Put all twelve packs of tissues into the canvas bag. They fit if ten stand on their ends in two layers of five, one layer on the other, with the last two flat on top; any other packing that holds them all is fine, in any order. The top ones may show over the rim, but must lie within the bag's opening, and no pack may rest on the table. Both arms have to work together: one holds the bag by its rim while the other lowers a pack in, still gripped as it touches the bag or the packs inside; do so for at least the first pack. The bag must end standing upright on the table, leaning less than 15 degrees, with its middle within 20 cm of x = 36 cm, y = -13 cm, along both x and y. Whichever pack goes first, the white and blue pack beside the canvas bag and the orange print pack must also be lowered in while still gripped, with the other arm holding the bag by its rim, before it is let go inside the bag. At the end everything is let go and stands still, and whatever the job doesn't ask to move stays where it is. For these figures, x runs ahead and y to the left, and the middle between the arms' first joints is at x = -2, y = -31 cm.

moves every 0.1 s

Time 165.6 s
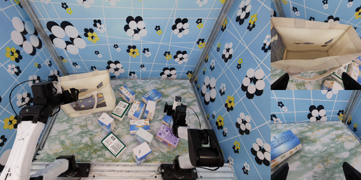C550 R565692380507532595600501492093 L409640361505556583596476511093

L501500501500505503500
L503501501500509506500
L506501502500515510460
L507501502499520513460
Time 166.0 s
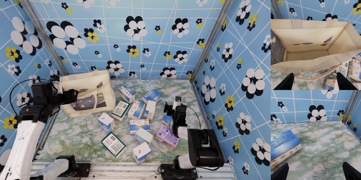C550 R565692380507532595600501492093 L410641362508557582598481503064

L508501502499523515467
L509498502500525515488
L511495501502526515494
L511494500502526515500
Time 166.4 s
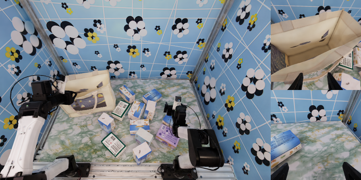C550 R565692380507532595600501492093 L411643363517561578598495483043

L511495500502527516500
L511495500502527516500
L510496500502527515500
L510497499502527515500
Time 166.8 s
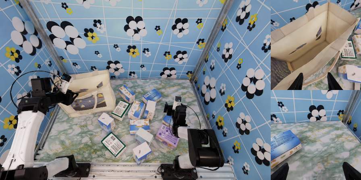C550 R565692380507532595600501492093 L413643364525564573591509460043

L510498498502527515500
L510498498502527515500
L510499497502527514500
L510499497501527514500
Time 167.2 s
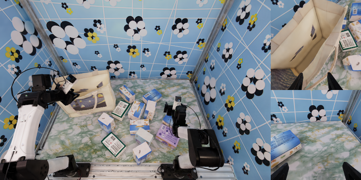C550 R565692380507532595600501492093 L415644364532568566577522440043

L510500496501527514500
L510500496501527513500
L510501495501527513500
L510501495501527513500
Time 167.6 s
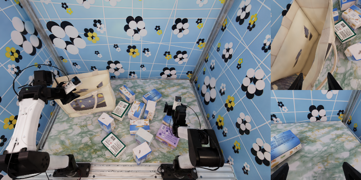C550 R565692380507532595600501492093 L416645365535572559560531426043

L510502495501527513500
L510502495500527513500
L509502494500524511500
L509502494500522509500
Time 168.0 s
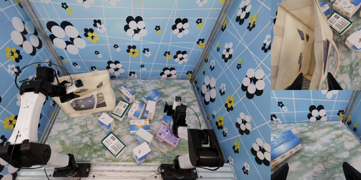C550 R565692380507532595600501492093 L416646366537578551534540415043

L508501492499516506500
L507500493499512504500
L507499494499508502500
L506499495499506500500
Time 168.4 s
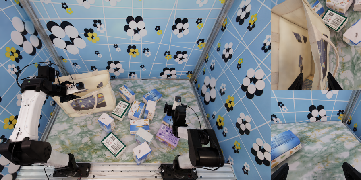C550 R565692380507532595600501492093 L417647365538579547523542412043

L504498496499504499500
L504498497499503499500
L504498498
L504499498
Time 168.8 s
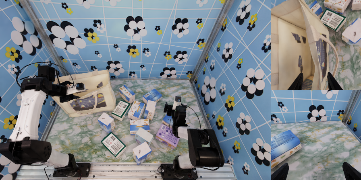C550 R565692380507532595600501492093 L417646364539580546521541411043

L503499498
L503499499
L502499500
hold
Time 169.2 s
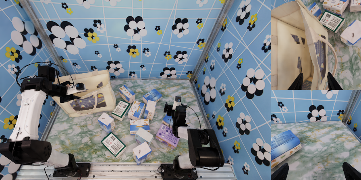C550 R565692380507532595600501492093 L418646364540580545520540411043

hold
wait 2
L501509505
L503518509
L503526512500499500500
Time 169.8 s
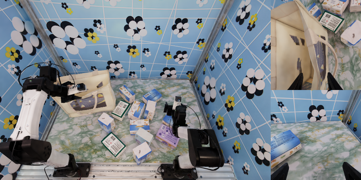C550 R565692380507532595600501492093 L419649364541580544519540410043

L503528514
L500519513501497500500
L499513512502497501500
L497507509502497501500
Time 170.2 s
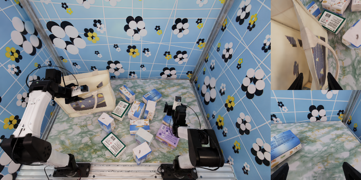C550 R565692380507532595600501492093 L421654367542579544520539410043

L497507506501497501500
L496506504500497501460
L496507502500497502460
L496507501500498502479
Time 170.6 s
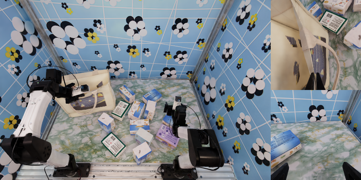C550 R565692380507532595600501492093 L421655368542579545520540411004

L496507501
L496505500
L496504499
L498495498498497501497
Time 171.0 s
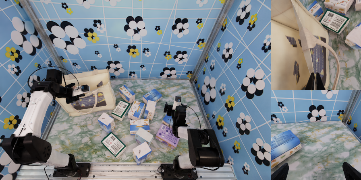C550 R565692380507532595600501492093 L421655369542578546520541411004

L499487498498495501497
L503487499498488501497
L506489501499481501497
L509492504500477501497
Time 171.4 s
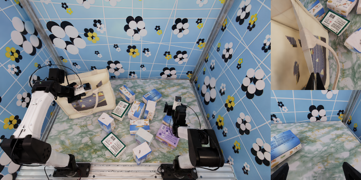C550 R565692380507532595600501492093 L424654368537580547529538412004

L507494506501473502497
L503495510502470502497
L499496514502468502497
L495496516502467503497
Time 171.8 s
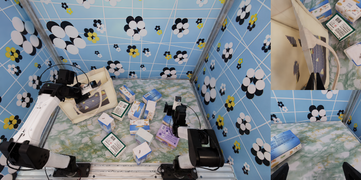C550 R565692380507532595600501492093 L430653369526581553547537420004

L494496517503466503497
L494496518503467503497
L494496521503467503497
L492495523503467503497
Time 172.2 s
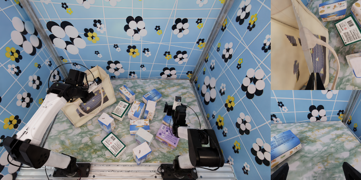C550 R565692380507532595600501492093 L433654372510581558566538435004

L491495522503466502497
L491494520503467502497
L490493518502468502497
L490493517502468502497
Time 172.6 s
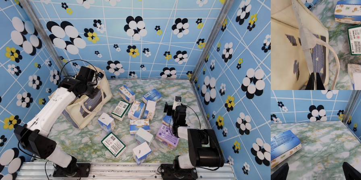C550 R565692380507532595600501492093 L433655377495581558580538454004

L489493516502469503497
L488494515502469503497
L487494515502469503497
L486495514502471503497
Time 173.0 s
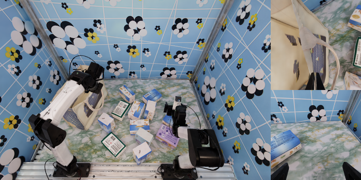C550 R565692380507532595600501492093 L434655384477581554590538480004

L486496511502474503497
L487496505501480503497
L489498501501486503497
L491501499501491503497
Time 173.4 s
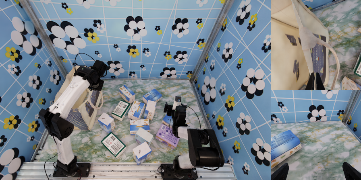C550 R565692380507532595600501492093 L432655387467581549592539497004

L493504499501494503497
L495504500501496503497
L496504501501497502497
L496505501
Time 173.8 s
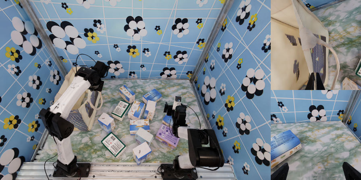C550 R565692380507532595600501492093 L431656386464580549591541499004

L496504501
L497504501
L498504500
L498504500
L498504500499499500539
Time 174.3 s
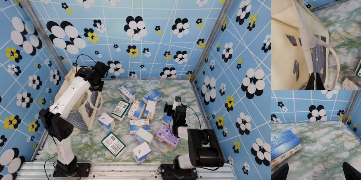C550 R565692380507532595600501492093 L431656386464579549591541500009

L498504500499499500539
L499503501499499500527
L499499502
L499499502
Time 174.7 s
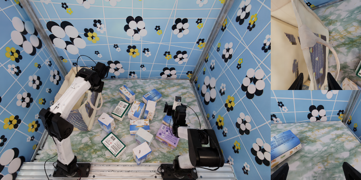C550 R565692380507532595600501492093 L431657386464580548591541500042

L499499502
L500499502
L500498501
L500498501
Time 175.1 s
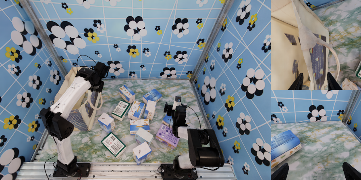C550 R565692380507532595600501492093 L431657387464580548591541501042

hold
hold
hold
hold
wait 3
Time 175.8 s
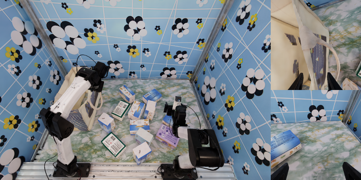C550 R565692380507532595600501492093 L431657386463580548591541500042

R500484497 L507487496503502500500
R500468494 L513473493506503501500
R487460491499496499500 L505468493506503496500
R474460491499493499500 L494468493505503493500
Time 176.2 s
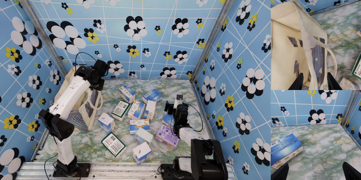C550 R564682378506530595600501493093 L433652386467579552592539499042

R473479492495493498500 L486477493502501492500
R466499490491491497500 L477479493501501489500
R465506490490491496500 L475478493502501486500
R459502490492489496500 L473479493502502484500
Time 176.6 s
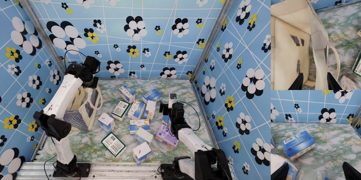C550 R552681374495537593600500505093 L425649386473583549595530501042

R470495494495492496500 L481481494503502487500
R471491494497492497500 L484485495503503486500
R468491493497492496500 L484487496503504485500
R459491491496489496500 L480487496503504483500
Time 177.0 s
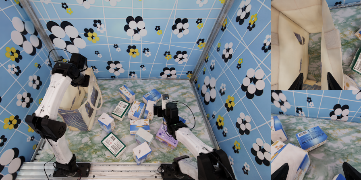C550 R542682372487542590599498515093 L418647386482586548598520501042

R468490494498492497500 L483487497504503486500
R470491494498493497500 L486487497504504486500
R468493493497492497500 L487488497505505485500
R460493491496490496500 L483488497505505483500
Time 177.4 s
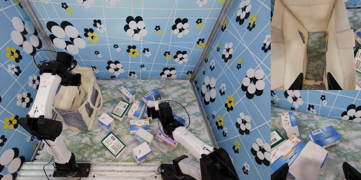C550 R528681368476546585596496529093 L407647386495588547600504503042

R469494495497492497500 L485487497506504486500
R470497494496493497500 L487488496506504486500
R468498493495492497500 L488489496507505485500
R459497491495490496500 L484489496507505484500
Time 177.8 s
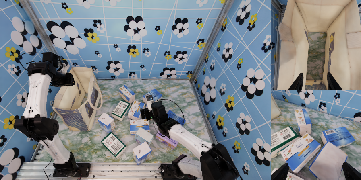C550 R517681366468551580592494540093 L398647385506588547599491504042

R467495493497492498500 L487489496507504487500
R468496493496493498500 L489490497507505487500
R467497491495492497500 L490493497507505486500
R458496490495490497500 L485495497506505484500
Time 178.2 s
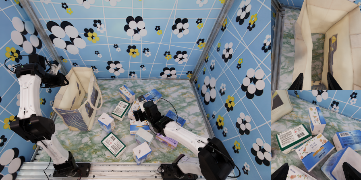C550 R505680363461556573586494550093 L390646383516584551597478505042

R467496492496492498500 L487498497505504486500
R468498491496493498500 L492501499504505487500
R466498490495492498500 L498501500504506488500
R457496488495490498500 L496501499504505488500
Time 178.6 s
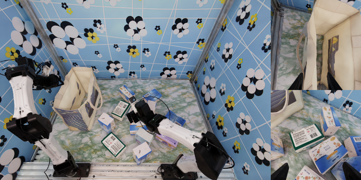C550 R494681359456560567581493559093 L384646382525581553595468504042

R466496491496492499500 L497500499503504490500
R466497490495492499500 L499500500503504492500
R464499488494491498500 L503499501503504493500
R456498486494489498500 L503497501503504494500
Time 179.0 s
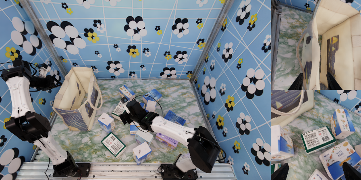C550 R482680357452564560574494566093 L381647382531579554592462503042

R464498487495490499500 L503496500503503495500
R466500486495490499500 L504496501503503496500
R464500486494490498500 L506497501502503497500
R459499485494489498500 L506497501502502497500
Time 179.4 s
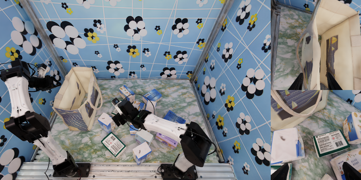C550 R471680353447567552567496574093 L380647382532578554592460502042

R463499486495490498500 L505497501502502498500
R471500487495491498500 L505497501502502498500
R477501489496492498500 L505497501502502498500
R479500490496493498500 L504498501
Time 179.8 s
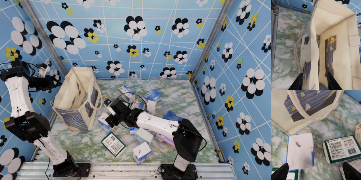C550 R462680350444570545561498579093 L381647382534577554591459501042

R482500491497494498500 L502498501
R484500492498494498500
R486500493498495499500
R487500494498495499500
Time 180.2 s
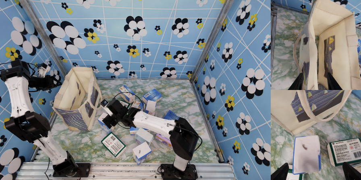C550 R458680349443571541558500581093 L382646382535576554591458500042

R487500494498495499500
R486500494499495499500
R488499494499496499500
R491500495499497499500
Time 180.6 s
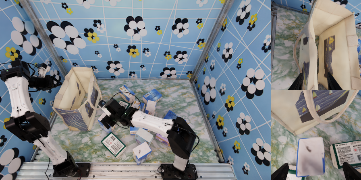C550 R456681348443572539556500583093 L382646382535576554591458500042

R494499496
R495499497
R495499497
R494498498
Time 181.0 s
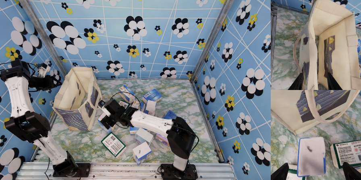C550 R455681347443573538556500583093 L382646382535576554591458500042

R495499498
R497500499
hold
hold
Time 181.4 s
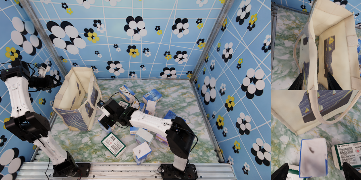C550 R455681347442573537555500584093 L382646382535576555591458500042

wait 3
R496508500501499501500 L502507502499500500500
R492518500501498501500 L504513503497501500500
R489531502 L506522505496501500500
R488544503 L507529507494501500500
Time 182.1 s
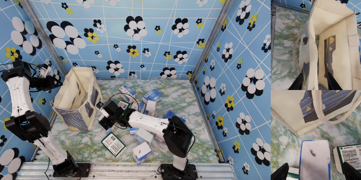C550 R452686347442573537553500585093 L383649383536577553591458499042

R492535503 L505525506495501500500
R493527504 L502519506497500501500
R492518505502500503500 L501518505497499501500
R492514505502500503500 L501519504496499501500
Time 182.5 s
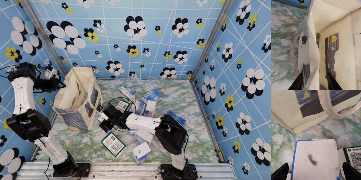C550 R450695348442573536553500585093 L384654384537578550591458499042

R495516503 L502515503496499501500
R499512501 L500511502
R500507500 L499510501497499500500
R501504500 L499510500497499500460
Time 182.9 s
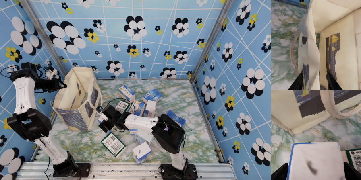C550 R449697349442573536553500585093 L385655385537579550591458498042

R501504500 L499510500497499500460
R502505499 L499508499497498500480
R502505499 L498509499497498501489
R502505499 L498508498497498501489
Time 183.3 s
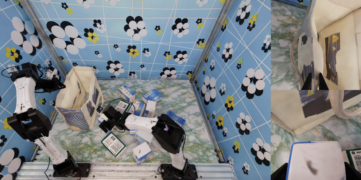C550 R449698349442573536553500585093 L385656386538577550590456498012

R501502500 L498507497497499501489
L498506496497499502490
L498506495497499502490
L498506495497499502490
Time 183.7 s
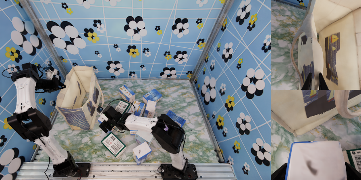C550 R449698349441572537553500585093 L385656386539577551589455499012

L498506495497500503490
R501500500500500500460 L497505495497500503490
R500500500500500500460 L497505494497500503490
R500500500500500500460 L497505494497500503490
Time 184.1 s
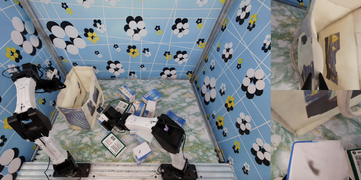C550 R449698349441572536553500585055 L385656386539577551589455499012

R500500501500500500460 L497505495497500503490
R500500501500500500460 L497505495497500503490
R500500501500500500460 L497505495497500503490
R500499500500500500460 L497505495497500503490
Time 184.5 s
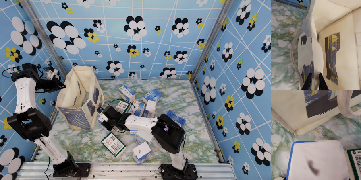C550 R449698349441572536553500585054 L385656386539577551589455499012

R500500500 L497505495497500503490
R500500500 L497505495497500503490
L497505495497500503490
L497505495497500503490
R504485500 L497504495497500503490
R508471499 L497505495497500503490
R508468499 L497505495497500503490
R510455498500500503490 L497504495497500503490
R510442500500500508490 L497504495497500503490
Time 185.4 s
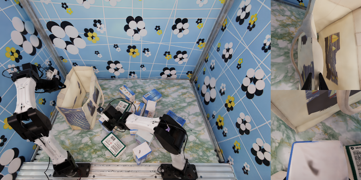C550 R452696347444575534552500585054 L385656386539577551589455499012

R510435502500500510490 L497504495497500503490
R511430504498500516490 L497504496497500503490
R512430504496500521490 L497504496497500503490
R510444501495500519490 L497504496497500503490
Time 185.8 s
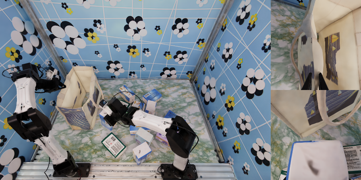C550 R455680349435568533552508585054 L385656386539577551589455499012

R511446499494500521490 L497504496497500503490
R511448497493500523490 L497504496497500503490
R509454497494500520490 L497504496497500503490
R509445499494500523490 L497504496497500503490
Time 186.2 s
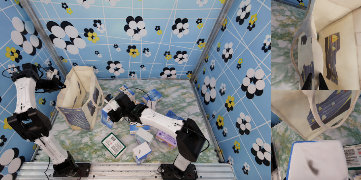C550 R460671349426561529551523583054 L385656386539577551589455499012

R508438499495499526490 L497504496497500503490
R508444498496499523490 L497504496497500503490
R510441499495499524490 L497497493497498503490
R511437498495499526490 L496490490497496503490
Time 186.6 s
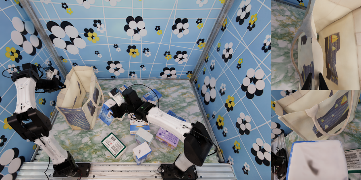C550 R462662350418550527548535581054 L385656386539577551589455499012

R510444497496499523490 L496488489497495503490
R512441497496499524490 L496489479497489503490
R513437496496498526490 L496490470497482503490
R512442496496498523490 L497491468498481503490
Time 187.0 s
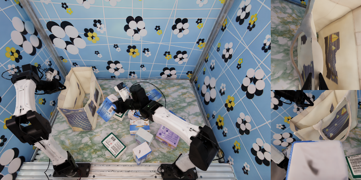C550 R466649351409534525540550576054 L387656382536578552589456505012

R515439497496498524490 L494490467498478503490
R515435495496498525490 L492493471499476502490
R515440495497498523490 L492495476499478501490
R517438494497498524490 L491494475499477502490
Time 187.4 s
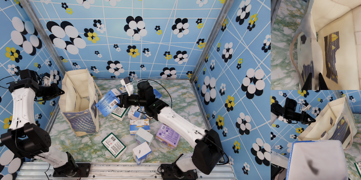C550 R470638352405518524530562572054 L388655372526579556588456521011

R518436494497498525490 L491494474499475502490
R517441494497498523490 L493495476499477502490
R519438494497498523490 L493495474499476502490
R521435493497498524490 L494496474499475501490
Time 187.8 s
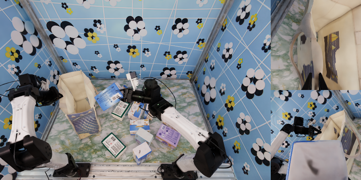C550 R474626353403502524518572567054 L388654365514579559583458536011

R521439493498498522490 L495497476500477500490
R523437493498498523490 L496496474499476500490
R525436492497498524490 L497496473499475500490
R524440492498498522490 L498496475499476500490
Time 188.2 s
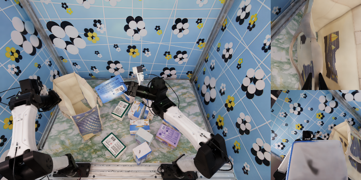C550 R478616355404488524506578563054 L389654359504579561576458550011

R526437491498498523490 L500497473499476500490
R527435490498498524490 L501497472499475499490
R526438490498498523490 L501498474500477498490
R528435490499499524490 L501498472499475498490
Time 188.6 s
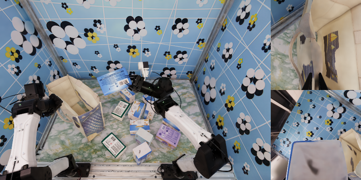C550 R483604355407472524490582556054 L391654351489579560565460565011

R530432491498499525490 L503498471500474498490
R529435492499500524490 L503498474499477498490
R529438493499501523490 L505498471500475497490
R527446495499501521490 L505499471500475497490
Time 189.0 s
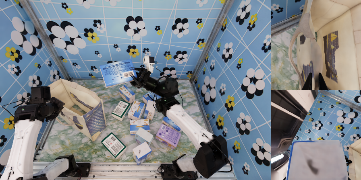C550 R488592355413457524474581552054 L394653345477579557551460576011

R523455496499501517490 L505499474500478497490
R520463497499502514490 L503501476500479497490
R516470498500502511490 L502503478500480497490
R514474499500502510490 L502504479500482498490
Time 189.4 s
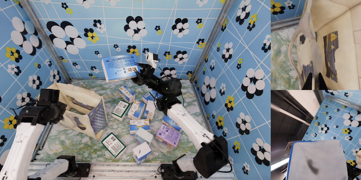C550 R491586354417450525467580550054 L396654341469579553539460583011

R512477499501502508490 L499504482500486498490
R511479499501503507490 L497505486500490498490
R510482499501503506490 L496507489499493498490
R510482499501503505490 L497509491499495498490
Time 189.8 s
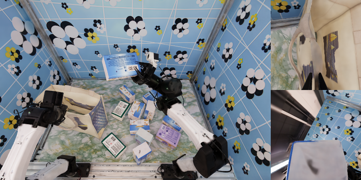C550 R492584355418448525465580550054 L397654339465578552531457585011

R510483499502503505490 L499511492498497498490
R510483498502503505490 L500512493497498498490
R509486499502502504490 L500511493497499498490
R506490498501501503490 L500509494496499499490
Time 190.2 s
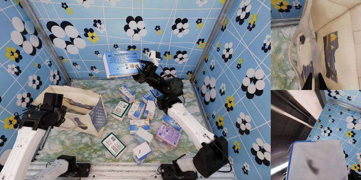C550 R493582355420446526464578551054 L396655338464577553529455584011

R504493497 L501509494496500499490
R501497498 L501508494495500499490
R501498498 L501508494495500499490
R500499498 L501508493495500499532
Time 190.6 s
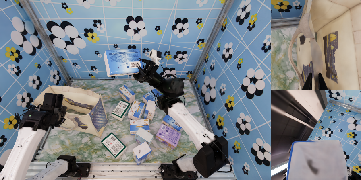C550 R494580355421445526463578551054 L396656338463576553528455585014

R500499498 L500508493495500499532
R500499498 L501506495496500498525
R500499498 L502496501502501497500
R500499498 L503494502503501497500
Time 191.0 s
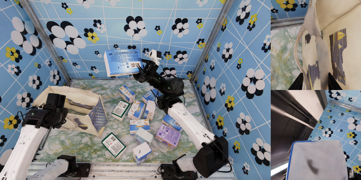C550 R494580355421445526463577551054 L395660336462580547529462588042

R500499498 L503494501503501497500
R500499498 L503494502503501498500
R500499498 L503494502503501498500
L502494502503501499500
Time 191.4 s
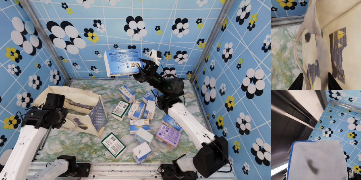C550 R494580355421445526463577551054 L396659336464581547528461588042

L501495502
L500496502
L500498502
L500499503
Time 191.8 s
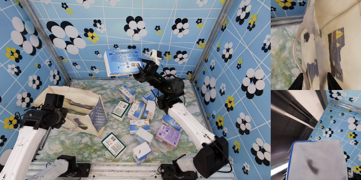C550 R494580355421444526463577551054 L396659336465580549529460587042

L500499502
L500499502
L500499502
L500499502
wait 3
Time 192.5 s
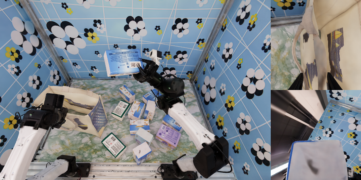C550 R494580354421444526463577552054 L396658336465580549529459587042

R499502500 L499500501
R499503501 L498499502
R500503501 L500486495500499501523
R500503501 L502473488500500501523
R500503501 L501476486499499501513
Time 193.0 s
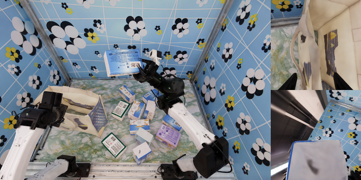C550 R494580354421444526463577552054 L397652337466578553529455585064

R499503501 L501483485497504503500
R500503501 L501491485493508505500
R500503501 L504494490493516507500
R500503501 L506495496493521508500
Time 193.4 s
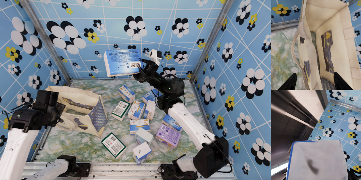C550 R494580354421444526463577552054 L397646335467577555538457582065

R500503501 L508501500493525509500
R499503501 L510500503493528508500
R499503501 L510498505495528508500
R499503501 L511497506496529508500
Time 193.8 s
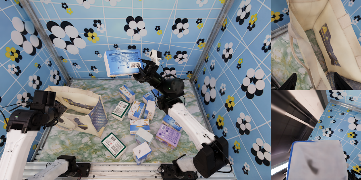C550 R494580354421444526463577552054 L399646335473578556560467573065

L512495508498530507500
L512494508498530507500
L513493509499530507500
L515493510499531507500
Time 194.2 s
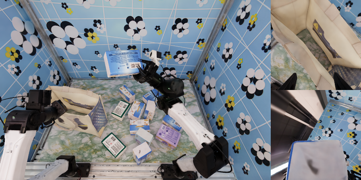C550 R494581355421445526463577551054 L401645337482578560579475556065

L515494510499531507500
L514494510498531507500
L514494511498531507528
L514496511498531507528
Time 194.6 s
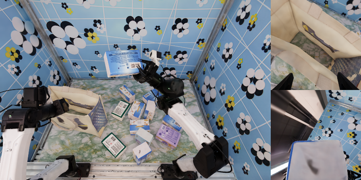C550 R494581355421445526463577551054 L403642339492578562592482534084

L515497509497531507515
L515497507497531506500
L515496506497531506500
L515497504497530506500
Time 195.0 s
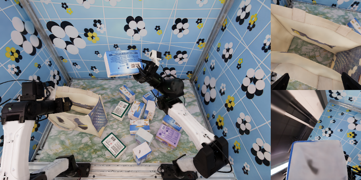C550 R494581355421445526463577551054 L405641343502580560599491509092

L513500501497523504500
L513501501497522503500
L512500500497522503500
L511499501498519502500
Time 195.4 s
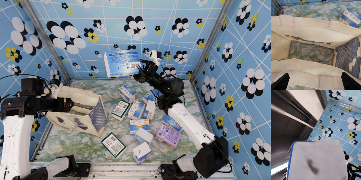C550 R494581355421445526463577551054 L407640344509581557599497489092

L511500501497519502500
L511501500497518501500
L510500500497515501500
L509502499498512500500
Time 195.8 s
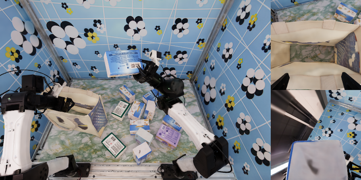C550 R494581355421445526463577551054 L408640345513583554597502475092

L508502497498509498500
L507502496498506497500
L507501497499504497500
L506501498499503497500
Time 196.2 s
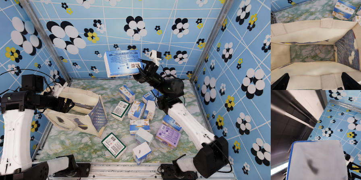C550 R494581355421445526463577551054 L409640345514583553596503471092

L506501498499502496500
L505501498499502497500
L504502499499501498500
L502501500
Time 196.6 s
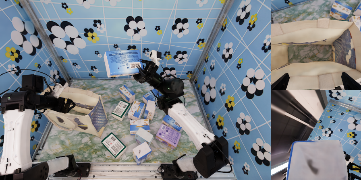C550 R494581355421445526463577551054 L410640344517583553595500469092

hold
hold
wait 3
L509492498502500495500
L519484497504499489500
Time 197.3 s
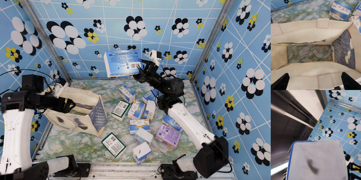C550 R494581355421445526463577551054 L411639344519583553595498469092

L532473495507499483500
L542464493509499478500
L545458491511499475500
L545453491512498474500
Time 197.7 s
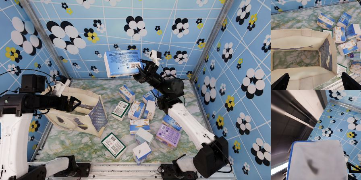C550 R494581355421445526463577551054 L423631342534575557593482468092

L543451493513498473500
L542449495512498473500
L539448497512498472500
L538445498512498472500
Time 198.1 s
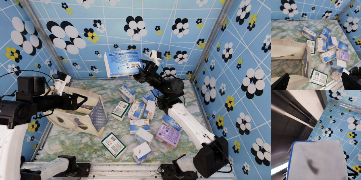C550 R494581355421445526463577551054 L436620339552559562586463464092

L536444498512497471500
L535442498513497471500
L532441499513496471500
L528442501512495471500
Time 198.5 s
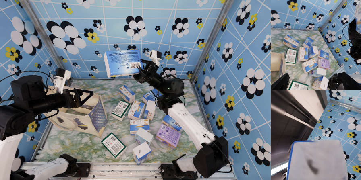C550 R494581355421445526463577551054 L448607335566541563574447458092

L526443504511495471500
L525443505511494470500
L524442505511494470500
L523440503511494469500
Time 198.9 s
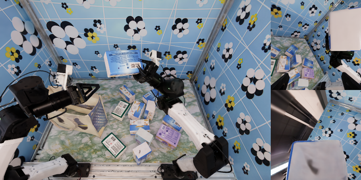C550 R494581355421445526463577552054 L459595333575520563557433453092

L516442504511493471500
L512448505510493474500
L506460508507493480500
L502470508506493484500
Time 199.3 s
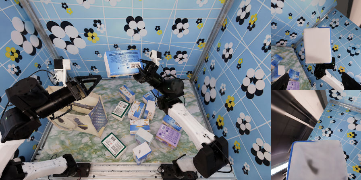C550 R494581355421445526463577552054 L466582331577498564541425448092

L498479507504494489500
L497486506503495493500
L496488504503496494500
L496490503503496495500
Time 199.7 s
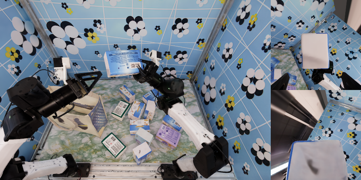C550 R494581355421445526463577552054 L466580333575493566539423449092

L496490503503497496500
L497492503503497496500
L497494502502498497500
L498496501
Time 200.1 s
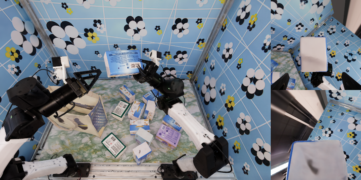C550 R494581355421445526463577552054 L466578334573490567538423448092

L498497500
L498498499
L498499499
hold
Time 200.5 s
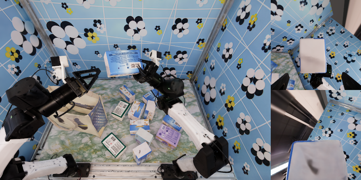C550 R494581355421445526463577552054 L466577334573489568537423448092

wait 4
L506503507499500501500
L511504513498499501500
L520504521
L525500525
L526498525
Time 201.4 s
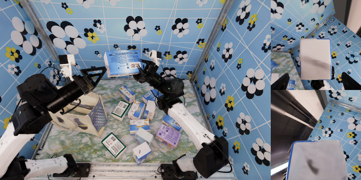C550 R494581355421445526463577552054 L472580339573492568539423450092

L522494520
L513490511501499497500
L505482505503499496500
L500483502503499496500
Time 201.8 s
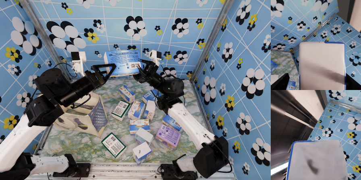C550 R494581355421445526463577552054 L477581343573494568539422451092

L500488501502499497500
L501493502
L501494502
L502494502
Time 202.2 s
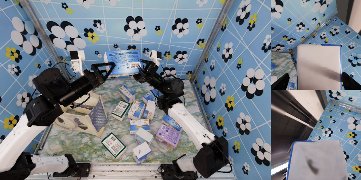C550 R494581355421445526463577552054 L476580343572493569539422451092

L502494502
L502495501
L501496501
L500497500501500499460
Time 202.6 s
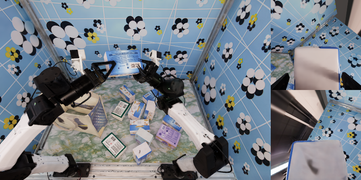C550 R494581355421445526463577552054 L477578344572491569538422450083

L499498500501500500460
L500500500500500500460
L500500500500501500460
L500500499500501500460
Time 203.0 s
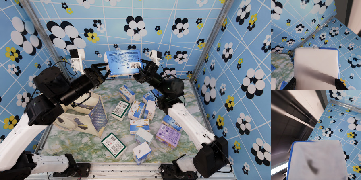C550 R494581355421444526463577552054 L477578344572491569538422450054

L500500500500501500460
L500500499500501500460
hold
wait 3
R500500500500500499538
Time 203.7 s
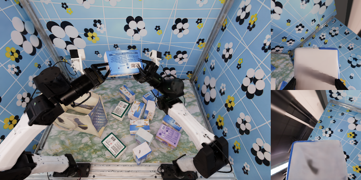C550 R494581355421444526463577552057 L477578344572491569538422450054

R500500500500500499538
R500500500500500499532
hold
hold
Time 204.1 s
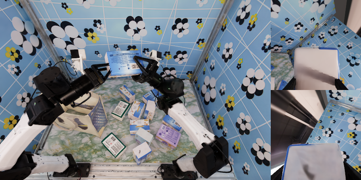C550 R494581355421444526463577552091 L478578343573491567537422449054

L498500502
L498500501
L498500501
L498500501
R512508496 L498500501
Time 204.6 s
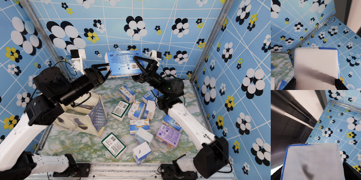C550 R494581355421445527463578552091 L478578343573491567537422449054

R524516492
R522516492
R515522490498498498500
R508528489496496495500
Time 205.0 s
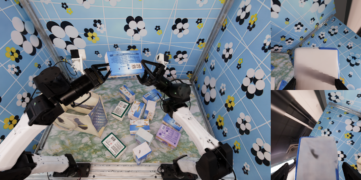C550 R501585352421446528466578553091 L477578343573491567537422449054

R492537494491496489460 L489506501500498505490
R478538499488497485460 L480512502499497510490
R476530503489497487477 L481511501499497510490
R470534506487498484500 L473515500499497515490
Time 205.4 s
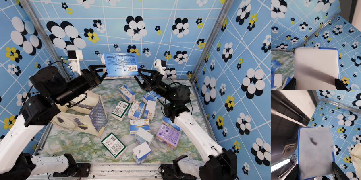C550 R499592351416456531473585546052 L473582345571498570544424453054

R467536506486498482500 L469518500499497519490
R471530503489498484500 L473515498499498516490
R472531504489499484500 L472517492499500518490
R471534506488500482500 L471521491498501520490
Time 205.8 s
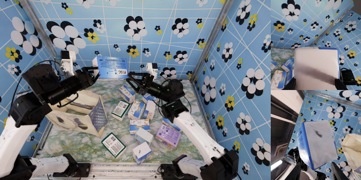C550 R490599350409473532485592536051 L462587347565511575559431458054

R474530506489500485500 L475518493498502518490
R472535508488501483500 L473520492498502519490
R470542512486502481500 L473523491497502521490
R473538511487502484500 L477521492497502518490
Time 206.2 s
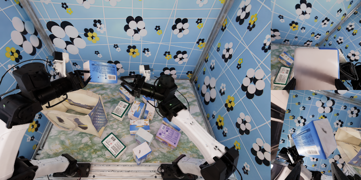C550 R482605350406490532499596527051 L451592348558525577573442464054

R472539510487502483500 L476522491496502519490
R472541509487502481500 L474524492496503521490
R475534507489501484500 L478521494496503518490
R474537506489501483500 L477523496495503519490
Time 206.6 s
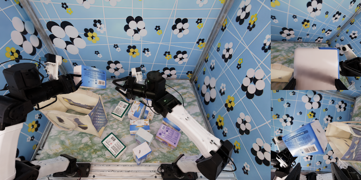C550 R475612350406508532513598516051 L441597347550536579583454468054

R473541506488501481500 L476527496494503521490
R476535505490501484500 L479524497494503518490
R475538504489501482500 L476524496494503519490
R475542503488501481500 L474524495494503520490
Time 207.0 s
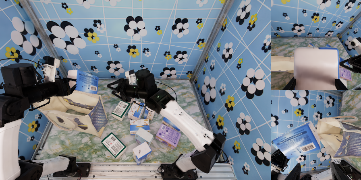C550 R468619350408525530528596507051 L431603347539548578591469473054

R477535503490501484500 L478520497495503517490
R475540502489501483500 L476521496494504518490
R475544502487501481500 L473521496493504519490
R478537502490501483500 L476518497494503516490
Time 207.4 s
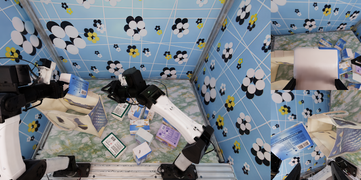C550 R461626350413541527542591498051 L420608347527558577596485478054

R478540500489501483500 L483516497494504514490
R482541499489501483500 L488513496495505511490
R481537499490501484500 L488511498495504510490
R484534499492501487500 L491509499496503508490
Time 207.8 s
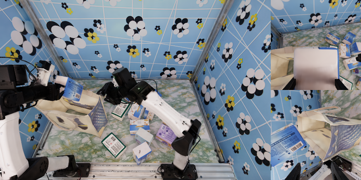C550 R455633350419554523553584492051 L415611346520563575597495478054

R487533499492501488500 L495508499497503506490
R489529499493501490500 L496507500497503504490
R489525500494501491500 L496506500497502503490
R489524500494501492500 L498506500497502502490
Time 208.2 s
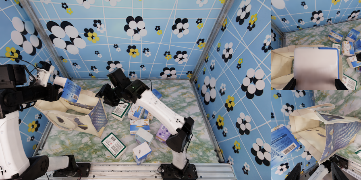C550 R453637349423561520560579488051 L413612346518565574597499477054

R489524499494501493500 L500505500498502502490
R490522500495501494500 L500504501498502501490
R490523500495501494500 L500504501
R489522500495501494500 L501504501
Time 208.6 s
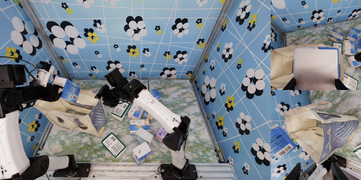C550 R452639349426564519563576486051 L412612345517566573597500477054

R489520501495501495500 L502503501
R491519500495501495500 L502503501
R493518501496501496500 L502503501
R493516501497501497500 L502503501
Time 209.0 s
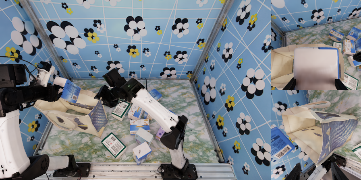C550 R451640349427566518565575485051 L412613346517566573597500477054

R493515501497501497500 L502502500
R493515501497501498500 L502500499
R493514501497501498500 L502500499
R495510501 L502499499
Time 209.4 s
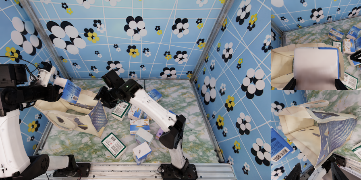C550 R450643349429568516566573483051 L412613346518567572597500476054

R497506501
R499503501
hold
hold
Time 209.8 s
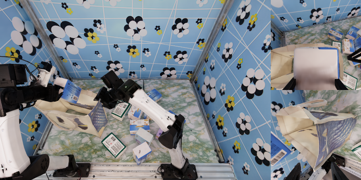C550 R450645349429569516566572482051 L413613346519567572597499475054

hold
R500497500
R500497500
R500498500
R500498500
R496506501500500498500
R492513503500501497500
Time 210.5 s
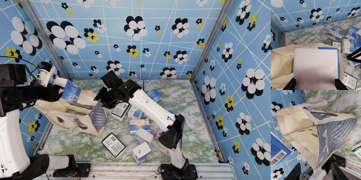C550 R449645349429569516567572482051 L413613345519567572597499475054

R490517503500501496500
R490518504500501496500
R491514504500501497500
R493509504500501498500
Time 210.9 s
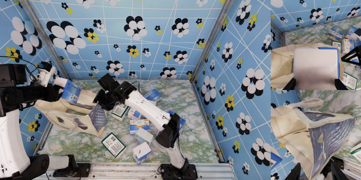C550 R447651349433572516570569481051 L413613345519567572597499475054

R493507504500501498500
R494505503
R495503502
R497505502500501498500
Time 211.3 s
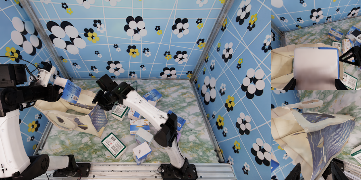C550 R445653350434573516571568481051 L413613345519567572597499475054

R496507502
R496506502
R497504501
R498502501
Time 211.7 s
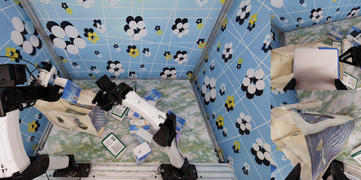C550 R445655350435574517571567481051 L413613345519567572597499475054

R498501501
hold
hold
hold
R500500500500500499495
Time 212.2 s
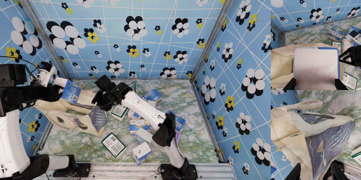C550 R444655351435574517571568481050 L413613345519567572597499475054

R501499499500500499495
R501500499500500499494
R502502498499500499494
R502503499499500499494
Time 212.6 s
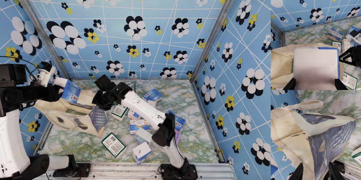C550 R444654351435574517571568481043 L413613345519567572597499475054

R502502499499500499494
R501502499499500499494
R501501499499500499494
R500501500500500500494
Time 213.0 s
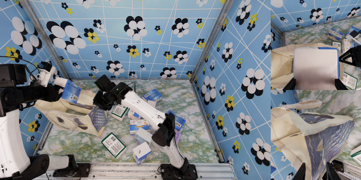C550 R444655351435575517572567480033 L413613345519567572597499475054

R500500501500500500494
R499499501500500501494
R499499501500500501494
R499499501500500501494
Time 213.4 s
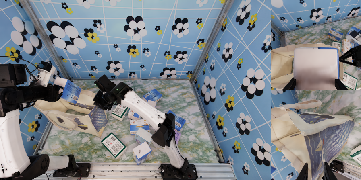C550 R444655351436575517572567480026 L413613345519567572597499475054

R499499501500500501494
R499499501500500501494
R499499501500500501494
R499499501501500501494
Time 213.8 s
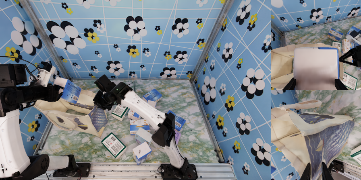C550 R444655351436575517572567480018 L413613345519567572597499475054

R500500501501500500494
R500500501501500500494
R500499500500500500495
R500499500500500500495
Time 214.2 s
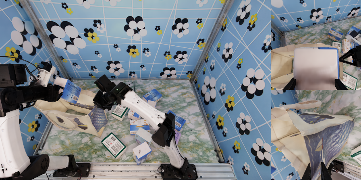C550 R444655351435575517572567480014 L413613345519567572597499475054

R500499500500500500495
R500499500500500500507
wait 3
L499512506495500502490
L497524512491500503490
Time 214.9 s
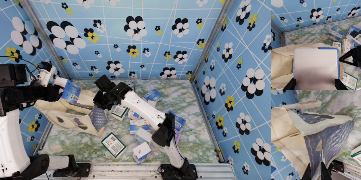C550 R444655351435575517572567480014 L413614346518568571597500476054

L495537518486499504490
L493545521482499505490
L494539519485499505490
L492538517486500505490
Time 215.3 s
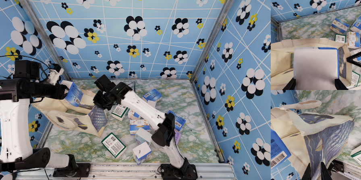C550 R444655351435575517572567480014 L411624352516578561597498477054

L492540514486500505490
L492535513488500505490
L492539513490501505490
L491541513491501504490
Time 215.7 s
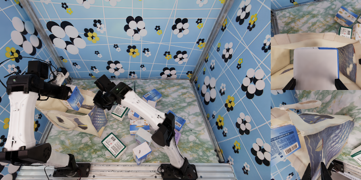C550 R444655351436575517572567480014 L409635356513586549597498477054

L492537510493501504490
L493536510496501504490
L494539512497501503490
L494536510498501503490
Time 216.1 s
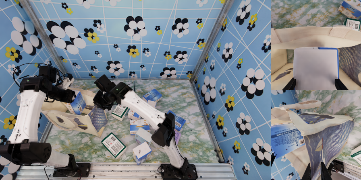C550 R444655351436575517572567480014 L408651359512591539597497476054

L496533509
L498533509503500502490
L499530507504500502490
L499530506505500502490
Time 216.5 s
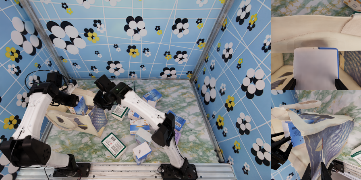C550 R444655351436575517572567480014 L408664360511593536597497476054

L498531507506500502490
L498522507506500502490
L499524507506500502490
L499528507506500501490
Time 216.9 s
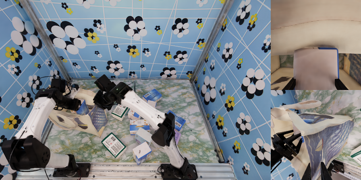C550 R445655351436575518572566479014 L407674360511592537597498476054

L499531506505500501490
L499528506505500501490
L499516506505500501490
L499510505505500501490
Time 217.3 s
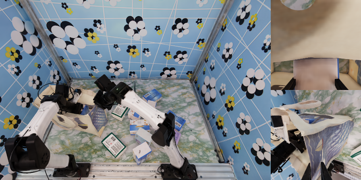C550 R445655351436575518572566479014 L407684361511592537597498476054

L499502505505500501490
L500500504504500501490
R499500498 L500500502503500501490
R499500498 L500500502503500501490
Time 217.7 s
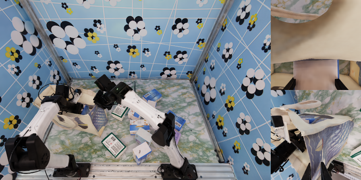C550 R445655351436575518572566479014 L407684361511592539597499476054

R499500498 L500500502503500501490
R499500498 L500500502503500501490
R499500498 L500499502502500501518
R499500498 L500499501502500501518
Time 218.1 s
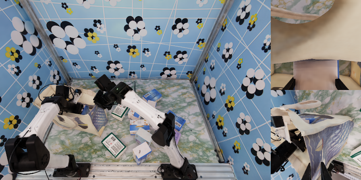C550 R445655351436575518572566479014 L407684361510591540597499476055

R499500498 L500498501501500500516
L500501497
L500504493497500500500
L500504493497500500500
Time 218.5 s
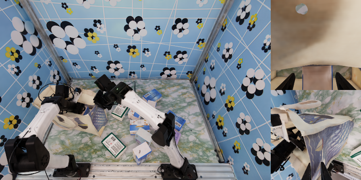C550 R445655351436575518572566480014 L407683363510589544597501476071

L500504493497500500500
L500504494497500500500
L499488493497500500500
L499473492
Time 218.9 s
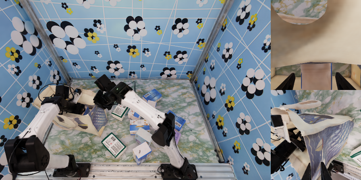C550 R445655351436575518572566480014 L407684362510590542597500476071

L498457493
L498448496
L499452493
L499455487
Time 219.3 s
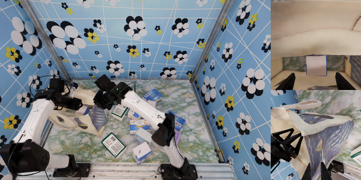C550 R445655351436575518572567480014 L407668362510590543597501476071

L498458484499500499500
L497461484
R500501499500500500536 L496462480501501498522
R500500500500500500536 L496462476503501497522
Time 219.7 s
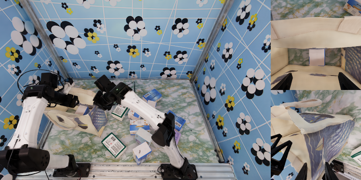C550 R444656350435575516572567481039 L406655358509589545597502477086

R502499501500501500521 L497463474505502497512
R504496506 L498462474507503497500
R505496508502503500500 L500462476507503497500
R512483504502502503500 L501471482506503497500
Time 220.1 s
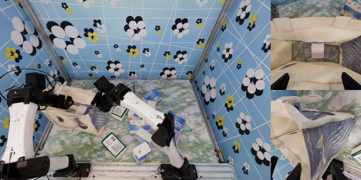C550 R443656349435575515572567481049 L403644350509586551598502479092

R518470500503501506500 L503479487504503497500
R517471499502501506500 L504489493502504497500
R526472501503500506500 L503493498501503497500
R532480503502499506500 L503494501502503498500
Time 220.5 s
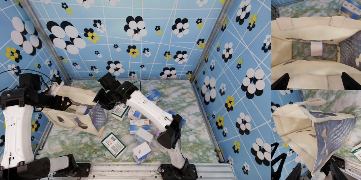C550 R449647348431570518568571482049 L403641347511585552597501478092

R532491503500499503500 L503494502502502498500
R535494506501499503540 L502494503502502499500
R533496506502498503540 L502494503502502499500
R534502505501497501524 L501495503
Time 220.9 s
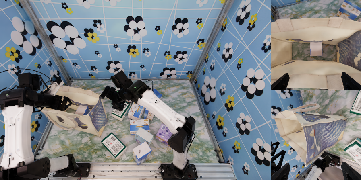C550 R461646350430569518566572480089 L404640347512584553597501477092

R527500505501497501500 L501498502
R521500504502497501500
R517502501501497501500 L500501502
R516503501
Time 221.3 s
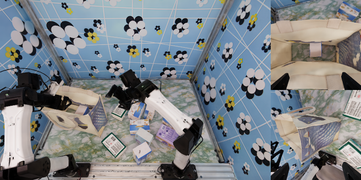C550 R469646351429569518566573481091 L404640347513584553597500476092

R514501502
R512500502
R510501501
R509501501
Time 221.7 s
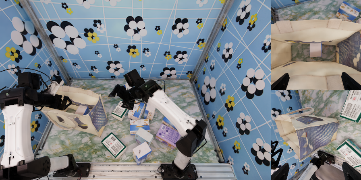C550 R472646352429568518566573481091 L404640347513584553597500476092

R509501501
R510501501
R508501501
R505501500
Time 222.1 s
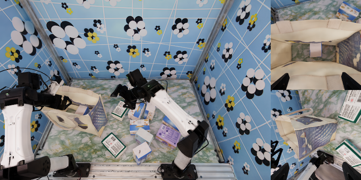C550 R475646352429568518565574482091 L404640348513584553597500476092

R502502500
R502502499
R502502499
R502502500
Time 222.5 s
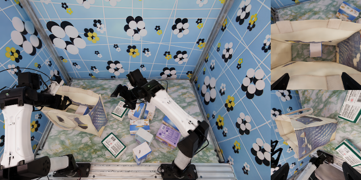C550 R475646352428568517565574482091 L404640347513584553597500476092

hold
hold
hold
hold
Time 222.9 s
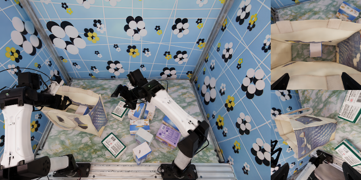C550 R475647352428568517566574483091 L404640347513584553597500476092

hold
R511506500503497497500 L514499494500503500500
R523513501506494495500 L528498489500507501500
R523513501506494495500 L528497488500506501500
R526515500507493494500 L530498484499506501500
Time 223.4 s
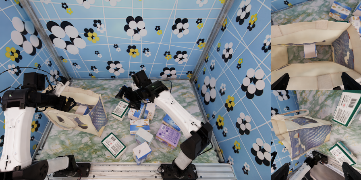C550 R481649353430569518568572487091 L411639346517583552595501468092

R526517498508490493500 L530500484498505502500
R532522497509489491500 L536501483498506502500
R525517498507491493500 L526501486498503502500
R525517496507490492500 L523501486499502502500
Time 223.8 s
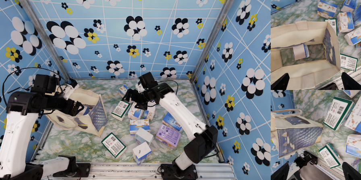C550 R490654354433572519573568498091 L423638341522584549590501457092

R526518496507489492500 L525502485499502502500
R533523496507488491500 L533502483499505502500
R526519496505491492500 L523502487499502502500
R526519495506490492500 L521504488499501502500
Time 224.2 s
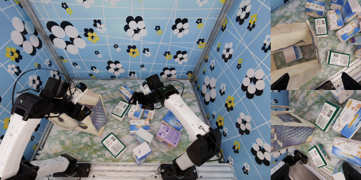C550 R499659354437575519577563509091 L435638335527585546585501448092

R527519494507489492500 L524505488499501502500
R533523494507488491500 L533507485499505502500
R526517496505491493500 L524507490
R525517496505489493500 L522511493499500503500
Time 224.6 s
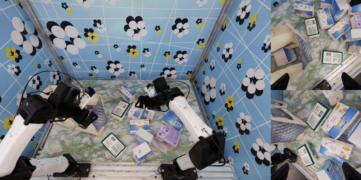C550 R509665354441578520580556522091 L445638329530585543580501441092

R526519495506488492500 L526515493499501503500
R533523495507488491500 L535518490499504504500
R525519494504490493500 L527515495500502503500
R525518494505489493500 L526516497501501502500
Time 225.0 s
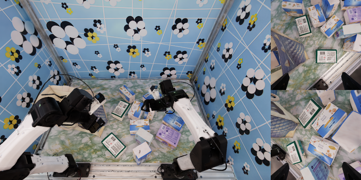C550 R518670354444580521581548533091 L454642324531587538575502434092

R526519495506489492500 L528519496501501501500
R533523495506488491500 L534522492501503501500
R525517495505490493500 L528518496
R525516496506489493500 L529519497501501501500
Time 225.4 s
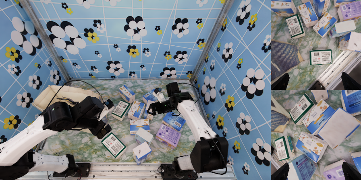C550 R527675354448582523581540543091 L463647319533588535571502429092

R527518496506489492500 L530521495501502501500
R533521497507488491500 L536525491501504501500
R524517498505490493500 L528522494
R524517498506489492500 L528521495501502500500
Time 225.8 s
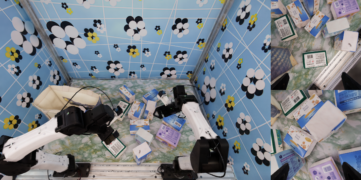C550 R536680353451584524579531552091 L471653315533589531566501425092

R527518498507489492500 L530522494501502500500
R534521497507489491500 L536527489501504500500
R526517497505491492500 L529524492
R525516498505489492500 L528524493501502500500
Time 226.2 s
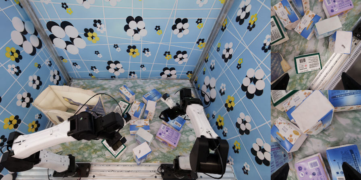C550 R546685354455585527577521561091 L480660310535590528561501421092

R527518498506488491500 L529523492502502500500
R533522497506488491500 L534529488501504500500
R525520496504491493500 L528526492501503501500
R519517497503491494500 L527526492501503501500
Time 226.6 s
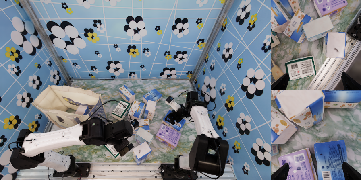C550 R555689354459585531572510568091 L488666306535590525557500418092

R516516497502491494500 L529525491501503500500
R517516497501492495500 L530527487501504500500
R515516496499494496500 L526527489501504500500
R510515495498495497500 L522524492501503500500
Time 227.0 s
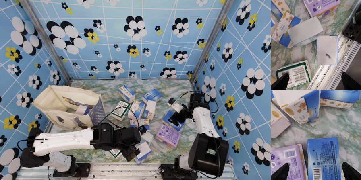C550 R560691354461585534568501573091 L496672302536590522552500415092

R506514495497496498500 L519519494
R504513495496497499500 L517518494500502500500
R503512495495498500500 L514517494
R503512494494499500500 L511516495
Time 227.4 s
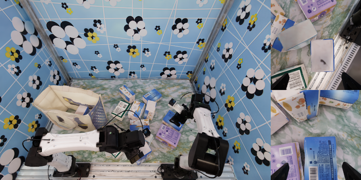C550 R562692354462585535565498576091 L501676300538590522550500413092

R502512494494500501500 L510514495500501501500
R501511494494500501500 L509514495
R500511494493500501500 L509514495500501501500
R499511493493500501500 L509514495
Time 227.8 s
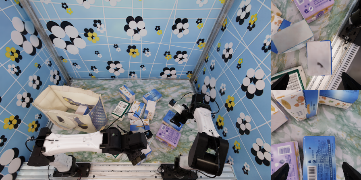C550 R562692354462585536565497576091 L503677299537590521549500413092

R499511493493501502500 L507512496
R499510493493501502500 L505510497
R498509494493501502500 L503509498
R498506494495501501500 L502509498
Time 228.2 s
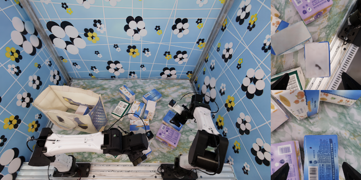C550 R562694354462586533565500576091 L504678299538590521549500413092

R499503496497501501500 L502509498
R499500497 L502509498
R499500498 L501509499
L500507500
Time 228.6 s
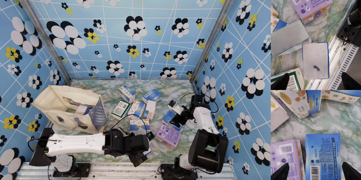C550 R562695353461587531565502576091 L505680298538590520548499413092

L499504501
hold
hold
hold
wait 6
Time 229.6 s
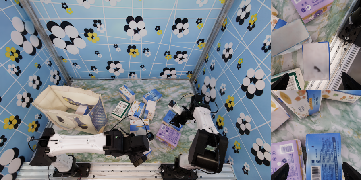C550 R562695353461587530565503576091 L504681298537590521549500413092

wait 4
L504510501
L509521502500499500500
L511530503
L513534504
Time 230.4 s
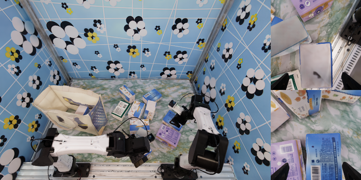C550 R562695353461587531565502576091 L505685298536591521549501413092

L511526504
L511516504
L510505504500499497500
L508501503
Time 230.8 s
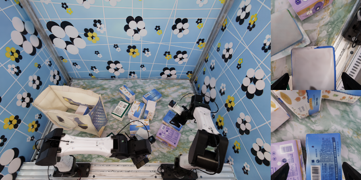C550 R562695353461587531565502576091 L507692299536591521549501413092

L505501503
L504501502
L503501502
L503500501
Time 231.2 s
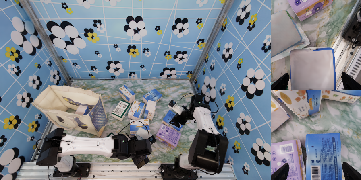C550 R562695353461587531565502576091 L508693299536591521549501413092

L502499501
L502499501
L502498501500500499460
L501498501500500499460
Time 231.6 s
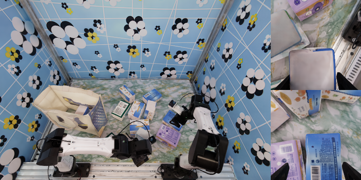C550 R562695353461587531565502576091 L508693299536591521549501413065

L501498501500500499460
L501498501500500499460
L501498500500500499460
L501498500500500499460
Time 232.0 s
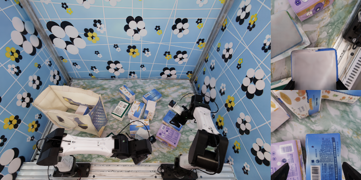C550 R562695353461587531565502576091 L508693299536591521549501413054

L501498500500500499460
L501482500
L501467500
L495448501501499499490
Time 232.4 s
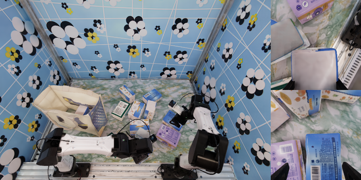C550 R562695353461587531565502576091 L510688299538590521549500413054

L486440501501498499490
L466440504502495499490
L451439507503493498490
L442438512505491496490
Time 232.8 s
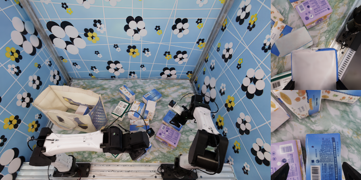C550 R562695353461587531565502576091 L504671300541588524552499415054

L442438516506489495490
L446441520507489495490
L448444522507489495490
L449446525508488496490
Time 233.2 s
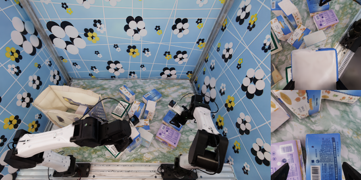C550 R562695353461587531565502576091 L490652307545583533561498421054

L449447526508488496490
L449446527509489495490
L449447528509489495490
L448448528510489496490
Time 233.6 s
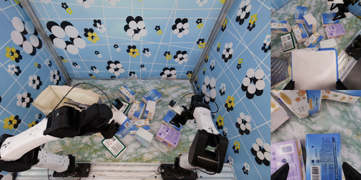C550 R562695353461587531565502576091 L479637315547577543570497429054

L449449527510490496490
L449452527510490497490
L448454526509490497490
L446458525508489497490
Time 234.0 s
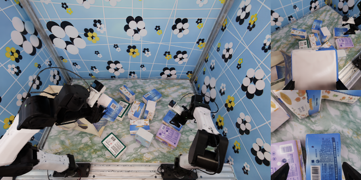C550 R562695353461587531565502576091 L462618328544567560582498442054

L447462524507490498490
L453477519504491500490
L459488515501493502490
L465496512499495503490
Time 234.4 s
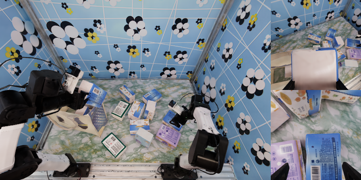C550 R562695353461587531565502576091 L445608337534562571591498458054

L466501512498495503490
L468503510498496502490
L472506508497497502490
L480505505498500501490
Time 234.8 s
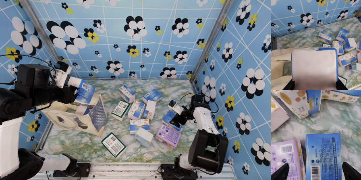C550 R562695353461587531565502576091 L431609342523565573596500470054

L487506503498501501490
L491506502498502501490
L493507501498502501490
L493506501498502501490
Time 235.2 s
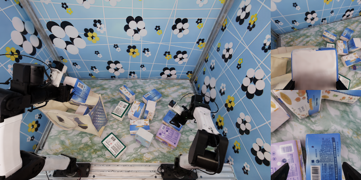C550 R562695353461587531565502576091 L426610344519566572597500474054

L495506501498502500490
L497505500499502500490
L498505501499502500490
L498505501499502500490
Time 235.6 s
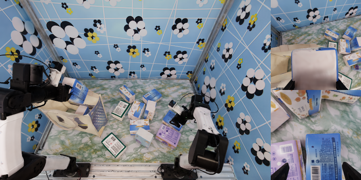C550 R562695353461587531565502576091 L423612345517568571597500476054

L497502501500501500490
hold
L502501499
L504501499500503499490
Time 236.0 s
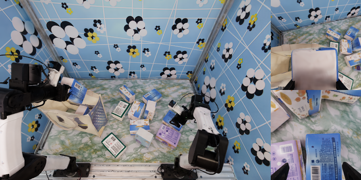C550 R562695353461587531565502576091 L422612345516568571597501478054

L504501499500503499490
L504501499500503499490
L504501499500503500490
L503501499
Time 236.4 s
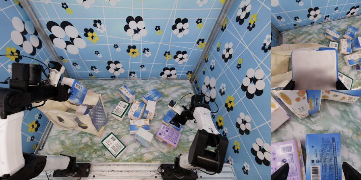C550 R562695353461587531565502576091 L422613345517569571597500477054

L502500499
L502499499
L501497499
L501496499
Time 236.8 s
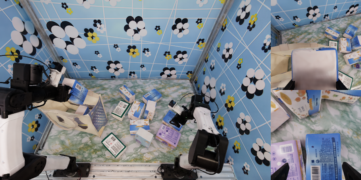C550 R562695353461587531565502576091 L422614345518569570597500475054

L500496499
L500497501
L500498501
L500498501
L500498501
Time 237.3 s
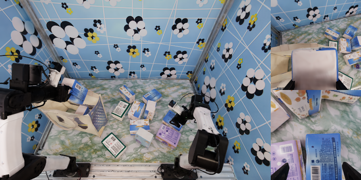C550 R562695353461587531565502576091 L422613345518569571597500475054

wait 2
R506500508500499500500 L501511506496499501490
R512500515499498499500 L502524511491499502490
R511510517 L503538517485499502490
R506520514 L504547520481499502490
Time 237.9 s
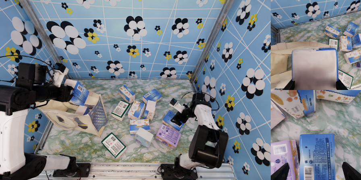C550 R565696356461587530565502576091 L423618347517574566597500475054

R500525507 L504544520482499502490
R498527506 L504545517482499501490
R497527506 L504545515483499499490
R498524507 L503542511485499499490
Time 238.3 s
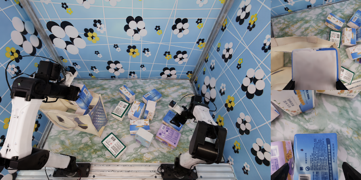C550 R565703357461587530565503576091 L424631353516584553597498475054

R497522506 L504545510487499499490
R497521507 L502546508489499500490
R496520505 L501543506491499500490
R496519504 L501540503494499499490
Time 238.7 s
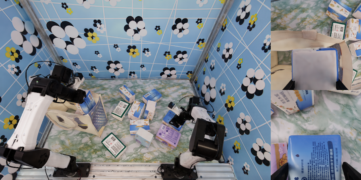C550 R564707358461587530564502577091 L425646356515590542597496475054

R497518504 L501539501497499499490
R498515504 L500535499
R498514503 L499536499
R498512502 L500537500
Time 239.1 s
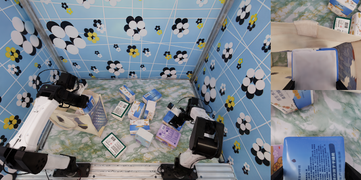C550 R564710359461587531564501577091 L425658356515591540597495475054

R498510501 L500536499
R498509501 L499537500501498501490
R498508500 L500538501502498502490
R498508500 L499536500502498503490
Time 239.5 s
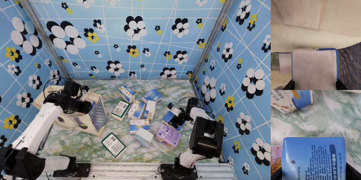C550 R564711359461587531564501577091 L425671355514591540597496475054

R498508500 L491535502502498503490
R498507500 L484534505502498503490
R500504499 L471525508502499503490
R501502499 L460516509
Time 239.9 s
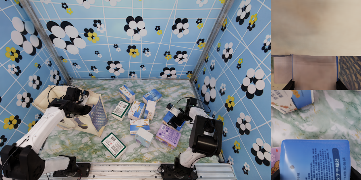C550 R563712359461587530564502577091 L422681356512590541597498476054

R501501499 L462507509
L467508506499503501490
L472512504497504501490
R500500499500500500460 L478512502496504500490
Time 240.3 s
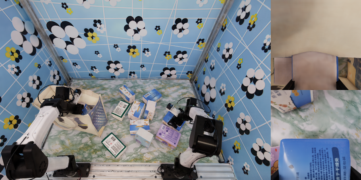C550 R563713359461587530564502577091 L409681360510589545598500479054

R500500499500500500460 L484509501496504500490
R500500499500500500460 L494505499497504500490
R500500499500500500460 L499503498497503499490
R500500499500500501460 L500503497497502499490
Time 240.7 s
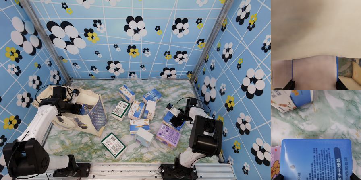C550 R563713359462587530564502577076 L405683361510589544597501476054

R500500500500500501460 L500503497497501499490
R500485499 L500503497497500499490
R499470499 L500503497497500499490
R500468501 L500503497497500499490
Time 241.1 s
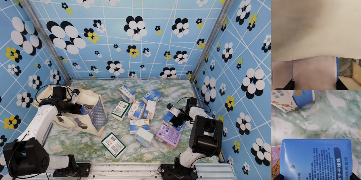C550 R563711358461588528564505576076 L405683361510589544597501476054

R497457502504499501490 L500503496497500499518
R494451502506499502490 L500502496497500499518
R491447500506498503490 L501502496498500500516
R483446499509497506490 L501503496
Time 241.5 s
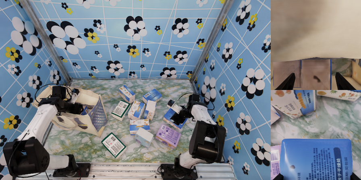C550 R562700358461587530564502577076 L405683361511589543597500476071

R474447497511496510490 L501504496
R468449494512495512490 L501504496
R474460497509496511490 L501504497
R466456496512495513490 L501488498
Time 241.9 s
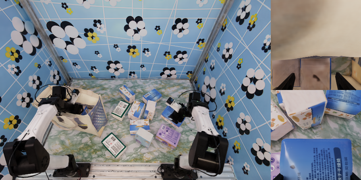C550 R556689356454581535561500579076 L405683360511590542597500476071

R457451495514493516490 L500473498
R444443493518491519490 L500453499
R437442491519491521490 L500440499
R442450493517492520490 L500447493
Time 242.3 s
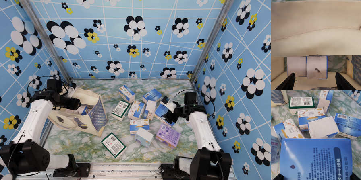C550 R540677353440569541554497584076 L405667363510588546597501476071

R449456497515493519490 L500458487497500499500
R455459500515494517490 L500468482496500498500
R469467503512496513490 L500482485496500498500
R469465503513495513490 L498480483499500498522
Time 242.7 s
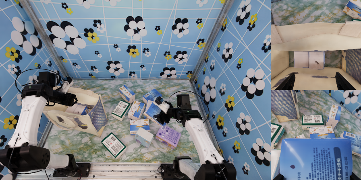C550 R527670351430558542550497587076 L405655360511588546597501476076

R466462503515495513490 L497477479501500498522
R458460499517493514490 L496468476505500498512
R468463500515494512490 L498471481506501498500
R470461503515496513490 L500472481506501498500
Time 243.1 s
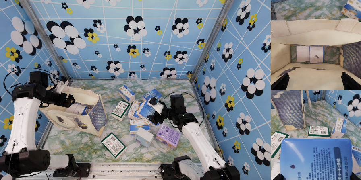C550 R517666348423549540544495590076 L403649355511587547597500477092

R468460503516495514490 L501476483505502498500
R460458499517494515490 L500476484505501498500
R471461501516496512490 L501481487505501499500
R472457503517497513490 L502484488505501499500
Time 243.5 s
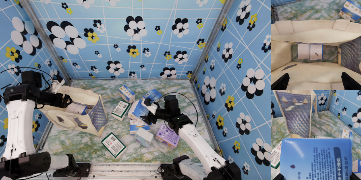C550 R506662347416540537538494592076 L402644352513586550597499477092

R470455504518497513490 L502487490504501499500
R463454501519495515490 L500487492504501500500
R459453499519494516490 L501488495504501500500
R462456501518496516490 L502490496504501500500
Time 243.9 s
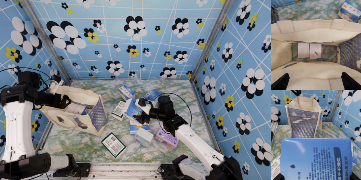C550 R494655345410527534531488594076 L402642350514585551597499477092

R466456502517497516490 L502492496503501500500
R474458503516499515490 L501492497503501500500
R480459504515500514490 L501492497503500500500
R483462503514500513490 L501492498504500500500
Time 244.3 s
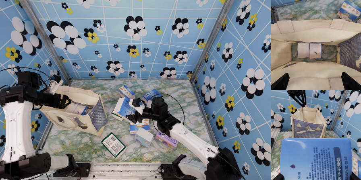C550 R485651344406517531528483594076 L402641349514585551597498476092

R485464503513500512490 L501494498503500500500
R488467502512500511490 L501496499
R491467502511500510490
R492467502511500510490
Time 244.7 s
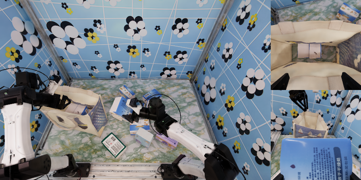C550 R481649343405512529527481595076 L402640348514584553597499476092

R492468502511500509490 L499500502
R492468502510500509490 L499500502
R492467501510500509490 L499500502
R495467502510501509490 L499500502
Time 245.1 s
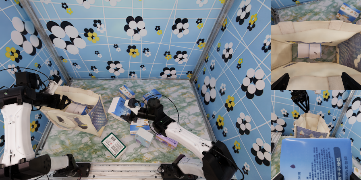C550 R478649343404510527525480595076 L402640348514584553597499476092

R497467503510501509490 L499500502
R499467504510502509490 L499500502
R499468503509502508490 L499500502
R500470503509502508490
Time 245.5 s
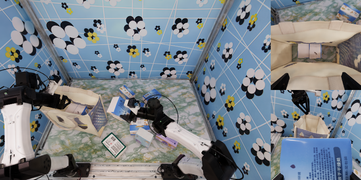C550 R478648343404508527525479595076 L402640348514583553597499476092

R500471503508502507490
R500472503508501507490
R500477502506501505490
R500484500504501504490
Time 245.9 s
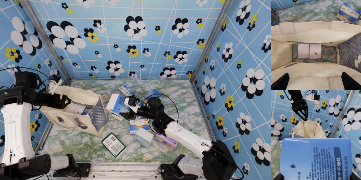C550 R478642343404502529527475593076 L402640349514583553597499476092

R501494500
hold
hold
hold
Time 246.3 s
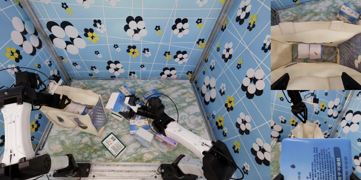C550 R478640344404499529528474592076 L402640349514583553597499476092

R501502499
R501502499
R501502499
R501502499
R500503499
R500503500
R500504500
R500504500
R500504500
R500504500
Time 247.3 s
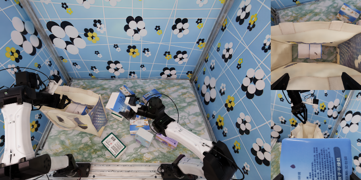C550 R478640343404499529529474592076 L402640349514583553597499476092

R500504500
R500503500
hold
hold
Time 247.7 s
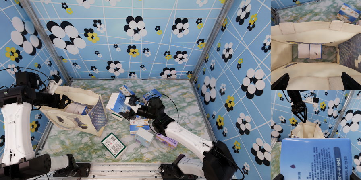C550 R478641343404500529528474592076 L402640349514583553597499476092

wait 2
L515497498500501497500
L530495496500502494500
L530494496500502493500
L535491493501501492500
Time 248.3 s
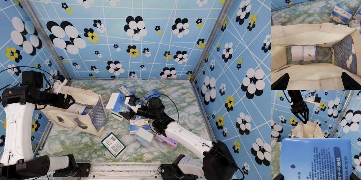C550 R478641343404500529528474592076 L409639349520583552596495472092

L537488491501500490500
L544486489501500489500
L533488491501499491500
L531488491501498491500
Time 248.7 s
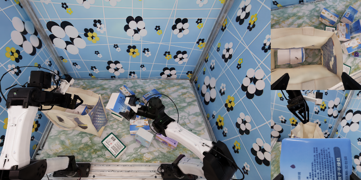C550 R478641343404500529528474592076 L421637347529581551594487468092

L533488492501498490500
L541486492501499489500
L530487493502498491500
L528486494502497491500
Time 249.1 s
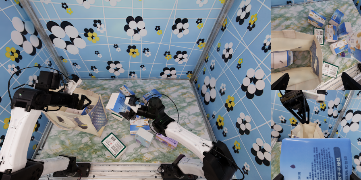C550 R478641343404500529528474592076 L434634344539578548591477465092

L530485494502497491500
L537483493502498490500
L527485496502498492500
L526485497502496491500
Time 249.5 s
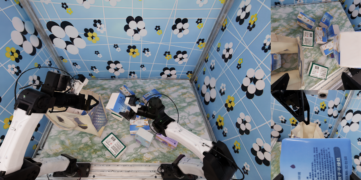C550 R478641343404500529528474592076 L445631341547575547587469462092

L528486498501496491500
L533486496501498491500
L528486498501497492500
L523489502501496493500
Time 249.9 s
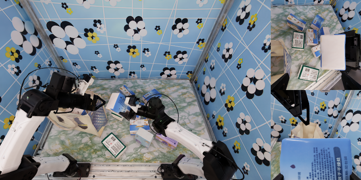C550 R478641343404500529528474592076 L455628338555570545583461460092

L519491504501496494500
L516492504501496495500
L513492504501496496500
L511493503502496497500
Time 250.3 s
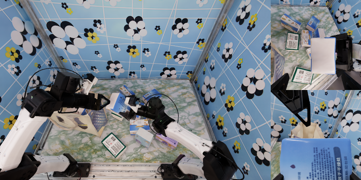C550 R478641343404500529528474592076 L461626338558568544581456461092

L509494503502497497500
L508494503502497498500
L507495504502497498500
L508495503502497498500
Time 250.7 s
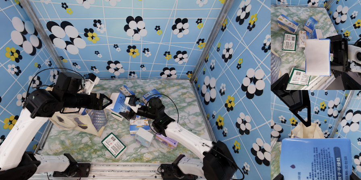C550 R478641343404500529528474592076 L463625337560567544580454461092

L506496503502497498500
L504496504502497499500
L501497505502497499500
L500498505502497500500
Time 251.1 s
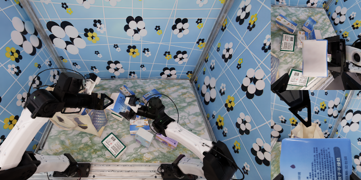C550 R478641343404500529528474592076 L465625337561566544579453461092

L500498504502498500500
L500498504502498500500
L500498503
L500499502
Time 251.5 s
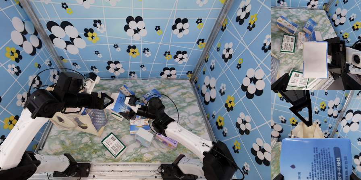C550 R478641343404500529528474592076 L465624338560565546580454461092

hold
hold
hold
hold
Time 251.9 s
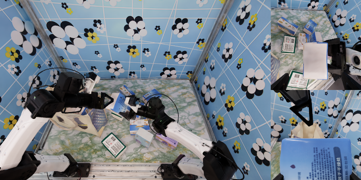C550 R478641343404500529528474592076 L465624338560565547580454461092

hold
L505508501
L509514504499501501500
L515522508
L518524511
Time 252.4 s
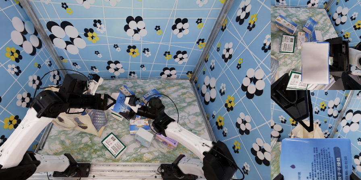C550 R478641343404500529528474592076 L468628339560566545580454461092

L519522513
L517519513
L513512512
L509508509
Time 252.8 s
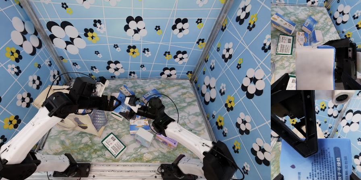C550 R478641343404500529528474592076 L472634341560567545580455461092

L505504506
L503504504
L501505502
L501506501
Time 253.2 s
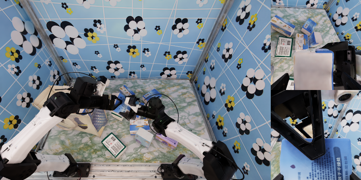C550 R478641343404500529528474592076 L473634343561565546579454461092

L500506501
L500505501
L500505501
L500504501
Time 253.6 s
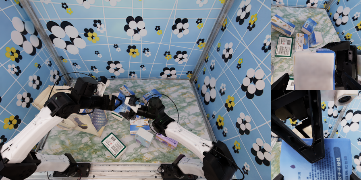C550 R478641343404500529528474592076 L473635343560566546580454461092

L500503501500500501460
L500501500500500500460
L500500500500500500460
L501499499500501499460
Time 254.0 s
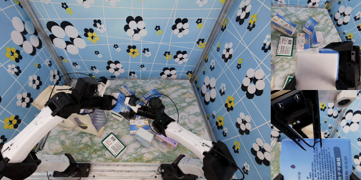C550 R478641343404500529529474592076 L473636343559566546581455462054

L501499499500501499460
L501499499500501499460
L501499499500501499460
hold
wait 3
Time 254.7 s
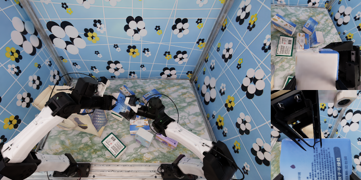C550 R478641344404500530529475592076 L473636343559566546581455462054

R500499500500500500516 L501498499
R500499500500500500516 L500498499
R500499500501500500515 L500498499
L500497500
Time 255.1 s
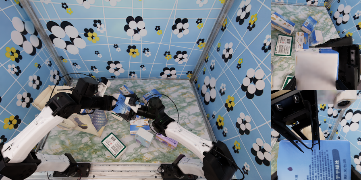C550 R478641344405500530529475592091 L473636343560566544580454461054

L499496501
L499497501
L499497502
L499496501
R514500496 L499497501
R528500491 L499497501
R529501490 L499497501
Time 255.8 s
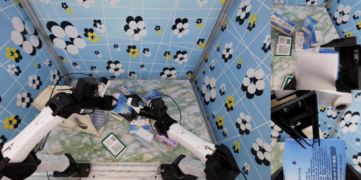C550 R482639342405498530530473592091 L474636343560566545580454461054

R528509499496501496500 L499497501
R524520510491502492500 L498498500
R514534524486505488500 L490490500503498501490
R504536532484506487500 L482482500505497502490
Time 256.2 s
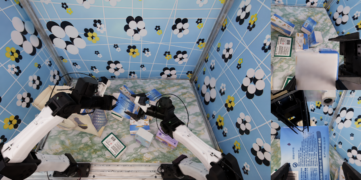C550 R490641346406503535533476591091 L473635343560566546580455460054

R495532534485506487500 L477477500507497502490
R495532537485508487500 L470471499508496502490
R498537539484510486500 L468466497509497502490
R500540541483511485500 L468462495510498502490
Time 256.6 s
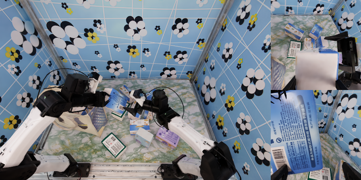C550 R486646355408515537534482592091 L463627345554564556584462462054

R502535533486510487500 L478471494508500500490
R502535532486510487500 L478474493507500501490
R502532532487509488500 L473479494505498504490
R501529537487510488500 L468477497505497506490
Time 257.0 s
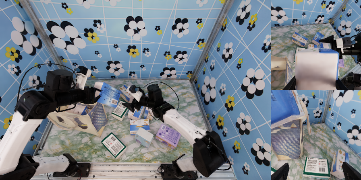C550 R485654365414529542541488591091 L455615344552556564585466460054

R502526529489508490500 L476485497503498506490
R503529528488508489500 L473494498501497509490
R503530530487509488500 L469501500499496512490
R502531537486510487500 L460500502500493514490
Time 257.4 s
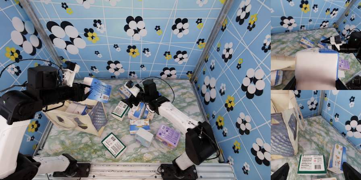C550 R484659375420540545546492588091 L445608344545554570589474463054

R503537540485511486500 L457505502498493516490
R504541539484511485500 L456514501496494518490
R505541536484511486500 L458520502493494518490
R506541535483512486500 L466522501492496517490
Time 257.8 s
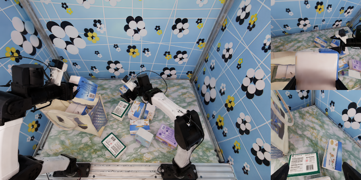C550 R482666388430554547553496585091 L431608345530559575595487472054

R507542534483512486500 L474520500492497514490
R507541533483512486500 L478517500493498512490
R508545532482513486500 L482515500493498510490
R510546528482513486500 L487512501494498507490
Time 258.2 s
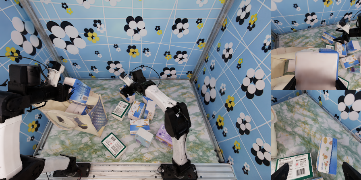C550 R480673398439564547560497580091 L425610345522564574597496475054

R511544524483512487500 L491511501495499506490
R512539516485510489500 L493511501495499504490
R513535512486509490500 L495509502496499503490
R513532509487508491500 L496509502496499502490
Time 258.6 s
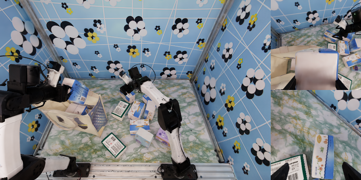C550 R480680407450574545567499575091 L423611344519566573597499475054

R511530508489507492500 L498508502496499501490
R511530505489507493500 L498508502496499501490
R511529503489506493500 L498508502496499501490
R510526503490506494500 L498507502496499501490
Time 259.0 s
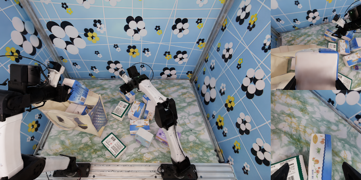C550 R481683410455578544569499572091 L423612344519567572597500475054

R510525503491505495500 L499505502
R510526502491505495500 L499503500
R510526503491505495500 L500500499
R509524502492504496500 L500498499
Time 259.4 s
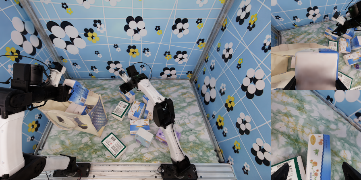C550 R481685412458580543571499570091 L423614345518569570597500476054

R510522499493504496500 L500498499
R510520497493503496500
R509519498494503497500
R509518498494502497500
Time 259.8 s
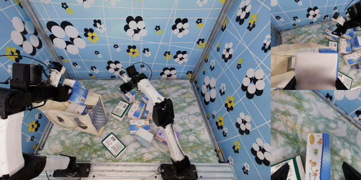C550 R481686412459581543572499570091 L422613345518569570597500476054

R508518498494502497500
R507517498495502498500
R505513499496502498500
R503505499
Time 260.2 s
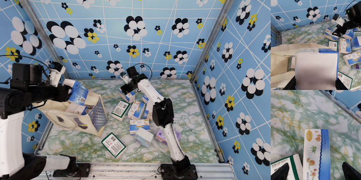C550 R483690412462583540573501568091 L422613345518569570597500476054

R501502499
hold
R499497501
R498496501
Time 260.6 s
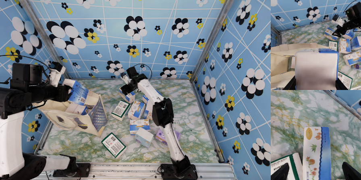C550 R484691411463584539574501568091 L422613345518569570597500476054

R499497501
R499498501
hold
hold
hold
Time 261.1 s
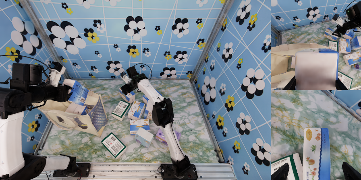C550 R483691411462584540574501568091 L422613345518569570597500476054

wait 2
R498510503 L501512505496500501490
R497520505501499501500 L503525511491500502490
R495532507 L504538516486500503490
R494541507 L504543521483500503490
R493534508 L505540521485500503490
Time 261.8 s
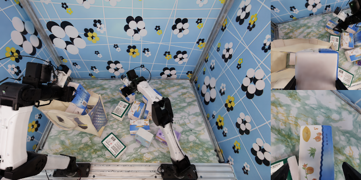C550 R483698412463584539574501568091 L423621348516577562597500476054

R493528508 L505541519485500503490
R493524506 L505543516486500503490
R494520505 L504538514488500502490
R495517503 L504541513490500502490
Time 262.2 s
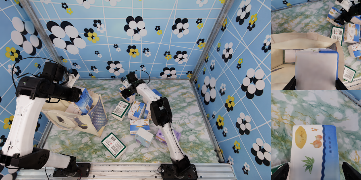C550 R482706414462583540574501568091 L424635353513587548597499476054

R495515502 L504543512492499501490
R496513500 L503540510494499501490
R497510500 L503537507
R498508499 L502535506501500500490
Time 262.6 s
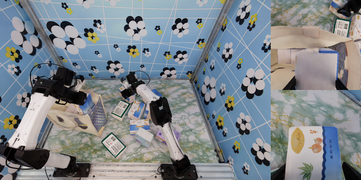C550 R481708415462583541574500568091 L424650355511591540597499476054

R499508498 L502531504
R499507498 L502532504
R499507497 L502534505503500499490
R499506497 L502533503
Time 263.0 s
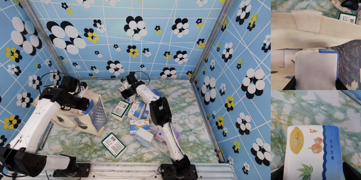C550 R481709415462583541574501568091 L424663354511592539597498476054

R499504498 L502534503503500500490
L502536505504500500490
R498499500 L502533504504500500490
L495532506504500500490
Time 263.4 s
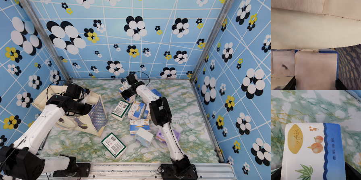C550 R482710415462583541574501568091 L424676354510592538597499476054

L488530509504499500490
R500499500500500500460 L474522511504500500490
R500500500499500500460 L464512513503500499490
R500500500500500500460 L466504513503502499490
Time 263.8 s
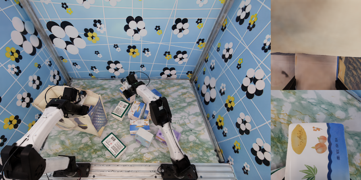C550 R481710415462583540573501568056 L417682356509591541598499479054

R500500500500500500460 L469505510502504500490
R500499500500500500460 L473508508500505500490
R500499500500500500460 L480508507499505499490
R500500500500500500460 L485506506499505500490
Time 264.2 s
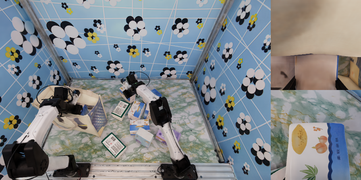C550 R481710415462583540573501568054 L406683359509590542598500480054

R503485496 L494503504499504499490
R505471491 L498501502499504499490
R505471491
R509458488499502501490
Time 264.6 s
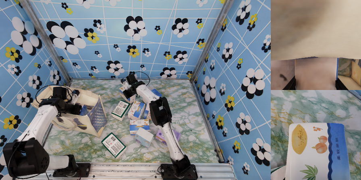C550 R482710414462584540573501568054 L405684360510590542597500477054

R513445487499504502490
R514434486499505504490
R510424482499509507490
R508420479498512510490
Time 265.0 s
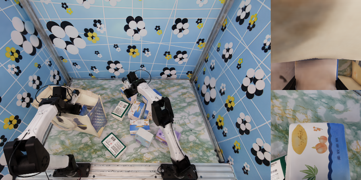C550 R485702409464586535577506564054 L405684360510590542597500476054

R506429481498512510490
R500439473495513510490 L501500499500500500518
R495449465491514509490 L501500499500500500518
R494458467492513508490 L501501499500499500516
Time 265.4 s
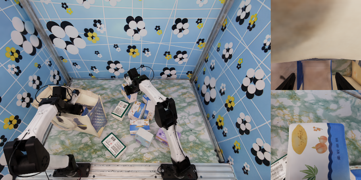C550 R486691404463586535583514554054 L405684360511590542597500476070

R488459461491512508490
R486457458490513509490
R489460463491512508490
R489461460490513508490 L501488499
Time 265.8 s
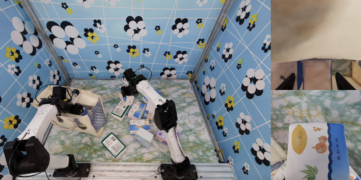C550 R481686394463588529588524542054 L405684360511590542597500476071

R489461458489514509490 L500475499
R490462463491513508490 L499472499
R490461462492512508490 L500467496
R490462462491512508490 L501468491496500499500
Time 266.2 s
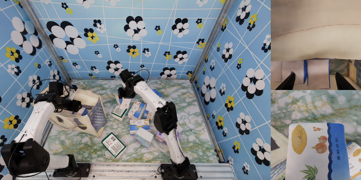C550 R477681384461589523591533526054 L405673362510588546597501476071

R490464462491512508490 L501466490495500499500
R491466464491511507490 L500465489495500499500
R493467467493511507490 L501469484494500498500
R495468471494509506490 L500473482494500498500
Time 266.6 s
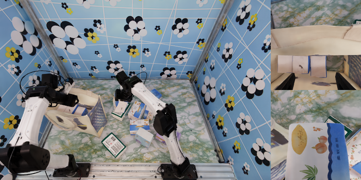C550 R473678375460590517592538513054 L404658362510587548597502477071

R498469478496508506490 L499473477497500497522
R500471482498505505490 L498476474498501497522
R501472486500504505490 L498479473499501497512
R501472488501503504490 L501480476501502498500
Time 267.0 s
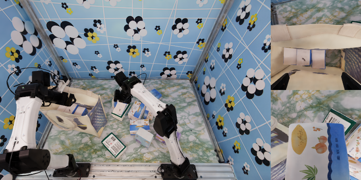C550 R472677372460590515592540506054 L402650358510587548598501478092

R501472489502501504490 L502481478502502498500
R501474490503500504490 L503484481502503498500
R502473492503500504490 L501487484501502498500
R502473492504500504490 L502489487501502498500
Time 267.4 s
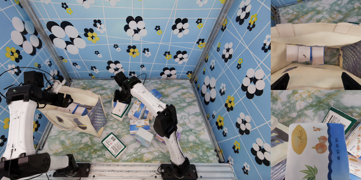C550 R471677371460590514591540504054 L402644353511585552598501478092

R502474492504500503490 L503491488501502498500
R502476493504500503490 L503492489501502498500
R501484495503500502490 L502492489
R501496499 L502491490
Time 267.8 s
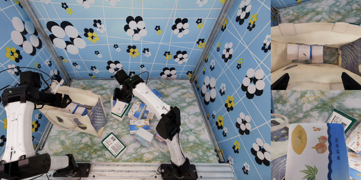C550 R471669369456588518590544506054 L402642351512584553598500478092

R501505501 L502491490501502499500
R501509502 L503494492
R500507502 L503498493
R500506502 L503499494
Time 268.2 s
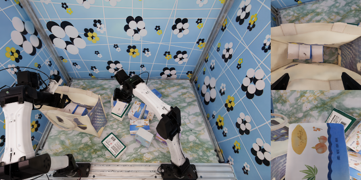C550 R472669368456588518590544506054 L401640350512584553597500477092

R500505502 L503499495
R500505502 L503499495
R499504502 L503499495
R499503502 L502499496
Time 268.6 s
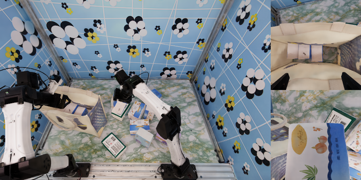C550 R472669368456588517590543505054 L402640349513584553597500477092

R499502502 L501500497
R499503502
R499502502
R499502502
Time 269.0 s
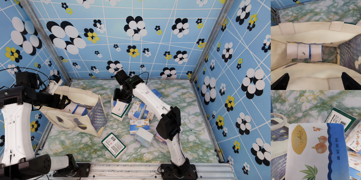C550 R472670368456588517590543505054 L402640349513584553597500476092

R499502502
R499500502
hold
R500498501
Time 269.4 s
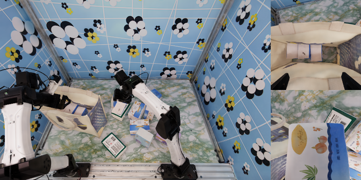C550 R472671369457589517590543505054 L402640349513584553597500476092

R500497501
R500498501
R500498500
R500498500
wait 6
L511498503506500501500
L522496506511500503500
L533491509518499505500
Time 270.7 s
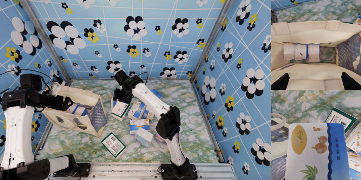C550 R472671369457588517590543505054 L407642348515582555596501473092

L537484513525497507500
L521484516521494505500
L518484519523491505500
L519484523525490505500
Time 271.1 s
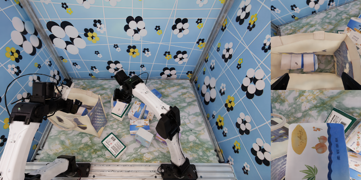C550 R472671369457588517590543505054 L417640348513573567595510471092

L531487520528492506500
L532481518531491505500
L529477518534489503500
L529477516535488502500
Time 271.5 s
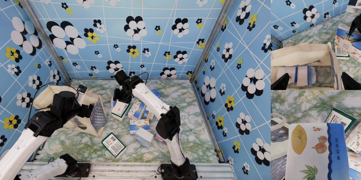C550 R472671369457588517590543505054 L434643349512556582592525470092

L529480512535487501500
L530480507534487500500
L519477506529487498500
L517479503526487497500
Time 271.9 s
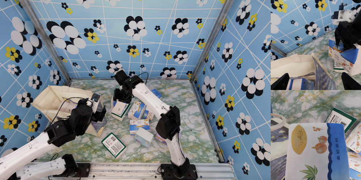C550 R472671369457588517590543505054 L447645349509534594590536478092

L520483500525487497500
L526493495523489499500
L529501492520490499500
L525502492519490498500
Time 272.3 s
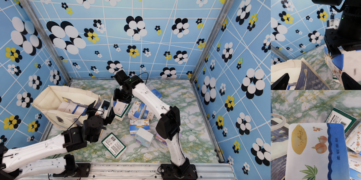C550 R472671369457588517590543505054 L457649347506517598589544487092

L524503491518490496500
L515497494514491495500
L513500494512491494500
L513503493510492493500
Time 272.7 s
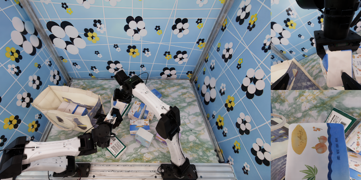C550 R472671369457588517590543505054 L464653345502506600588547495092

L517512491509494494500
L515513491507495496500
L510507493506495494500
L506502494505495492500
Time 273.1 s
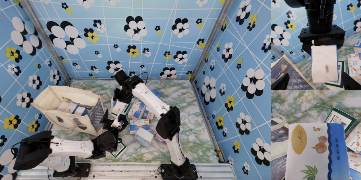C550 R472671369457588517590543505054 L471660343500500600587550500092

L505503494504496493500
L504506494502497495500
L504506495502497496500
L503505495501498497500
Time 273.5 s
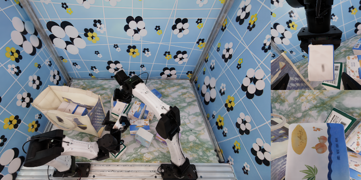C550 R472671369457588517590543505054 L473662342498497600589546503092

L504507496501498498500
L504507496
L505508496
L504506496
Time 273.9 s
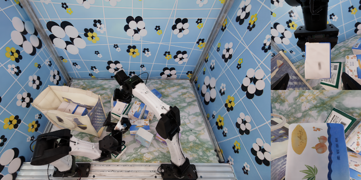C550 R472671369457588517590543505054 L474664342497496600589546504092

L502503496
L501502497
L501502497
L502503497
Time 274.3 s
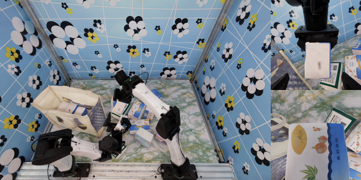C550 R472671369457588517590543505054 L474664341497495600589545505092

L502503497
L502503498
hold
hold
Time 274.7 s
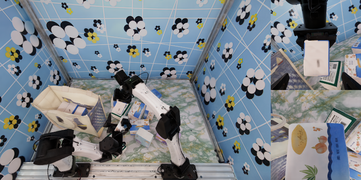C550 R472671369457588517590543505054 L474665341496496600589545505092

hold
L501498500
L501498500
hold
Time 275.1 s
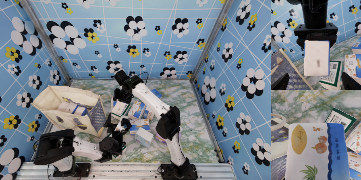C550 R472671369457588517590543505054 L475665341496496600589545506092

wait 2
L502500509501500501500
L503500517501500502500
L503501528
L501502535501502503500
L502504533500503503500
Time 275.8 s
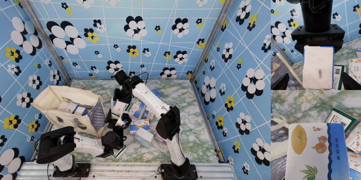C550 R472671369457588517590543505054 L474664348493495600589545509092

L504506528500504503500
L507506519500505502500
L506506514500505502500
L505504508499504501500
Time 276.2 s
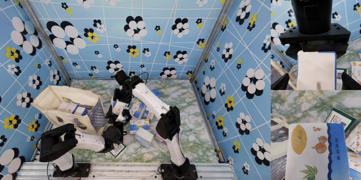C550 R472671369457588517590543505054 L474665354495494600588546507092

L504503506
L503502504
L501501503
L501501503
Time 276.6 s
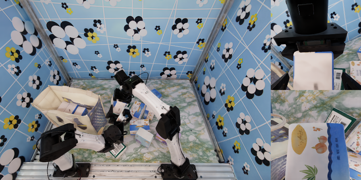C550 R472670369457588517590543505054 L475666354496495600588547506092

L500500503
L500500503
hold
L500499500501500500460
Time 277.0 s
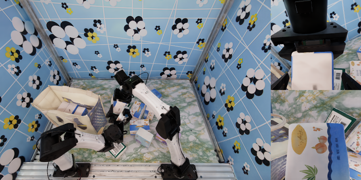C550 R472670369457588517590543505054 L475666355497495600588547505083

L500498500501500500460
L500498500501500499460
R497499500 L501499499500500500460
R497499500 L501499499500500500460
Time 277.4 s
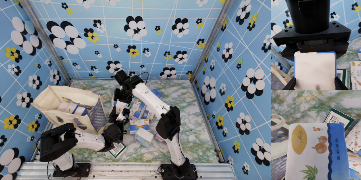C550 R472671369458589518591542505054 L475666355497495600588547505055

R498499500 L501499499500500500460
R497500500 L500500500500500500460
R497500500
R498500500
R498500500
R498500500
R498500500499499501538
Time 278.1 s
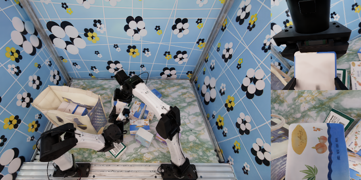C550 R472670369458589518591542505057 L475666355496495600588547505055

R498500500499499501538
R498500500499499501532
R502507500
R505510499499500496500
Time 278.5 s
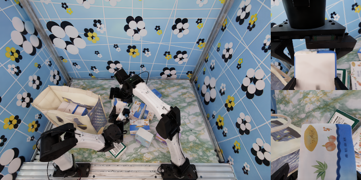C550 R470668369454587518589546506091 L475666355496495600588547505055

R505510500499501496500
R505510500499501496500
R505509500499501496500
R504507499499500497500
R510493497
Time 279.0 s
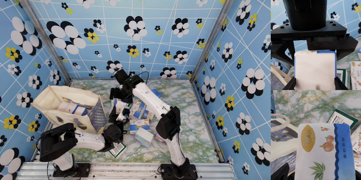C550 R471669369455588517589545506091 L475666355496495600588547505055

R516479494
R514477494
R522475492501497498500
R533480487501494496500
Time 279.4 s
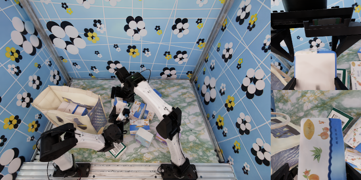C550 R474664367456588517590544506091 L475666355496495600588547505055

R532482487501493497500
R536487484503490497500
R537497481504486496500
R540509479504484495500
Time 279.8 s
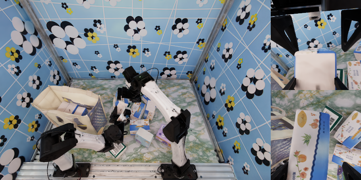C550 R483662364457589516590541513091 L477666355500495600588548502055

R543513479504483494500 L494499501500497499490
R547517476503482492500 L489497503501494497490
R548523473501481489500 L488494503501494495490
R530517481501484493500 L496494500502498496490
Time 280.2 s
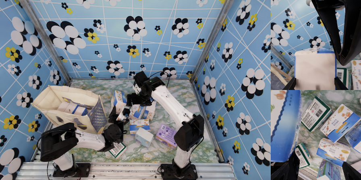C550 R499667358462592513590534527092 L474667356495496600587548506055

R526512484504485495500 L501488503500503497490
R528511484506484496500 L501480510498504497490
R535511482507484497500 L501473516497506497490
R525503491507487499500 L504479512497506499490
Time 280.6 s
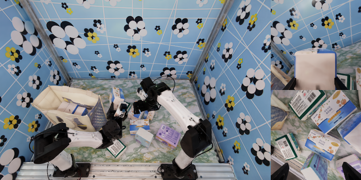C550 R509673351466594509588528539092 L471659359493495600591541509054

R523504492508487499500 L506482513494508501490
R523508491507485499500 L506485516492510503490
R531515485506485498500 L503477521490510502490
R524508490506488499500 L503481516492509501490
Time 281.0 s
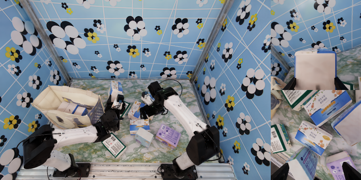C550 R517677347468594508584525548092 L470651364495498600592538506054

R522507490507486499500 L502483512490510501490
R523509489508485499500 L501487512488511502490
R530514486507484498500 L496481514487510501490
R523509489506487499500 L497483509489509500490
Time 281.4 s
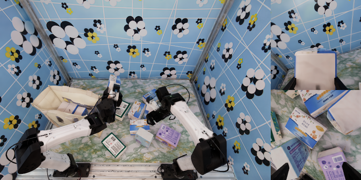C550 R526681342469595509579520558092 L467641370498504600594535500054

R521509490507486499500 L494483504488509499490
R523512488507485498500 L491486501486510500490
R530516484506484498500 L485481502485509499490
R522511488505487499500 L488485499488508499490
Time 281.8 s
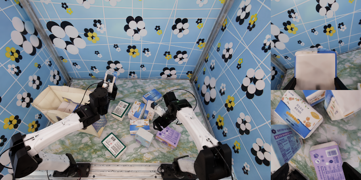C550 R537687337471595510572514568092 L461629374503512599595530494054

R521511489506486498500 L486486493487508499490
R522513487506484498500 L484490490484508499490
R528517483506484498500 L478485490483508498490
R521512487506486498500 L482488490486507498490
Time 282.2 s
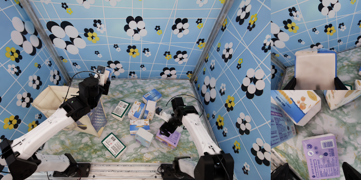C550 R546692333473596511565509575092 L454620374506520598596525489054

R515509489505486499500 L480491484485507498490
R513508491505487499500 L479495480483507498490
R516511490504488499500 L474493478481507498490
R511508491503490500500 L481496480484506498490
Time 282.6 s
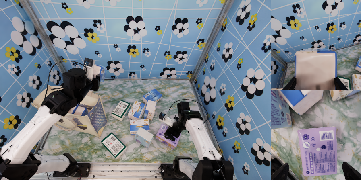C550 R551695330475596513559505581092 L446614372509529595597521485054

R506505494503491500500 L481502474483507498490
R503502496503493501500 L481509470480507498490
R503503495502494501500 L474507466478506497490
R502502496501496502500 L481505470482505497490
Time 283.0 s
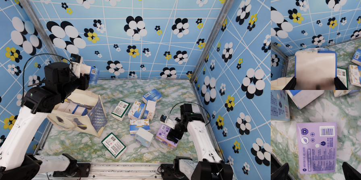C550 R553696328476596514554502584092 L437609367511539591597515482054

R499501497500496502500 L485512467481506497490
R497500498500497502500 L487523465478507498490
R496500498500498503500 L484524463477506498490
R496500498499499503500 L487520466480505497490
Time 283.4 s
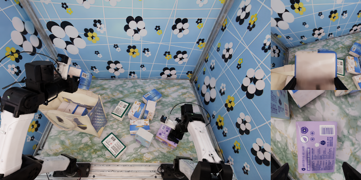C550 R554697328476596514552501586092 L427607357512550586598509481054

R496499498499499503500 L493521469482506497490
R496499498 L497522474483506498490
R497499498 L499521477484506499490
R498499498 L500516480487506499490
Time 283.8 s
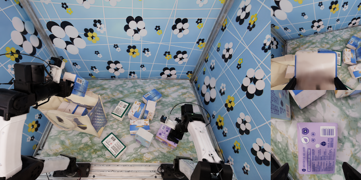C550 R554697328474596514551501586092 L423609351514558580598504480054

L501515483488505499490
L501515485489505499490
L502514486490505499490
L502513487491505499490
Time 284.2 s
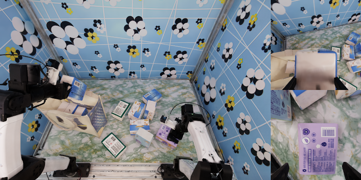C550 R553697328473595514551502586092 L421610347515563577598503479054

L502512487491505499490
L504510489492505499490
L505510492493505499490
L507511494494505499490
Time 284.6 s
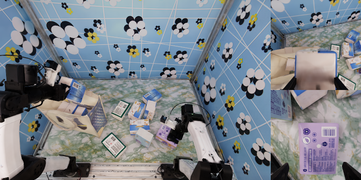C550 R553697328473595514551502586092 L420610345515564575598502479054

L506511495494504499490
L506510496494504499490
L506510496494504499490
L505509497495503499490
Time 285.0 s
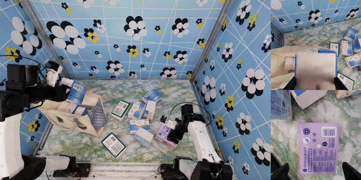C550 R553697328473595514551502586092 L421612345517567573597501477054

L504506498497502499490
L502503499
L501502499
hold
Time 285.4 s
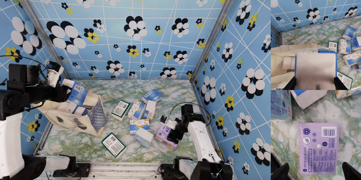C550 R553697328473595514551502586092 L422613344519568571597499475054

hold
hold
hold
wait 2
L501511505496500502490
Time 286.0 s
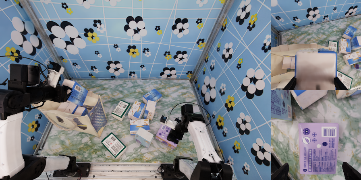C550 R553697328473595514551502586092 L422613344519568570597499475054

L501524510491500503490
L502536515486500504490
L502541519483499505490
L503538519484500504490
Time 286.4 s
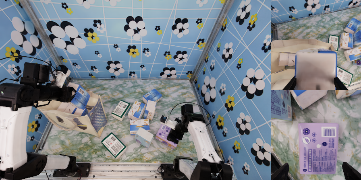C550 R553696328473595514551502586092 L422623348517578561597498475054

L503540517485500504490
L502541514485499503490
L502536512488499502490
L502537514491499502490
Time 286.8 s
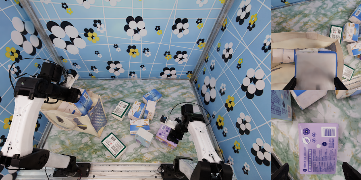C550 R553696328473595514551502586092 L423636351515587547597496475054

L502540513493500502490
L501536511495500502490
L501533509
L501531508502499501490
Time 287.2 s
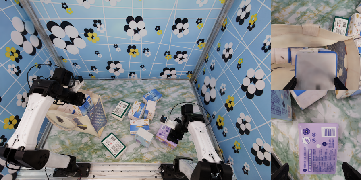C550 R553696328473595514551502586092 L423650353514592538597495475054

L500528506503499501490
L500529506504499501490
L500531507505499501490
L500529506505500501490
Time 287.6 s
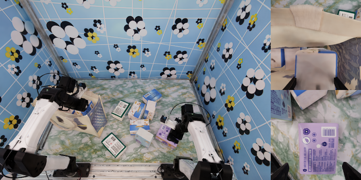C550 R553696328473595514551502586092 L423663353514592536597495475054

L501529507505500501490
L501530509507499502490
L500528508506499502490
L500527508506499503490
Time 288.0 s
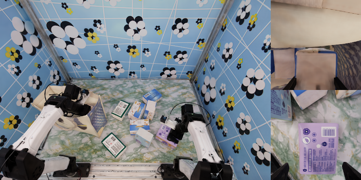C550 R553696328473595514551502586092 L424675352513592536597496474054

L499523510506499503490
L499518509506499503490
L499512508505499502490
L499503507505498502490
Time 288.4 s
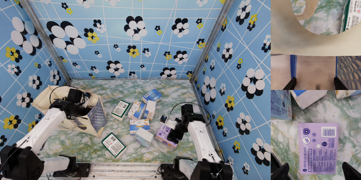C550 R553696328473595514551502586092 L424683353512591539597498474054

L499498505504499501490
L499498502
L499498501
L499498501
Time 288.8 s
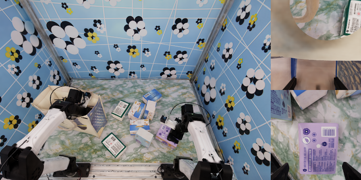C550 R553696328473595514551502586092 L424683354512591540597499474054

L499498500
L499498500501499501519
L499498500501499501519
L499500500500499501517
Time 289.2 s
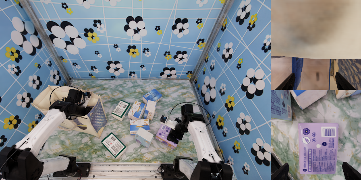C550 R553696328473595514551502586092 L424682355511590542597500475071

hold
L499502499
L500502499
L500487499
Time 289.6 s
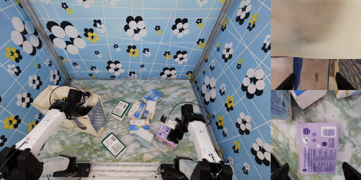C550 R553696328473595514551502586092 L424682355510590543597501475071

L500472498
L500452499
L500442498
L495443490497500500500
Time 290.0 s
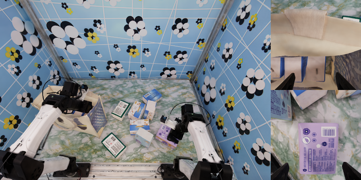C550 R553696328473595514551502586092 L424664357511587547597501475071

L490449482496500500500
L480456472497500500522
L472458467500501499522
L473465467501502498512
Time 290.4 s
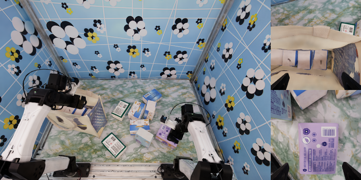C550 R553696328473595514551502586092 L417648353509586551598502479092

L479467468503504498500
L491475475502506498500
L496484482501506498500
L502493489499506498500
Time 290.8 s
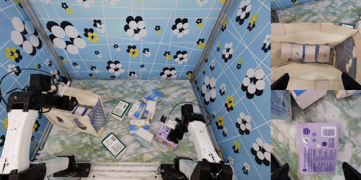C550 R553696328473595514551502586092 L412640347510583554598502479092

L503498492499505498500
L504497495499504498500
L503497496500503498500
L503496496500502498500
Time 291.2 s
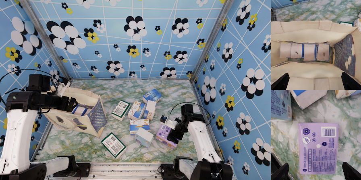C550 R553696328473595514551502586092 L412641346511584553597501477092

L503496497
L502497498
L501498499
hold
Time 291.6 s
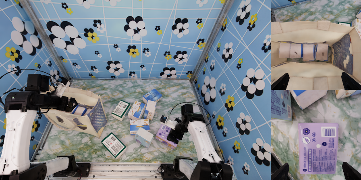C550 R553696328473595514551502586092 L412640345513584553597500476092

hold
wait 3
L510499498500506500500
L520499497500512500500
L534498494500519500500
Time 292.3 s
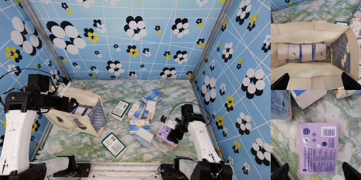C550 R553696328473595514551502586092 L415639344517583553595500470092

L543499493500524499500
L546500492500526499500
L546501492500526499500
L546503493499526499500
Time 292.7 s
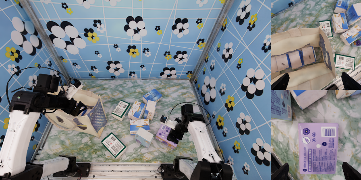C550 R553696328473595514551502586092 L429638341531583547584500445092

L547504494499526499500
L547506494499526499500
L548507494499527499500
L548509495500527499500
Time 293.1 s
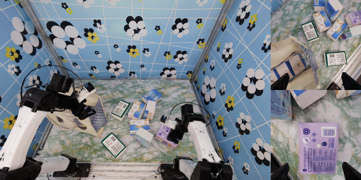C550 R553696328473595514551502586092 L443640338543583535565498424092

L549510496501527498500
L535507499502519498500
L535511499501519498500
L537516498501520498500
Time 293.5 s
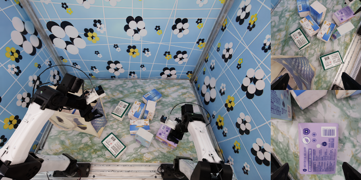C550 R553696328473595514551502586092 L453641336550582527550499413092

L533517499500517499500
L536521498499519499500
L538521498499520498500
L534519497499518498500
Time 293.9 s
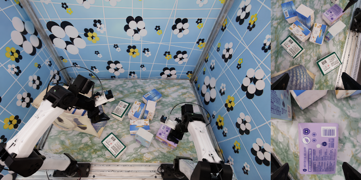C550 R553696328473595514551502586092 L464646335555582516530498405092

L536523496499520498500
L538524495500521498500
L534522494500519498500
L536525494499520498500
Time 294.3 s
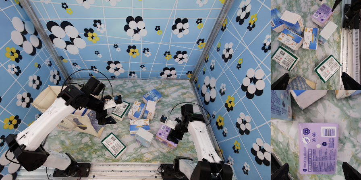C550 R553696328473595514551502586092 L473651333558582505511498401092

L537527493499521498500
L534524493499518498500
L536527491499520498500
L536528491499521498500
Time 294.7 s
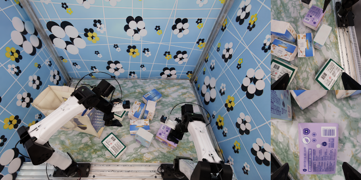C550 R553696328473595514551502586092 L481656332558581496496498400092

L532526491499519498500
L534528490499520497500
L536527489499521496500
L533524489499519496500
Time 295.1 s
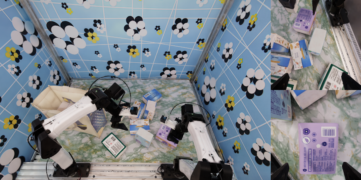C550 R553696328473595514551502586092 L490664329557580484477498403092

L534525489499519497500
L532521490500518496500
L531518490500518495500
L524516490499515496500
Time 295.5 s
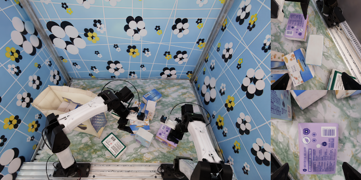C550 R553696328473595514551502586092 L500671327555579474459498409092

L520515491499512497500
L517513491499511498500
L516511491498510498500
L515512491498508498500
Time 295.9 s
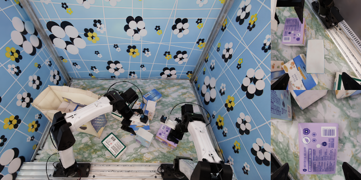C550 R553696328473595514551502586092 L504674326554579470450500413092

L512512491497507499500
L510511492497506499500
L510511492497506500500
L511512492497506500500
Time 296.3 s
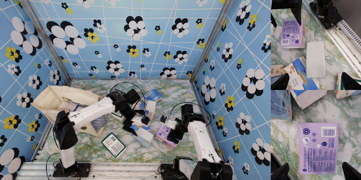C550 R553696328473595514551502586092 L506676325553578468447501415092

L510511492497506500500
L507510491496505500500
L505508492496503500500
L504507493496502501500
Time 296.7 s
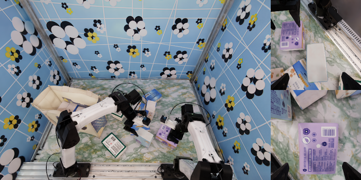C550 R553696328473595514551502586092 L508677325553578466444502417092

L503507493496502501500
L503507493497502501500
L502506494497502501500
L501505495
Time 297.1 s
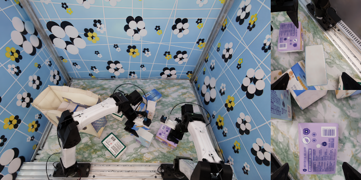C550 R553696328473595514551502586092 L509678324552577464443500418092

L500503497
L499501499
hold
hold
L501508499500496501500
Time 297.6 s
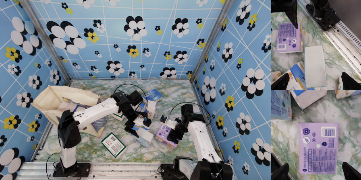C550 R553696328473595514551502586092 L509678323552577463443499418092

L503515498499492501500
L505526496499492501500
L509527497501492500500
L512520501504494497500
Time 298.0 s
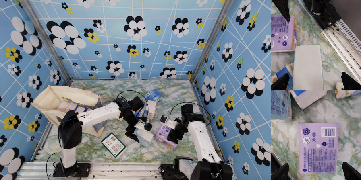C550 R553696328473595514551502586092 L509688320550577461446492416092

L513516504506495496500
L510510507506496497500
L508507508506496498500
L505503508505497499500
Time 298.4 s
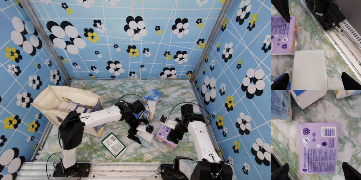C550 R553696328473595514551502586092 L512692319553576463447496415092

L502504507504497500500
L500504506503497501500
L499504505503497501500
L498504505503497501500
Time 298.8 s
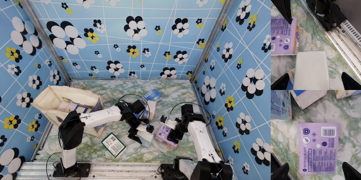C550 R553696328473595514551502586092 L513692320554576464447497415092

L498504505503497501500
L499502504503498501460
L500498504502499500460
L500497503502499499460
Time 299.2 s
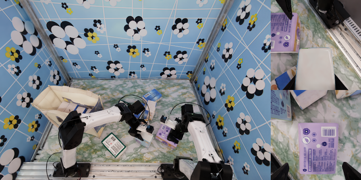C550 R553696328473595514551502586092 L512693321553578466449497414051

L500497501501500499460
L500497501501500499460
L500497501501500499460
L500497501501500499460
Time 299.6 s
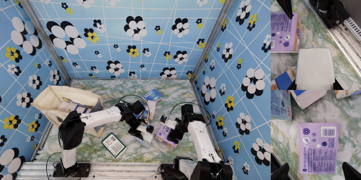C550 R553696328473595514551502586092 L512694321553578466449497414044

L500497500501500499460
L500480501
L500463501
L495442500500497499490
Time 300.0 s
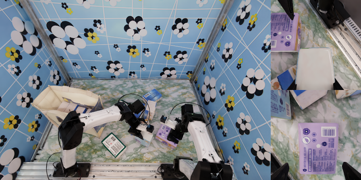C550 R553696328473595514551502586092 L512690321553578467450498414044

L490425499500494497490
L476421498499487496490
L467423498498481496490
L459429502497476496490
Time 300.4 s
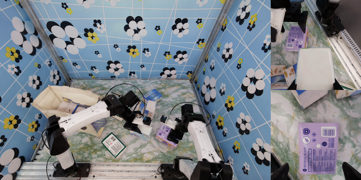C550 R553696328473595514551502586092 L509669321560576475457504410044

L457436506496473497490
L456444510496472497490
L457449512495472498490
L458450515496472497490
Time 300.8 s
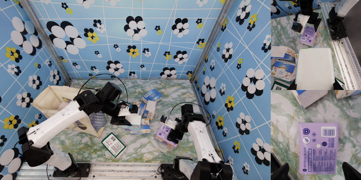C550 R553696328473595514551502586092 L493646324570571495487506401044

L458447517498472496490
L457446517499472495490
L456447517500473494490
L455451517500473494490
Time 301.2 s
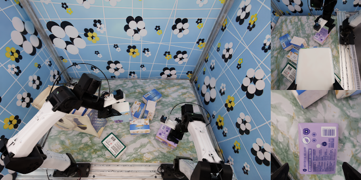C550 R553696328473595514551502586092 L480629329573567516515508401044

L454455518499473495490
L454459518499472495490
L453462518499472495490
L455470516499474496490
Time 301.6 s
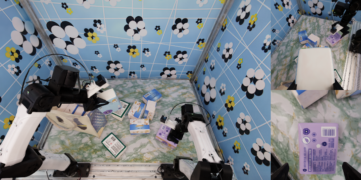C550 R553696328473595514551502586092 L465616335569562538543508410044

L456475516499476497490
L465482513499481497490
L465487514498481498490
L463490515498481498490
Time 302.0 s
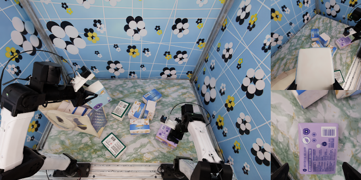C550 R553696328473595514551502586092 L453610339560561552562506421044

L466491514498483498490
L465495515498483498490
L464499516497483499490
L467500516497484499490
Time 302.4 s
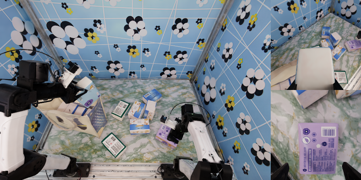C550 R553696328473595514551502586092 L440609343549562562576504436044

L466500515498484498490
L465501516498484498490
L465503516497485499490
L465506515496485499490
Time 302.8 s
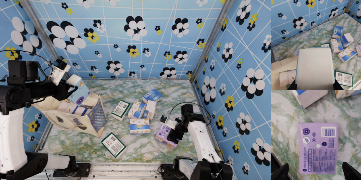C550 R553696328473595514551502586092 L427610347536563569588503452044

L467507515496487499490
L469507516496488498490
L477506515496491498490
L483505514497494498490
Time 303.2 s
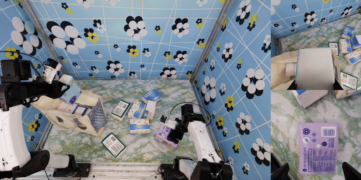C550 R553696328473595514551502586092 L417612349526566571594501465044

L487504512498495498490
L487502511499496499490
L489501510499496499490
L490502511499497499490
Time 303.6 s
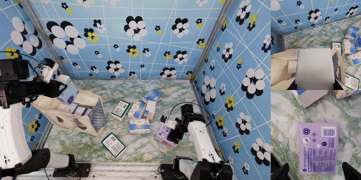C550 R553696328473595514551502586092 L413613351521567571596500471044

L492502511499497499490
L491501511499497499490
L491500510499497499490
L490501511499497499490
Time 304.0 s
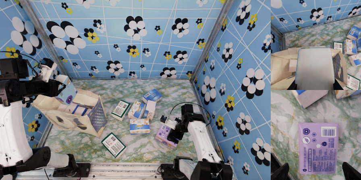C550 R553696328473595514551502586092 L411614352520568570596500473044

L493500509
L496499508
L498499507
L498499507
L498499508
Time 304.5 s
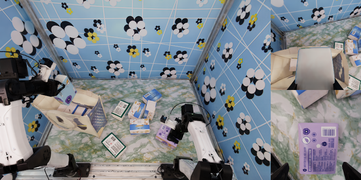C550 R553696328473595514551502586092 L410614352518569570597500475044

L498499508
L499498507
L500498505
L501498502
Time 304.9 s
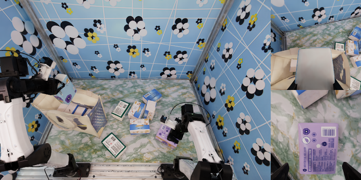C550 R553696328473595514551502586092 L409614354518569570597499476044

L501498500
L501498500
hold
hold
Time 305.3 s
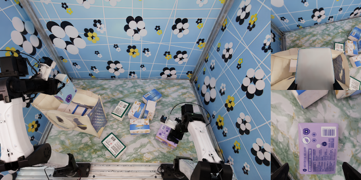C550 R553697328473595514551502586092 L409614354519569570597498475044

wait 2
R500510504
R501520508
R499530507
R498532505
R498524505
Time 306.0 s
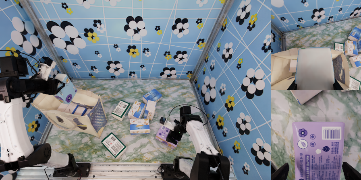C550 R553704328473596511551504586092 L409614354519569570597498475044

R498518506503501500500
R498516505
R497513503
R497513501
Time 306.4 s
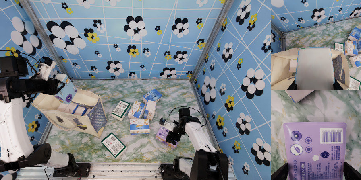C550 R553708330473595514552502585092 L409614354519569570597498475044

R497512501
R497513500
R497511501
R497512500
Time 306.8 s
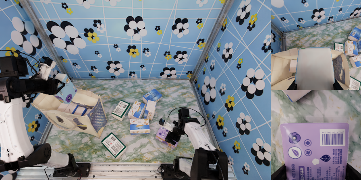C550 R553710330473595514552502585092 L409614354519569570597499475044

R497514500
R497513499
R497512499
R497511499
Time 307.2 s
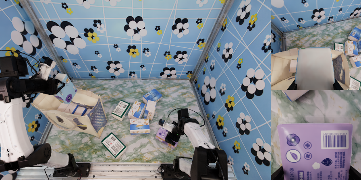C550 R553712330473595514552502585092 L409614354519568570597499475044

R498509499
R498508499
R498507499
R498507499
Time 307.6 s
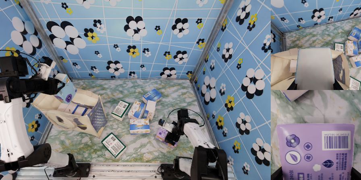C550 R553713330473595515552502585092 L409614354519568570597499475044

R498506498
R499506498
R499504497
R500504497
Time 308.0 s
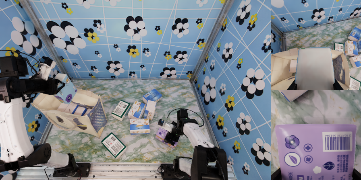C550 R552713331473595515552501585092 L409614354519568570597499475044

R500503497
R500502497
R500502497
R500502497
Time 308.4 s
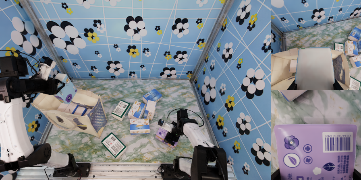C550 R552714331473595515552501585092 L409614354519568570597499475044

R500501496
R500501496
R500501496
R500501497499500500460 L491508505498499501490
R500500498499500500460 L482515509496499501490
R500500498499500500460 L473524515494499502490
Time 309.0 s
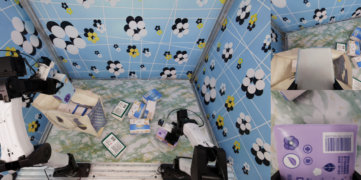C550 R552714331473595515552501585088 L407614354517568571597500476044

R500500498499500500460 L469532519492500501490
R500500498499500500460 L476531519492502500490
L475531519492503500490
L474530518494504500490
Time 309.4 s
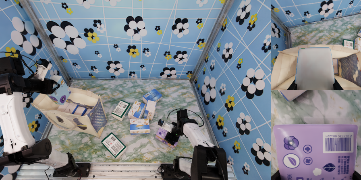C550 R552714331473595515552501585088 L396622359514573567598501479044

L477527515495503499490
R500487497 L475530515494503499490
R500474496 L474532515495503498490
R500470496499499499490 L477529513495503498490
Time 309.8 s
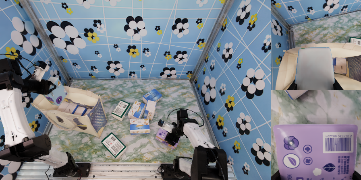C550 R552712328473596512552504585088 L388628363513576564598502479044

R497460505503499500490 L477532512496503498490
R494452513507500501490 L477531512497503498490
R493450516509500502490 L477531510498503497490
R489451522513501503490 L480533509498502497490
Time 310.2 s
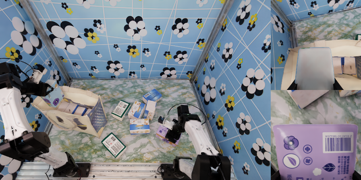C550 R551701330474596513551502586088 L379636365512577563598502478044

R486454526516502504490 L484536509499503497490
R482455531519502505490 L487538508499503496490
R478453536521502507490 L489537506500502497490
R475452539522501508490 L492535505501502498490
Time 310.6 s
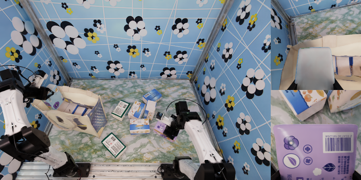C550 R546693334472594521551495586088 L374648367514579560597500478044

R473451542524501509490 L495534503
R467454542524500510490 L496523502502502499490
R461456541524499511490 L495512502503501499490
R458456540524499512490 L495506502503501499490
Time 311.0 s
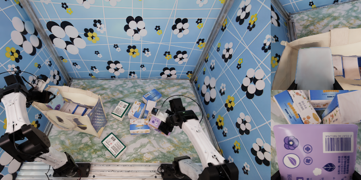C550 R537687340467589531548488587088 L372656368513578561597501477044

R456455539523499513490 L497505501502501498490
R455453537523500513490 L499506499500501497490
R454452536522499514490 L500506498499501496490
R454450531521499515490 L502507497498501495490
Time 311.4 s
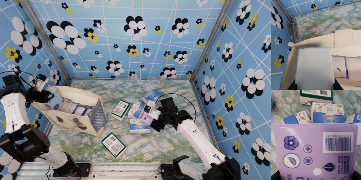C550 R526683343460584537546483587088 L370655369512577563597503477044

R454447527521499516490 L503507498498501495490
R454444523520499517490 L504507498498501495490
R454440520520498518490 L504507498498501495516
R455437517519498519490 L504507498498501495516
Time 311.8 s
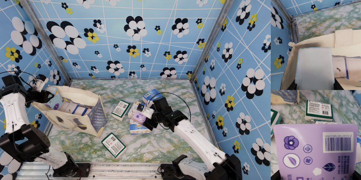C550 R512676344451576542543480588088 L370655369513576563597503477052

R455435515519498520490 L503508498498501496515
R456434511518497520490 L503508498497500496500
R457432509518497521490 L502509498497500497500
R458430507518497521490 L502508497497500498500
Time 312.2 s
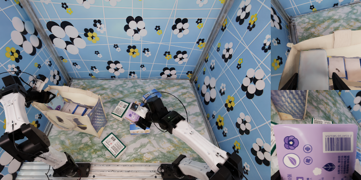C550 R501668343441568544540478589088 L370656369515576563597501476059

R453424503518496524490 L502492496497500498500
R464432506516498521490 L502491496
R460426504517497523490 L502477497
R464428505516498523490 L513474490499500501500
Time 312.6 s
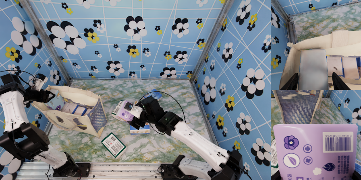C550 R491659340433559544538477589088 L371653368517577561597498476059

R462427502517497523490 L524471483498500501500
R469432504515498521490 L526479481497500501500
R478438507514500519490 L532479476497499502500
R483443508513500518490 L534478473498498504500
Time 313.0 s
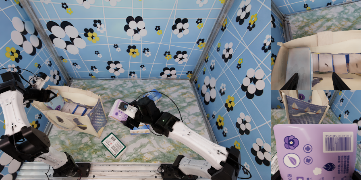C550 R484653338427552544536476590088 L378648364519579559596496474059

R486446508512500517490 L533481472498497505500
R488449508511500516490 L533485470496497504534
R489451508511500515490 L529490472495496503534
R490451507511500514490 L525494475494496503518
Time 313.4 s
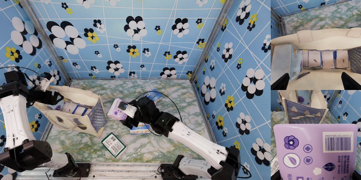C550 R483652338426550545537475590088 L388643358518579558596498473092

R490451507511500514490 L519496479495496503500
R491452507511500514490 L515496480496495503500
R492452507511501514490 L511496483497495503500
R492457507510501513490 L510496484497496503500
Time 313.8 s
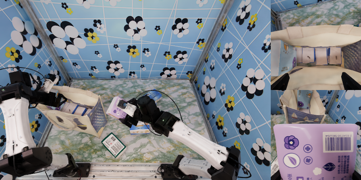C550 R482648339424547546538474589088 L395642353518582555596497473092

R494466505508500511490 L508496486498496503500
R496477503506500508490 L506496488499496503500
R499486502504500505490 L504495489500496504500
R500491501502500503490 L504495490500497504500
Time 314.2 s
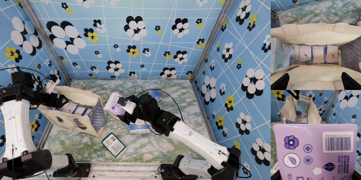C550 R480641340421538548540472587088 L398641351517583553597497474092

R501495500 L505496490499497504500
R501498500 L504497490499497503500
L501496492500497503500
L499495493501497503500
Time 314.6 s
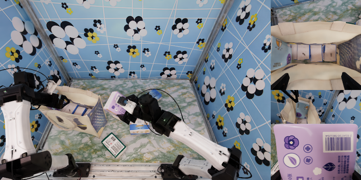C550 R480640340421536549540472587088 L400641350517584552597496474092

L498495494501497504500
L498496495501497504500
L498495495501498504500
L498495495502498504500
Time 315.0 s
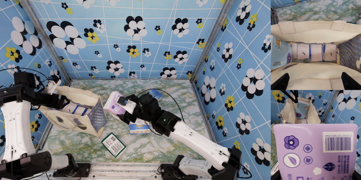C550 R480640340420536549540472587088 L400641349516584552597497475092

L498495496502498503500
R500502499 L499496497
R500502499 L499499500
L499501502
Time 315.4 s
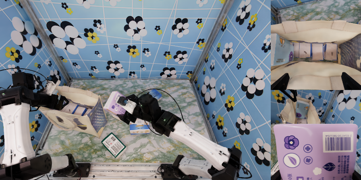C550 R480640340420536549540472587088 L400640348513583553597500477092

L499501502
L499501502
L499501502
L499501502
L500501502
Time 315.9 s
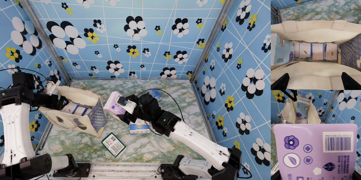C550 R480640340420536548540472587088 L400640348513584553597500477092

L500501502
L500501502
L499501502
L500501502
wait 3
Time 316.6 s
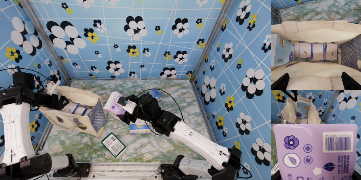C550 R480640340420537548540472587088 L400640348513584553597500477092

hold
L515497498501502495500
L530494496502503490500
L543490494503505486500
L548486491505504484500
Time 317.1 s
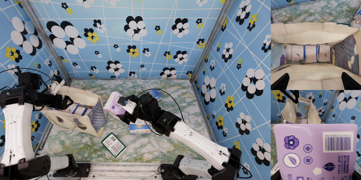C550 R480640340420537548540472587088 L408640348522582552596492472092

L545483490506503484500
L544483490506503483500
L544482492505503482500
L541483493504503483500
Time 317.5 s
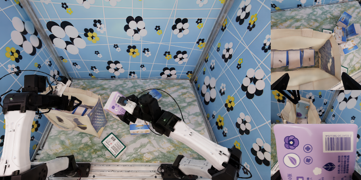C550 R480640340420537548540472587088 L422637345537576554592480466092

L542481493504503482500
L543480493504503482500
L539480493504502483500
L539478493504503482500
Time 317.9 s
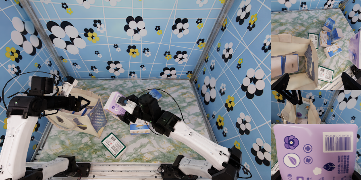C550 R480640340420537548540472587088 L433634343549569553586468461092

L539477493504503481500
L536478494504503483500
L536477494505503483500
L533476496505502483500
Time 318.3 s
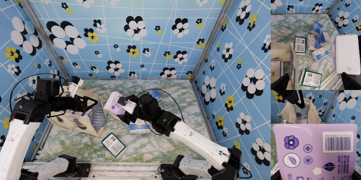C550 R480640340420537548540472587088 L446630340563559550577455456092

L530476496505502484500
L523477498505501486500
L519479498505501488500
L516481498504500490500
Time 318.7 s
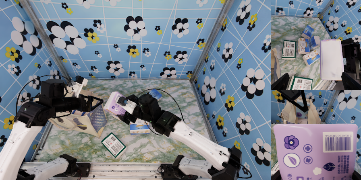C550 R480640340420537548540472587088 L454627339571551549570446453092

L514482497504501491500
L511483498504500492500
L508485498504500494500
L507486498504500495500
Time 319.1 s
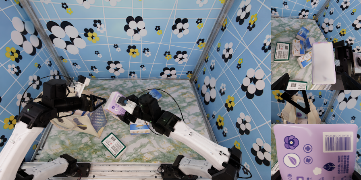C550 R480640340420537548540472587088 L458625339575546548566442452092

L506486498504500495500
L506487499504499495500
L505489499504499495500
L503490499504499496500
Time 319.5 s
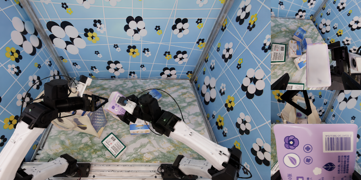C550 R480640340420537548540472587088 L461624338577544546564440451092

L500489500504498497500
L498489500504498498500
L498490499504498498500
L498490499504498499500
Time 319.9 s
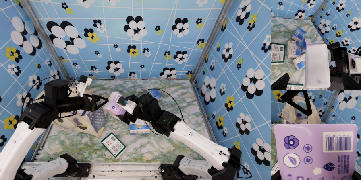C550 R480640340420537548540472587088 L461624338577543547563440451092

L498490499505498499500
L498491499504499499500
L498493500503499499500
L499496501
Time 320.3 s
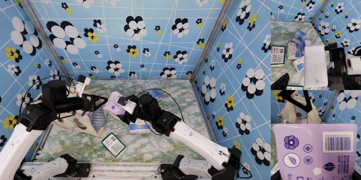C550 R480640340420537548540472587088 L461622338577541549563441450092

L499498501
hold
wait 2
L506504501499498499500
L512510501497496499500
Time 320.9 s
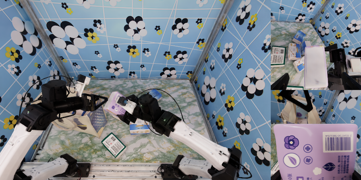C550 R480640340420537548540472587088 L462621338577540550563441450092

L519517505497496499500
L522523510496495500500
L520522514497495500500
L519519515499496500500
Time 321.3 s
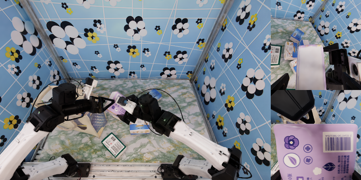C550 R480640340420537548540472587088 L468626338577541549563439452092

L513515513499497500500
L509512510
L506508507
L504508505
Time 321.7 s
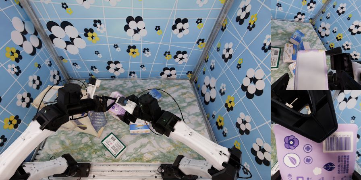C550 R480640340420537548540472587088 L471627340576540551563439453092

L503510503
L503511503
L503511502498499502500
L503511502498499502500
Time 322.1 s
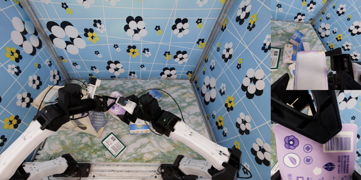C550 R480640340420537548540472587088 L471627341576539551563439453092

L502510502498500502460
L500506502499500501460
L500503501499500501460
R499503501 L503498497500502499460
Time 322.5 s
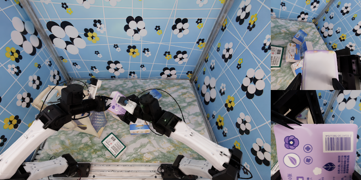C550 R480639340420536549540472587088 L471630342574542553566440456046

R499503501 L503498497500502499460
R499503501 L502498497500502499460
R499502501 L502498497500502499460
R499502501 L502498497500502499460
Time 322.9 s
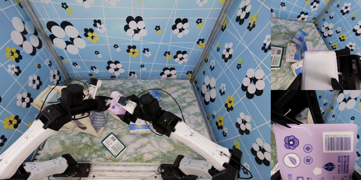C550 R480639340420536549540472587088 L471630342574542553566440455045

R499502501 L502498497
R499502501 L502498497
R499502501 L502498497
R499502500 L502498497
R499502500 L502498497
R499502500 L502498497
R499502501500500499514 L502498497
R499502501500500499505 L502498497
R499502501 L502498497
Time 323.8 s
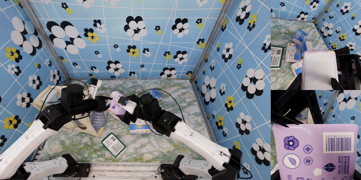C550 R480640340420536548540472587092 L471630342574542552566440455044

L502498498
L502498498
L502498498
L502498498
L502498498
R505496497 L502498498
R511491493 L501498498
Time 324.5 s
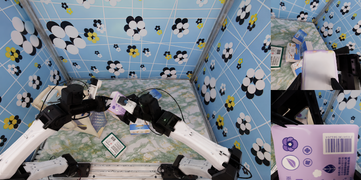C550 R480640340420537548540472587092 L471630342574542552566440455044

R517485487 L501498498
R523479482
R527475478 L498500501
R529473477 L494503504501497503490
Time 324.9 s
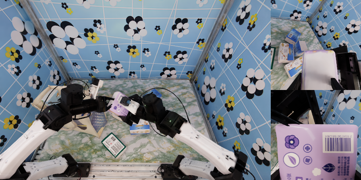C550 R484636336421538548539472588092 L475627339580537547559436451044

R520490477498502499500 L490508507500495505490
R512506476495505498500 L488511508500493507490
R504522479492507497500 L486512510499492507490
R499534481490508496500 L486510512500491506490
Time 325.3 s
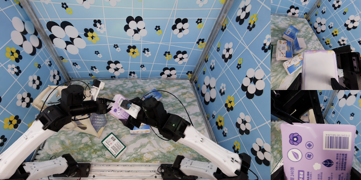C550 R485638332424542550542473587092 L474630337580541543559436451044

R495542483488508496500 L489504515502491504490
R498533487490506497500 L492496517504491501490
R496539486488506496500 L488483519507490500490
R493547482486505494500 L484472520509491500490
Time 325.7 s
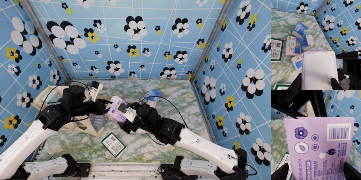C550 R483645329428545553548477585092 L469633341572548550569441458044

R488558478484504493500 L484463513509494500490
R495544488488506494500 L495470498505502500490
R497539492489508495500 L495476490501505502490
R495539491489509496500 L491475489500506503490
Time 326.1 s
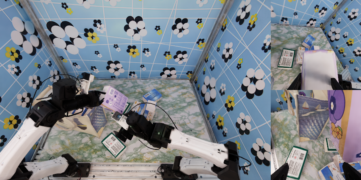C550 R478658325433556548548484586092 L461623346564545562575448461044

R493545489488510496500 L484474490500505506490
R497536492491508497500 L491484488499507505490
R497534493492509498500 L491488486497508506490
R494532492492510498500 L489491487496507507490
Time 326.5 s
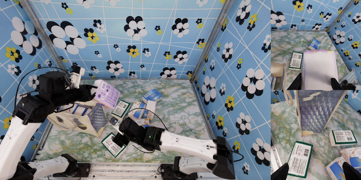C550 R475669322439564547552488584092 L452615348556547568582455464044

R491539489490510497500 L483485490497505508490
R495533492492508497500 L493490487497508505490
R497533493492509498500 L491494486497508506490
R496533492492510498500 L488498488496508508490
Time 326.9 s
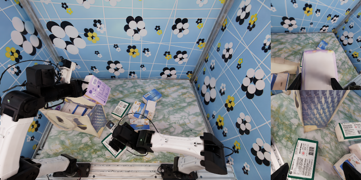C550 R471680319444569545557492582092 L443609349547551572588464468044

R492541488491510497500 L481494492496506509490
R497534491493509497500 L493496490497509506490
R500528492494508498500 L492504490496509506490
R500523494494508499500 L488510491495509508490
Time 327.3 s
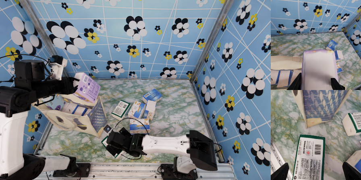C550 R468690316449574543561496579092 L432607351536556575593475474044

R499525493494508498500 L482509496495508509490
R501524494495507497500 L480509499496508510490
R502516495496506498500 L485512498495510509490
R502508497498505500500 L489512497495510507490
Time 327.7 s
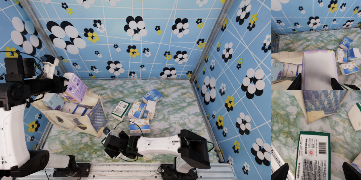C550 R466697314453578541564498577092 L418609353521563575598489481044

R503504498499504500500 L498509497496511504490
R503503498499503500500 L503507497497511502490
R504502499500503500500 L506505498498511501490
R505502499 L507504498499511499490
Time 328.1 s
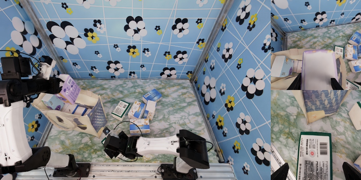C550 R466697314452578541565499576092 L411612354514567573598499482044

R505502499 L509503499499510498490
R506503499 L511502500499510497490
R506503499 L514503500498510496490
R506503500 L514503501498510496490
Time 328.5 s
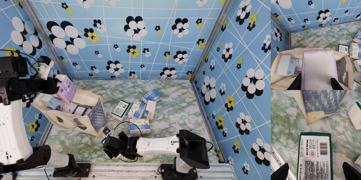C550 R466697314453577542566499575092 L407612354511568573598503482044

R506503499 L513502500499510496490
R505502499 L513502500499509496490
R503500499 L516501499499509495490
R502499500 L519501500499510494490
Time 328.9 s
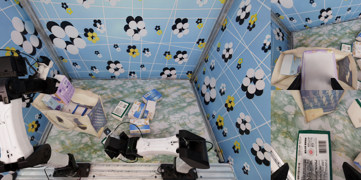C550 R467698314454578543567499574092 L405613354509568572598506482044

R501498500 L520500500499509493490
R500498500 L520500499500509493490
R500497500 L520500499500509492490
R500497500 L520500499500509492490
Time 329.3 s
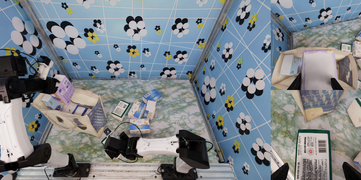C550 R467698314455578543567498574092 L405613355510568572598505481044

R500497500 L520500499500508493490
R499498500 L517501499499507494490
L513501499499505495490
L510501499499504496490
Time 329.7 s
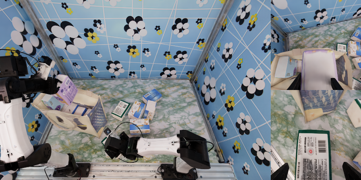C550 R467698314454578543567499574092 L408613354516568571597502477044

L506501500500503497490
L503501500
hold
L499498500
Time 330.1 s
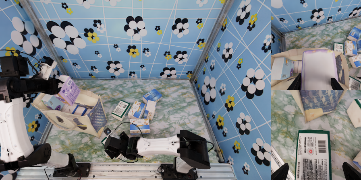C550 R467698314454578543567499574092 L410614354520568570597499474044

L498497500
L498497500
L499497500
L500497500
L500498500
L499498500
L499498500
L499498500
L499498500
L499498500
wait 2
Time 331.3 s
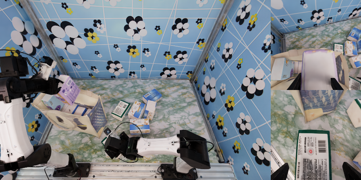C550 R467698314454578543567499574092 L410613354520568571597499474044

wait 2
R497510496499500500500 L493508505497499501490
R495520492499501500500 L487516509494499502490
R494531494 L479527514491499503490
R495541499 L473537520488499503490
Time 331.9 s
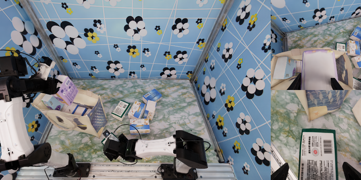C550 R465703312454578542566499575092 L406616356517570569597500476044

R498532504 L479534518489500502490
R496525506 L479533517491501501490
R495521506500502503500 L477532514494502501490
R496518505 L481526511496502501490
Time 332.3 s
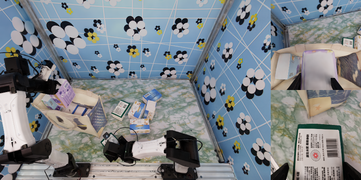C550 R464709312453578542566499575092 L398626360514576563598500478044

R499521505 L481528511497503500490
R501522504 L481528512499504500490
R501518503 L484524509499503499490
R502515503 L484525508500503499490
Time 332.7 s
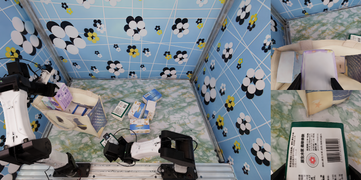C550 R463713313453577543567499575092 L391634363513579560598500478044

R502512503 L484525508502504499490
R503511502 L488522506501503498490
R504511502 L491526505501503499490
R505511501 L495529505503504499490
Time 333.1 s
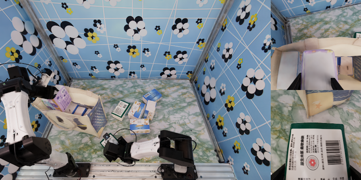C550 R462714313452577543567500575092 L387641364513579560598500478044

R505510501498500497500 L497526502502503498490
R505510501498500497500 L496528502502503499490
R505510501498500497500 L497528505504503499490
R505509501 L500524503503503499490
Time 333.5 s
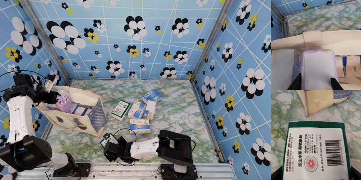C550 R463715313453577542567500574092 L385652365514579560597500477044

R504506500 L497516503502502499490
R503503500 L494507505503502499490
R501502500 L494504503502502499490
L496506501500502497490
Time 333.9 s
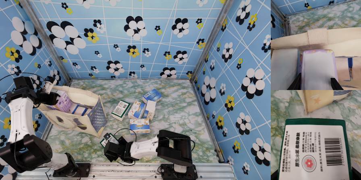C550 R463716313454578541567500574092 L382656366513578562597502477044

R501501500500500500460 L501506500499502497490
R501500501500500500460 L502507500499502496490
R501500501500500500460 L503507501499502497490
R501500500500500500460 L503507500498502497490
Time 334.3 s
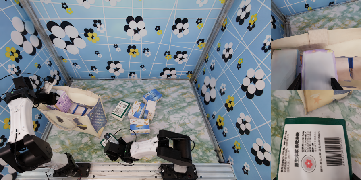C550 R463716313454578541567500574076 L382656366513577562597503477044

R501500500501500500460 L502508500498502497490
R501499500501501500460 L503508500498502497490
L502508500498501497522
L502507499498501497522
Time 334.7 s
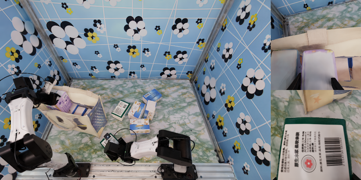C550 R463716313454578541567500574076 L383656366515577562597501475054

L501505499498500498520
L498505499
L498505498
L498504498
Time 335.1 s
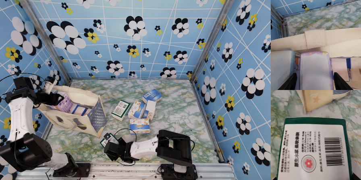C550 R463716313454578542567500574076 L383657366516577562597500474065

L498503498
L498503498
R501483501 L499489497
R500467501 L500475496
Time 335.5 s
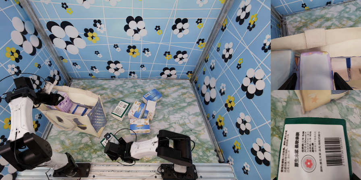C550 R464716314455578542568499574076 L383657366517577561597499474065

R501453502501498502490 L507468490498499501500
R497441503502497506490 L515466483498500502500
R495439504503496509490 L523472476497500501500
R497441507506493512490 L531475469496500501528
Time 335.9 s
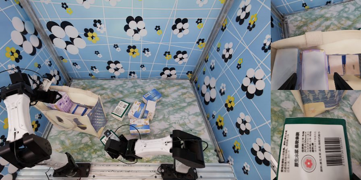C550 R466703314453577543567499575076 L385650363515580558597499475071

R499444509508491514490 L537473465496500501528
R500448508508490515490 L536473465497499501515
R499448507509488517490 L531476467498499501500
R496445506510487519490 L526480470497498501500
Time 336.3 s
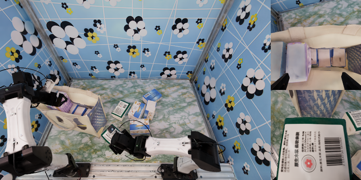C550 R470690317444569546562499578076 L394644355515582555597499474092

R494447505510487518490 L521484475497498501500
R494443505511486520490 L517485480
R494440505512485521490 L513487483
R495444504511486520490 L510487485
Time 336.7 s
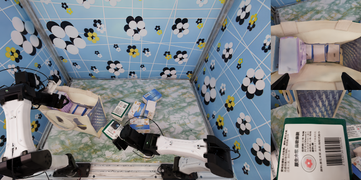C550 R473679320432558546556500583076 L398643351514585551597499475092

R495439503512485522490 L508487489
R495436501513485523490 L507487492
R496440500513485521490 L506488493
R496438499514485521490 L506488494503500501500
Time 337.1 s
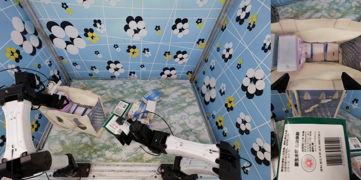C550 R475668323422544545549500587076 L399643350514585551597498476092

R496440498513485521490 L506488494503500501500
R497443497513486520490 L506488494503500501500
R496449496512487518490 L505489495503500501500
R496452494511488516490 L503493496
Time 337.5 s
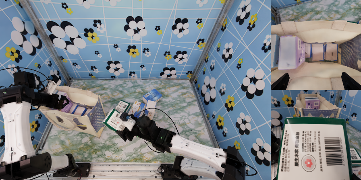C550 R476659325415532541543499590076 L400640348513584553597500476092

R496455494510489515490 L501498499
R497458494510490514490
R498458494510491514490 L499502501
R498460494510491514490 L499502501
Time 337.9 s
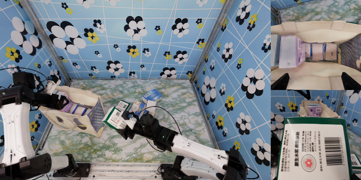C550 R477654326411526539540499592076 L400639348513584553597500476092

R498462494509492513490 L500502501
R498463494509492512490 L500502501
R498463494509493512490 L500502501
R499464494509493512490 L500502501
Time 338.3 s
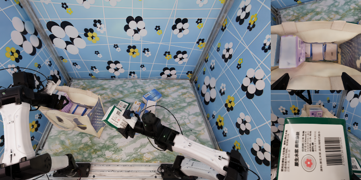C550 R477652326410522537537498593076 L400639348513584553597500476092

R498465494508494511490
R498468494508494510490 L500502501
R498470494508495509490 L500502501
R498470494508495509490
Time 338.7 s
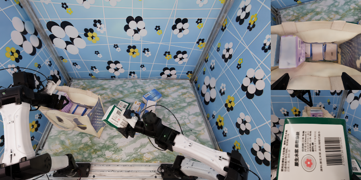C550 R477651326409521536536498593076 L400639348513584553597500476092

R498470494507495509490
R498472495507496509490
R498478497505497507490
R498484499504498505490
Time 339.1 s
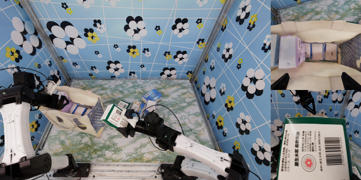C550 R477646324407513533533496594076 L400640348513584553597500476092

R499491500502499502490
R500494501
R500497501
hold
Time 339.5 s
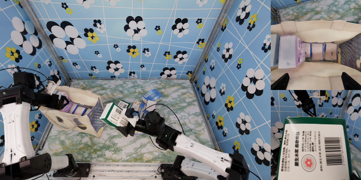C550 R477643324406510532532494595076 L400640348513584553597500476092

R500503501
R500504501
R500504501
R500504501
R500504500
R500504500
R500504501
R500503500
R500502500
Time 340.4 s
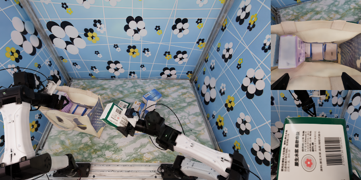C550 R477643324406511532532494595077 L400640348513584553597500476092

hold
hold
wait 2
L514497495500500495500
L528495491500501490500
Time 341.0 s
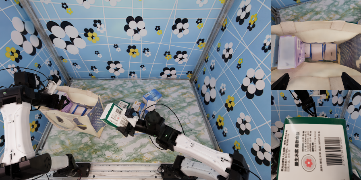C550 R477644324406511532532495595077 L402640348514584552597499475092

L540493485500501485500
L546489480500500482500
L544487478500499481500
L545487477499499480500
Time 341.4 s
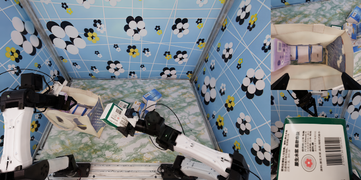C550 R477644324406511532532495595077 L414638345526581553595487473092

L545489477498499479500
L542490478497499480500
L542488479498498479500
L542485480499498479500
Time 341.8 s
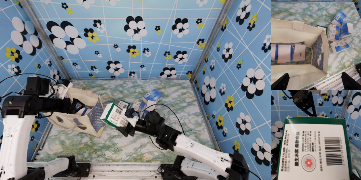C550 R477644324406511532532495595077 L427636338540577550591470472092

L539485483499498480500
L538482483499498480500
L538481484499498479500
L535483485499499481500
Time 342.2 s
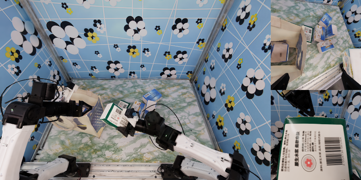C550 R477644324406511532532495595077 L440634332553570547585455471092

L533481486499498481500
L530481488499498482500
L527482489499498483500
L520484493500497486500
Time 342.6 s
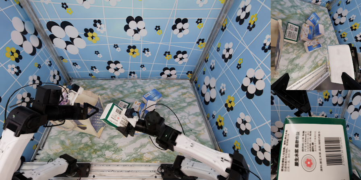C550 R477644324406511532532495595077 L450631327565563543576442471092

L515484496501496488500
L512485497501496489500
L510486498501497491500
L508488498502497492500
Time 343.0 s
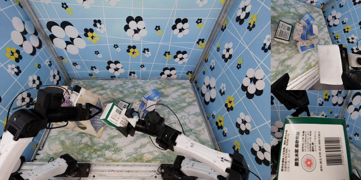C550 R477644324406511532532495595077 L454629326570558543571435473092

L507488498502498493500
L505490498502498494500
L504488499502498494500
L505489498503498494500
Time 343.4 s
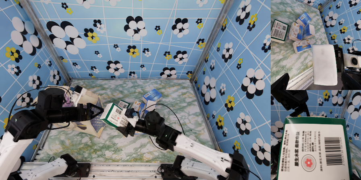C550 R477644324406511532532495595077 L457628325572555542568431474092

L504490498503498495500
L501491499503498496500
L499491501503498497500
L498492501503498497500
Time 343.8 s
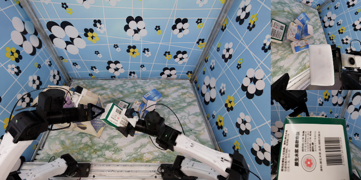C550 R477644324406511532532495595077 L458627324573554542566430474092

L498492501503498498500
L498493501503498498500
L498493500502499498500
L499494500
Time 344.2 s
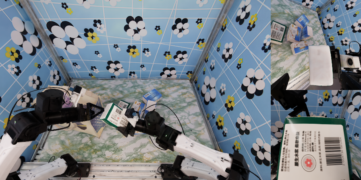C550 R477644324406511532532495595077 L458626324573552544566430473092

L499497500
L500497500
L500498500
L500498500
L500498499
L500498499
L500498499
L500498500
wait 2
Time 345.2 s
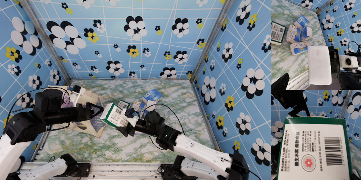C550 R477644324406511532532495595077 L457625324574551545565429473092

hold
hold
L509503499499499501500
L516504499498497502500
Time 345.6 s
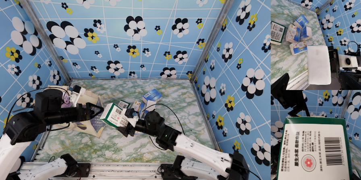C550 R477644324406511532532495595077 L458625324574551544565429473092

L523510502498496501500
L524515510498494501500
L520519516499492501500
L517521517499493501500
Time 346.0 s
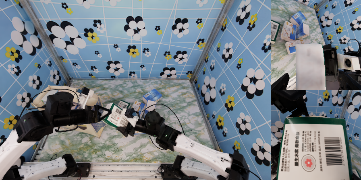C550 R477644324406511532532495595077 L466628323574553542565429473092

L512516514500494501500
L508511511500495500500
L504506507501496500500
L502507505500497500500
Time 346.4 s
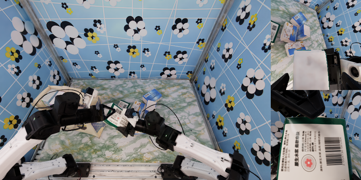C550 R477644324406511532532495595077 L469630325573552544566429475092

L501508504500497501500
L501508503499497502500
L500508503499497502500
L500508503499498502500
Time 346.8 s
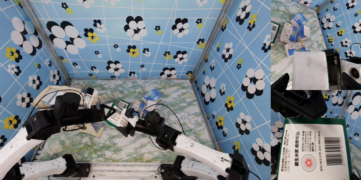C550 R477644324406511532532495595077 L469630325573552544566429475092

L500508503499498502460
L500506502499499501460
L500503501500499501460
R499502501 L503498498500501499460
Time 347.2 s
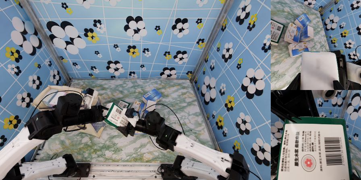C550 R477643324406511533532494594076 L468633327570554547569431478045

R500502500 L503497498500502498460
R500502500 L503497498500502498460
R499502500 L503497498500502498460
R500502501 L503498498500502498460
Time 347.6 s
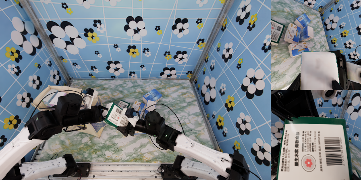C550 R477643324406511533532495595076 L468633327570554547569431477044

R500502500 L503498498
R500502500 L503498499
R499502500 L503498499
R500502501 L503498499
R500502501 L503498499
L502498498
R499502500500500500516 L502498498
R499502500500500500516 L502498498
R499502500500500500515 L502498499
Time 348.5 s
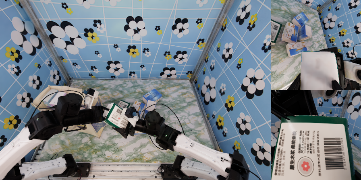C550 R477643324406511533532495595091 L470633326572553545566429476043

L499499501
L497500502
L497500502
L497500502
L497500502
R515500495 L497500502
R529498490 L497500502
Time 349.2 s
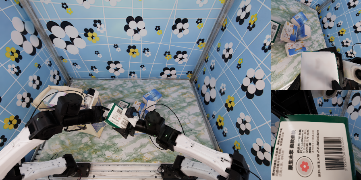C550 R478643324406510533532495594091 L470632326573552544566429476043

R530498488 L497500501
R529502494496503498500 L498500501
R524513500491506495500 L498501500
R513527512485511492500 L487491505502498505490
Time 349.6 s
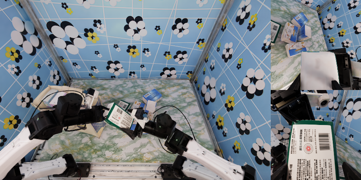C550 R487640322407507536536495593091 L470632326572553545567429476043

R504533520480515491500 L477481510504497508490
R500530520483513492500 L479480509505498507490
R499527522483514493500 L475480508505499508490
R499523521484514494500 L473482506505501510490
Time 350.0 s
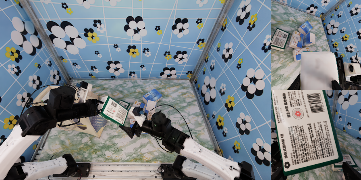C550 R486648327412519543545506589091 L462625332565554553573435477043

R500518523485517495500 L470479507504502512490
R501510517489513496500 L479486501503503509490
R500508515489512497500 L479490501502503511490
R499508516489513498500 L476492502502503513490
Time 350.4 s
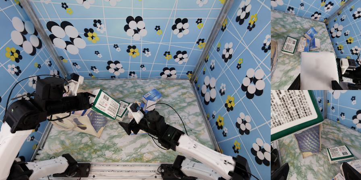C550 R485653333419528552557512582091 L454617335559556558579443475043

R497511518487514497500 L470485509504501513490
R498510513490511498500 L477490504503502510490
R499510514489512498500 L477494503502503511490
R499510514489513498500 L474496504502503513490
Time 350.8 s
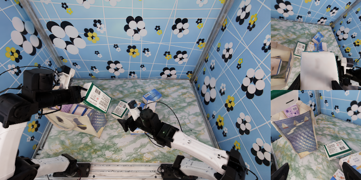C550 R484657338426536557566518573091 L445611339551558564585453475043

R496511517487514497500 L468492510504502515490
R496514519486515497500 L465497512504502516490
R497517519485516496500 L465504511503503517490
R498517518486516497500 L466509510501504517490
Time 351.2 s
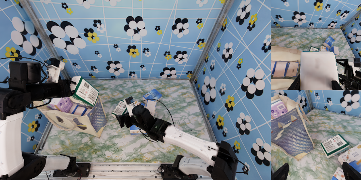C550 R482661343434544561574523563091 L433607345539560570591467477043

R499517517486516496500 L467512511501505517490
R499517517486516496500 L467512512501506517490
R499517517486516496500 L467514513501506517490
R498521520484518496500 L468513513501506517490
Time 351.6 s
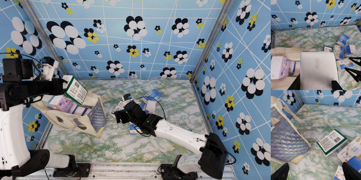C550 R479665349445554563583527549091 L420610350527565571596484479043

R499525522482521495500 L469512513501506516490
R499529524481523494500 L478510510500506513490
R501531524480524494500 L485509508499506509490
R504533525480525493500 L495507505499506505490
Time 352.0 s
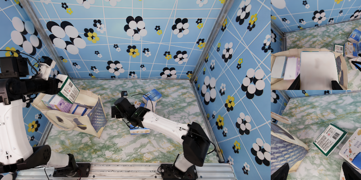C550 R475673356458566562591531529091 L410613354518567572597498478043

R506533525480526493500 L499504502499504502490
R507534523480526492500 L503503500499504500490
R508535520480525492500 L504502500499503499490
R510536519479525492500 L504502500
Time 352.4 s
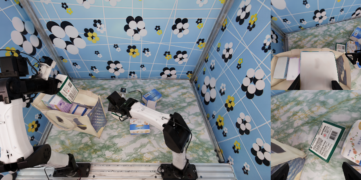C550 R471682367475579556595530500091 L409613354517568571597502476043

R512536517479525491500 L504503500
R514528509484519492500 L504502499
R516527503485517492500 L503502499
R516525500485516492500 L502502499
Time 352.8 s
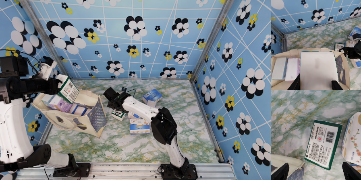C550 R471690373487587548595525479091 L410613354519568571597500474043

R512522504486515493500
R512522502487513493500
R515523497487511493500
R515519495488510493500
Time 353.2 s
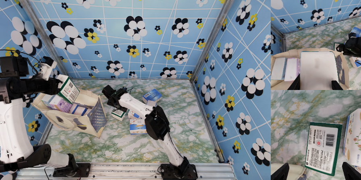C550 R470694376494590543592522467091 L410613354519568571596500474043

R513517495490509494500
R513516496490508494500
R513516495491507494500
R512515496491507494500
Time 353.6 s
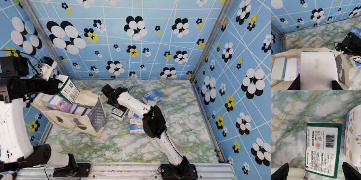C550 R470696377497592539590520462091 L410614354519568570596500474043

R513515496491507494500
R513513495492505494500
R514512493493504494500
R514510491493503494500
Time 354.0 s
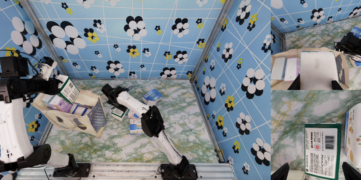C550 R470698378499593537589518458091 L410614354519568570597500474043

R512509492494502495500
R511508493495502495500
R511509493495502495500
R510508494495502495500
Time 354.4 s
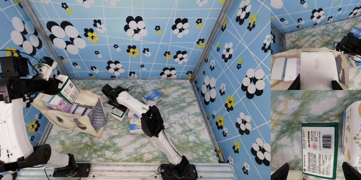C550 R471698377500594535589516457091 L410614354519568570597500474043

R508506496496501496500
R505503497498501498500
R503500498
hold
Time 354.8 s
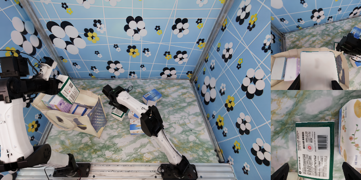C550 R473700377504595532588512455091 L410614354519568570597500474043

hold
hold
hold
R500497500
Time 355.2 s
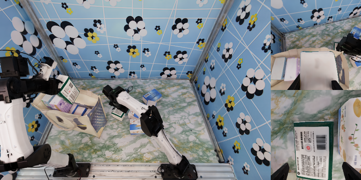C550 R474701376504595531588511455091 L410614354519568570597500474043

R499496500
R499496500
R499496500
R499495501
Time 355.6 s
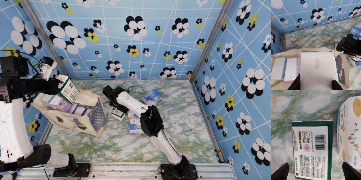C550 R474702376505595531589510455091 L410614354519568570597500474043

R498494502
R498494502
R498494501
R498494501
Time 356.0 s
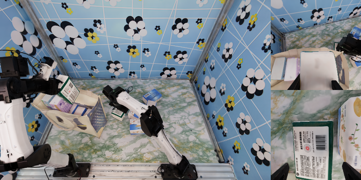C550 R474701376505595531589511455091 L410614354519568570597500474043

R499494501
R499496500
R499497501
hold
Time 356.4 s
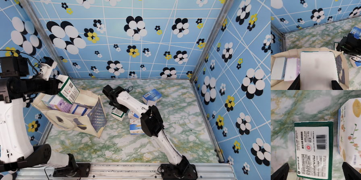C550 R473700376504595532588511455091 L410614354519568570597500474043

hold
hold
hold
hold
hold
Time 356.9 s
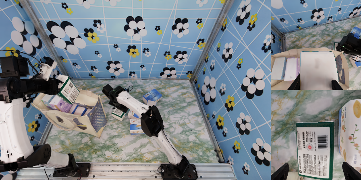C550 R473699377503595532588512455091 L410614354519568570597500474043

R501502499
R501502499
R496511502
R492521506500499500500
R492529507
R493539507
R496541504498499498500
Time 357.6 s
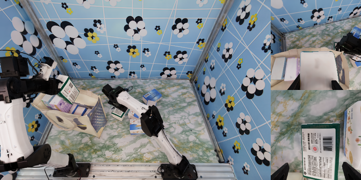C550 R471700378500594535588516455091 L410614354519568570597500474043

R498542503497499497500
R498540503497499497500
R499535502497499497500
R500535502497499497500
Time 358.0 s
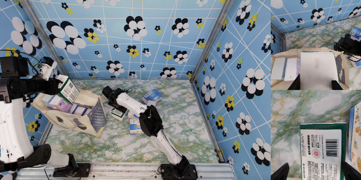C550 R470705379500594535588517455091 L410614354519568570597500474043

R501536501497499496500
R502536501497499496500
R502535500497499496500
R503535500496499496500
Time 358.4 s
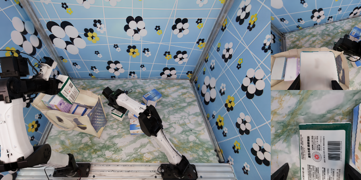C550 R470707380500594535588517455091 L410614354519568570597500474043

R503535501496499496500
R503535501496499496500
R503535501497499496500
R503535501497500497500
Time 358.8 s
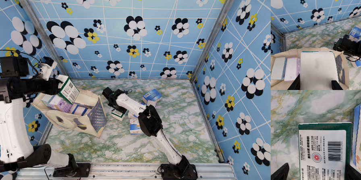C550 R470708380500594535588516456091 L410614354519568570597500474043

R503535501497500497500
R503533501497500497500
R503533501497500497500
R503532501497500497500
R503532501497500497500
R503532501497500497500
R503532501497500497500
R503532501497500497500
R504528499496500496500
R505523497494500495500
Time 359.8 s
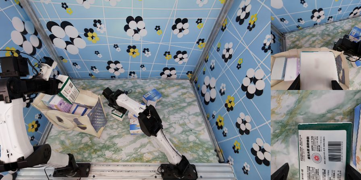C550 R470708380500594535588516456091 L410614354519568570597500474043

R507519496494500494500
R508516494493500493500
R509518493493500494500
R509520494494500494500
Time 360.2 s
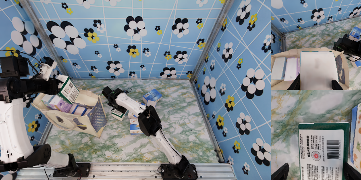C550 R470707380502594534588514455091 L410614354519568570597500474043

R508522495494500495500
R507522496495500495500
R506522497495500496500
R505521498496500496500
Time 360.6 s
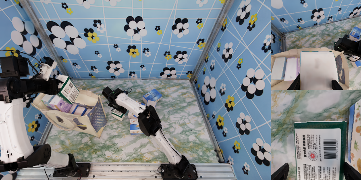C550 R471708379504595531589511455091 L410614354519568570597500474043

R504519499496500497500
R503512499498500498500
R500505500
hold
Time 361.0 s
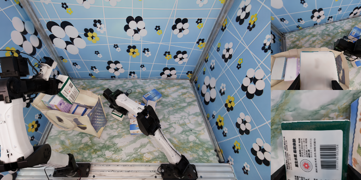C550 R472713378506596529589508455091 L410614354519568570597500474043

R499498500
R499498500
R499498500
R499498500
R499498500
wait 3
R500498500
R500498500
R501497500
R501497500
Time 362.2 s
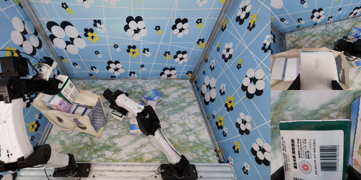C550 R472714378506596528589507455091 L410614354519568570597500474043

R500496501
R499495501
R499494501
R498486502502499502500
R497477503504498504500
R496480504504497504500
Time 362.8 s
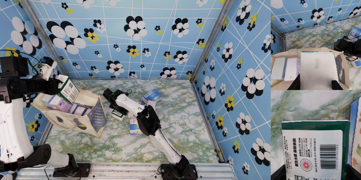C550 R472711378505595530589509456091 L410614354519568570597500474043

R496487504504498504500
R496501504502498502500
R498513503
R498514502
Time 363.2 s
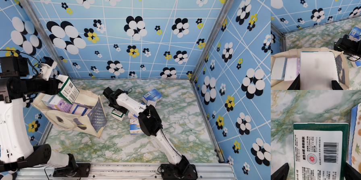C550 R471709379502595532590513457091 L410614354519568570597500474043

R498516502
R498516503
R498518503
R498516503
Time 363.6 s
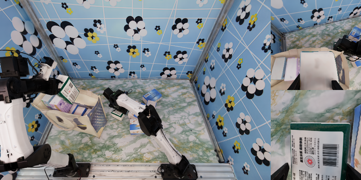C550 R471710380502594533590513458091 L410614354519568570597500474043

R499518503
R499520503
R500520502
R500520502
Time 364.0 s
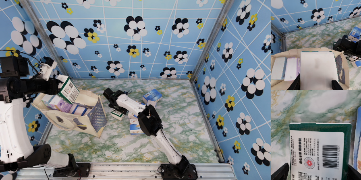C550 R470711380501594534590514458091 L410614354519568570597500474043

R501520502
R501520501
R501520501
R502520500
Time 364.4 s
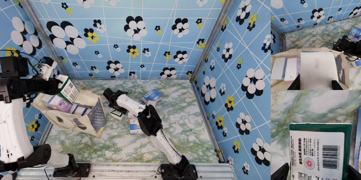C550 R470711380500594534590515458091 L410614354519568570597500474043

R502519500
R502519500
R502518500
R502516500
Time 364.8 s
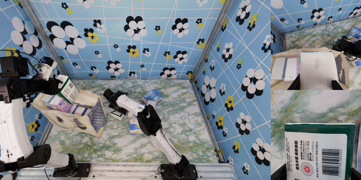C550 R470714381501594534590514458091 L410614354519568570597500474043

R502510499
R501502499
R500498499
R499497500
R499497500
R499497500
R500497500
R500497500
R500497500
R500498500
R500498500
R500498500
R500498500
R500498500
R499498500
R499498500
R499498500
R499498500
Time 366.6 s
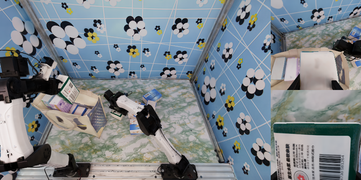C550 R471717380502595532590512458091 L410614354519568570597500474043

R499498500501500501460 L497510506497500501490
R499498500501501501460 L495520511493500502490
R499498500501501501460 L491532516490500502490
R500498500501500501460 L487539519489500503490
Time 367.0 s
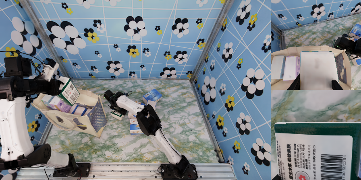C550 R471717380502595532590512458079 L409619355519573566597499474043

R500498500501500501460 L488534518491500502490
L487535516495500502490
R500498500 L486535513
R500498500 L489528509
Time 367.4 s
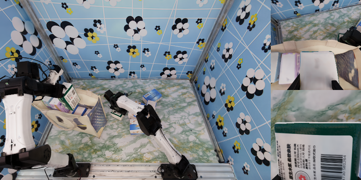C550 R471717380502595532590513458079 L405633358517580558597497476043

R503484497500502500490 L491524508503501502490
R506470493 L492523509506502502490
R506468492 L494521507504502501490
R505456493500504505490 L495525507504502500490
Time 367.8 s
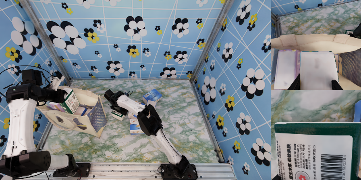C550 R473714378503595530589511457079 L401643359515580558597498477043

R503448495499506510490 L498527509505503500490
R501456496499505510490 L500524506504503500490
R500457494497506514490 L499524507504503500490
R502460494494508518490 L498524509505503500490
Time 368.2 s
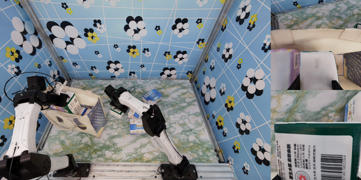C550 R472702377496595530587518454079 L401652359515580558597499476043

R505460490491510521490 L493519508504502500490
R506459486489510523490 L490508508504502499490
R504459482488511524490 L491496510505502500490
R499459479488510524490 L495496508503503499490
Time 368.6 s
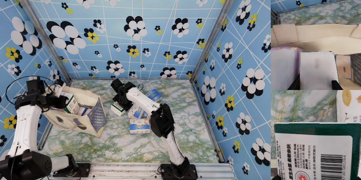C550 R476689373478595522575531441079 L397657361514578561597500478043

R496459478487510525490 L500499506501504499490
R496459477487510525490 L502500505501503498490
R496458477487511525490 L502499505501503498523
R497457478487511525490 L503499504501503498523
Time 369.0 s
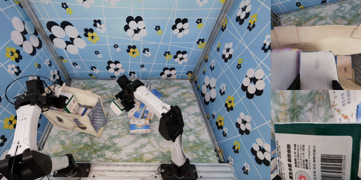C550 R477678366461591515560537429078 L396657361515578561597501476054

R495455479487511525490 L503499504500502498520
R495454479486510526490 L502500503
R495454479486510526490 L501487501
R495454479485510526490 L501474499
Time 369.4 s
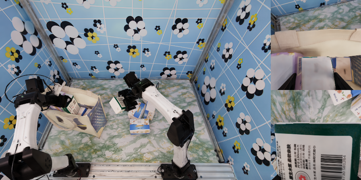C550 R478666359444582510542539418078 L396654363516576562597500475065

R494459482487508522490 L504468487496500500500
R493466487490506518490 L508475475493500500500
R493475492493504514490 L510487467489500499500
R494483495494502511490 L509498470488500499500
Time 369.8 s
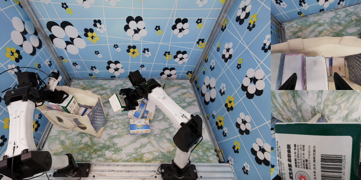C550 R478657354433574507530536412078 L397643360516576563597501474065

R495487498496501509490 L507500471489500500528
R495487500498501508490 L506502474490499501528
R495488500499500507490 L505501475491499501516
R496487500500500506490 L504501478492499502500
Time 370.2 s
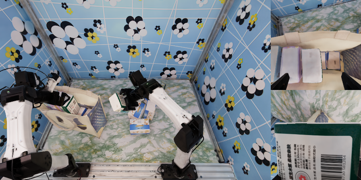C550 R478657354431572506527534410078 L399641355516579559597499474092

R496487500500500506490 L503500479493499502500
R496488500500500506490 L503500481494499502500
R496489500500499506490 L503500481494499502500
R496490501501499505490 L504500481494499502500
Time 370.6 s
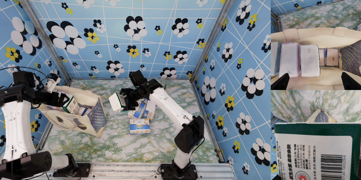C550 R478656353430571506526534410078 L399640353516581557597499475092

R496491501501499505490 L504499482494499502500
R496491502501499504490 L503500485495499502500
R497492501501499504490 L502502487496499502500
R498494501501499503490 L501504489496499501500
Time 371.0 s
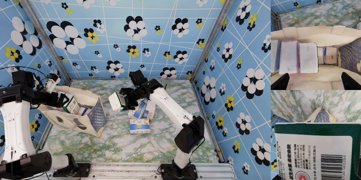C550 R477655354428569506526535410078 L400639351516582556597499474092

R498495501 L501504489496499501500
R499496500 L501504490496499501500
L501504490496499501500
L501503491497499501500
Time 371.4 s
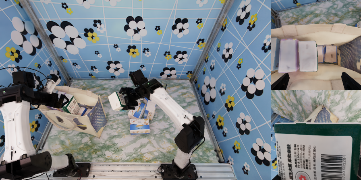C550 R477654354427568506526535410078 L400639350515583554597499475092

L501502493
L501501496
L500502499
L500502501
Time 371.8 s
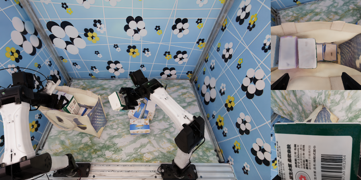C550 R477654354427568506526535410078 L400639348514583553597500475092

L499502501
L500502501
L500502501
L500502501
L500502501
hold
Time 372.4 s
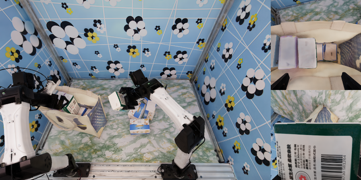C550 R477653354427568506526536410078 L400640348514584553597499475092

hold
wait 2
L514497500502497498500
L529494498505493495500
L528492498506493496500
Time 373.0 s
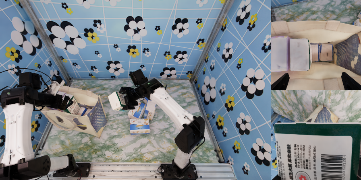C550 R477653354427568506526536410078 L407641348517584552597496475092

L528485496509488495500
L528483499510485494500
L535485500510484493500
L523487502508485494500
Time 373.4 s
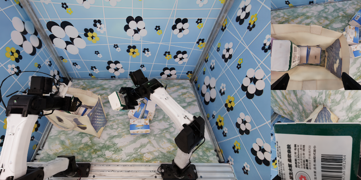C550 R477653354427568506526536410078 L420638345519580557597492479092

L520486503510482493500
L521486503511480492500
L532485501512481491500
L519483503511483492500
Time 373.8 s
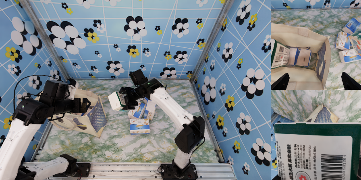C550 R477653354427568506526536410078 L432637342519575563598486487092

L516483505512480491500
L518485505512479491500
L530485500513481490500
L531484501514479488500
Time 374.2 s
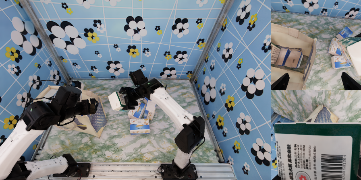C550 R477653354427568506526536410078 L443635340518569570598479495092

L529486503515476488500
L528488504514476488500
L528488503515476488500
L525487504515477488500
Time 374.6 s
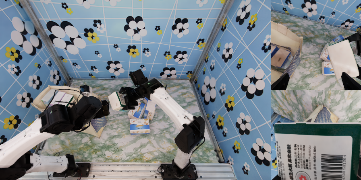C550 R477653354427568506526536410078 L457635337513562577596471506092

L522485503515480488500
L514482504514482488500
L510481504513485489500
L507481503512487491500
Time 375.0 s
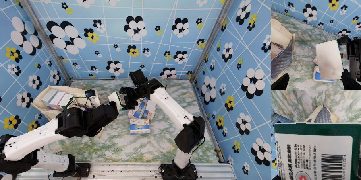C550 R477653354427568506526536410078 L464635337509554584591462515092

L507484503511489493500
L505486502509491495500
L503488502508492496500
L501488502508493497500
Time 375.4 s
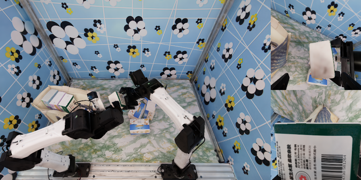C550 R477653354427568506526536410078 L469634336507549587588456518092

L500488502507494498500
L501489502507494499500
L501489501506495500500
L499490502506495501500
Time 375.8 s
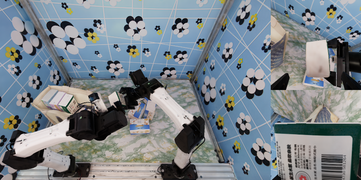C550 R477653354427568506526536410078 L471634336506547588586453520092

L495491502505496501500
L493490503505497502500
L493490502504497502500
L493491502504498502500
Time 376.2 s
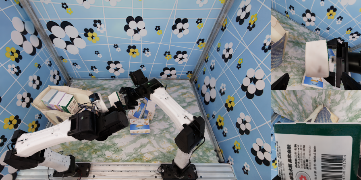C550 R477653354427568506526536410078 L471634336505546588585452520092

L493491502504498502500
L495492502504498502500
L496494501503499502500
L497496501
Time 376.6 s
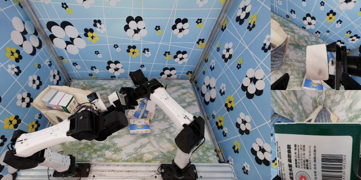C550 R477653354427568506526536410078 L470631336503543590585452520092

hold
hold
hold
hold
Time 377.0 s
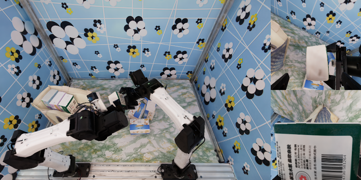C550 R477653354427568506526536410078 L470631336502543590586453520092

L503505506498499499500
L506510513498498498500
L509517522497498498500
L512525529497499498500
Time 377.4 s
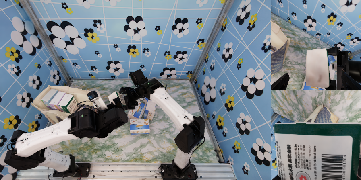C550 R477653354427568506526536410078 L469632340500542591585452523092

L515529527496501499500
L517526523497503498500
L518518516498504497500
L515514512498504497500
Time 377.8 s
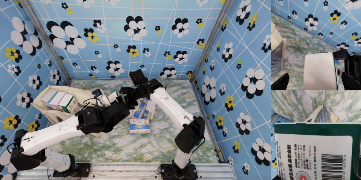C550 R477653354427568506526536410078 L470638347498543590585454524092

L513509507498503497500
L511508505498503497500
L509509503498502498500
L508509503497502498500
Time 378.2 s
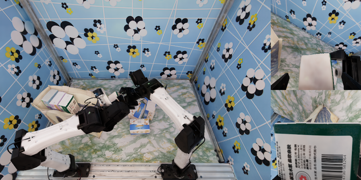C550 R477653354427568506526536410078 L472638348500543590585453523092

L507510503497502498500
L507510502497502498500
L506509502498501499460
L505505501498501499460
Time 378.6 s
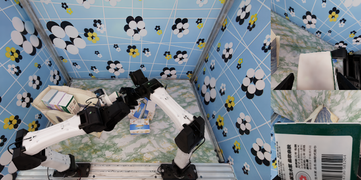C550 R477653354427568506526536410078 L473640348501544590585452523075

L503502501499501499460
L503500500500501498460
L503498499500501498460
L503498499500500498460
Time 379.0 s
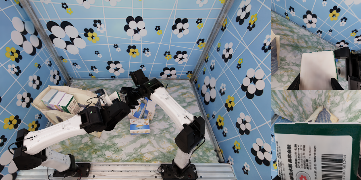C550 R478654354427568507525535410078 L473641349501545589586454523044

R498500500 L502498499500500498460
R498499500 L501498500501500498460
R498499500 L501498500
R498499500 L501498500
R498499500 L501498500
R498499500 L500498501
R498499500
R498499500
R498499500500500501515
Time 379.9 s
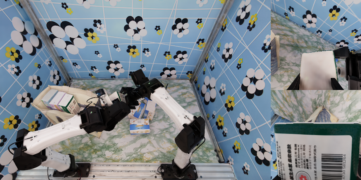C550 R478654354428569507525535410078 L473641349501545589586454522044

R498500500500500501515
R498499500500500501514
L497499499
R503503501 L496501499499500503490
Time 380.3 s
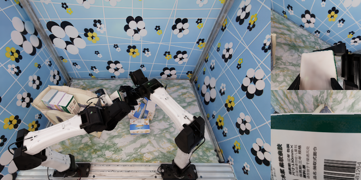C550 R476653354426567507525537411091 L474640349503544590583449522044

R504504500 L495501499499500504490
R504504500 L495501499499500504490
R504503500 L496501498499500504490
R510500501 L496501498499500504490
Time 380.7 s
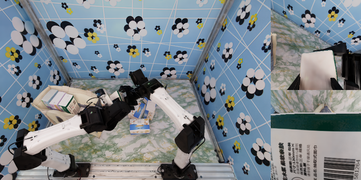C550 R476653354426567506525536410091 L474640349502545589584450523044

R516496502 L496500499499500503490
R525490505 L497499500
R531484506 L499498500
R533480507 L501497500
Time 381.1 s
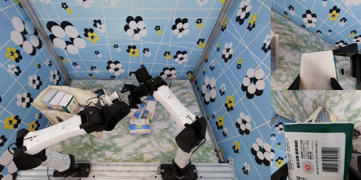C550 R483650355426567506524534409091 L473641349502545589584452523043

R534480507
R537491511504500494500
R540505513503502489500
R533516508500501488500
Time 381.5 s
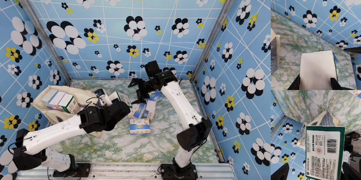C550 R493644360428568512522539410091 L473641348501546589585453523043

R534524512500503485500 L502499501
R536528516501504483500 L502499501
R539529520502505481500 L502499501
R541531523502506480500 L495490502500503500490
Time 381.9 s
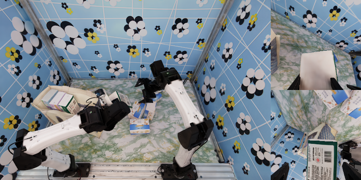C550 R502647363435574517522539411091 L473641348501546589585453523043

R543532524501506479500 L489480503500505502490
R542533524501506479500 L484472503500507502490
R542532523501506479500 L476461502500508502490
R541530522501506479500 L471457500500510503490
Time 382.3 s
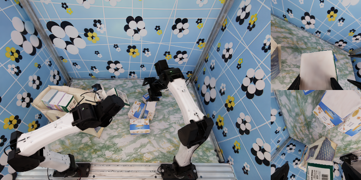C550 R515653371451583526521540411091 L469633350505546589587455518043

R542530522500506480500 L469458499499512505490
R534528518499505483500 L476471498498510506490
R535527518498505483500 L477475497497511507490
R536527519499505482500 L477476497497513509490
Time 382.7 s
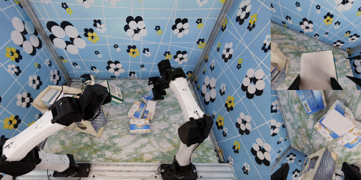C550 R524657376463588530521539410091 L460622351510547588590459512043

R540528522499505481500 L472472498497514509490
R534525519499504483500 L477475496498512506490
R535523520500504483500 L475476494498513507490
R537522522501505482500 L473480493497515509490
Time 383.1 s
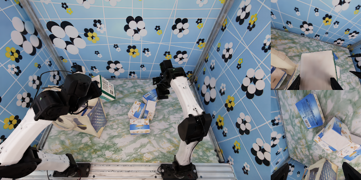C550 R531661380475591532521538410091 L453614352514548586593464505043

R542523525501506481500 L466479496496515510490
R535522521500505483500 L476484494497514508490
R537522522499505482500 L478494494495516510490
R539522523500505481500 L477506496492517513490
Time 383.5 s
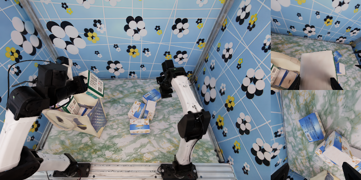C550 R540665385488593536521537410091 L441606352517550585596471498043

R544522526500506480500 L470508498492517514490
R548523527500507479500 L468510498492517514490
R547522526500507479500 L473512497492519514490
R543520524500506479500 L479514497492519512490
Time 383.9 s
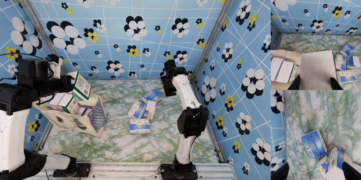C550 R552670393506592538520536409091 L424608354514560579599487493043

R536517519500505482500 L488512498494518510490
R532514516500504484500 L493511498495516507490
R529513514499504486500 L496507498497514505490
R527514512498503487500 L495505499498511504490
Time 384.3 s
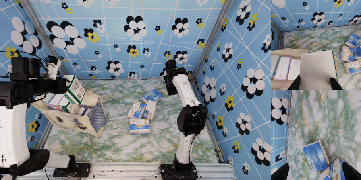C550 R559671397517590540521537409091 L418612353515567573599495484043

R524516511497503488500 L496504500498510503490
R521515509497503489500 L498503500499508502490
R519513508497502490500 L499502501499507501490
R518512507497502491500 L499502501499507501490
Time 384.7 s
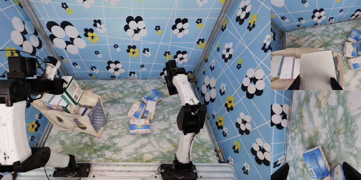C550 R562672399522589540521536409091 L415613353515569571598499480043

R519512507497502491500 L498502501499506501490
R519512507497503491500 L497502502499506501490
R516512505497502492500 L500502501500505500490
R513512504497502493500 L503500501501504498490
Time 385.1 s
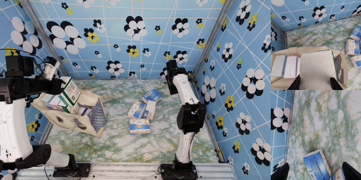C550 R565673400525588541521536409091 L412614353515571569597502477043

R512511503496501494500 L506499501501504498490
R511512501496501494500 L506499501501503497490
R511512501496501494500 L505499501501503497490
R510513501496501494500 L505499501501503497490
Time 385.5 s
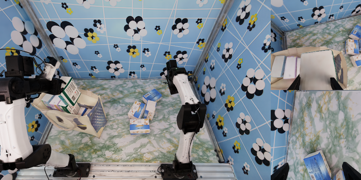C550 R565673401527587541521536409091 L413614353516570569597502476043

R509512500496501495500 L504500501501502497490
R506509500496501497500 L503500501
R503504499 L502498501
R501500498 L501494500
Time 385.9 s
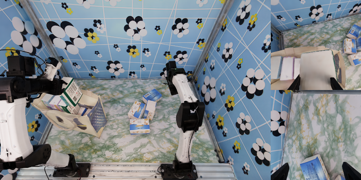C550 R567676401530588538522532408091 L414615354519571568597499474043

R500498498 L500494500
R499497498 L499496500
R499497499 L499497500
R499497499
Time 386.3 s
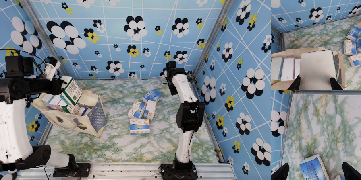C550 R568676401530588537522532408091 L414614354519569569597500474043

hold
hold
hold
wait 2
L501510505495499501490
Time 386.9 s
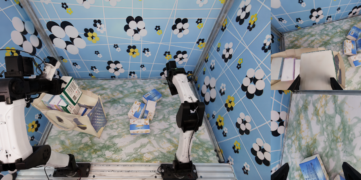C550 R568676401530588537522531408091 L414613353519569570597500474043

L502521509491499502490
L502536512488499503490
L501549513487499504490
L499541509490498503490
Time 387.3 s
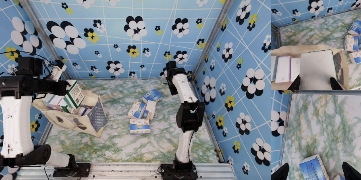C550 R568676401530588537522531408091 L414624357518577561596498474043

L498534505496498503490
L498529502502499502490
L499524499503499502490
L499527501503499502490
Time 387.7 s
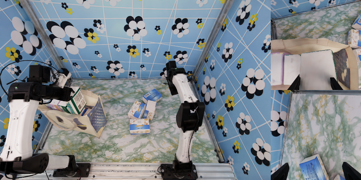C550 R568676401530588537522531408091 L414635356517579558597498475043

L499530505504499502490
L500529505
L500531504
L500531506503500502490
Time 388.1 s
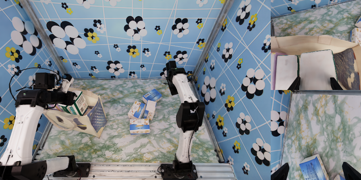C550 R568676401530588537522531408091 L414645356517579559597498475043

L499528503
L497528503
L495527505503500502490
L491522505
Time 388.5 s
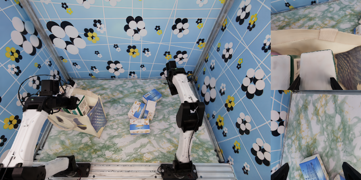C550 R567676401530588537522531408091 L414655357517579559597498475043

L487512505
L488502506
L493502504
L499504501
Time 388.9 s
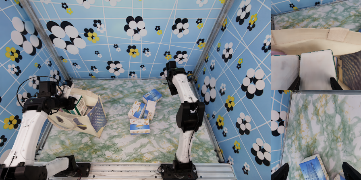C550 R567676401530588537522531408091 L410655358515577562597500477043

L501505500
L501506500498502500523
L501506500498502500523
L501506500498501500521
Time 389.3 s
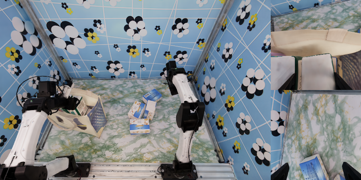C550 R567676401530588537522531408091 L410655359516577562597500475064

L500507499
L500507499
L500506498
L500493497
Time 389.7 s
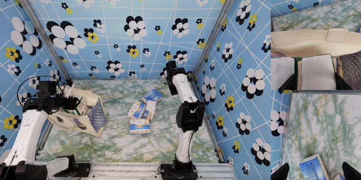C550 R567676401530588537522531408091 L410656359516577562597500475065

L500479497
L497466486496500501500
L494459474494500501500
L493468462491500502528
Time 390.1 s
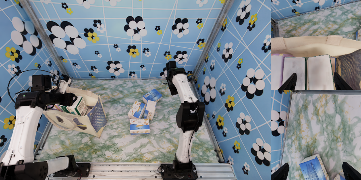C550 R567676401530588537522531408091 L408644358514577562597502475071

L494481458488501501528
L498495463487501500515
L500500470488501500500
L503502479491501499500
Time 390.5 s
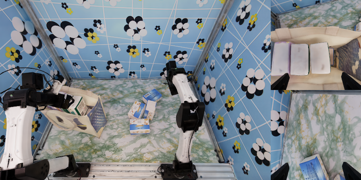C550 R567676401530588537522531408091 L406640350513582556597502475092

L503501485494501499500
L502501490496500499500
L501499492
L501498494
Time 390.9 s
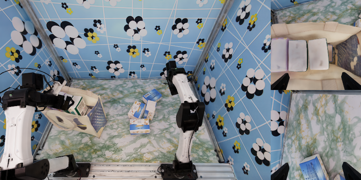C550 R567676401530588537522531408091 L407640348513583554597501475092

L501498494
L502498496
L501499497
L501499498
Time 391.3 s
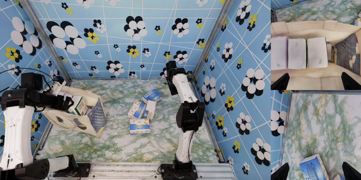C550 R567676401530588537522531408091 L407640347514584553597500475092

hold
hold
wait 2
L514499507500501500500
L527498513
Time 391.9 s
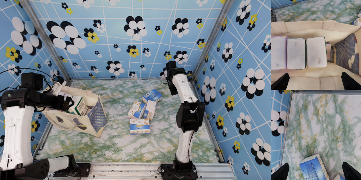C550 R567676401530588537522531408091 L409640347515584552596499473092

L526498514
L525499518501498501500
L524498521502496502500
L531497525503496502500
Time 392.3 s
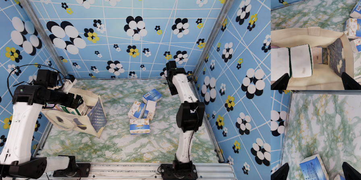C550 R567676401530588537522532408091 L419640349518585549595498469092

L522496521503496502500
L521497521504494502500
L524497522504494502500
L533497524504496502500
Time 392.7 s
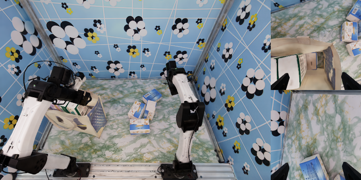C550 R567676401530588537522532408091 L431640354518585549594498467092

L524498522504496501500
L523499521504495501500
L526499520505495501500
L535498523505495501500
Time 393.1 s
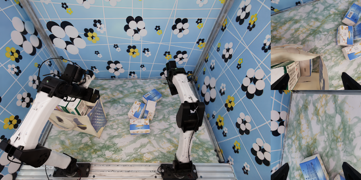C550 R567676401530588537522532408091 L439640358518585549594499467092

L527499520505496501500
L526502521505495501500
L528502519505495501500
L535502521506495501500
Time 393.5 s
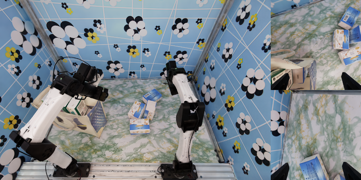C550 R567676401530588537522532408091 L452642362519585550594499466092

L529502518505496501500
L527505518505495501500
L529505517505495501500
L537506518506495501500
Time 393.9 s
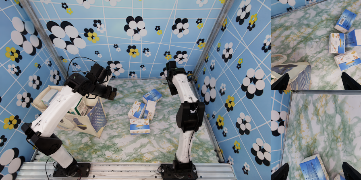C550 R567676401530588537522532408091 L462644365518584551594500466092

L529506515505496501500
L528510514505496501500
L528510513505495501500
L536512514506495500500
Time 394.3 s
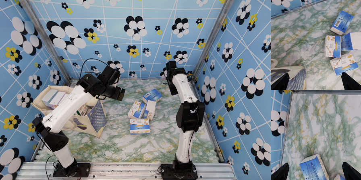C550 R567676401530588537522532408091 L472648367518584551594500466092

L530510513505496500500
L530513512505496500500
L530512512506495500500
L536514512507495500500
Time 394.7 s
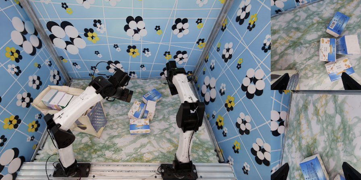C550 R567676401530588537522532408091 L483653368518584552594500466092

L530512510506496500500
L529515509505496500500
L529515510506495500500
L536517510507495499500
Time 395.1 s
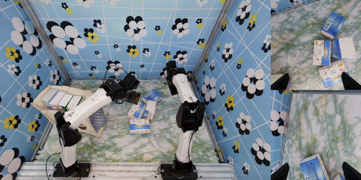C550 R567676401530588537522532408092 L491658368518583552594501467092

L529514509506495500500
L530517507505496500500
L530516508506495499500
L535519508507495499500
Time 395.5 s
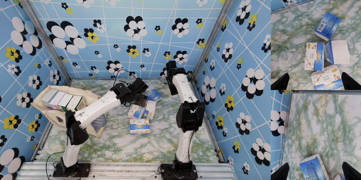C550 R567676401530588537522532408092 L502665368518582554595500467092

L528516507506496500500
L529519506506496500500
L528519507506495500500
L530518507507495499500
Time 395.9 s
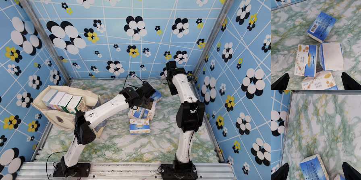C550 R567676401530588537522532408092 L512671368519581555595500468092

L528519505506496500500
L522518504505496500500
L518513505505496500500
L514510506506496500500
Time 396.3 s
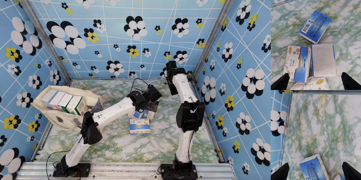C550 R567676401530588537522532408092 L518676368519581556595500468092

L513508506506496500500
L511509505505497501500
L510509505505497501500
L508509504505497501500
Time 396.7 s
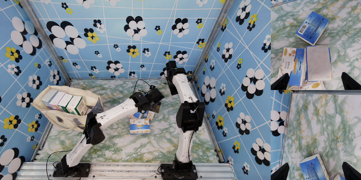C550 R567676401530588537522532408092 L522678368520580557595499469092

L508509504505497501500
L509509504504497501500
L507510504504497502500
L504509504504497502500
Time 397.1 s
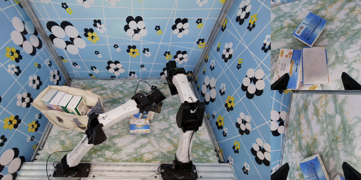C550 R567676401530588537522532408092 L525679368520579558595498469092

L500507503503497503500
L500505503504497502500
L500505503504497502500
L499506503503497503500
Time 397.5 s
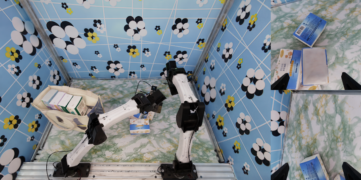C550 R567676401530588537522532408092 L525679368520578559595499470092

L499507502503498503500
L500507502502498502500
L500504502
L500502501
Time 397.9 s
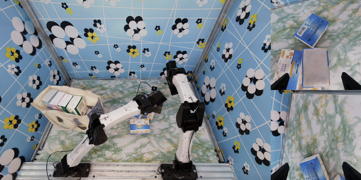C550 R567676401530588537522532408092 L525680369517577561596501472092

hold
L500502500
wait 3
L501508500498500500500
L502515500
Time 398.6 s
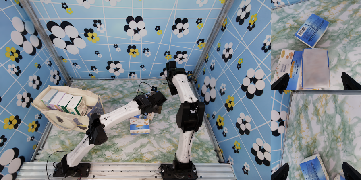C550 R567676401530588537522532408092 L525681369517577561596501472092

L503526504
L504533507
L505529510
L507523510
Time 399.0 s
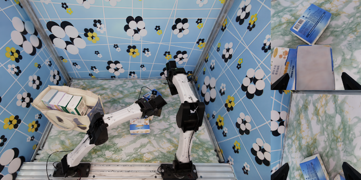C550 R567676401530588537522532408092 L525691369515578560596503472092

L506514509
L504507508
L503502506
L502501505
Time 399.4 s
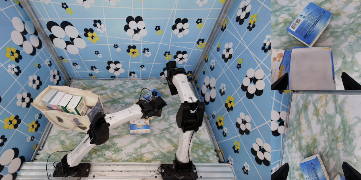C550 R567676401530588537522532408092 L526694371516578561596502473092

L501501503
L500501503
L500501502
L499502502
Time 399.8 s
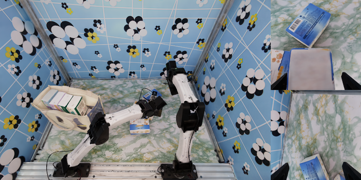C550 R567676401530588537522532408092 L527694371517577561596501472092

L499501502
hold
L500501500499501500460
L501501499499500500460
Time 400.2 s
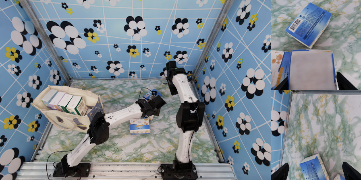C550 R567676401530588537522532408092 L526694372517578560596500472066

L501500499500500501460
L500500499500500501460
L500499499500500500460
L500499499500500501460
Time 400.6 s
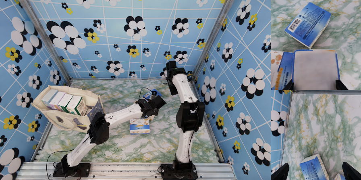C550 R567676401530588537522532408092 L527695372518578560596500472054

L500499499500500501460
L495484496
L490469493
L486447491501500498490
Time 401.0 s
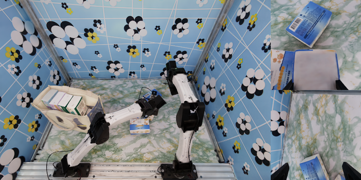C550 R567676401530588537522532408092 L525694371516579559596502472054

L484427490502501494490
L488429493504501492490
L487413495506501488490
L491426497507501489490
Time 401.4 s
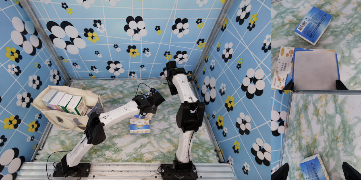C550 R567676401530588537522532408092 L522685369516580558596502471054

L486421497507502488490
L476418496506502489490
L478430497505501491490
L470425496506501491490
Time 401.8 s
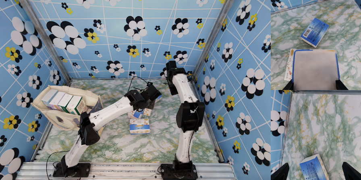C550 R567676401530588537522532408092 L518668368522577560595497469054

L463425494506501492490
L455420491506502492490
L463434493506501493490
L459436492506501494490
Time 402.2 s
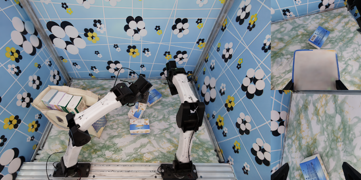C550 R567676401530588537522532408092 L508653367526574562595493468054

L456442491506502495490
L447442489506502496490
L440434488507502495490
L456443490507501494490
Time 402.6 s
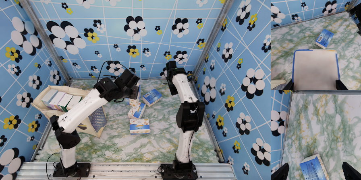C550 R567676401530588537522532408092 L493638366527572564594493468054

L456445488508502494490
L454449487507502495490
L444446485508502495490
L434441483509501495490
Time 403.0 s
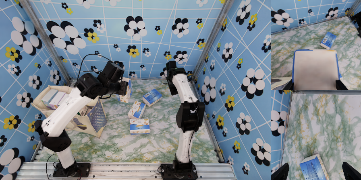C550 R567676401530588537522532408092 L482629365528570566594493467054

L439445481509501495490
L447454480508502496490
L455463481507502497490
L470472485506502497490
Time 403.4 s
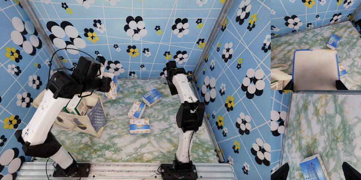C550 R567676401530588537522532408092 L463618361527566570595494469054

L469474485506502497490
L464473484506501497490
L455472483506500498490
L465475483506500498490
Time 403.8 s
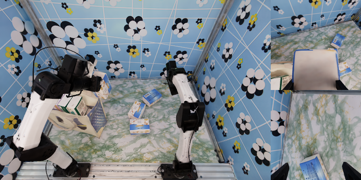C550 R567676401530588537522532408092 L451615360525566571596495471054

L467479481505501499490
L467483481504501499490
L463485482503500500490
L466485482503500500490
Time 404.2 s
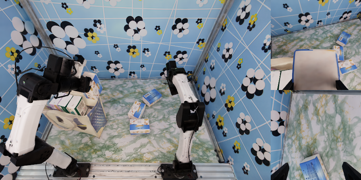C550 R567676401530588537522532408092 L440614357521568570597498474054

L475489482502501500490
L481491484502502500490
L484491485503502499490
L486490486504502499490
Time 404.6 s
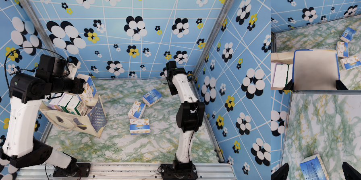C550 R567676401530588537522532408092 L434615355518571568597499475054

L489489486504502499490
L491490488504501499490
L492491490504501499490
L491491490504501499490
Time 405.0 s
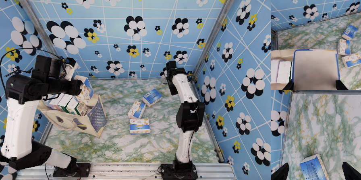C550 R567676401530588537522532408092 L431616354516573566597501475054

L491491490504501499490
L493490490505501498490
L497489491505501498490
L499488491506501497490
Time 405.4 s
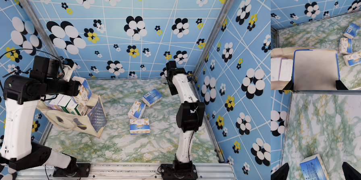C550 R567676401530588537522532408092 L429617353515574565597501476054

L500487493506501497490
L500487493506501497490
L500487493506501497490
L500488494506501497490
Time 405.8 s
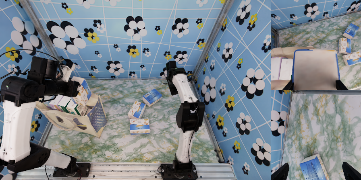C550 R567676401530588537522532408092 L428616351517573567597501475054

L500491498505501498490
L501495503503500499490
L502498506
L502500506
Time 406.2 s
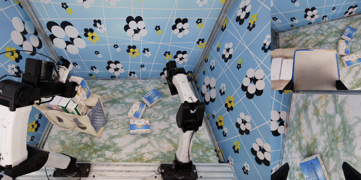C550 R567676401530588537522532408092 L428613350518570569597500475054

L501501505
L501501504
hold
hold
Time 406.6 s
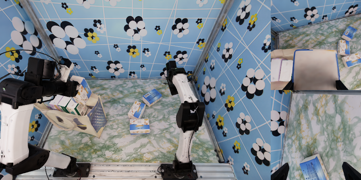C550 R567676401530588537522532408092 L429614351518570569597500475054

L499498499
L499498499
hold
hold
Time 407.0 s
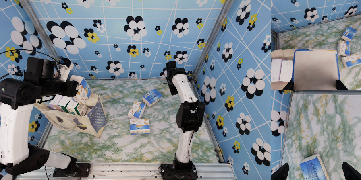C550 R567676401530588537522532408092 L429613351518570569597500475054

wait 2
L501512504496500501490
L502524508491500502490
L503538511489500502490
L503548511489500502490
L501539508493500502490
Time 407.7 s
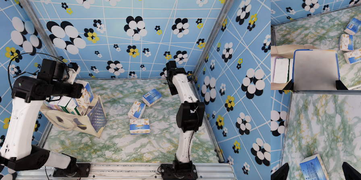C550 R567676401530588537522532408092 L429624354516578561597500475054

L500531503
L500525500505500498490
L499522498505500498490
L499524500505500498490
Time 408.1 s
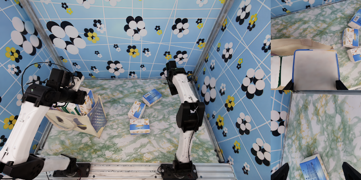C550 R567676401530588537522532408092 L429638353515580558597501475054

L501528505505500498490
L500528503504500498490
L500529503504500498490
L500529504505500498490
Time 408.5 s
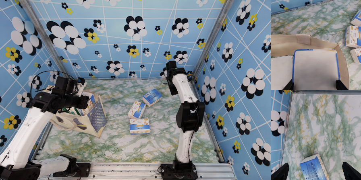C550 R567676401530588537522532408092 L429649354515580558597500475054

L501526503504500498490
L500523503504500498490
L499519504504500498490
L497512502504500498490
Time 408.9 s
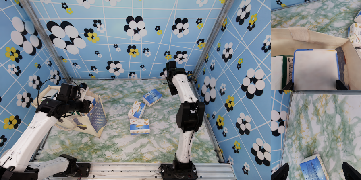C550 R567676401530588537522532408092 L429658354515579559597500475054

L495504502503500499490
L498502499
hold
L500502498501501499517
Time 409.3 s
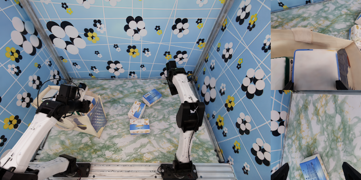C550 R567676401530588537522532408092 L428658355515578561597500476054

L500502497500501499517
L499502497500501499516
L501504495
L501504495
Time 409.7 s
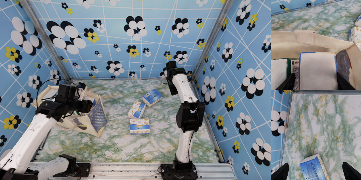C550 R567676401530588537522532408092 L428657356515576563597500476070

L501505495
L501505495497502500500
L500489494497501500500
L499473494497501500500
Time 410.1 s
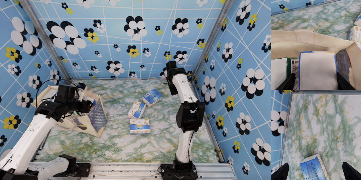C550 R567676401530588537522532408092 L428656355516577562597500475070

L483461485495501501500
L466458479493500502500
L461474476491499504522
L472489477489501504522
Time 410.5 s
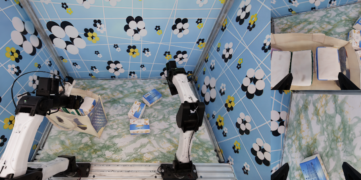C550 R567676401530588537522532408092 L419642352515577563598499478080

L486501482489503503512
L490502487491503503500
L489499491494501502500
L490496494496501502500
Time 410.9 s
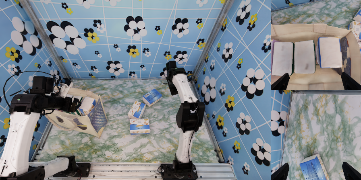C550 R567676401530588537522532408092 L415642346516582555597498475092

L491494496497500502500
L491495497497500502500
L490495497497500502500
L491496498
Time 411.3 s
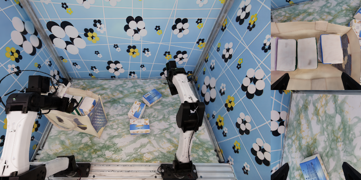C550 R567676401530588537522532408092 L413641345515583554597498475092

L494498500
L497499501
L497499502
L496499502
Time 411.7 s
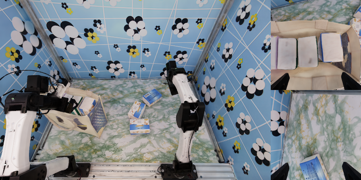C550 R567676401530588537522532408092 L413640344516584553596498474092

L496498503
L496499503
L497499502
L497500500
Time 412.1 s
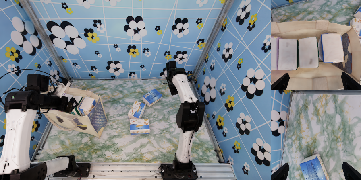C550 R567676401530588537522532408092 L413640345516584552597498474092

L498499500
L498500500
hold
hold
hold
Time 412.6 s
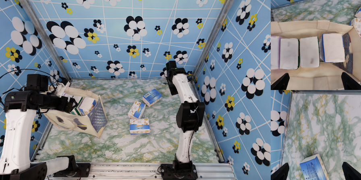C550 R567676401530588537522532408092 L412640345514584552597499475092

hold
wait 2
L513501509502501499500
L525501517503503499500
L524501518503502499500
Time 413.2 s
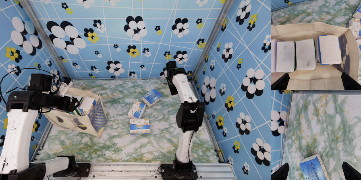C550 R567676401530588537522532408092 L417640346516583553596500471092

L525503524503501498500
L527503527504500498500
L534503531506501498500
L526502524505500498500
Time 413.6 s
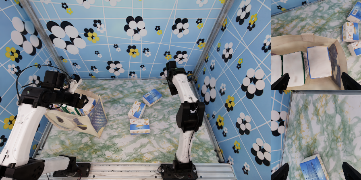C550 R567676401530588537522532408092 L427641352520582553594499466092

L524502525505499498500
L527502526505499499500
L535503530506500499500
L528502524505500498500
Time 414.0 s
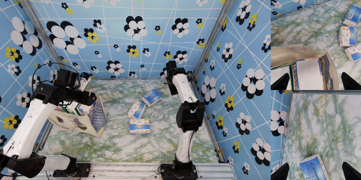C550 R567676401530588537522532408092 L436643358522581554593500464092

L526500525506499498500
L528499524507499498500
L536501528507500498500
L529500523506500498500
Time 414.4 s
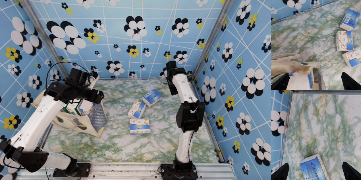C550 R567676401530588537522532408092 L445645363523580556592500462092

L529500523506499498500
L531498523507499498500
L540499525507501498500
L530499521506500498500
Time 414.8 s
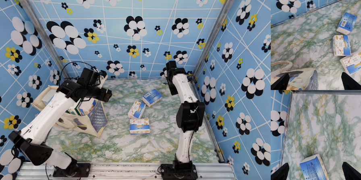C550 R567676401530588537522532408092 L454647367524579557592501460092

L529502521505499498500
L531503519505499498500
L539506521505500498500
L531505517504500498500
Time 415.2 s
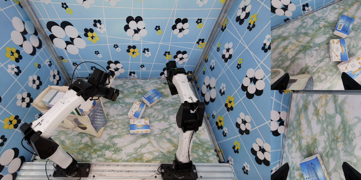C550 R567676401530588537522532408092 L465652372525578557591502458092

L528510515503499499500
L529511514503498498500
L536515514503498498500
L538524512502499499500
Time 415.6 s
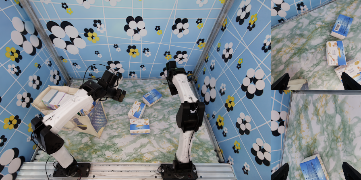C550 R567676401530588537522532408092 L474658374525579556590503457092

L535528510501498499500
L531530509501497499500
L521521508501497498500
L519527505500497499500
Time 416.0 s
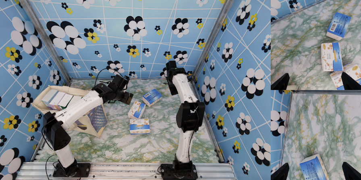C550 R567676401530588537522532408092 L482666376525579556590502457092

L520532504
L524540501499498500500
L520534501
L519534502499498500500
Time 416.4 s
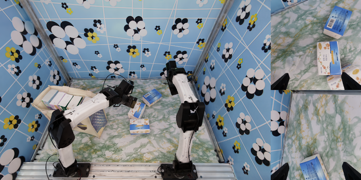C550 R567676401530588537522532408092 L488675375524581553590502457092

L518532502499497499500
L519534501
L517534499499498500500
L514531499
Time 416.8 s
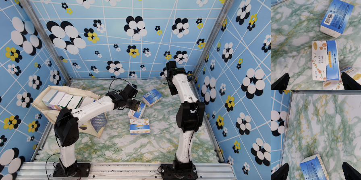C550 R567676401530588537522532408092 L493684374524582552591501458092

L512525501500498500500
L510521501
L508520501
L506519500500498501500
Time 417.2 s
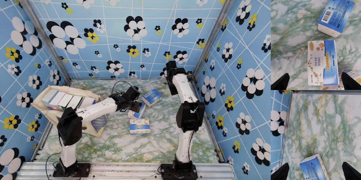C550 R567676401530588537522532408092 L495688374524582552591500458092

L506518500
L506518499
L505517499499499501500
L505517499
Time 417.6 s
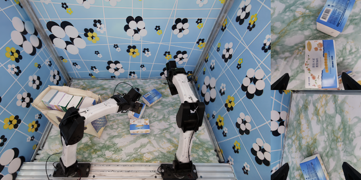C550 R567676401530588537522532408092 L497691374523582552591500458092

L504515499
L503513499
L502510499
L502509499
L501510499
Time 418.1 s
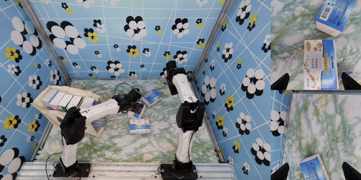C550 R567676401530588537522532408092 L497692374523583551591500459092

L501510499
L501509499
L500507500
L500503501
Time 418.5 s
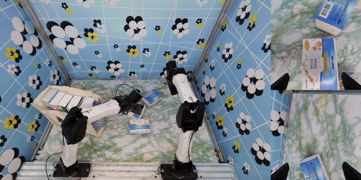C550 R567676401530588537522532408092 L498695373523583551591500459092

hold
hold
hold
hold
L505509500
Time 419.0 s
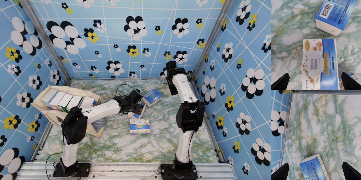C550 R567676401530588537522532408092 L498695374522583551591501459092

L511518499
L512529501
L510536503
L506533506
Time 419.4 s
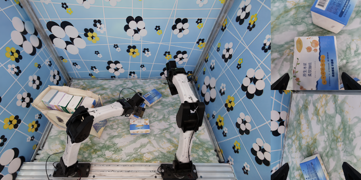C550 R567676401530588537522532408092 L500703373521584550591501459092

L504526508
L505517509502499497500
L504512508502499497500
L504508507502499498500
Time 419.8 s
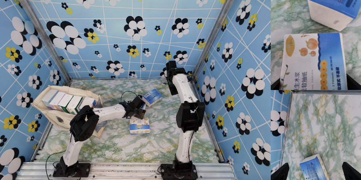C550 R567676401530588537522532408092 L502711375522583551591501459092

L503506505
L501504503
L500502503
L500500502
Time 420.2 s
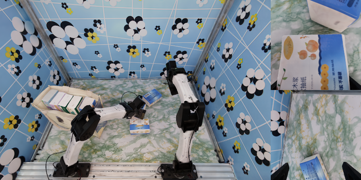C550 R567676401530588537522532408092 L502712375522583552591501459092

hold
hold
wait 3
L500500501499500499460
L500500501499501499460
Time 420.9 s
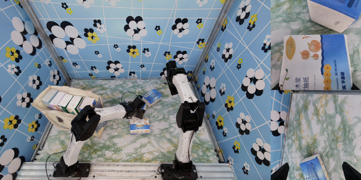C550 R567676401530588537522532408092 L502713375522583552591501459080

L500500500499501499460
L500500500500501499460
L500500500500501500460
L500500500500500500460
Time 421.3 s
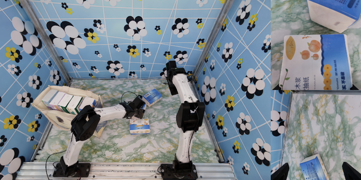C550 R567676401530588537522532408092 L502713376522583552591500459076

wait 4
R490506502498497498500 L500485500
R479511503496493496500 L500470500
R480512503496494495500 L500468500
R474517505493491493500 L496455503
R473523506491491492500 L492445505502500498490
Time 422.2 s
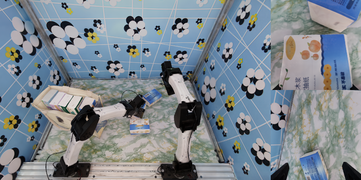C550 R560677402530588538528530409092 L502710375520585549591502459077

R472527506490490490500 L489434507504500497490
R470529503489489490500 L484426510506500495490
R470528501489489489500 L481424512507500494490
R472525502490489489500 L478428512507500494490
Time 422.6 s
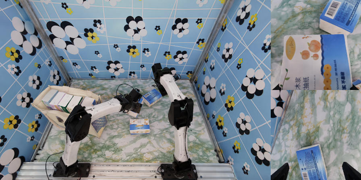C550 R549683404531588535540521411092 L496697379521584551592500461077

R482520501492492491500 L483442509506501496490
R482522499491492491500 L483445507506501496490
R481523499491491490500 L482444506506502496490
R475525500490489489500 L478438508507501495490
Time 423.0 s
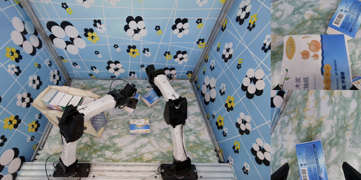C550 R543686405533588534547516413092 L491690381522583552592500461077

R479524498491491490500 L481441508507501495490
R483523496492492491500 L481438508508501494490
R489520496492493491500 L480439506508502495490
R489519498493493491500 L476437507508501495490
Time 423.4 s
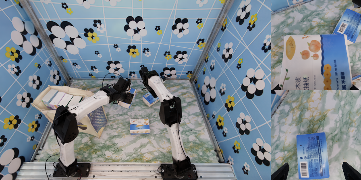C550 R535691405535588532556508417092 L483679385523581554593499462077

R490518498493494492500 L480442505508501495490
R492518496493495493500 L480441505509501495490
R495516496494496494500 L479441503509502495490
R497514497495497494500 L475438504509502495490
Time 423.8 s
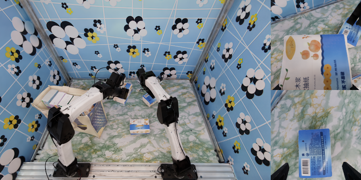C550 R532693405536588532559505419092 L476671388524578557593498463077

R499513498495497494500 L478443503508501495490
R499513498496497495500 L477441501509501495490
R500513497496498495500 L477441499509501495490
R501512497496498495500 L473439500509502495490
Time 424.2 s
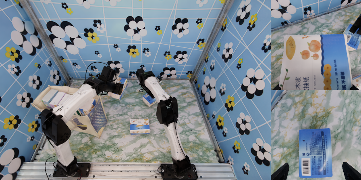C550 R531693405537587532560504420092 L468662391525576560593497464077

R501512496495498495500 L477444499509501496490
R501512496495498495500 L475444498509501496490
R501511497496499496500 L475445495509502496490
R501507498498499497500 L470442495509502496490
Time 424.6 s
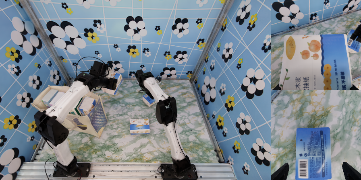C550 R531696404539587529561499421092 L459653394525574563594497466077

L475447495509502496490
L473447492509502496490
L473449489508502496490
L468448488508502496490
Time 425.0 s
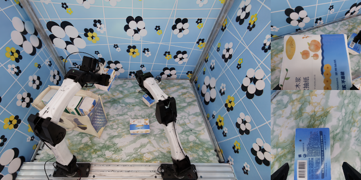C550 R532696404540587529561498421092 L451647395526572564594496467077

L474452489508501497490
L473455485507502498490
L472458481506503498490
R500497500 L465459479506502498490
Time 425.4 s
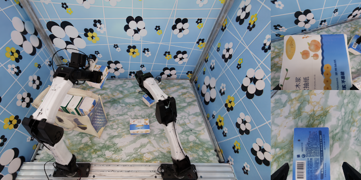C550 R532697404541587529561497421092 L438640395525571566595495469077

R499497500 L471461481506502498490
R499497500 L473463477506502499490
R499497501 L474465474506503499490
R499497501 L469469471504503500490
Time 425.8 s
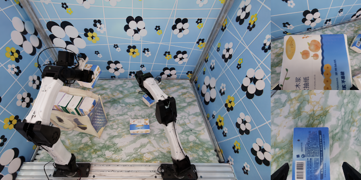C550 R532697404541587528561497421092 L427636392524571566596494472077

R499496501 L474471474505503500490
R499497501 L475474473504503501490
R499497501 L477476471503504501490
R499497501 L471477468502503501490
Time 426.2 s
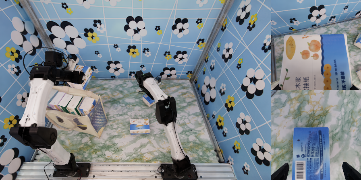C550 R532697404541587528561497421092 L415635387522573564596495473077

R499497501 L477476472503503501490
R500497501 L479476470504503501490
R500497501 L480477467504504501490
R500497501 L476478464503504502490
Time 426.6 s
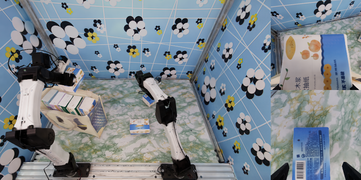C550 R532697404541587528561497421092 L404635381520575563597495476077

R500497501 L481480469503503502490
R500497501 L483483469502504502490
R500497501 L484484469502504502490
R500497500 L482482467502504502490
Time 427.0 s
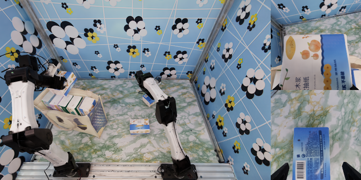C550 R532697404540587529561497421092 L393635375517578560597496478077

R500498500 L484481470503503502490
L491481473503504502490
L497483476503505501490
R500503500 L499484479503505501490
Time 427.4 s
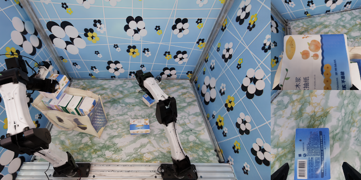C550 R532696404540587530561499421092 L385635369515579559598497479077

R500503499 L500484482503504501490
R500503499 L503485484503504501490
R500503499 L504486486503504500490
R500503499 L506487489503504500490
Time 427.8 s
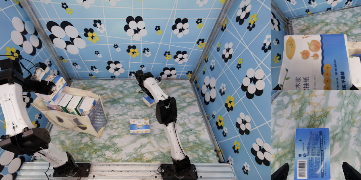C550 R532696404540587530561499421092 L383634366514580558598498479077

R500503499 L505487490504504500490
R500503499 L505487491504503500490
R500503499 L503488490503503499490
R500503499 L505488491503503499490
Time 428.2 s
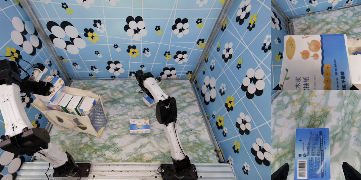C550 R532696404540587530561499421092 L381634364513580558598499479077

R500503499 L507488493503503499490
R500503499 L509490495503503499490
R500503499 L509490496503503499490
R500503499 L509490496503503499490
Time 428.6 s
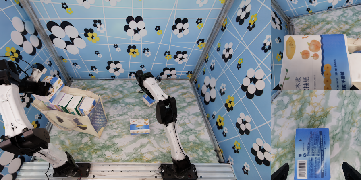C550 R532696404540587530561499421092 L381634364513580558598499478077

R500503499 L509490496503503499490
R500502499 L508491497503502499490
R500502500 L506492497503501499490
R500502500 L505494497
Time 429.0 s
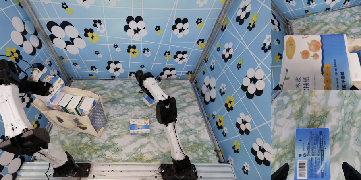C550 R532696404540587530561499421092 L382632363516579559597498477077

R500502500 L504494497
R500502501 L503495497
R500502501 L501498498
R500502500
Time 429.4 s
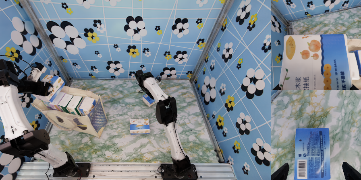C550 R532696404540587530561499421092 L383631362516578560597499476077

R500502500 L499502501
R500502500 L499503501
L499502501
L499502501
L499502501
L499502501
L499502501
L499502501
L499502501
L499502501
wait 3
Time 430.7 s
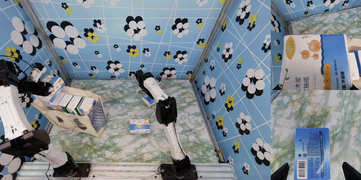C550 R532696404540587530561499421092 L383631362516578560597498476077

hold
R497511505499499501500 L494507502498501501490
R495520510 L489514503496501502490
R497530512499499501500 L483525503494501502490
R499532513 L478534504492501503490
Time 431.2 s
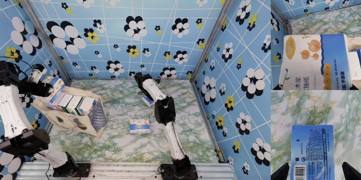C550 R531704405541587527562495421092 L381635362517580557597497476077

R502526511 L480534504494501503490
R502523511503499502500 L484530504497501504490
R502516511503499502500 L489520503500501504490
R503511512504500502500 L491510502502501505490
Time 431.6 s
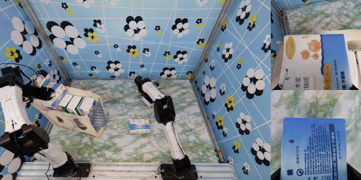C550 R531712405540588527563495422092 L378646364518584552597494476077

R504508511504500502500 L494498499503500505490
R504507508 L495496498502500505490
R503503507 L495496498502500504490
R502499507 L496496498502500504490
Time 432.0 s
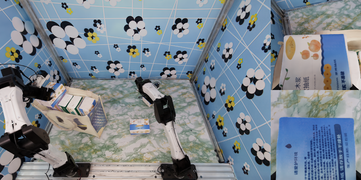C550 R531715406539588528563496422092 L378646364517583553597496475077

R503497507 L496496498501500504490
R503497505 L496496497501500504490
R503498505 L497496498501500503517
R503498505 L497497498501500502517
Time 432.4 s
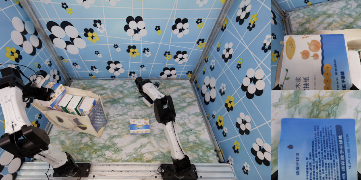C550 R531715407539588528563497422092 L377646364515583554597498475084

R503498504 L499497498501500501515
R502497504
R500498502
R499498501 L501502499
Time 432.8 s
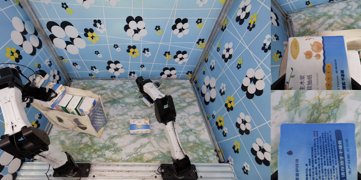C550 R532715408539588529563498422092 L376645364514582555597500475092

R499498500 L501502499
R499498500 L501502499
R499498500500500500460 L506489498500500499500
R499498500500500500460 L512476497502500499500
R499498500500500500460 L516466497504500498500
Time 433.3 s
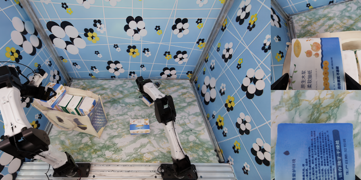C550 R532715408539588529563498422076 L377639363513581558597502475092

R499498500500500500460 L518467496504499497500
R500498500500500500460 L518479497501500495500
R500498500500500500460 L515488498499500494500
R500483500 L511497499498500494500
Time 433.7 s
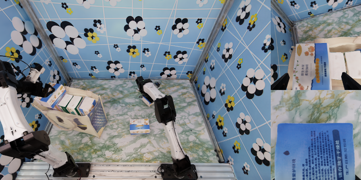C550 R532715408538588529563498422076 L380630362511578562597505476092

R501468500 L508504502497500494500
R501471500 L506507504497501494500
R492481486 L505506505498501495500
R483493472497500498490 L505506505498501495500
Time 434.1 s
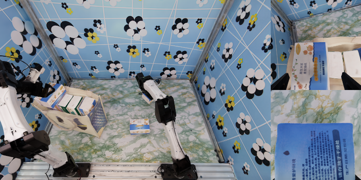C550 R531707410537587531563501422076 L381630361512578561597504477092

R479494467497501498490 L505505505498501495500
R470486466 L504505505498501496500
R468477468504501501490 L503502503
R471475467506502501490 L502499501
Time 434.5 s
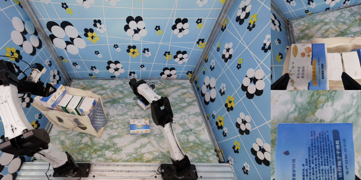C550 R521711398538589526565494424076 L382632362515579559597499476092

R476484468506503501490 L501497499
R479494471505504500490 L501498500
R488503483505504500490
R496508494506504500490
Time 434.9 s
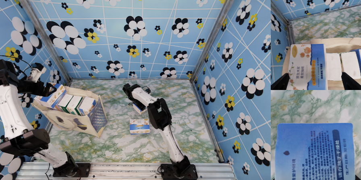C550 R514712389538589526565494424076 L382631362516579559597499476092

R502505501506503500490
R503501503506503500490
R503497502505502501490
R503496501504502501490
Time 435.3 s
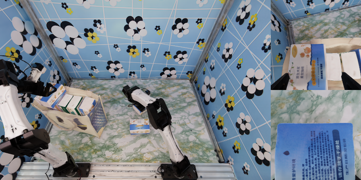C550 R513715389539588528564496423076 L382631362516579559597499476092

R503496500503501501490
R503495500
R503495499 L513502506501502500500
R503495499 L526505512501504499500
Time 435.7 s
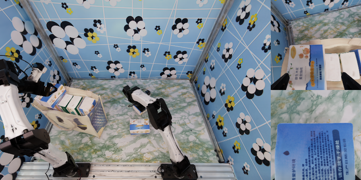C550 R513715389538588529564497423076 L385632363517579559596498474092

R502495500 L526505512501503499500
R502495500502501500516 L527504513502502500500
R502495500501501499516 L527503515504501501500
R502496500501501499515 L531504517504502501500
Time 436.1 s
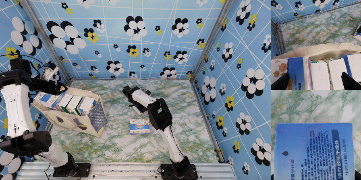C550 R513715389538588529563498423091 L397635367524579556594495467092

R502496501 L523502515504501501500
R501496500 L521501516505500501500
R501496500 L524503517504500501500
R501496500 L530505519504501501500
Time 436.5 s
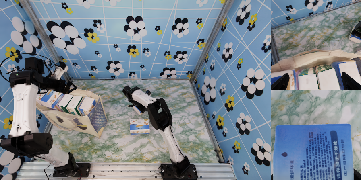C550 R514715389539587529563498422091 L407637372529578556592494462092

R500497500 L524502516505500501500
R499489501 L522504516505499501500
R499481501 L524505517505499501500
R499473501 L530504519506501500500
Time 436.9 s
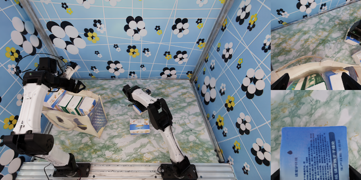C550 R514711389539587530563498422091 L418640376532577555590493457092

R500478500 L524501516506500500500
R503476499 L522503518506500500500
R505474498 L524506519505500500500
R505470499498501500500 L531510521505501500500
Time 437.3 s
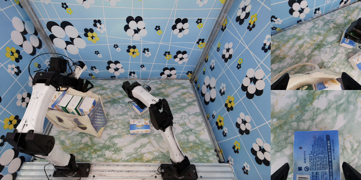C550 R513703390538587531563500422091 L429641379536574556588493453092

R506475499 L525509519504500501500
R517484502496503500500 L525513521503499501500
R529495504494505500500 L526516522503499501500
R536499509494507501500 L532518523504500500500
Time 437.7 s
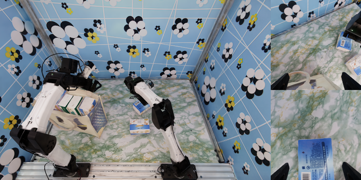C550 R519695392539587530559501419091 L440643382539573556586493449092

R528504507494505502500 L525516520503500500500
R525505507494504503500 L525515520504500500500
R523507506493503504500 L527515520505500500500
R526506508493503505500 L533519520505501500500
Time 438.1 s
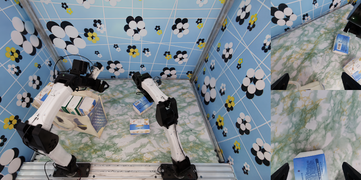C550 R529692395541588526553501415091 L449647384542572555584492446092

R520509507493502504500 L528517518504500501500
R524512507493503504500 L527518518505500501500
R524516506492503504500 L527519517506500500500
R527519507491503504500 L533521516506501500500
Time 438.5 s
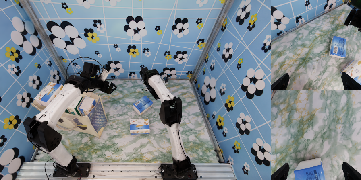C550 R539688398539589523547503412091 L460651386545570555581493442092

R520521506491502504500 L527518515505500500500
R517523504491502504500 L527519515506500500500
R513525502491501503500 L528521514506500499500
R514524503491501504500 L533524513507501499500
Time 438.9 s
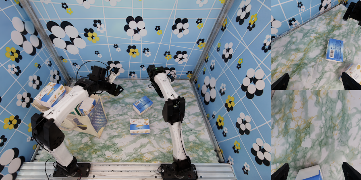C550 R548687400538590520541502409091 L470657387548569554579494438092

R508524503492499503500 L528520513506500499500
R506524503493499503500 L527522512506500499500
R503525501492499503500 L527522512507500498500
R501525501493499503500 L531526510508501498500
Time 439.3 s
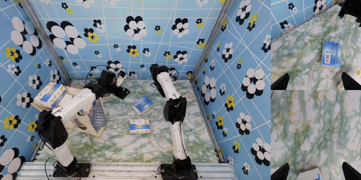C550 R552687401538591518539502408091 L480663388552566554576494435092

R500524502493498503500 L526523509507501499500
R499525501493498503500 L526524509507501498500
R497525501493498503500 L526523509508501497500
R495525501494498502500 L530527508509501497500
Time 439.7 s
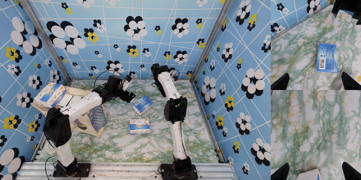C550 R553687401537591517539502408091 L490671387556564553572495431092

R494524502494498502500 L525524507507501498500
R495525502494498502500 L524526507508501497500
R495522502495498502500 L522526507509502496500
R497514500496499502500 L523528506510502495500
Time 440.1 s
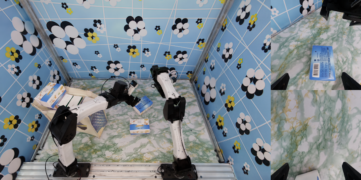C550 R552692401536592513540498408091 L499681385560560553568496427092

R498505500 L521526505509502496500
L518522505509502496500
L513515507509501496500
L509513507508501496500
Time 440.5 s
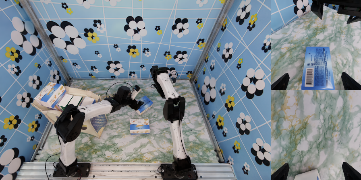C550 R551693401535593512540497409091 L505688385564556553565497424092

L507513506507501497500
L506513504506501497500
L506512503506502498500
L505510502505501499500
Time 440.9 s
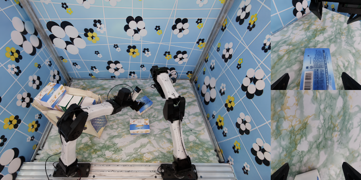C550 R552693401535593512540497408091 L506690385566552554564498424092

L504510502504501499500
L504511501504502499500
L504514501504502499500
L503514500503502499500
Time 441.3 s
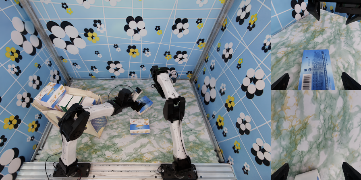C550 R552693401535593512540497408091 L508692385568550554563498423092

L502512500503501500500
L501508501503500500500
L500506501503500500500
L499507501
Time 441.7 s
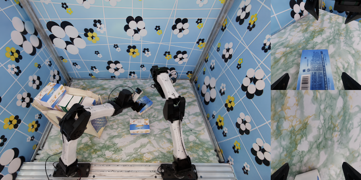C550 R552693401535593513540497408091 L508692385568549554563498422092

L499508502
L499507502
L499504502
L498501501
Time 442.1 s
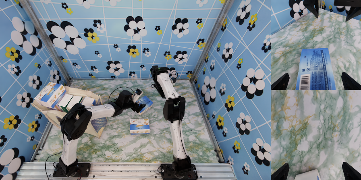C550 R552693401535593513540497408091 L508694385568549554562499422092

L499499502
L499499501
hold
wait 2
L500505500497499504500
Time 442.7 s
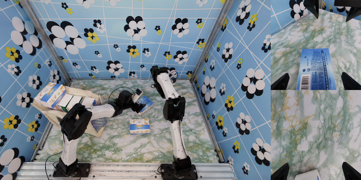C550 R552693401535593513540497408091 L508694385568549554562500422092

L501511501494498507500
L503522502492498508500
L506530504492498508500
L505534503493498507500
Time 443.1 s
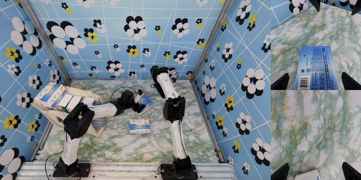C550 R552693401535593513540497408091 L510700386564555553563500423092

L504532503495499505500
L505524504497499502500
L507517506
L509510508
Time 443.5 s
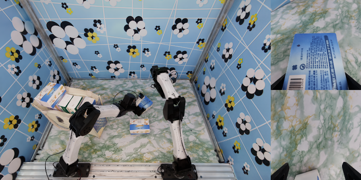C550 R552693401535593513540497408091 L509710386561561551564500423092

L509506508
L509500507
L508497507
L507494506
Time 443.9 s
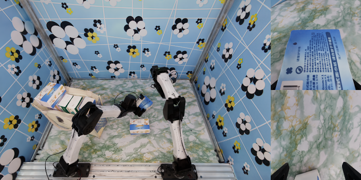C550 R552693401535593512540497408091 L510714387561561551564500423092

L507493505
L506494504
L505494504
L505494504
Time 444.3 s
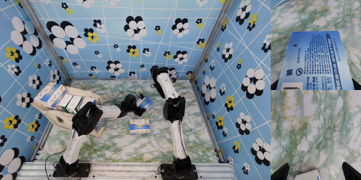C550 R552693401535593512540497408091 L511714387562560551564500423092

L505495504
L504496503
L502498501
L501500500499500500460
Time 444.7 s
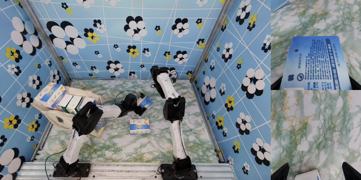C550 R552693401535593513540497408091 L512712388562559552564499423085

L500500500500500500460
L500501500500500501460
L500501500500500501460
L500501500500500501460
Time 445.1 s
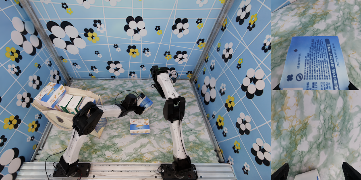C550 R552693401535593513540497408091 L512712389562559552564500423076

L500500500500500501460
L499484499
L499468499
L493447500500499500490
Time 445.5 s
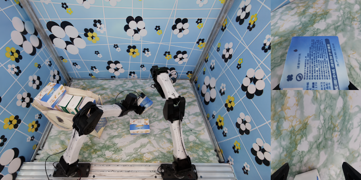C550 R552693401535593513540497408091 L512712388561561551564499424076

L487427500501498499490
L488430501503498497490
L480421505505496495490
L468424506504493495490
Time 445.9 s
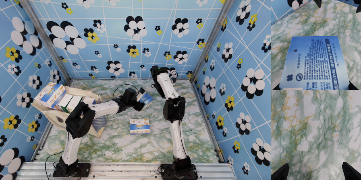C550 R552693401535593513540497408091 L511698387561561551565499424076

L455424507502491496490
L463438506503492497490
L462437503503492497490
L461438500502492497490
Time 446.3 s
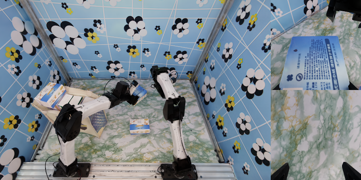C550 R552693401535593513540497408091 L498682390556560557572499430076

L454431500502491497490
L464437501504493496490
L461431501505493495490
L459432497504493495490
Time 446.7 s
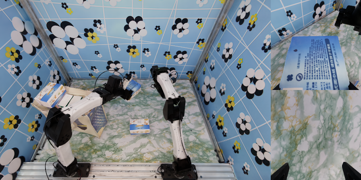C550 R552693401535593513540497408091 L488668391553559561577499436076

L451431494503491496490
L460441495504493496490
L459438492504493495490
L456441489504493496490
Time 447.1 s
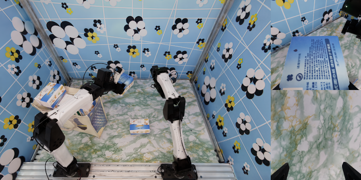C550 R552693401535593513540497408091 L477655392549557566581498442076

L447438486503492496490
L438435482503491496490
L456447482504494496490
L458451477503495496490
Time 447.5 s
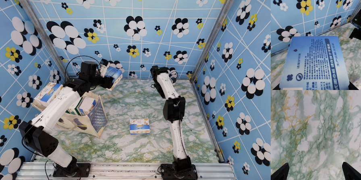C550 R552693401535593513540497408091 L459639390541555573588498452076

L461465475501496498490
L458470473500496498490
L454470472502495498490
L468472475503497498490
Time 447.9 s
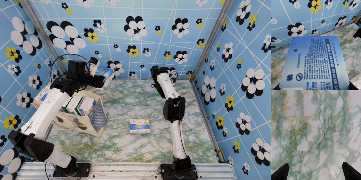C550 R552693401535593513540497408091 L447634386536556574591496458076

L471476472503499499490
L470484471502499500490
L462487469501498500490
L469489473
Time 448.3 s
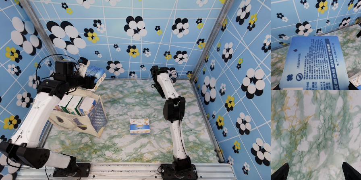C550 R552693401535593513540497408091 L436630380532556576593497463076

L472492471501499500490
L473496469501499500490
L466500466500498501490
L473497471
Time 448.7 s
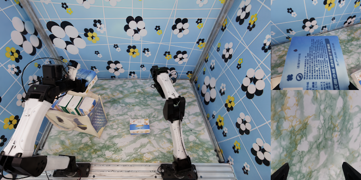C550 R552693401535593513540497408091 L425630373527557577595497469076

L475495471501499501490
L476498470501500501490
L473502469500499501490
L477502470500499501490
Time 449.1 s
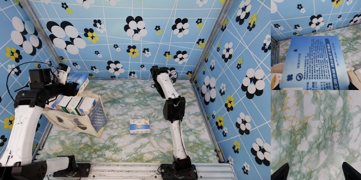C550 R552693401535593513540497408091 L415630367522559578597498474076

L485500473
L489500477501502500490
L491501480
L494500482501502500490
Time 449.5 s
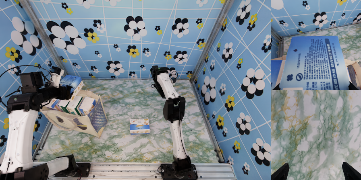C550 R552693401535593513540497408091 L409631362519559578597499477076

L497499483
L498499484502503500490
L498499485502502500490
L498499486
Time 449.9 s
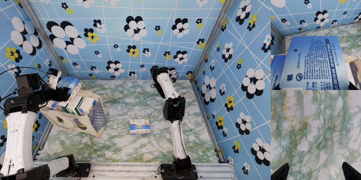C550 R552693401535593513540497408091 L407631360518560578598499478076

L498499486
L500498488
L503498489502503500490
L505498491502503500490
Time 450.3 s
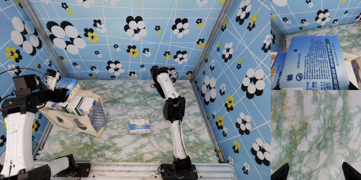C550 R552693401535593513540497408091 L405631359518560578598499478077

L505497491502503500490
L505497491502503499490
L505497492502503499490
L504497493502502499490
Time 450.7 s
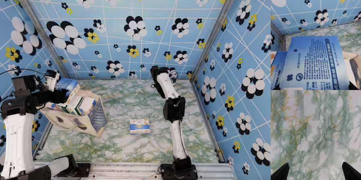C550 R552693401535593513540497408091 L405631358519560578597499477077

L503498496
hold
hold
L499502501
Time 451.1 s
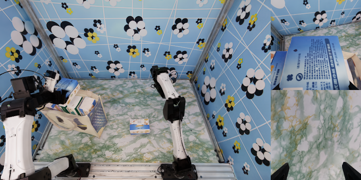C550 R552693401535593513540497408091 L406630357520559578597499476077

hold
hold
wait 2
L495507502
L490515504
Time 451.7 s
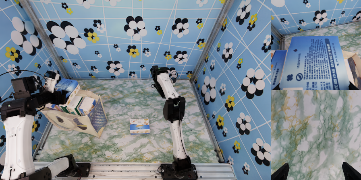C550 R552693401535593513540497408091 L406631357520559578597499476077

L486523505
L485524506503501502490
L490519506505502502490
L495513505507502503490
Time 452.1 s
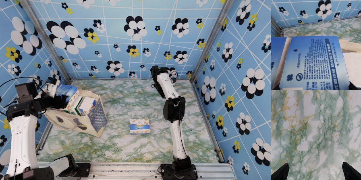C550 R552693401535593513540497408091 L401644357519563575598496478077

L499504506507503502490
L499501504506502502490
L499500504504501501490
L499499503
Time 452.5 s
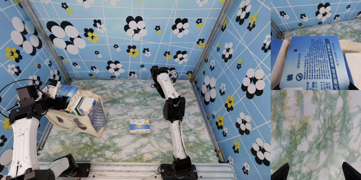C550 R552693401535593513540497408091 L400645358520559578597499477077

hold
hold
hold
hold
L500499501501500501517
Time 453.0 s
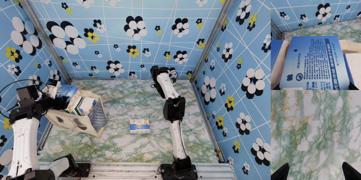C550 R552693401535593513540497408091 L400645358520559578597499476077

L500499501500500501517
L500499500500500500515
hold
hold
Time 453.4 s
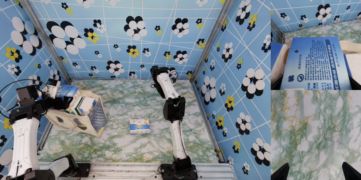C550 R552693401535593513540497408091 L400645359520558579597499476092

hold
L507486498
L513472496
L524462496500502501500
L532463497499504500500
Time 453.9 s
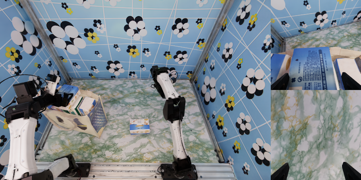C550 R552693401535593513540497408091 L406634358522554581596503472092

L537486499496508500500
L537505502494510500500
L532516503493510501500
L533517505495511502500
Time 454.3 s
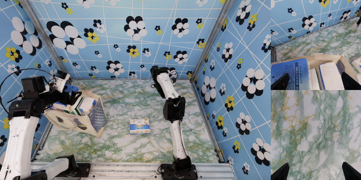C550 R552693401535593513540497408091 L419631358534555577591503458092

L535517506496512502500
L536517507498512503500
L537515509499512503500
L537514510500513503500
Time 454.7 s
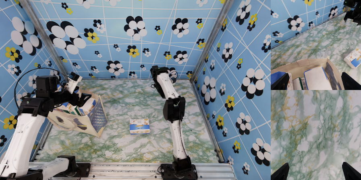C550 R552693401535593513540497408091 L431635359544557570584503445092

L537513511501513504500
L538515510501513504500
L540516508501513504500
L541516507501514504500
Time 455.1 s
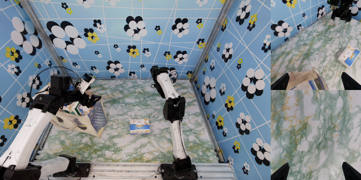C550 R552693401535593512540497408091 L444638360554558562573505432092

L527512507501508503500
L527513506501508503500
L531515504501509504500
L540519503501512504500
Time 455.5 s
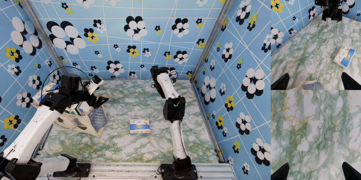C550 R552693401535593512540497408091 L457641360561558554562507422092

L529518504500509504500
L527520503500508504500
L529520500500509504500
L537525498499511504500
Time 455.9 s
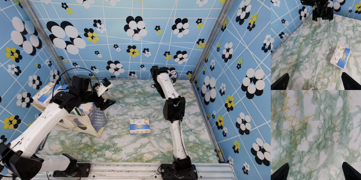C550 R552693401535593512540497408091 L465644359565559548554509416092

L529523499499508504500
L525527499498507504500
L525528497499508504500
L531533494498510504500
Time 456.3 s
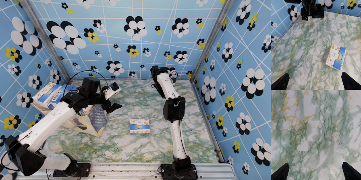C550 R552693401535593512540497408091 L475652357569562538543509410092

L524529496498508504500
L522531495498508504500
L522532494498509503500
L527538490497511503500
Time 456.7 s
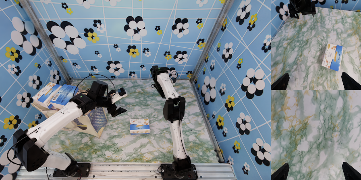C550 R552693401535593512540497408091 L482660355570565531534508406092

L522532492497509503500
L521533491497509502500
L521533490497509502500
L525540487496511502500
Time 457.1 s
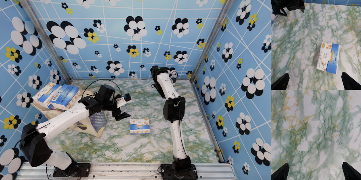C550 R552693401535593512540497408091 L488669352570567523525507403092

L520535490496509502500
L518536489496509502500
L518534489497509502500
L520536487497510502500
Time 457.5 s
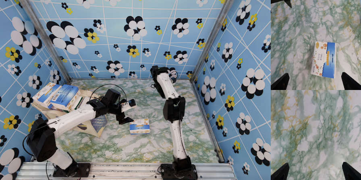C550 R552693401535593512540497408091 L493679349571569515517504402092

L518535487496509502500
L514531489496508502500
L512525491497506501500
L511522491497506501500
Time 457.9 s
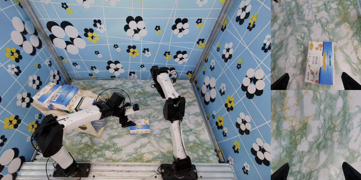C550 R552693401535593512540497408091 L497686347570570509510503401092

L509521490497505501500
L507520491497504502500
L506519491497504502500
L506519492497504502500
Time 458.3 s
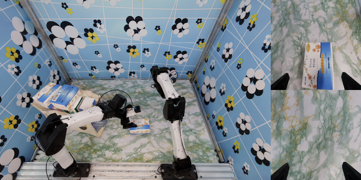C550 R552693401535593512540497408091 L499689346571570507507503400092

L505520492496504502500
L505520491496504502500
L504518491496503502500
L503515492497502502500
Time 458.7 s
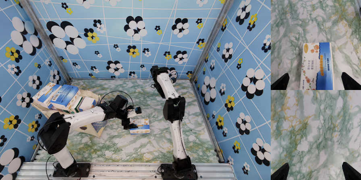C550 R552693401535593512540497408091 L501691345571571505505502400092

L502512493497502502500
L501512494497502502500
L500512494497501502500
L500512494497501502500
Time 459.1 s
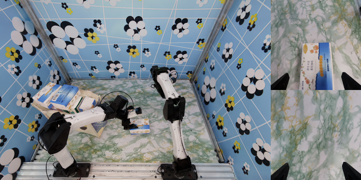C550 R552693401535593512540497408091 L501692345571571504504502400092

L500510494497501502500
L500507496497501501500
L500503498
hold
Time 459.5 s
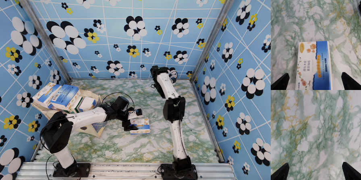C550 R552693401535593512540497408091 L501694343570571502503500400092

hold
hold
hold
L504509504500498501500
L508519507499497501500
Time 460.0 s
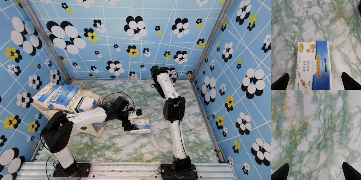C550 R552693401535593512540497408091 L501695343570571501503499400092

L512529507500497501500
L513534507501497500500
L512529506503497499500
L511525508504497499500
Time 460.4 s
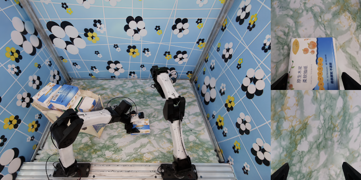C550 R552693401535593512540497408091 L504706344569572500504496400092

L510519508503497499500
L508519505502497500500
L506512506503497500500
L505507506503498500500
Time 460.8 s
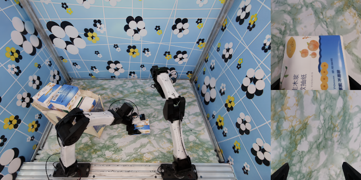C550 R552693401535593512540497408091 L506712344569573500504496400092

L503503506503498499500
L502501506503498500500
L502500506503498500500
L501500505503498500500
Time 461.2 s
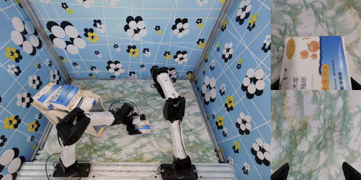C550 R552693401535593512540497408091 L507712344569572500504497400092

L501500505503498500500
L501500504502498500500
L500501502
hold
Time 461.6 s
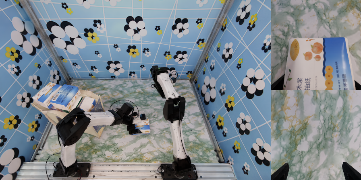C550 R552693401535593512540497408091 L507712345569572503506499400092

L500501500500499501460
L500501500500500500460
L500500500500500500460
L500500500500500500460
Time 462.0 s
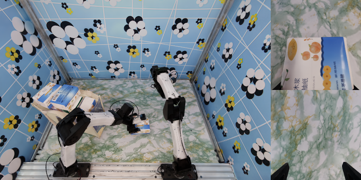C550 R552693401535593512540497408091 L507712345569572503506499400077

L500500500500500500460
L500500500500500500460
L500484500
L500469500
L496448500500498500490
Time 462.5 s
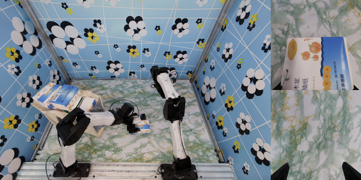C550 R552693401535593512540497408091 L507712345568573503506498400077

L493427500501495499490
L487412503502489497490
L490427504503491497490
L483433504501487498490
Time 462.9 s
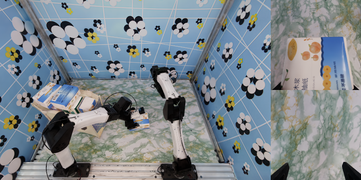C550 R552693401535593512540497408091 L504692345568572509514499401077

L475439503499483500490
L468431503499478500490
L466418504501476498490
L476431505503482496490
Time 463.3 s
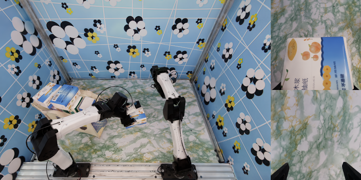C550 R552693401535593512540497408091 L497676345565573520531498405077

L473435505502482497490
L466441503500480499490
L459434504500476499490
L454422503502474497490
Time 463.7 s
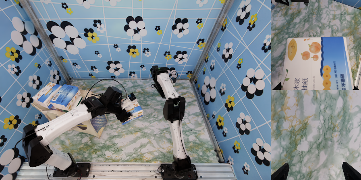C550 R552693401535593512540497408091 L490662347560574531548498412077

L463437502503480497490
L461442501502480498490
L454449500500478499490
L446443501500475499490
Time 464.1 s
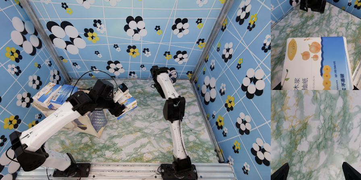C550 R552693401535593512540497408091 L481646348554573542564498423077

L436441502502472498490
L429443501503472498490
L429458499502474499490
L434470499501477500490
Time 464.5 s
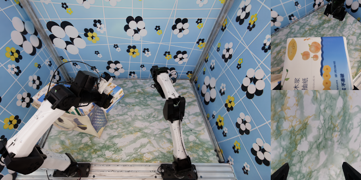C550 R552693401535593512540497408091 L463632351542572556582497442077

L440479498501480501490
L443485499501482501490
L446486498503483500490
L450486497504485499490
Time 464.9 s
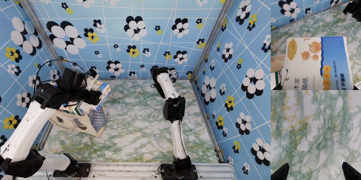C550 R552693401535593512540497408091 L447631353529574561591498459077

L460487495504488499490
L468492496503491500490
L474496497502493501490
L477498496502494501490
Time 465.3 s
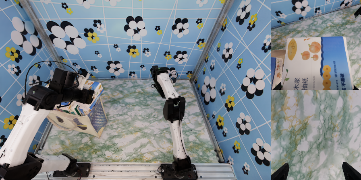C550 R552693401535593512540497408091 L439632354523574563595498468077

L480495495503495500490
L482492494504496500490
L484490495505496500490
L486491495505497500490
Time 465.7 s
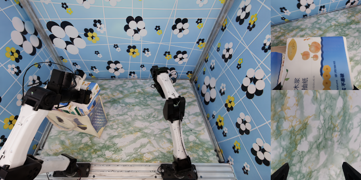C550 R552693401535593512540497408091 L435633354519575563596498473077

L486492496504497500490
L485491497505497500490
L488489497505498500490
L492488496505499500490
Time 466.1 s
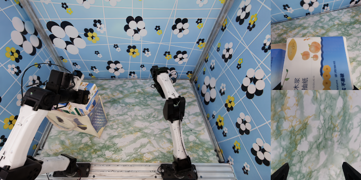C550 R552693401535593512540497408091 L432634354517576563597499476077

L496487496506500500490
L496487496506500499490
L496487496506500499490
L496486496506500499490
L496487497505500499490
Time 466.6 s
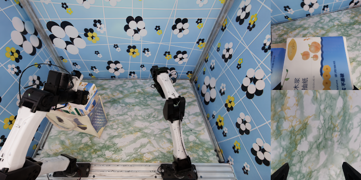C550 R552693401535593512540497408091 L431633353517574565597499476077

L497491499504500500490
L499495502
L501496502
L501497502
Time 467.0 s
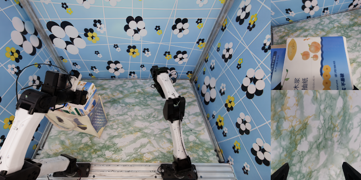C550 R552693401535593512540497408091 L430632353517573567597499476076

L500498501
L500498501
hold
hold
hold
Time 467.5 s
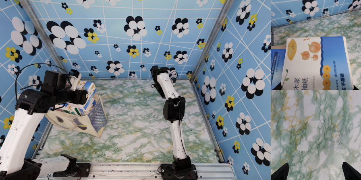C550 R552693401535593512540497408091 L430631353517572567597500476076

hold
hold
L496508502
L491515503
L486526503
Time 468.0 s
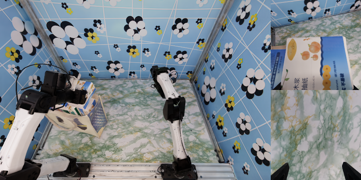C550 R552693401535593512540497408091 L429632354516572568597501477076

L485533501500501499490
L492530500501503498490
L498524501502504498490
L503514502503504498490
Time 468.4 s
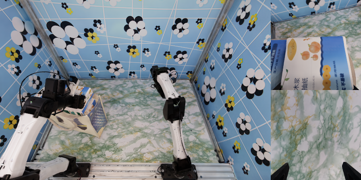C550 R552693401535593512540497408091 L424642354513573567598501479076

L504510502502503498490
L503507501501502498490
L502505499
L502505498
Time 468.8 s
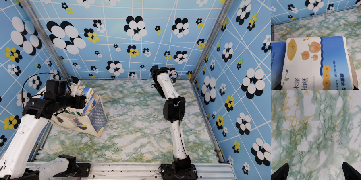C550 R552693401535593512540497408091 L424644355515572568597502477076

L502505497
L502505497
L501506496
L501505497499501498517
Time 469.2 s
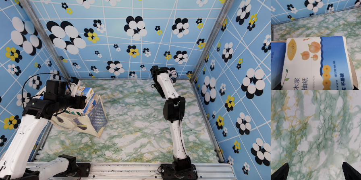C550 R552693401535593512540497408091 L424644355516571568597501477076

L501504497499501499517
L501502499500501499516
L500503499
L499504499
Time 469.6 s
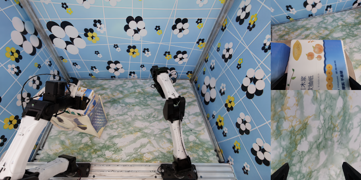C550 R552693401535593512540497408091 L425644355518570569597499476092

L499503499
L505490498
L511477496
L513463491500499501500
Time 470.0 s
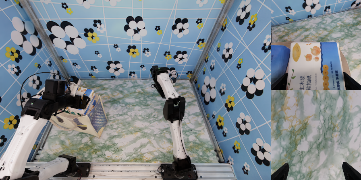C550 R552693401535593512540497408091 L427640355519570569597499474092

L511457485501498500500
L498468474502497500500
L489481468502496499500
L485491467502496500500
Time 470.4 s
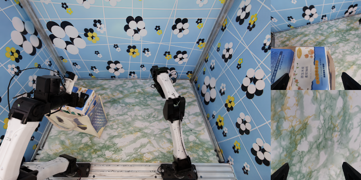C550 R552693401535593512540497408091 L429629350521565573596500473092

L488493473502497500500
L490498480501497500500
L491502486500498500500
L492504488
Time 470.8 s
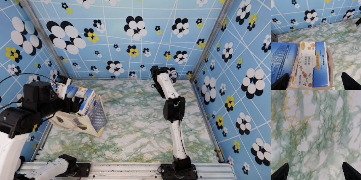C550 R552693401535593512540497408091 L425625342520560577597500475092

L492502488500498500500
L495501488
L496502490
L496501491500500500500
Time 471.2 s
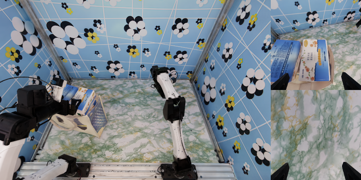C550 R552693401535593512540497408091 L424624339520558579597500476092

L496502491
L497502491
L499501493
L500503496
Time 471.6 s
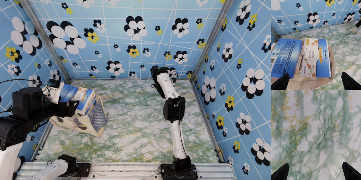C550 R552693401535593512540497408091 L422623337520556580597500476092

L500503497
L500503498
L500503498
L501503499
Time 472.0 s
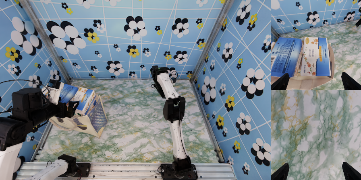C550 R552693401535593512540497408091 L422624336520557579597500476092

L501501499
hold
hold
L500498501
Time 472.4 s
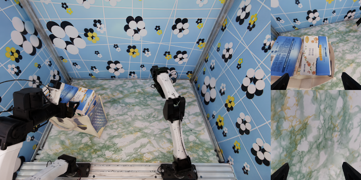C550 R552693401535593512540497408091 L422624336520559578597500476092

L499497500
L500498500
hold
hold
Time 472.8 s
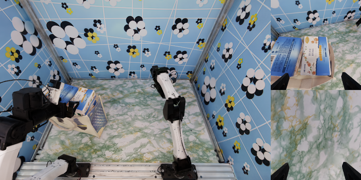C550 R552693401535593512540497408091 L422624336520558579597500476092

hold
hold
hold
hold
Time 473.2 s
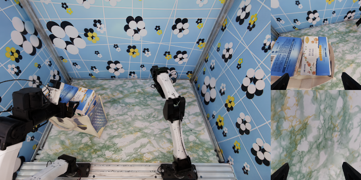C550 R552693401535593512540497408091 L422624336520558579597500476092

hold
hold
hold
hold
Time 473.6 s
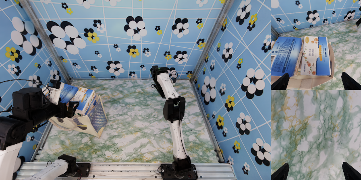C550 R552693401535593512540497408091 L422624336520558579597500476092

hold
hold
hold
hold
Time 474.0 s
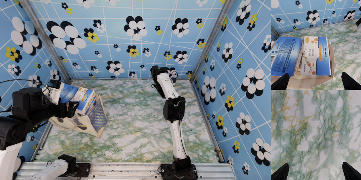C550 R552693401535593512540497408091 L422624336520558579597500476092

done
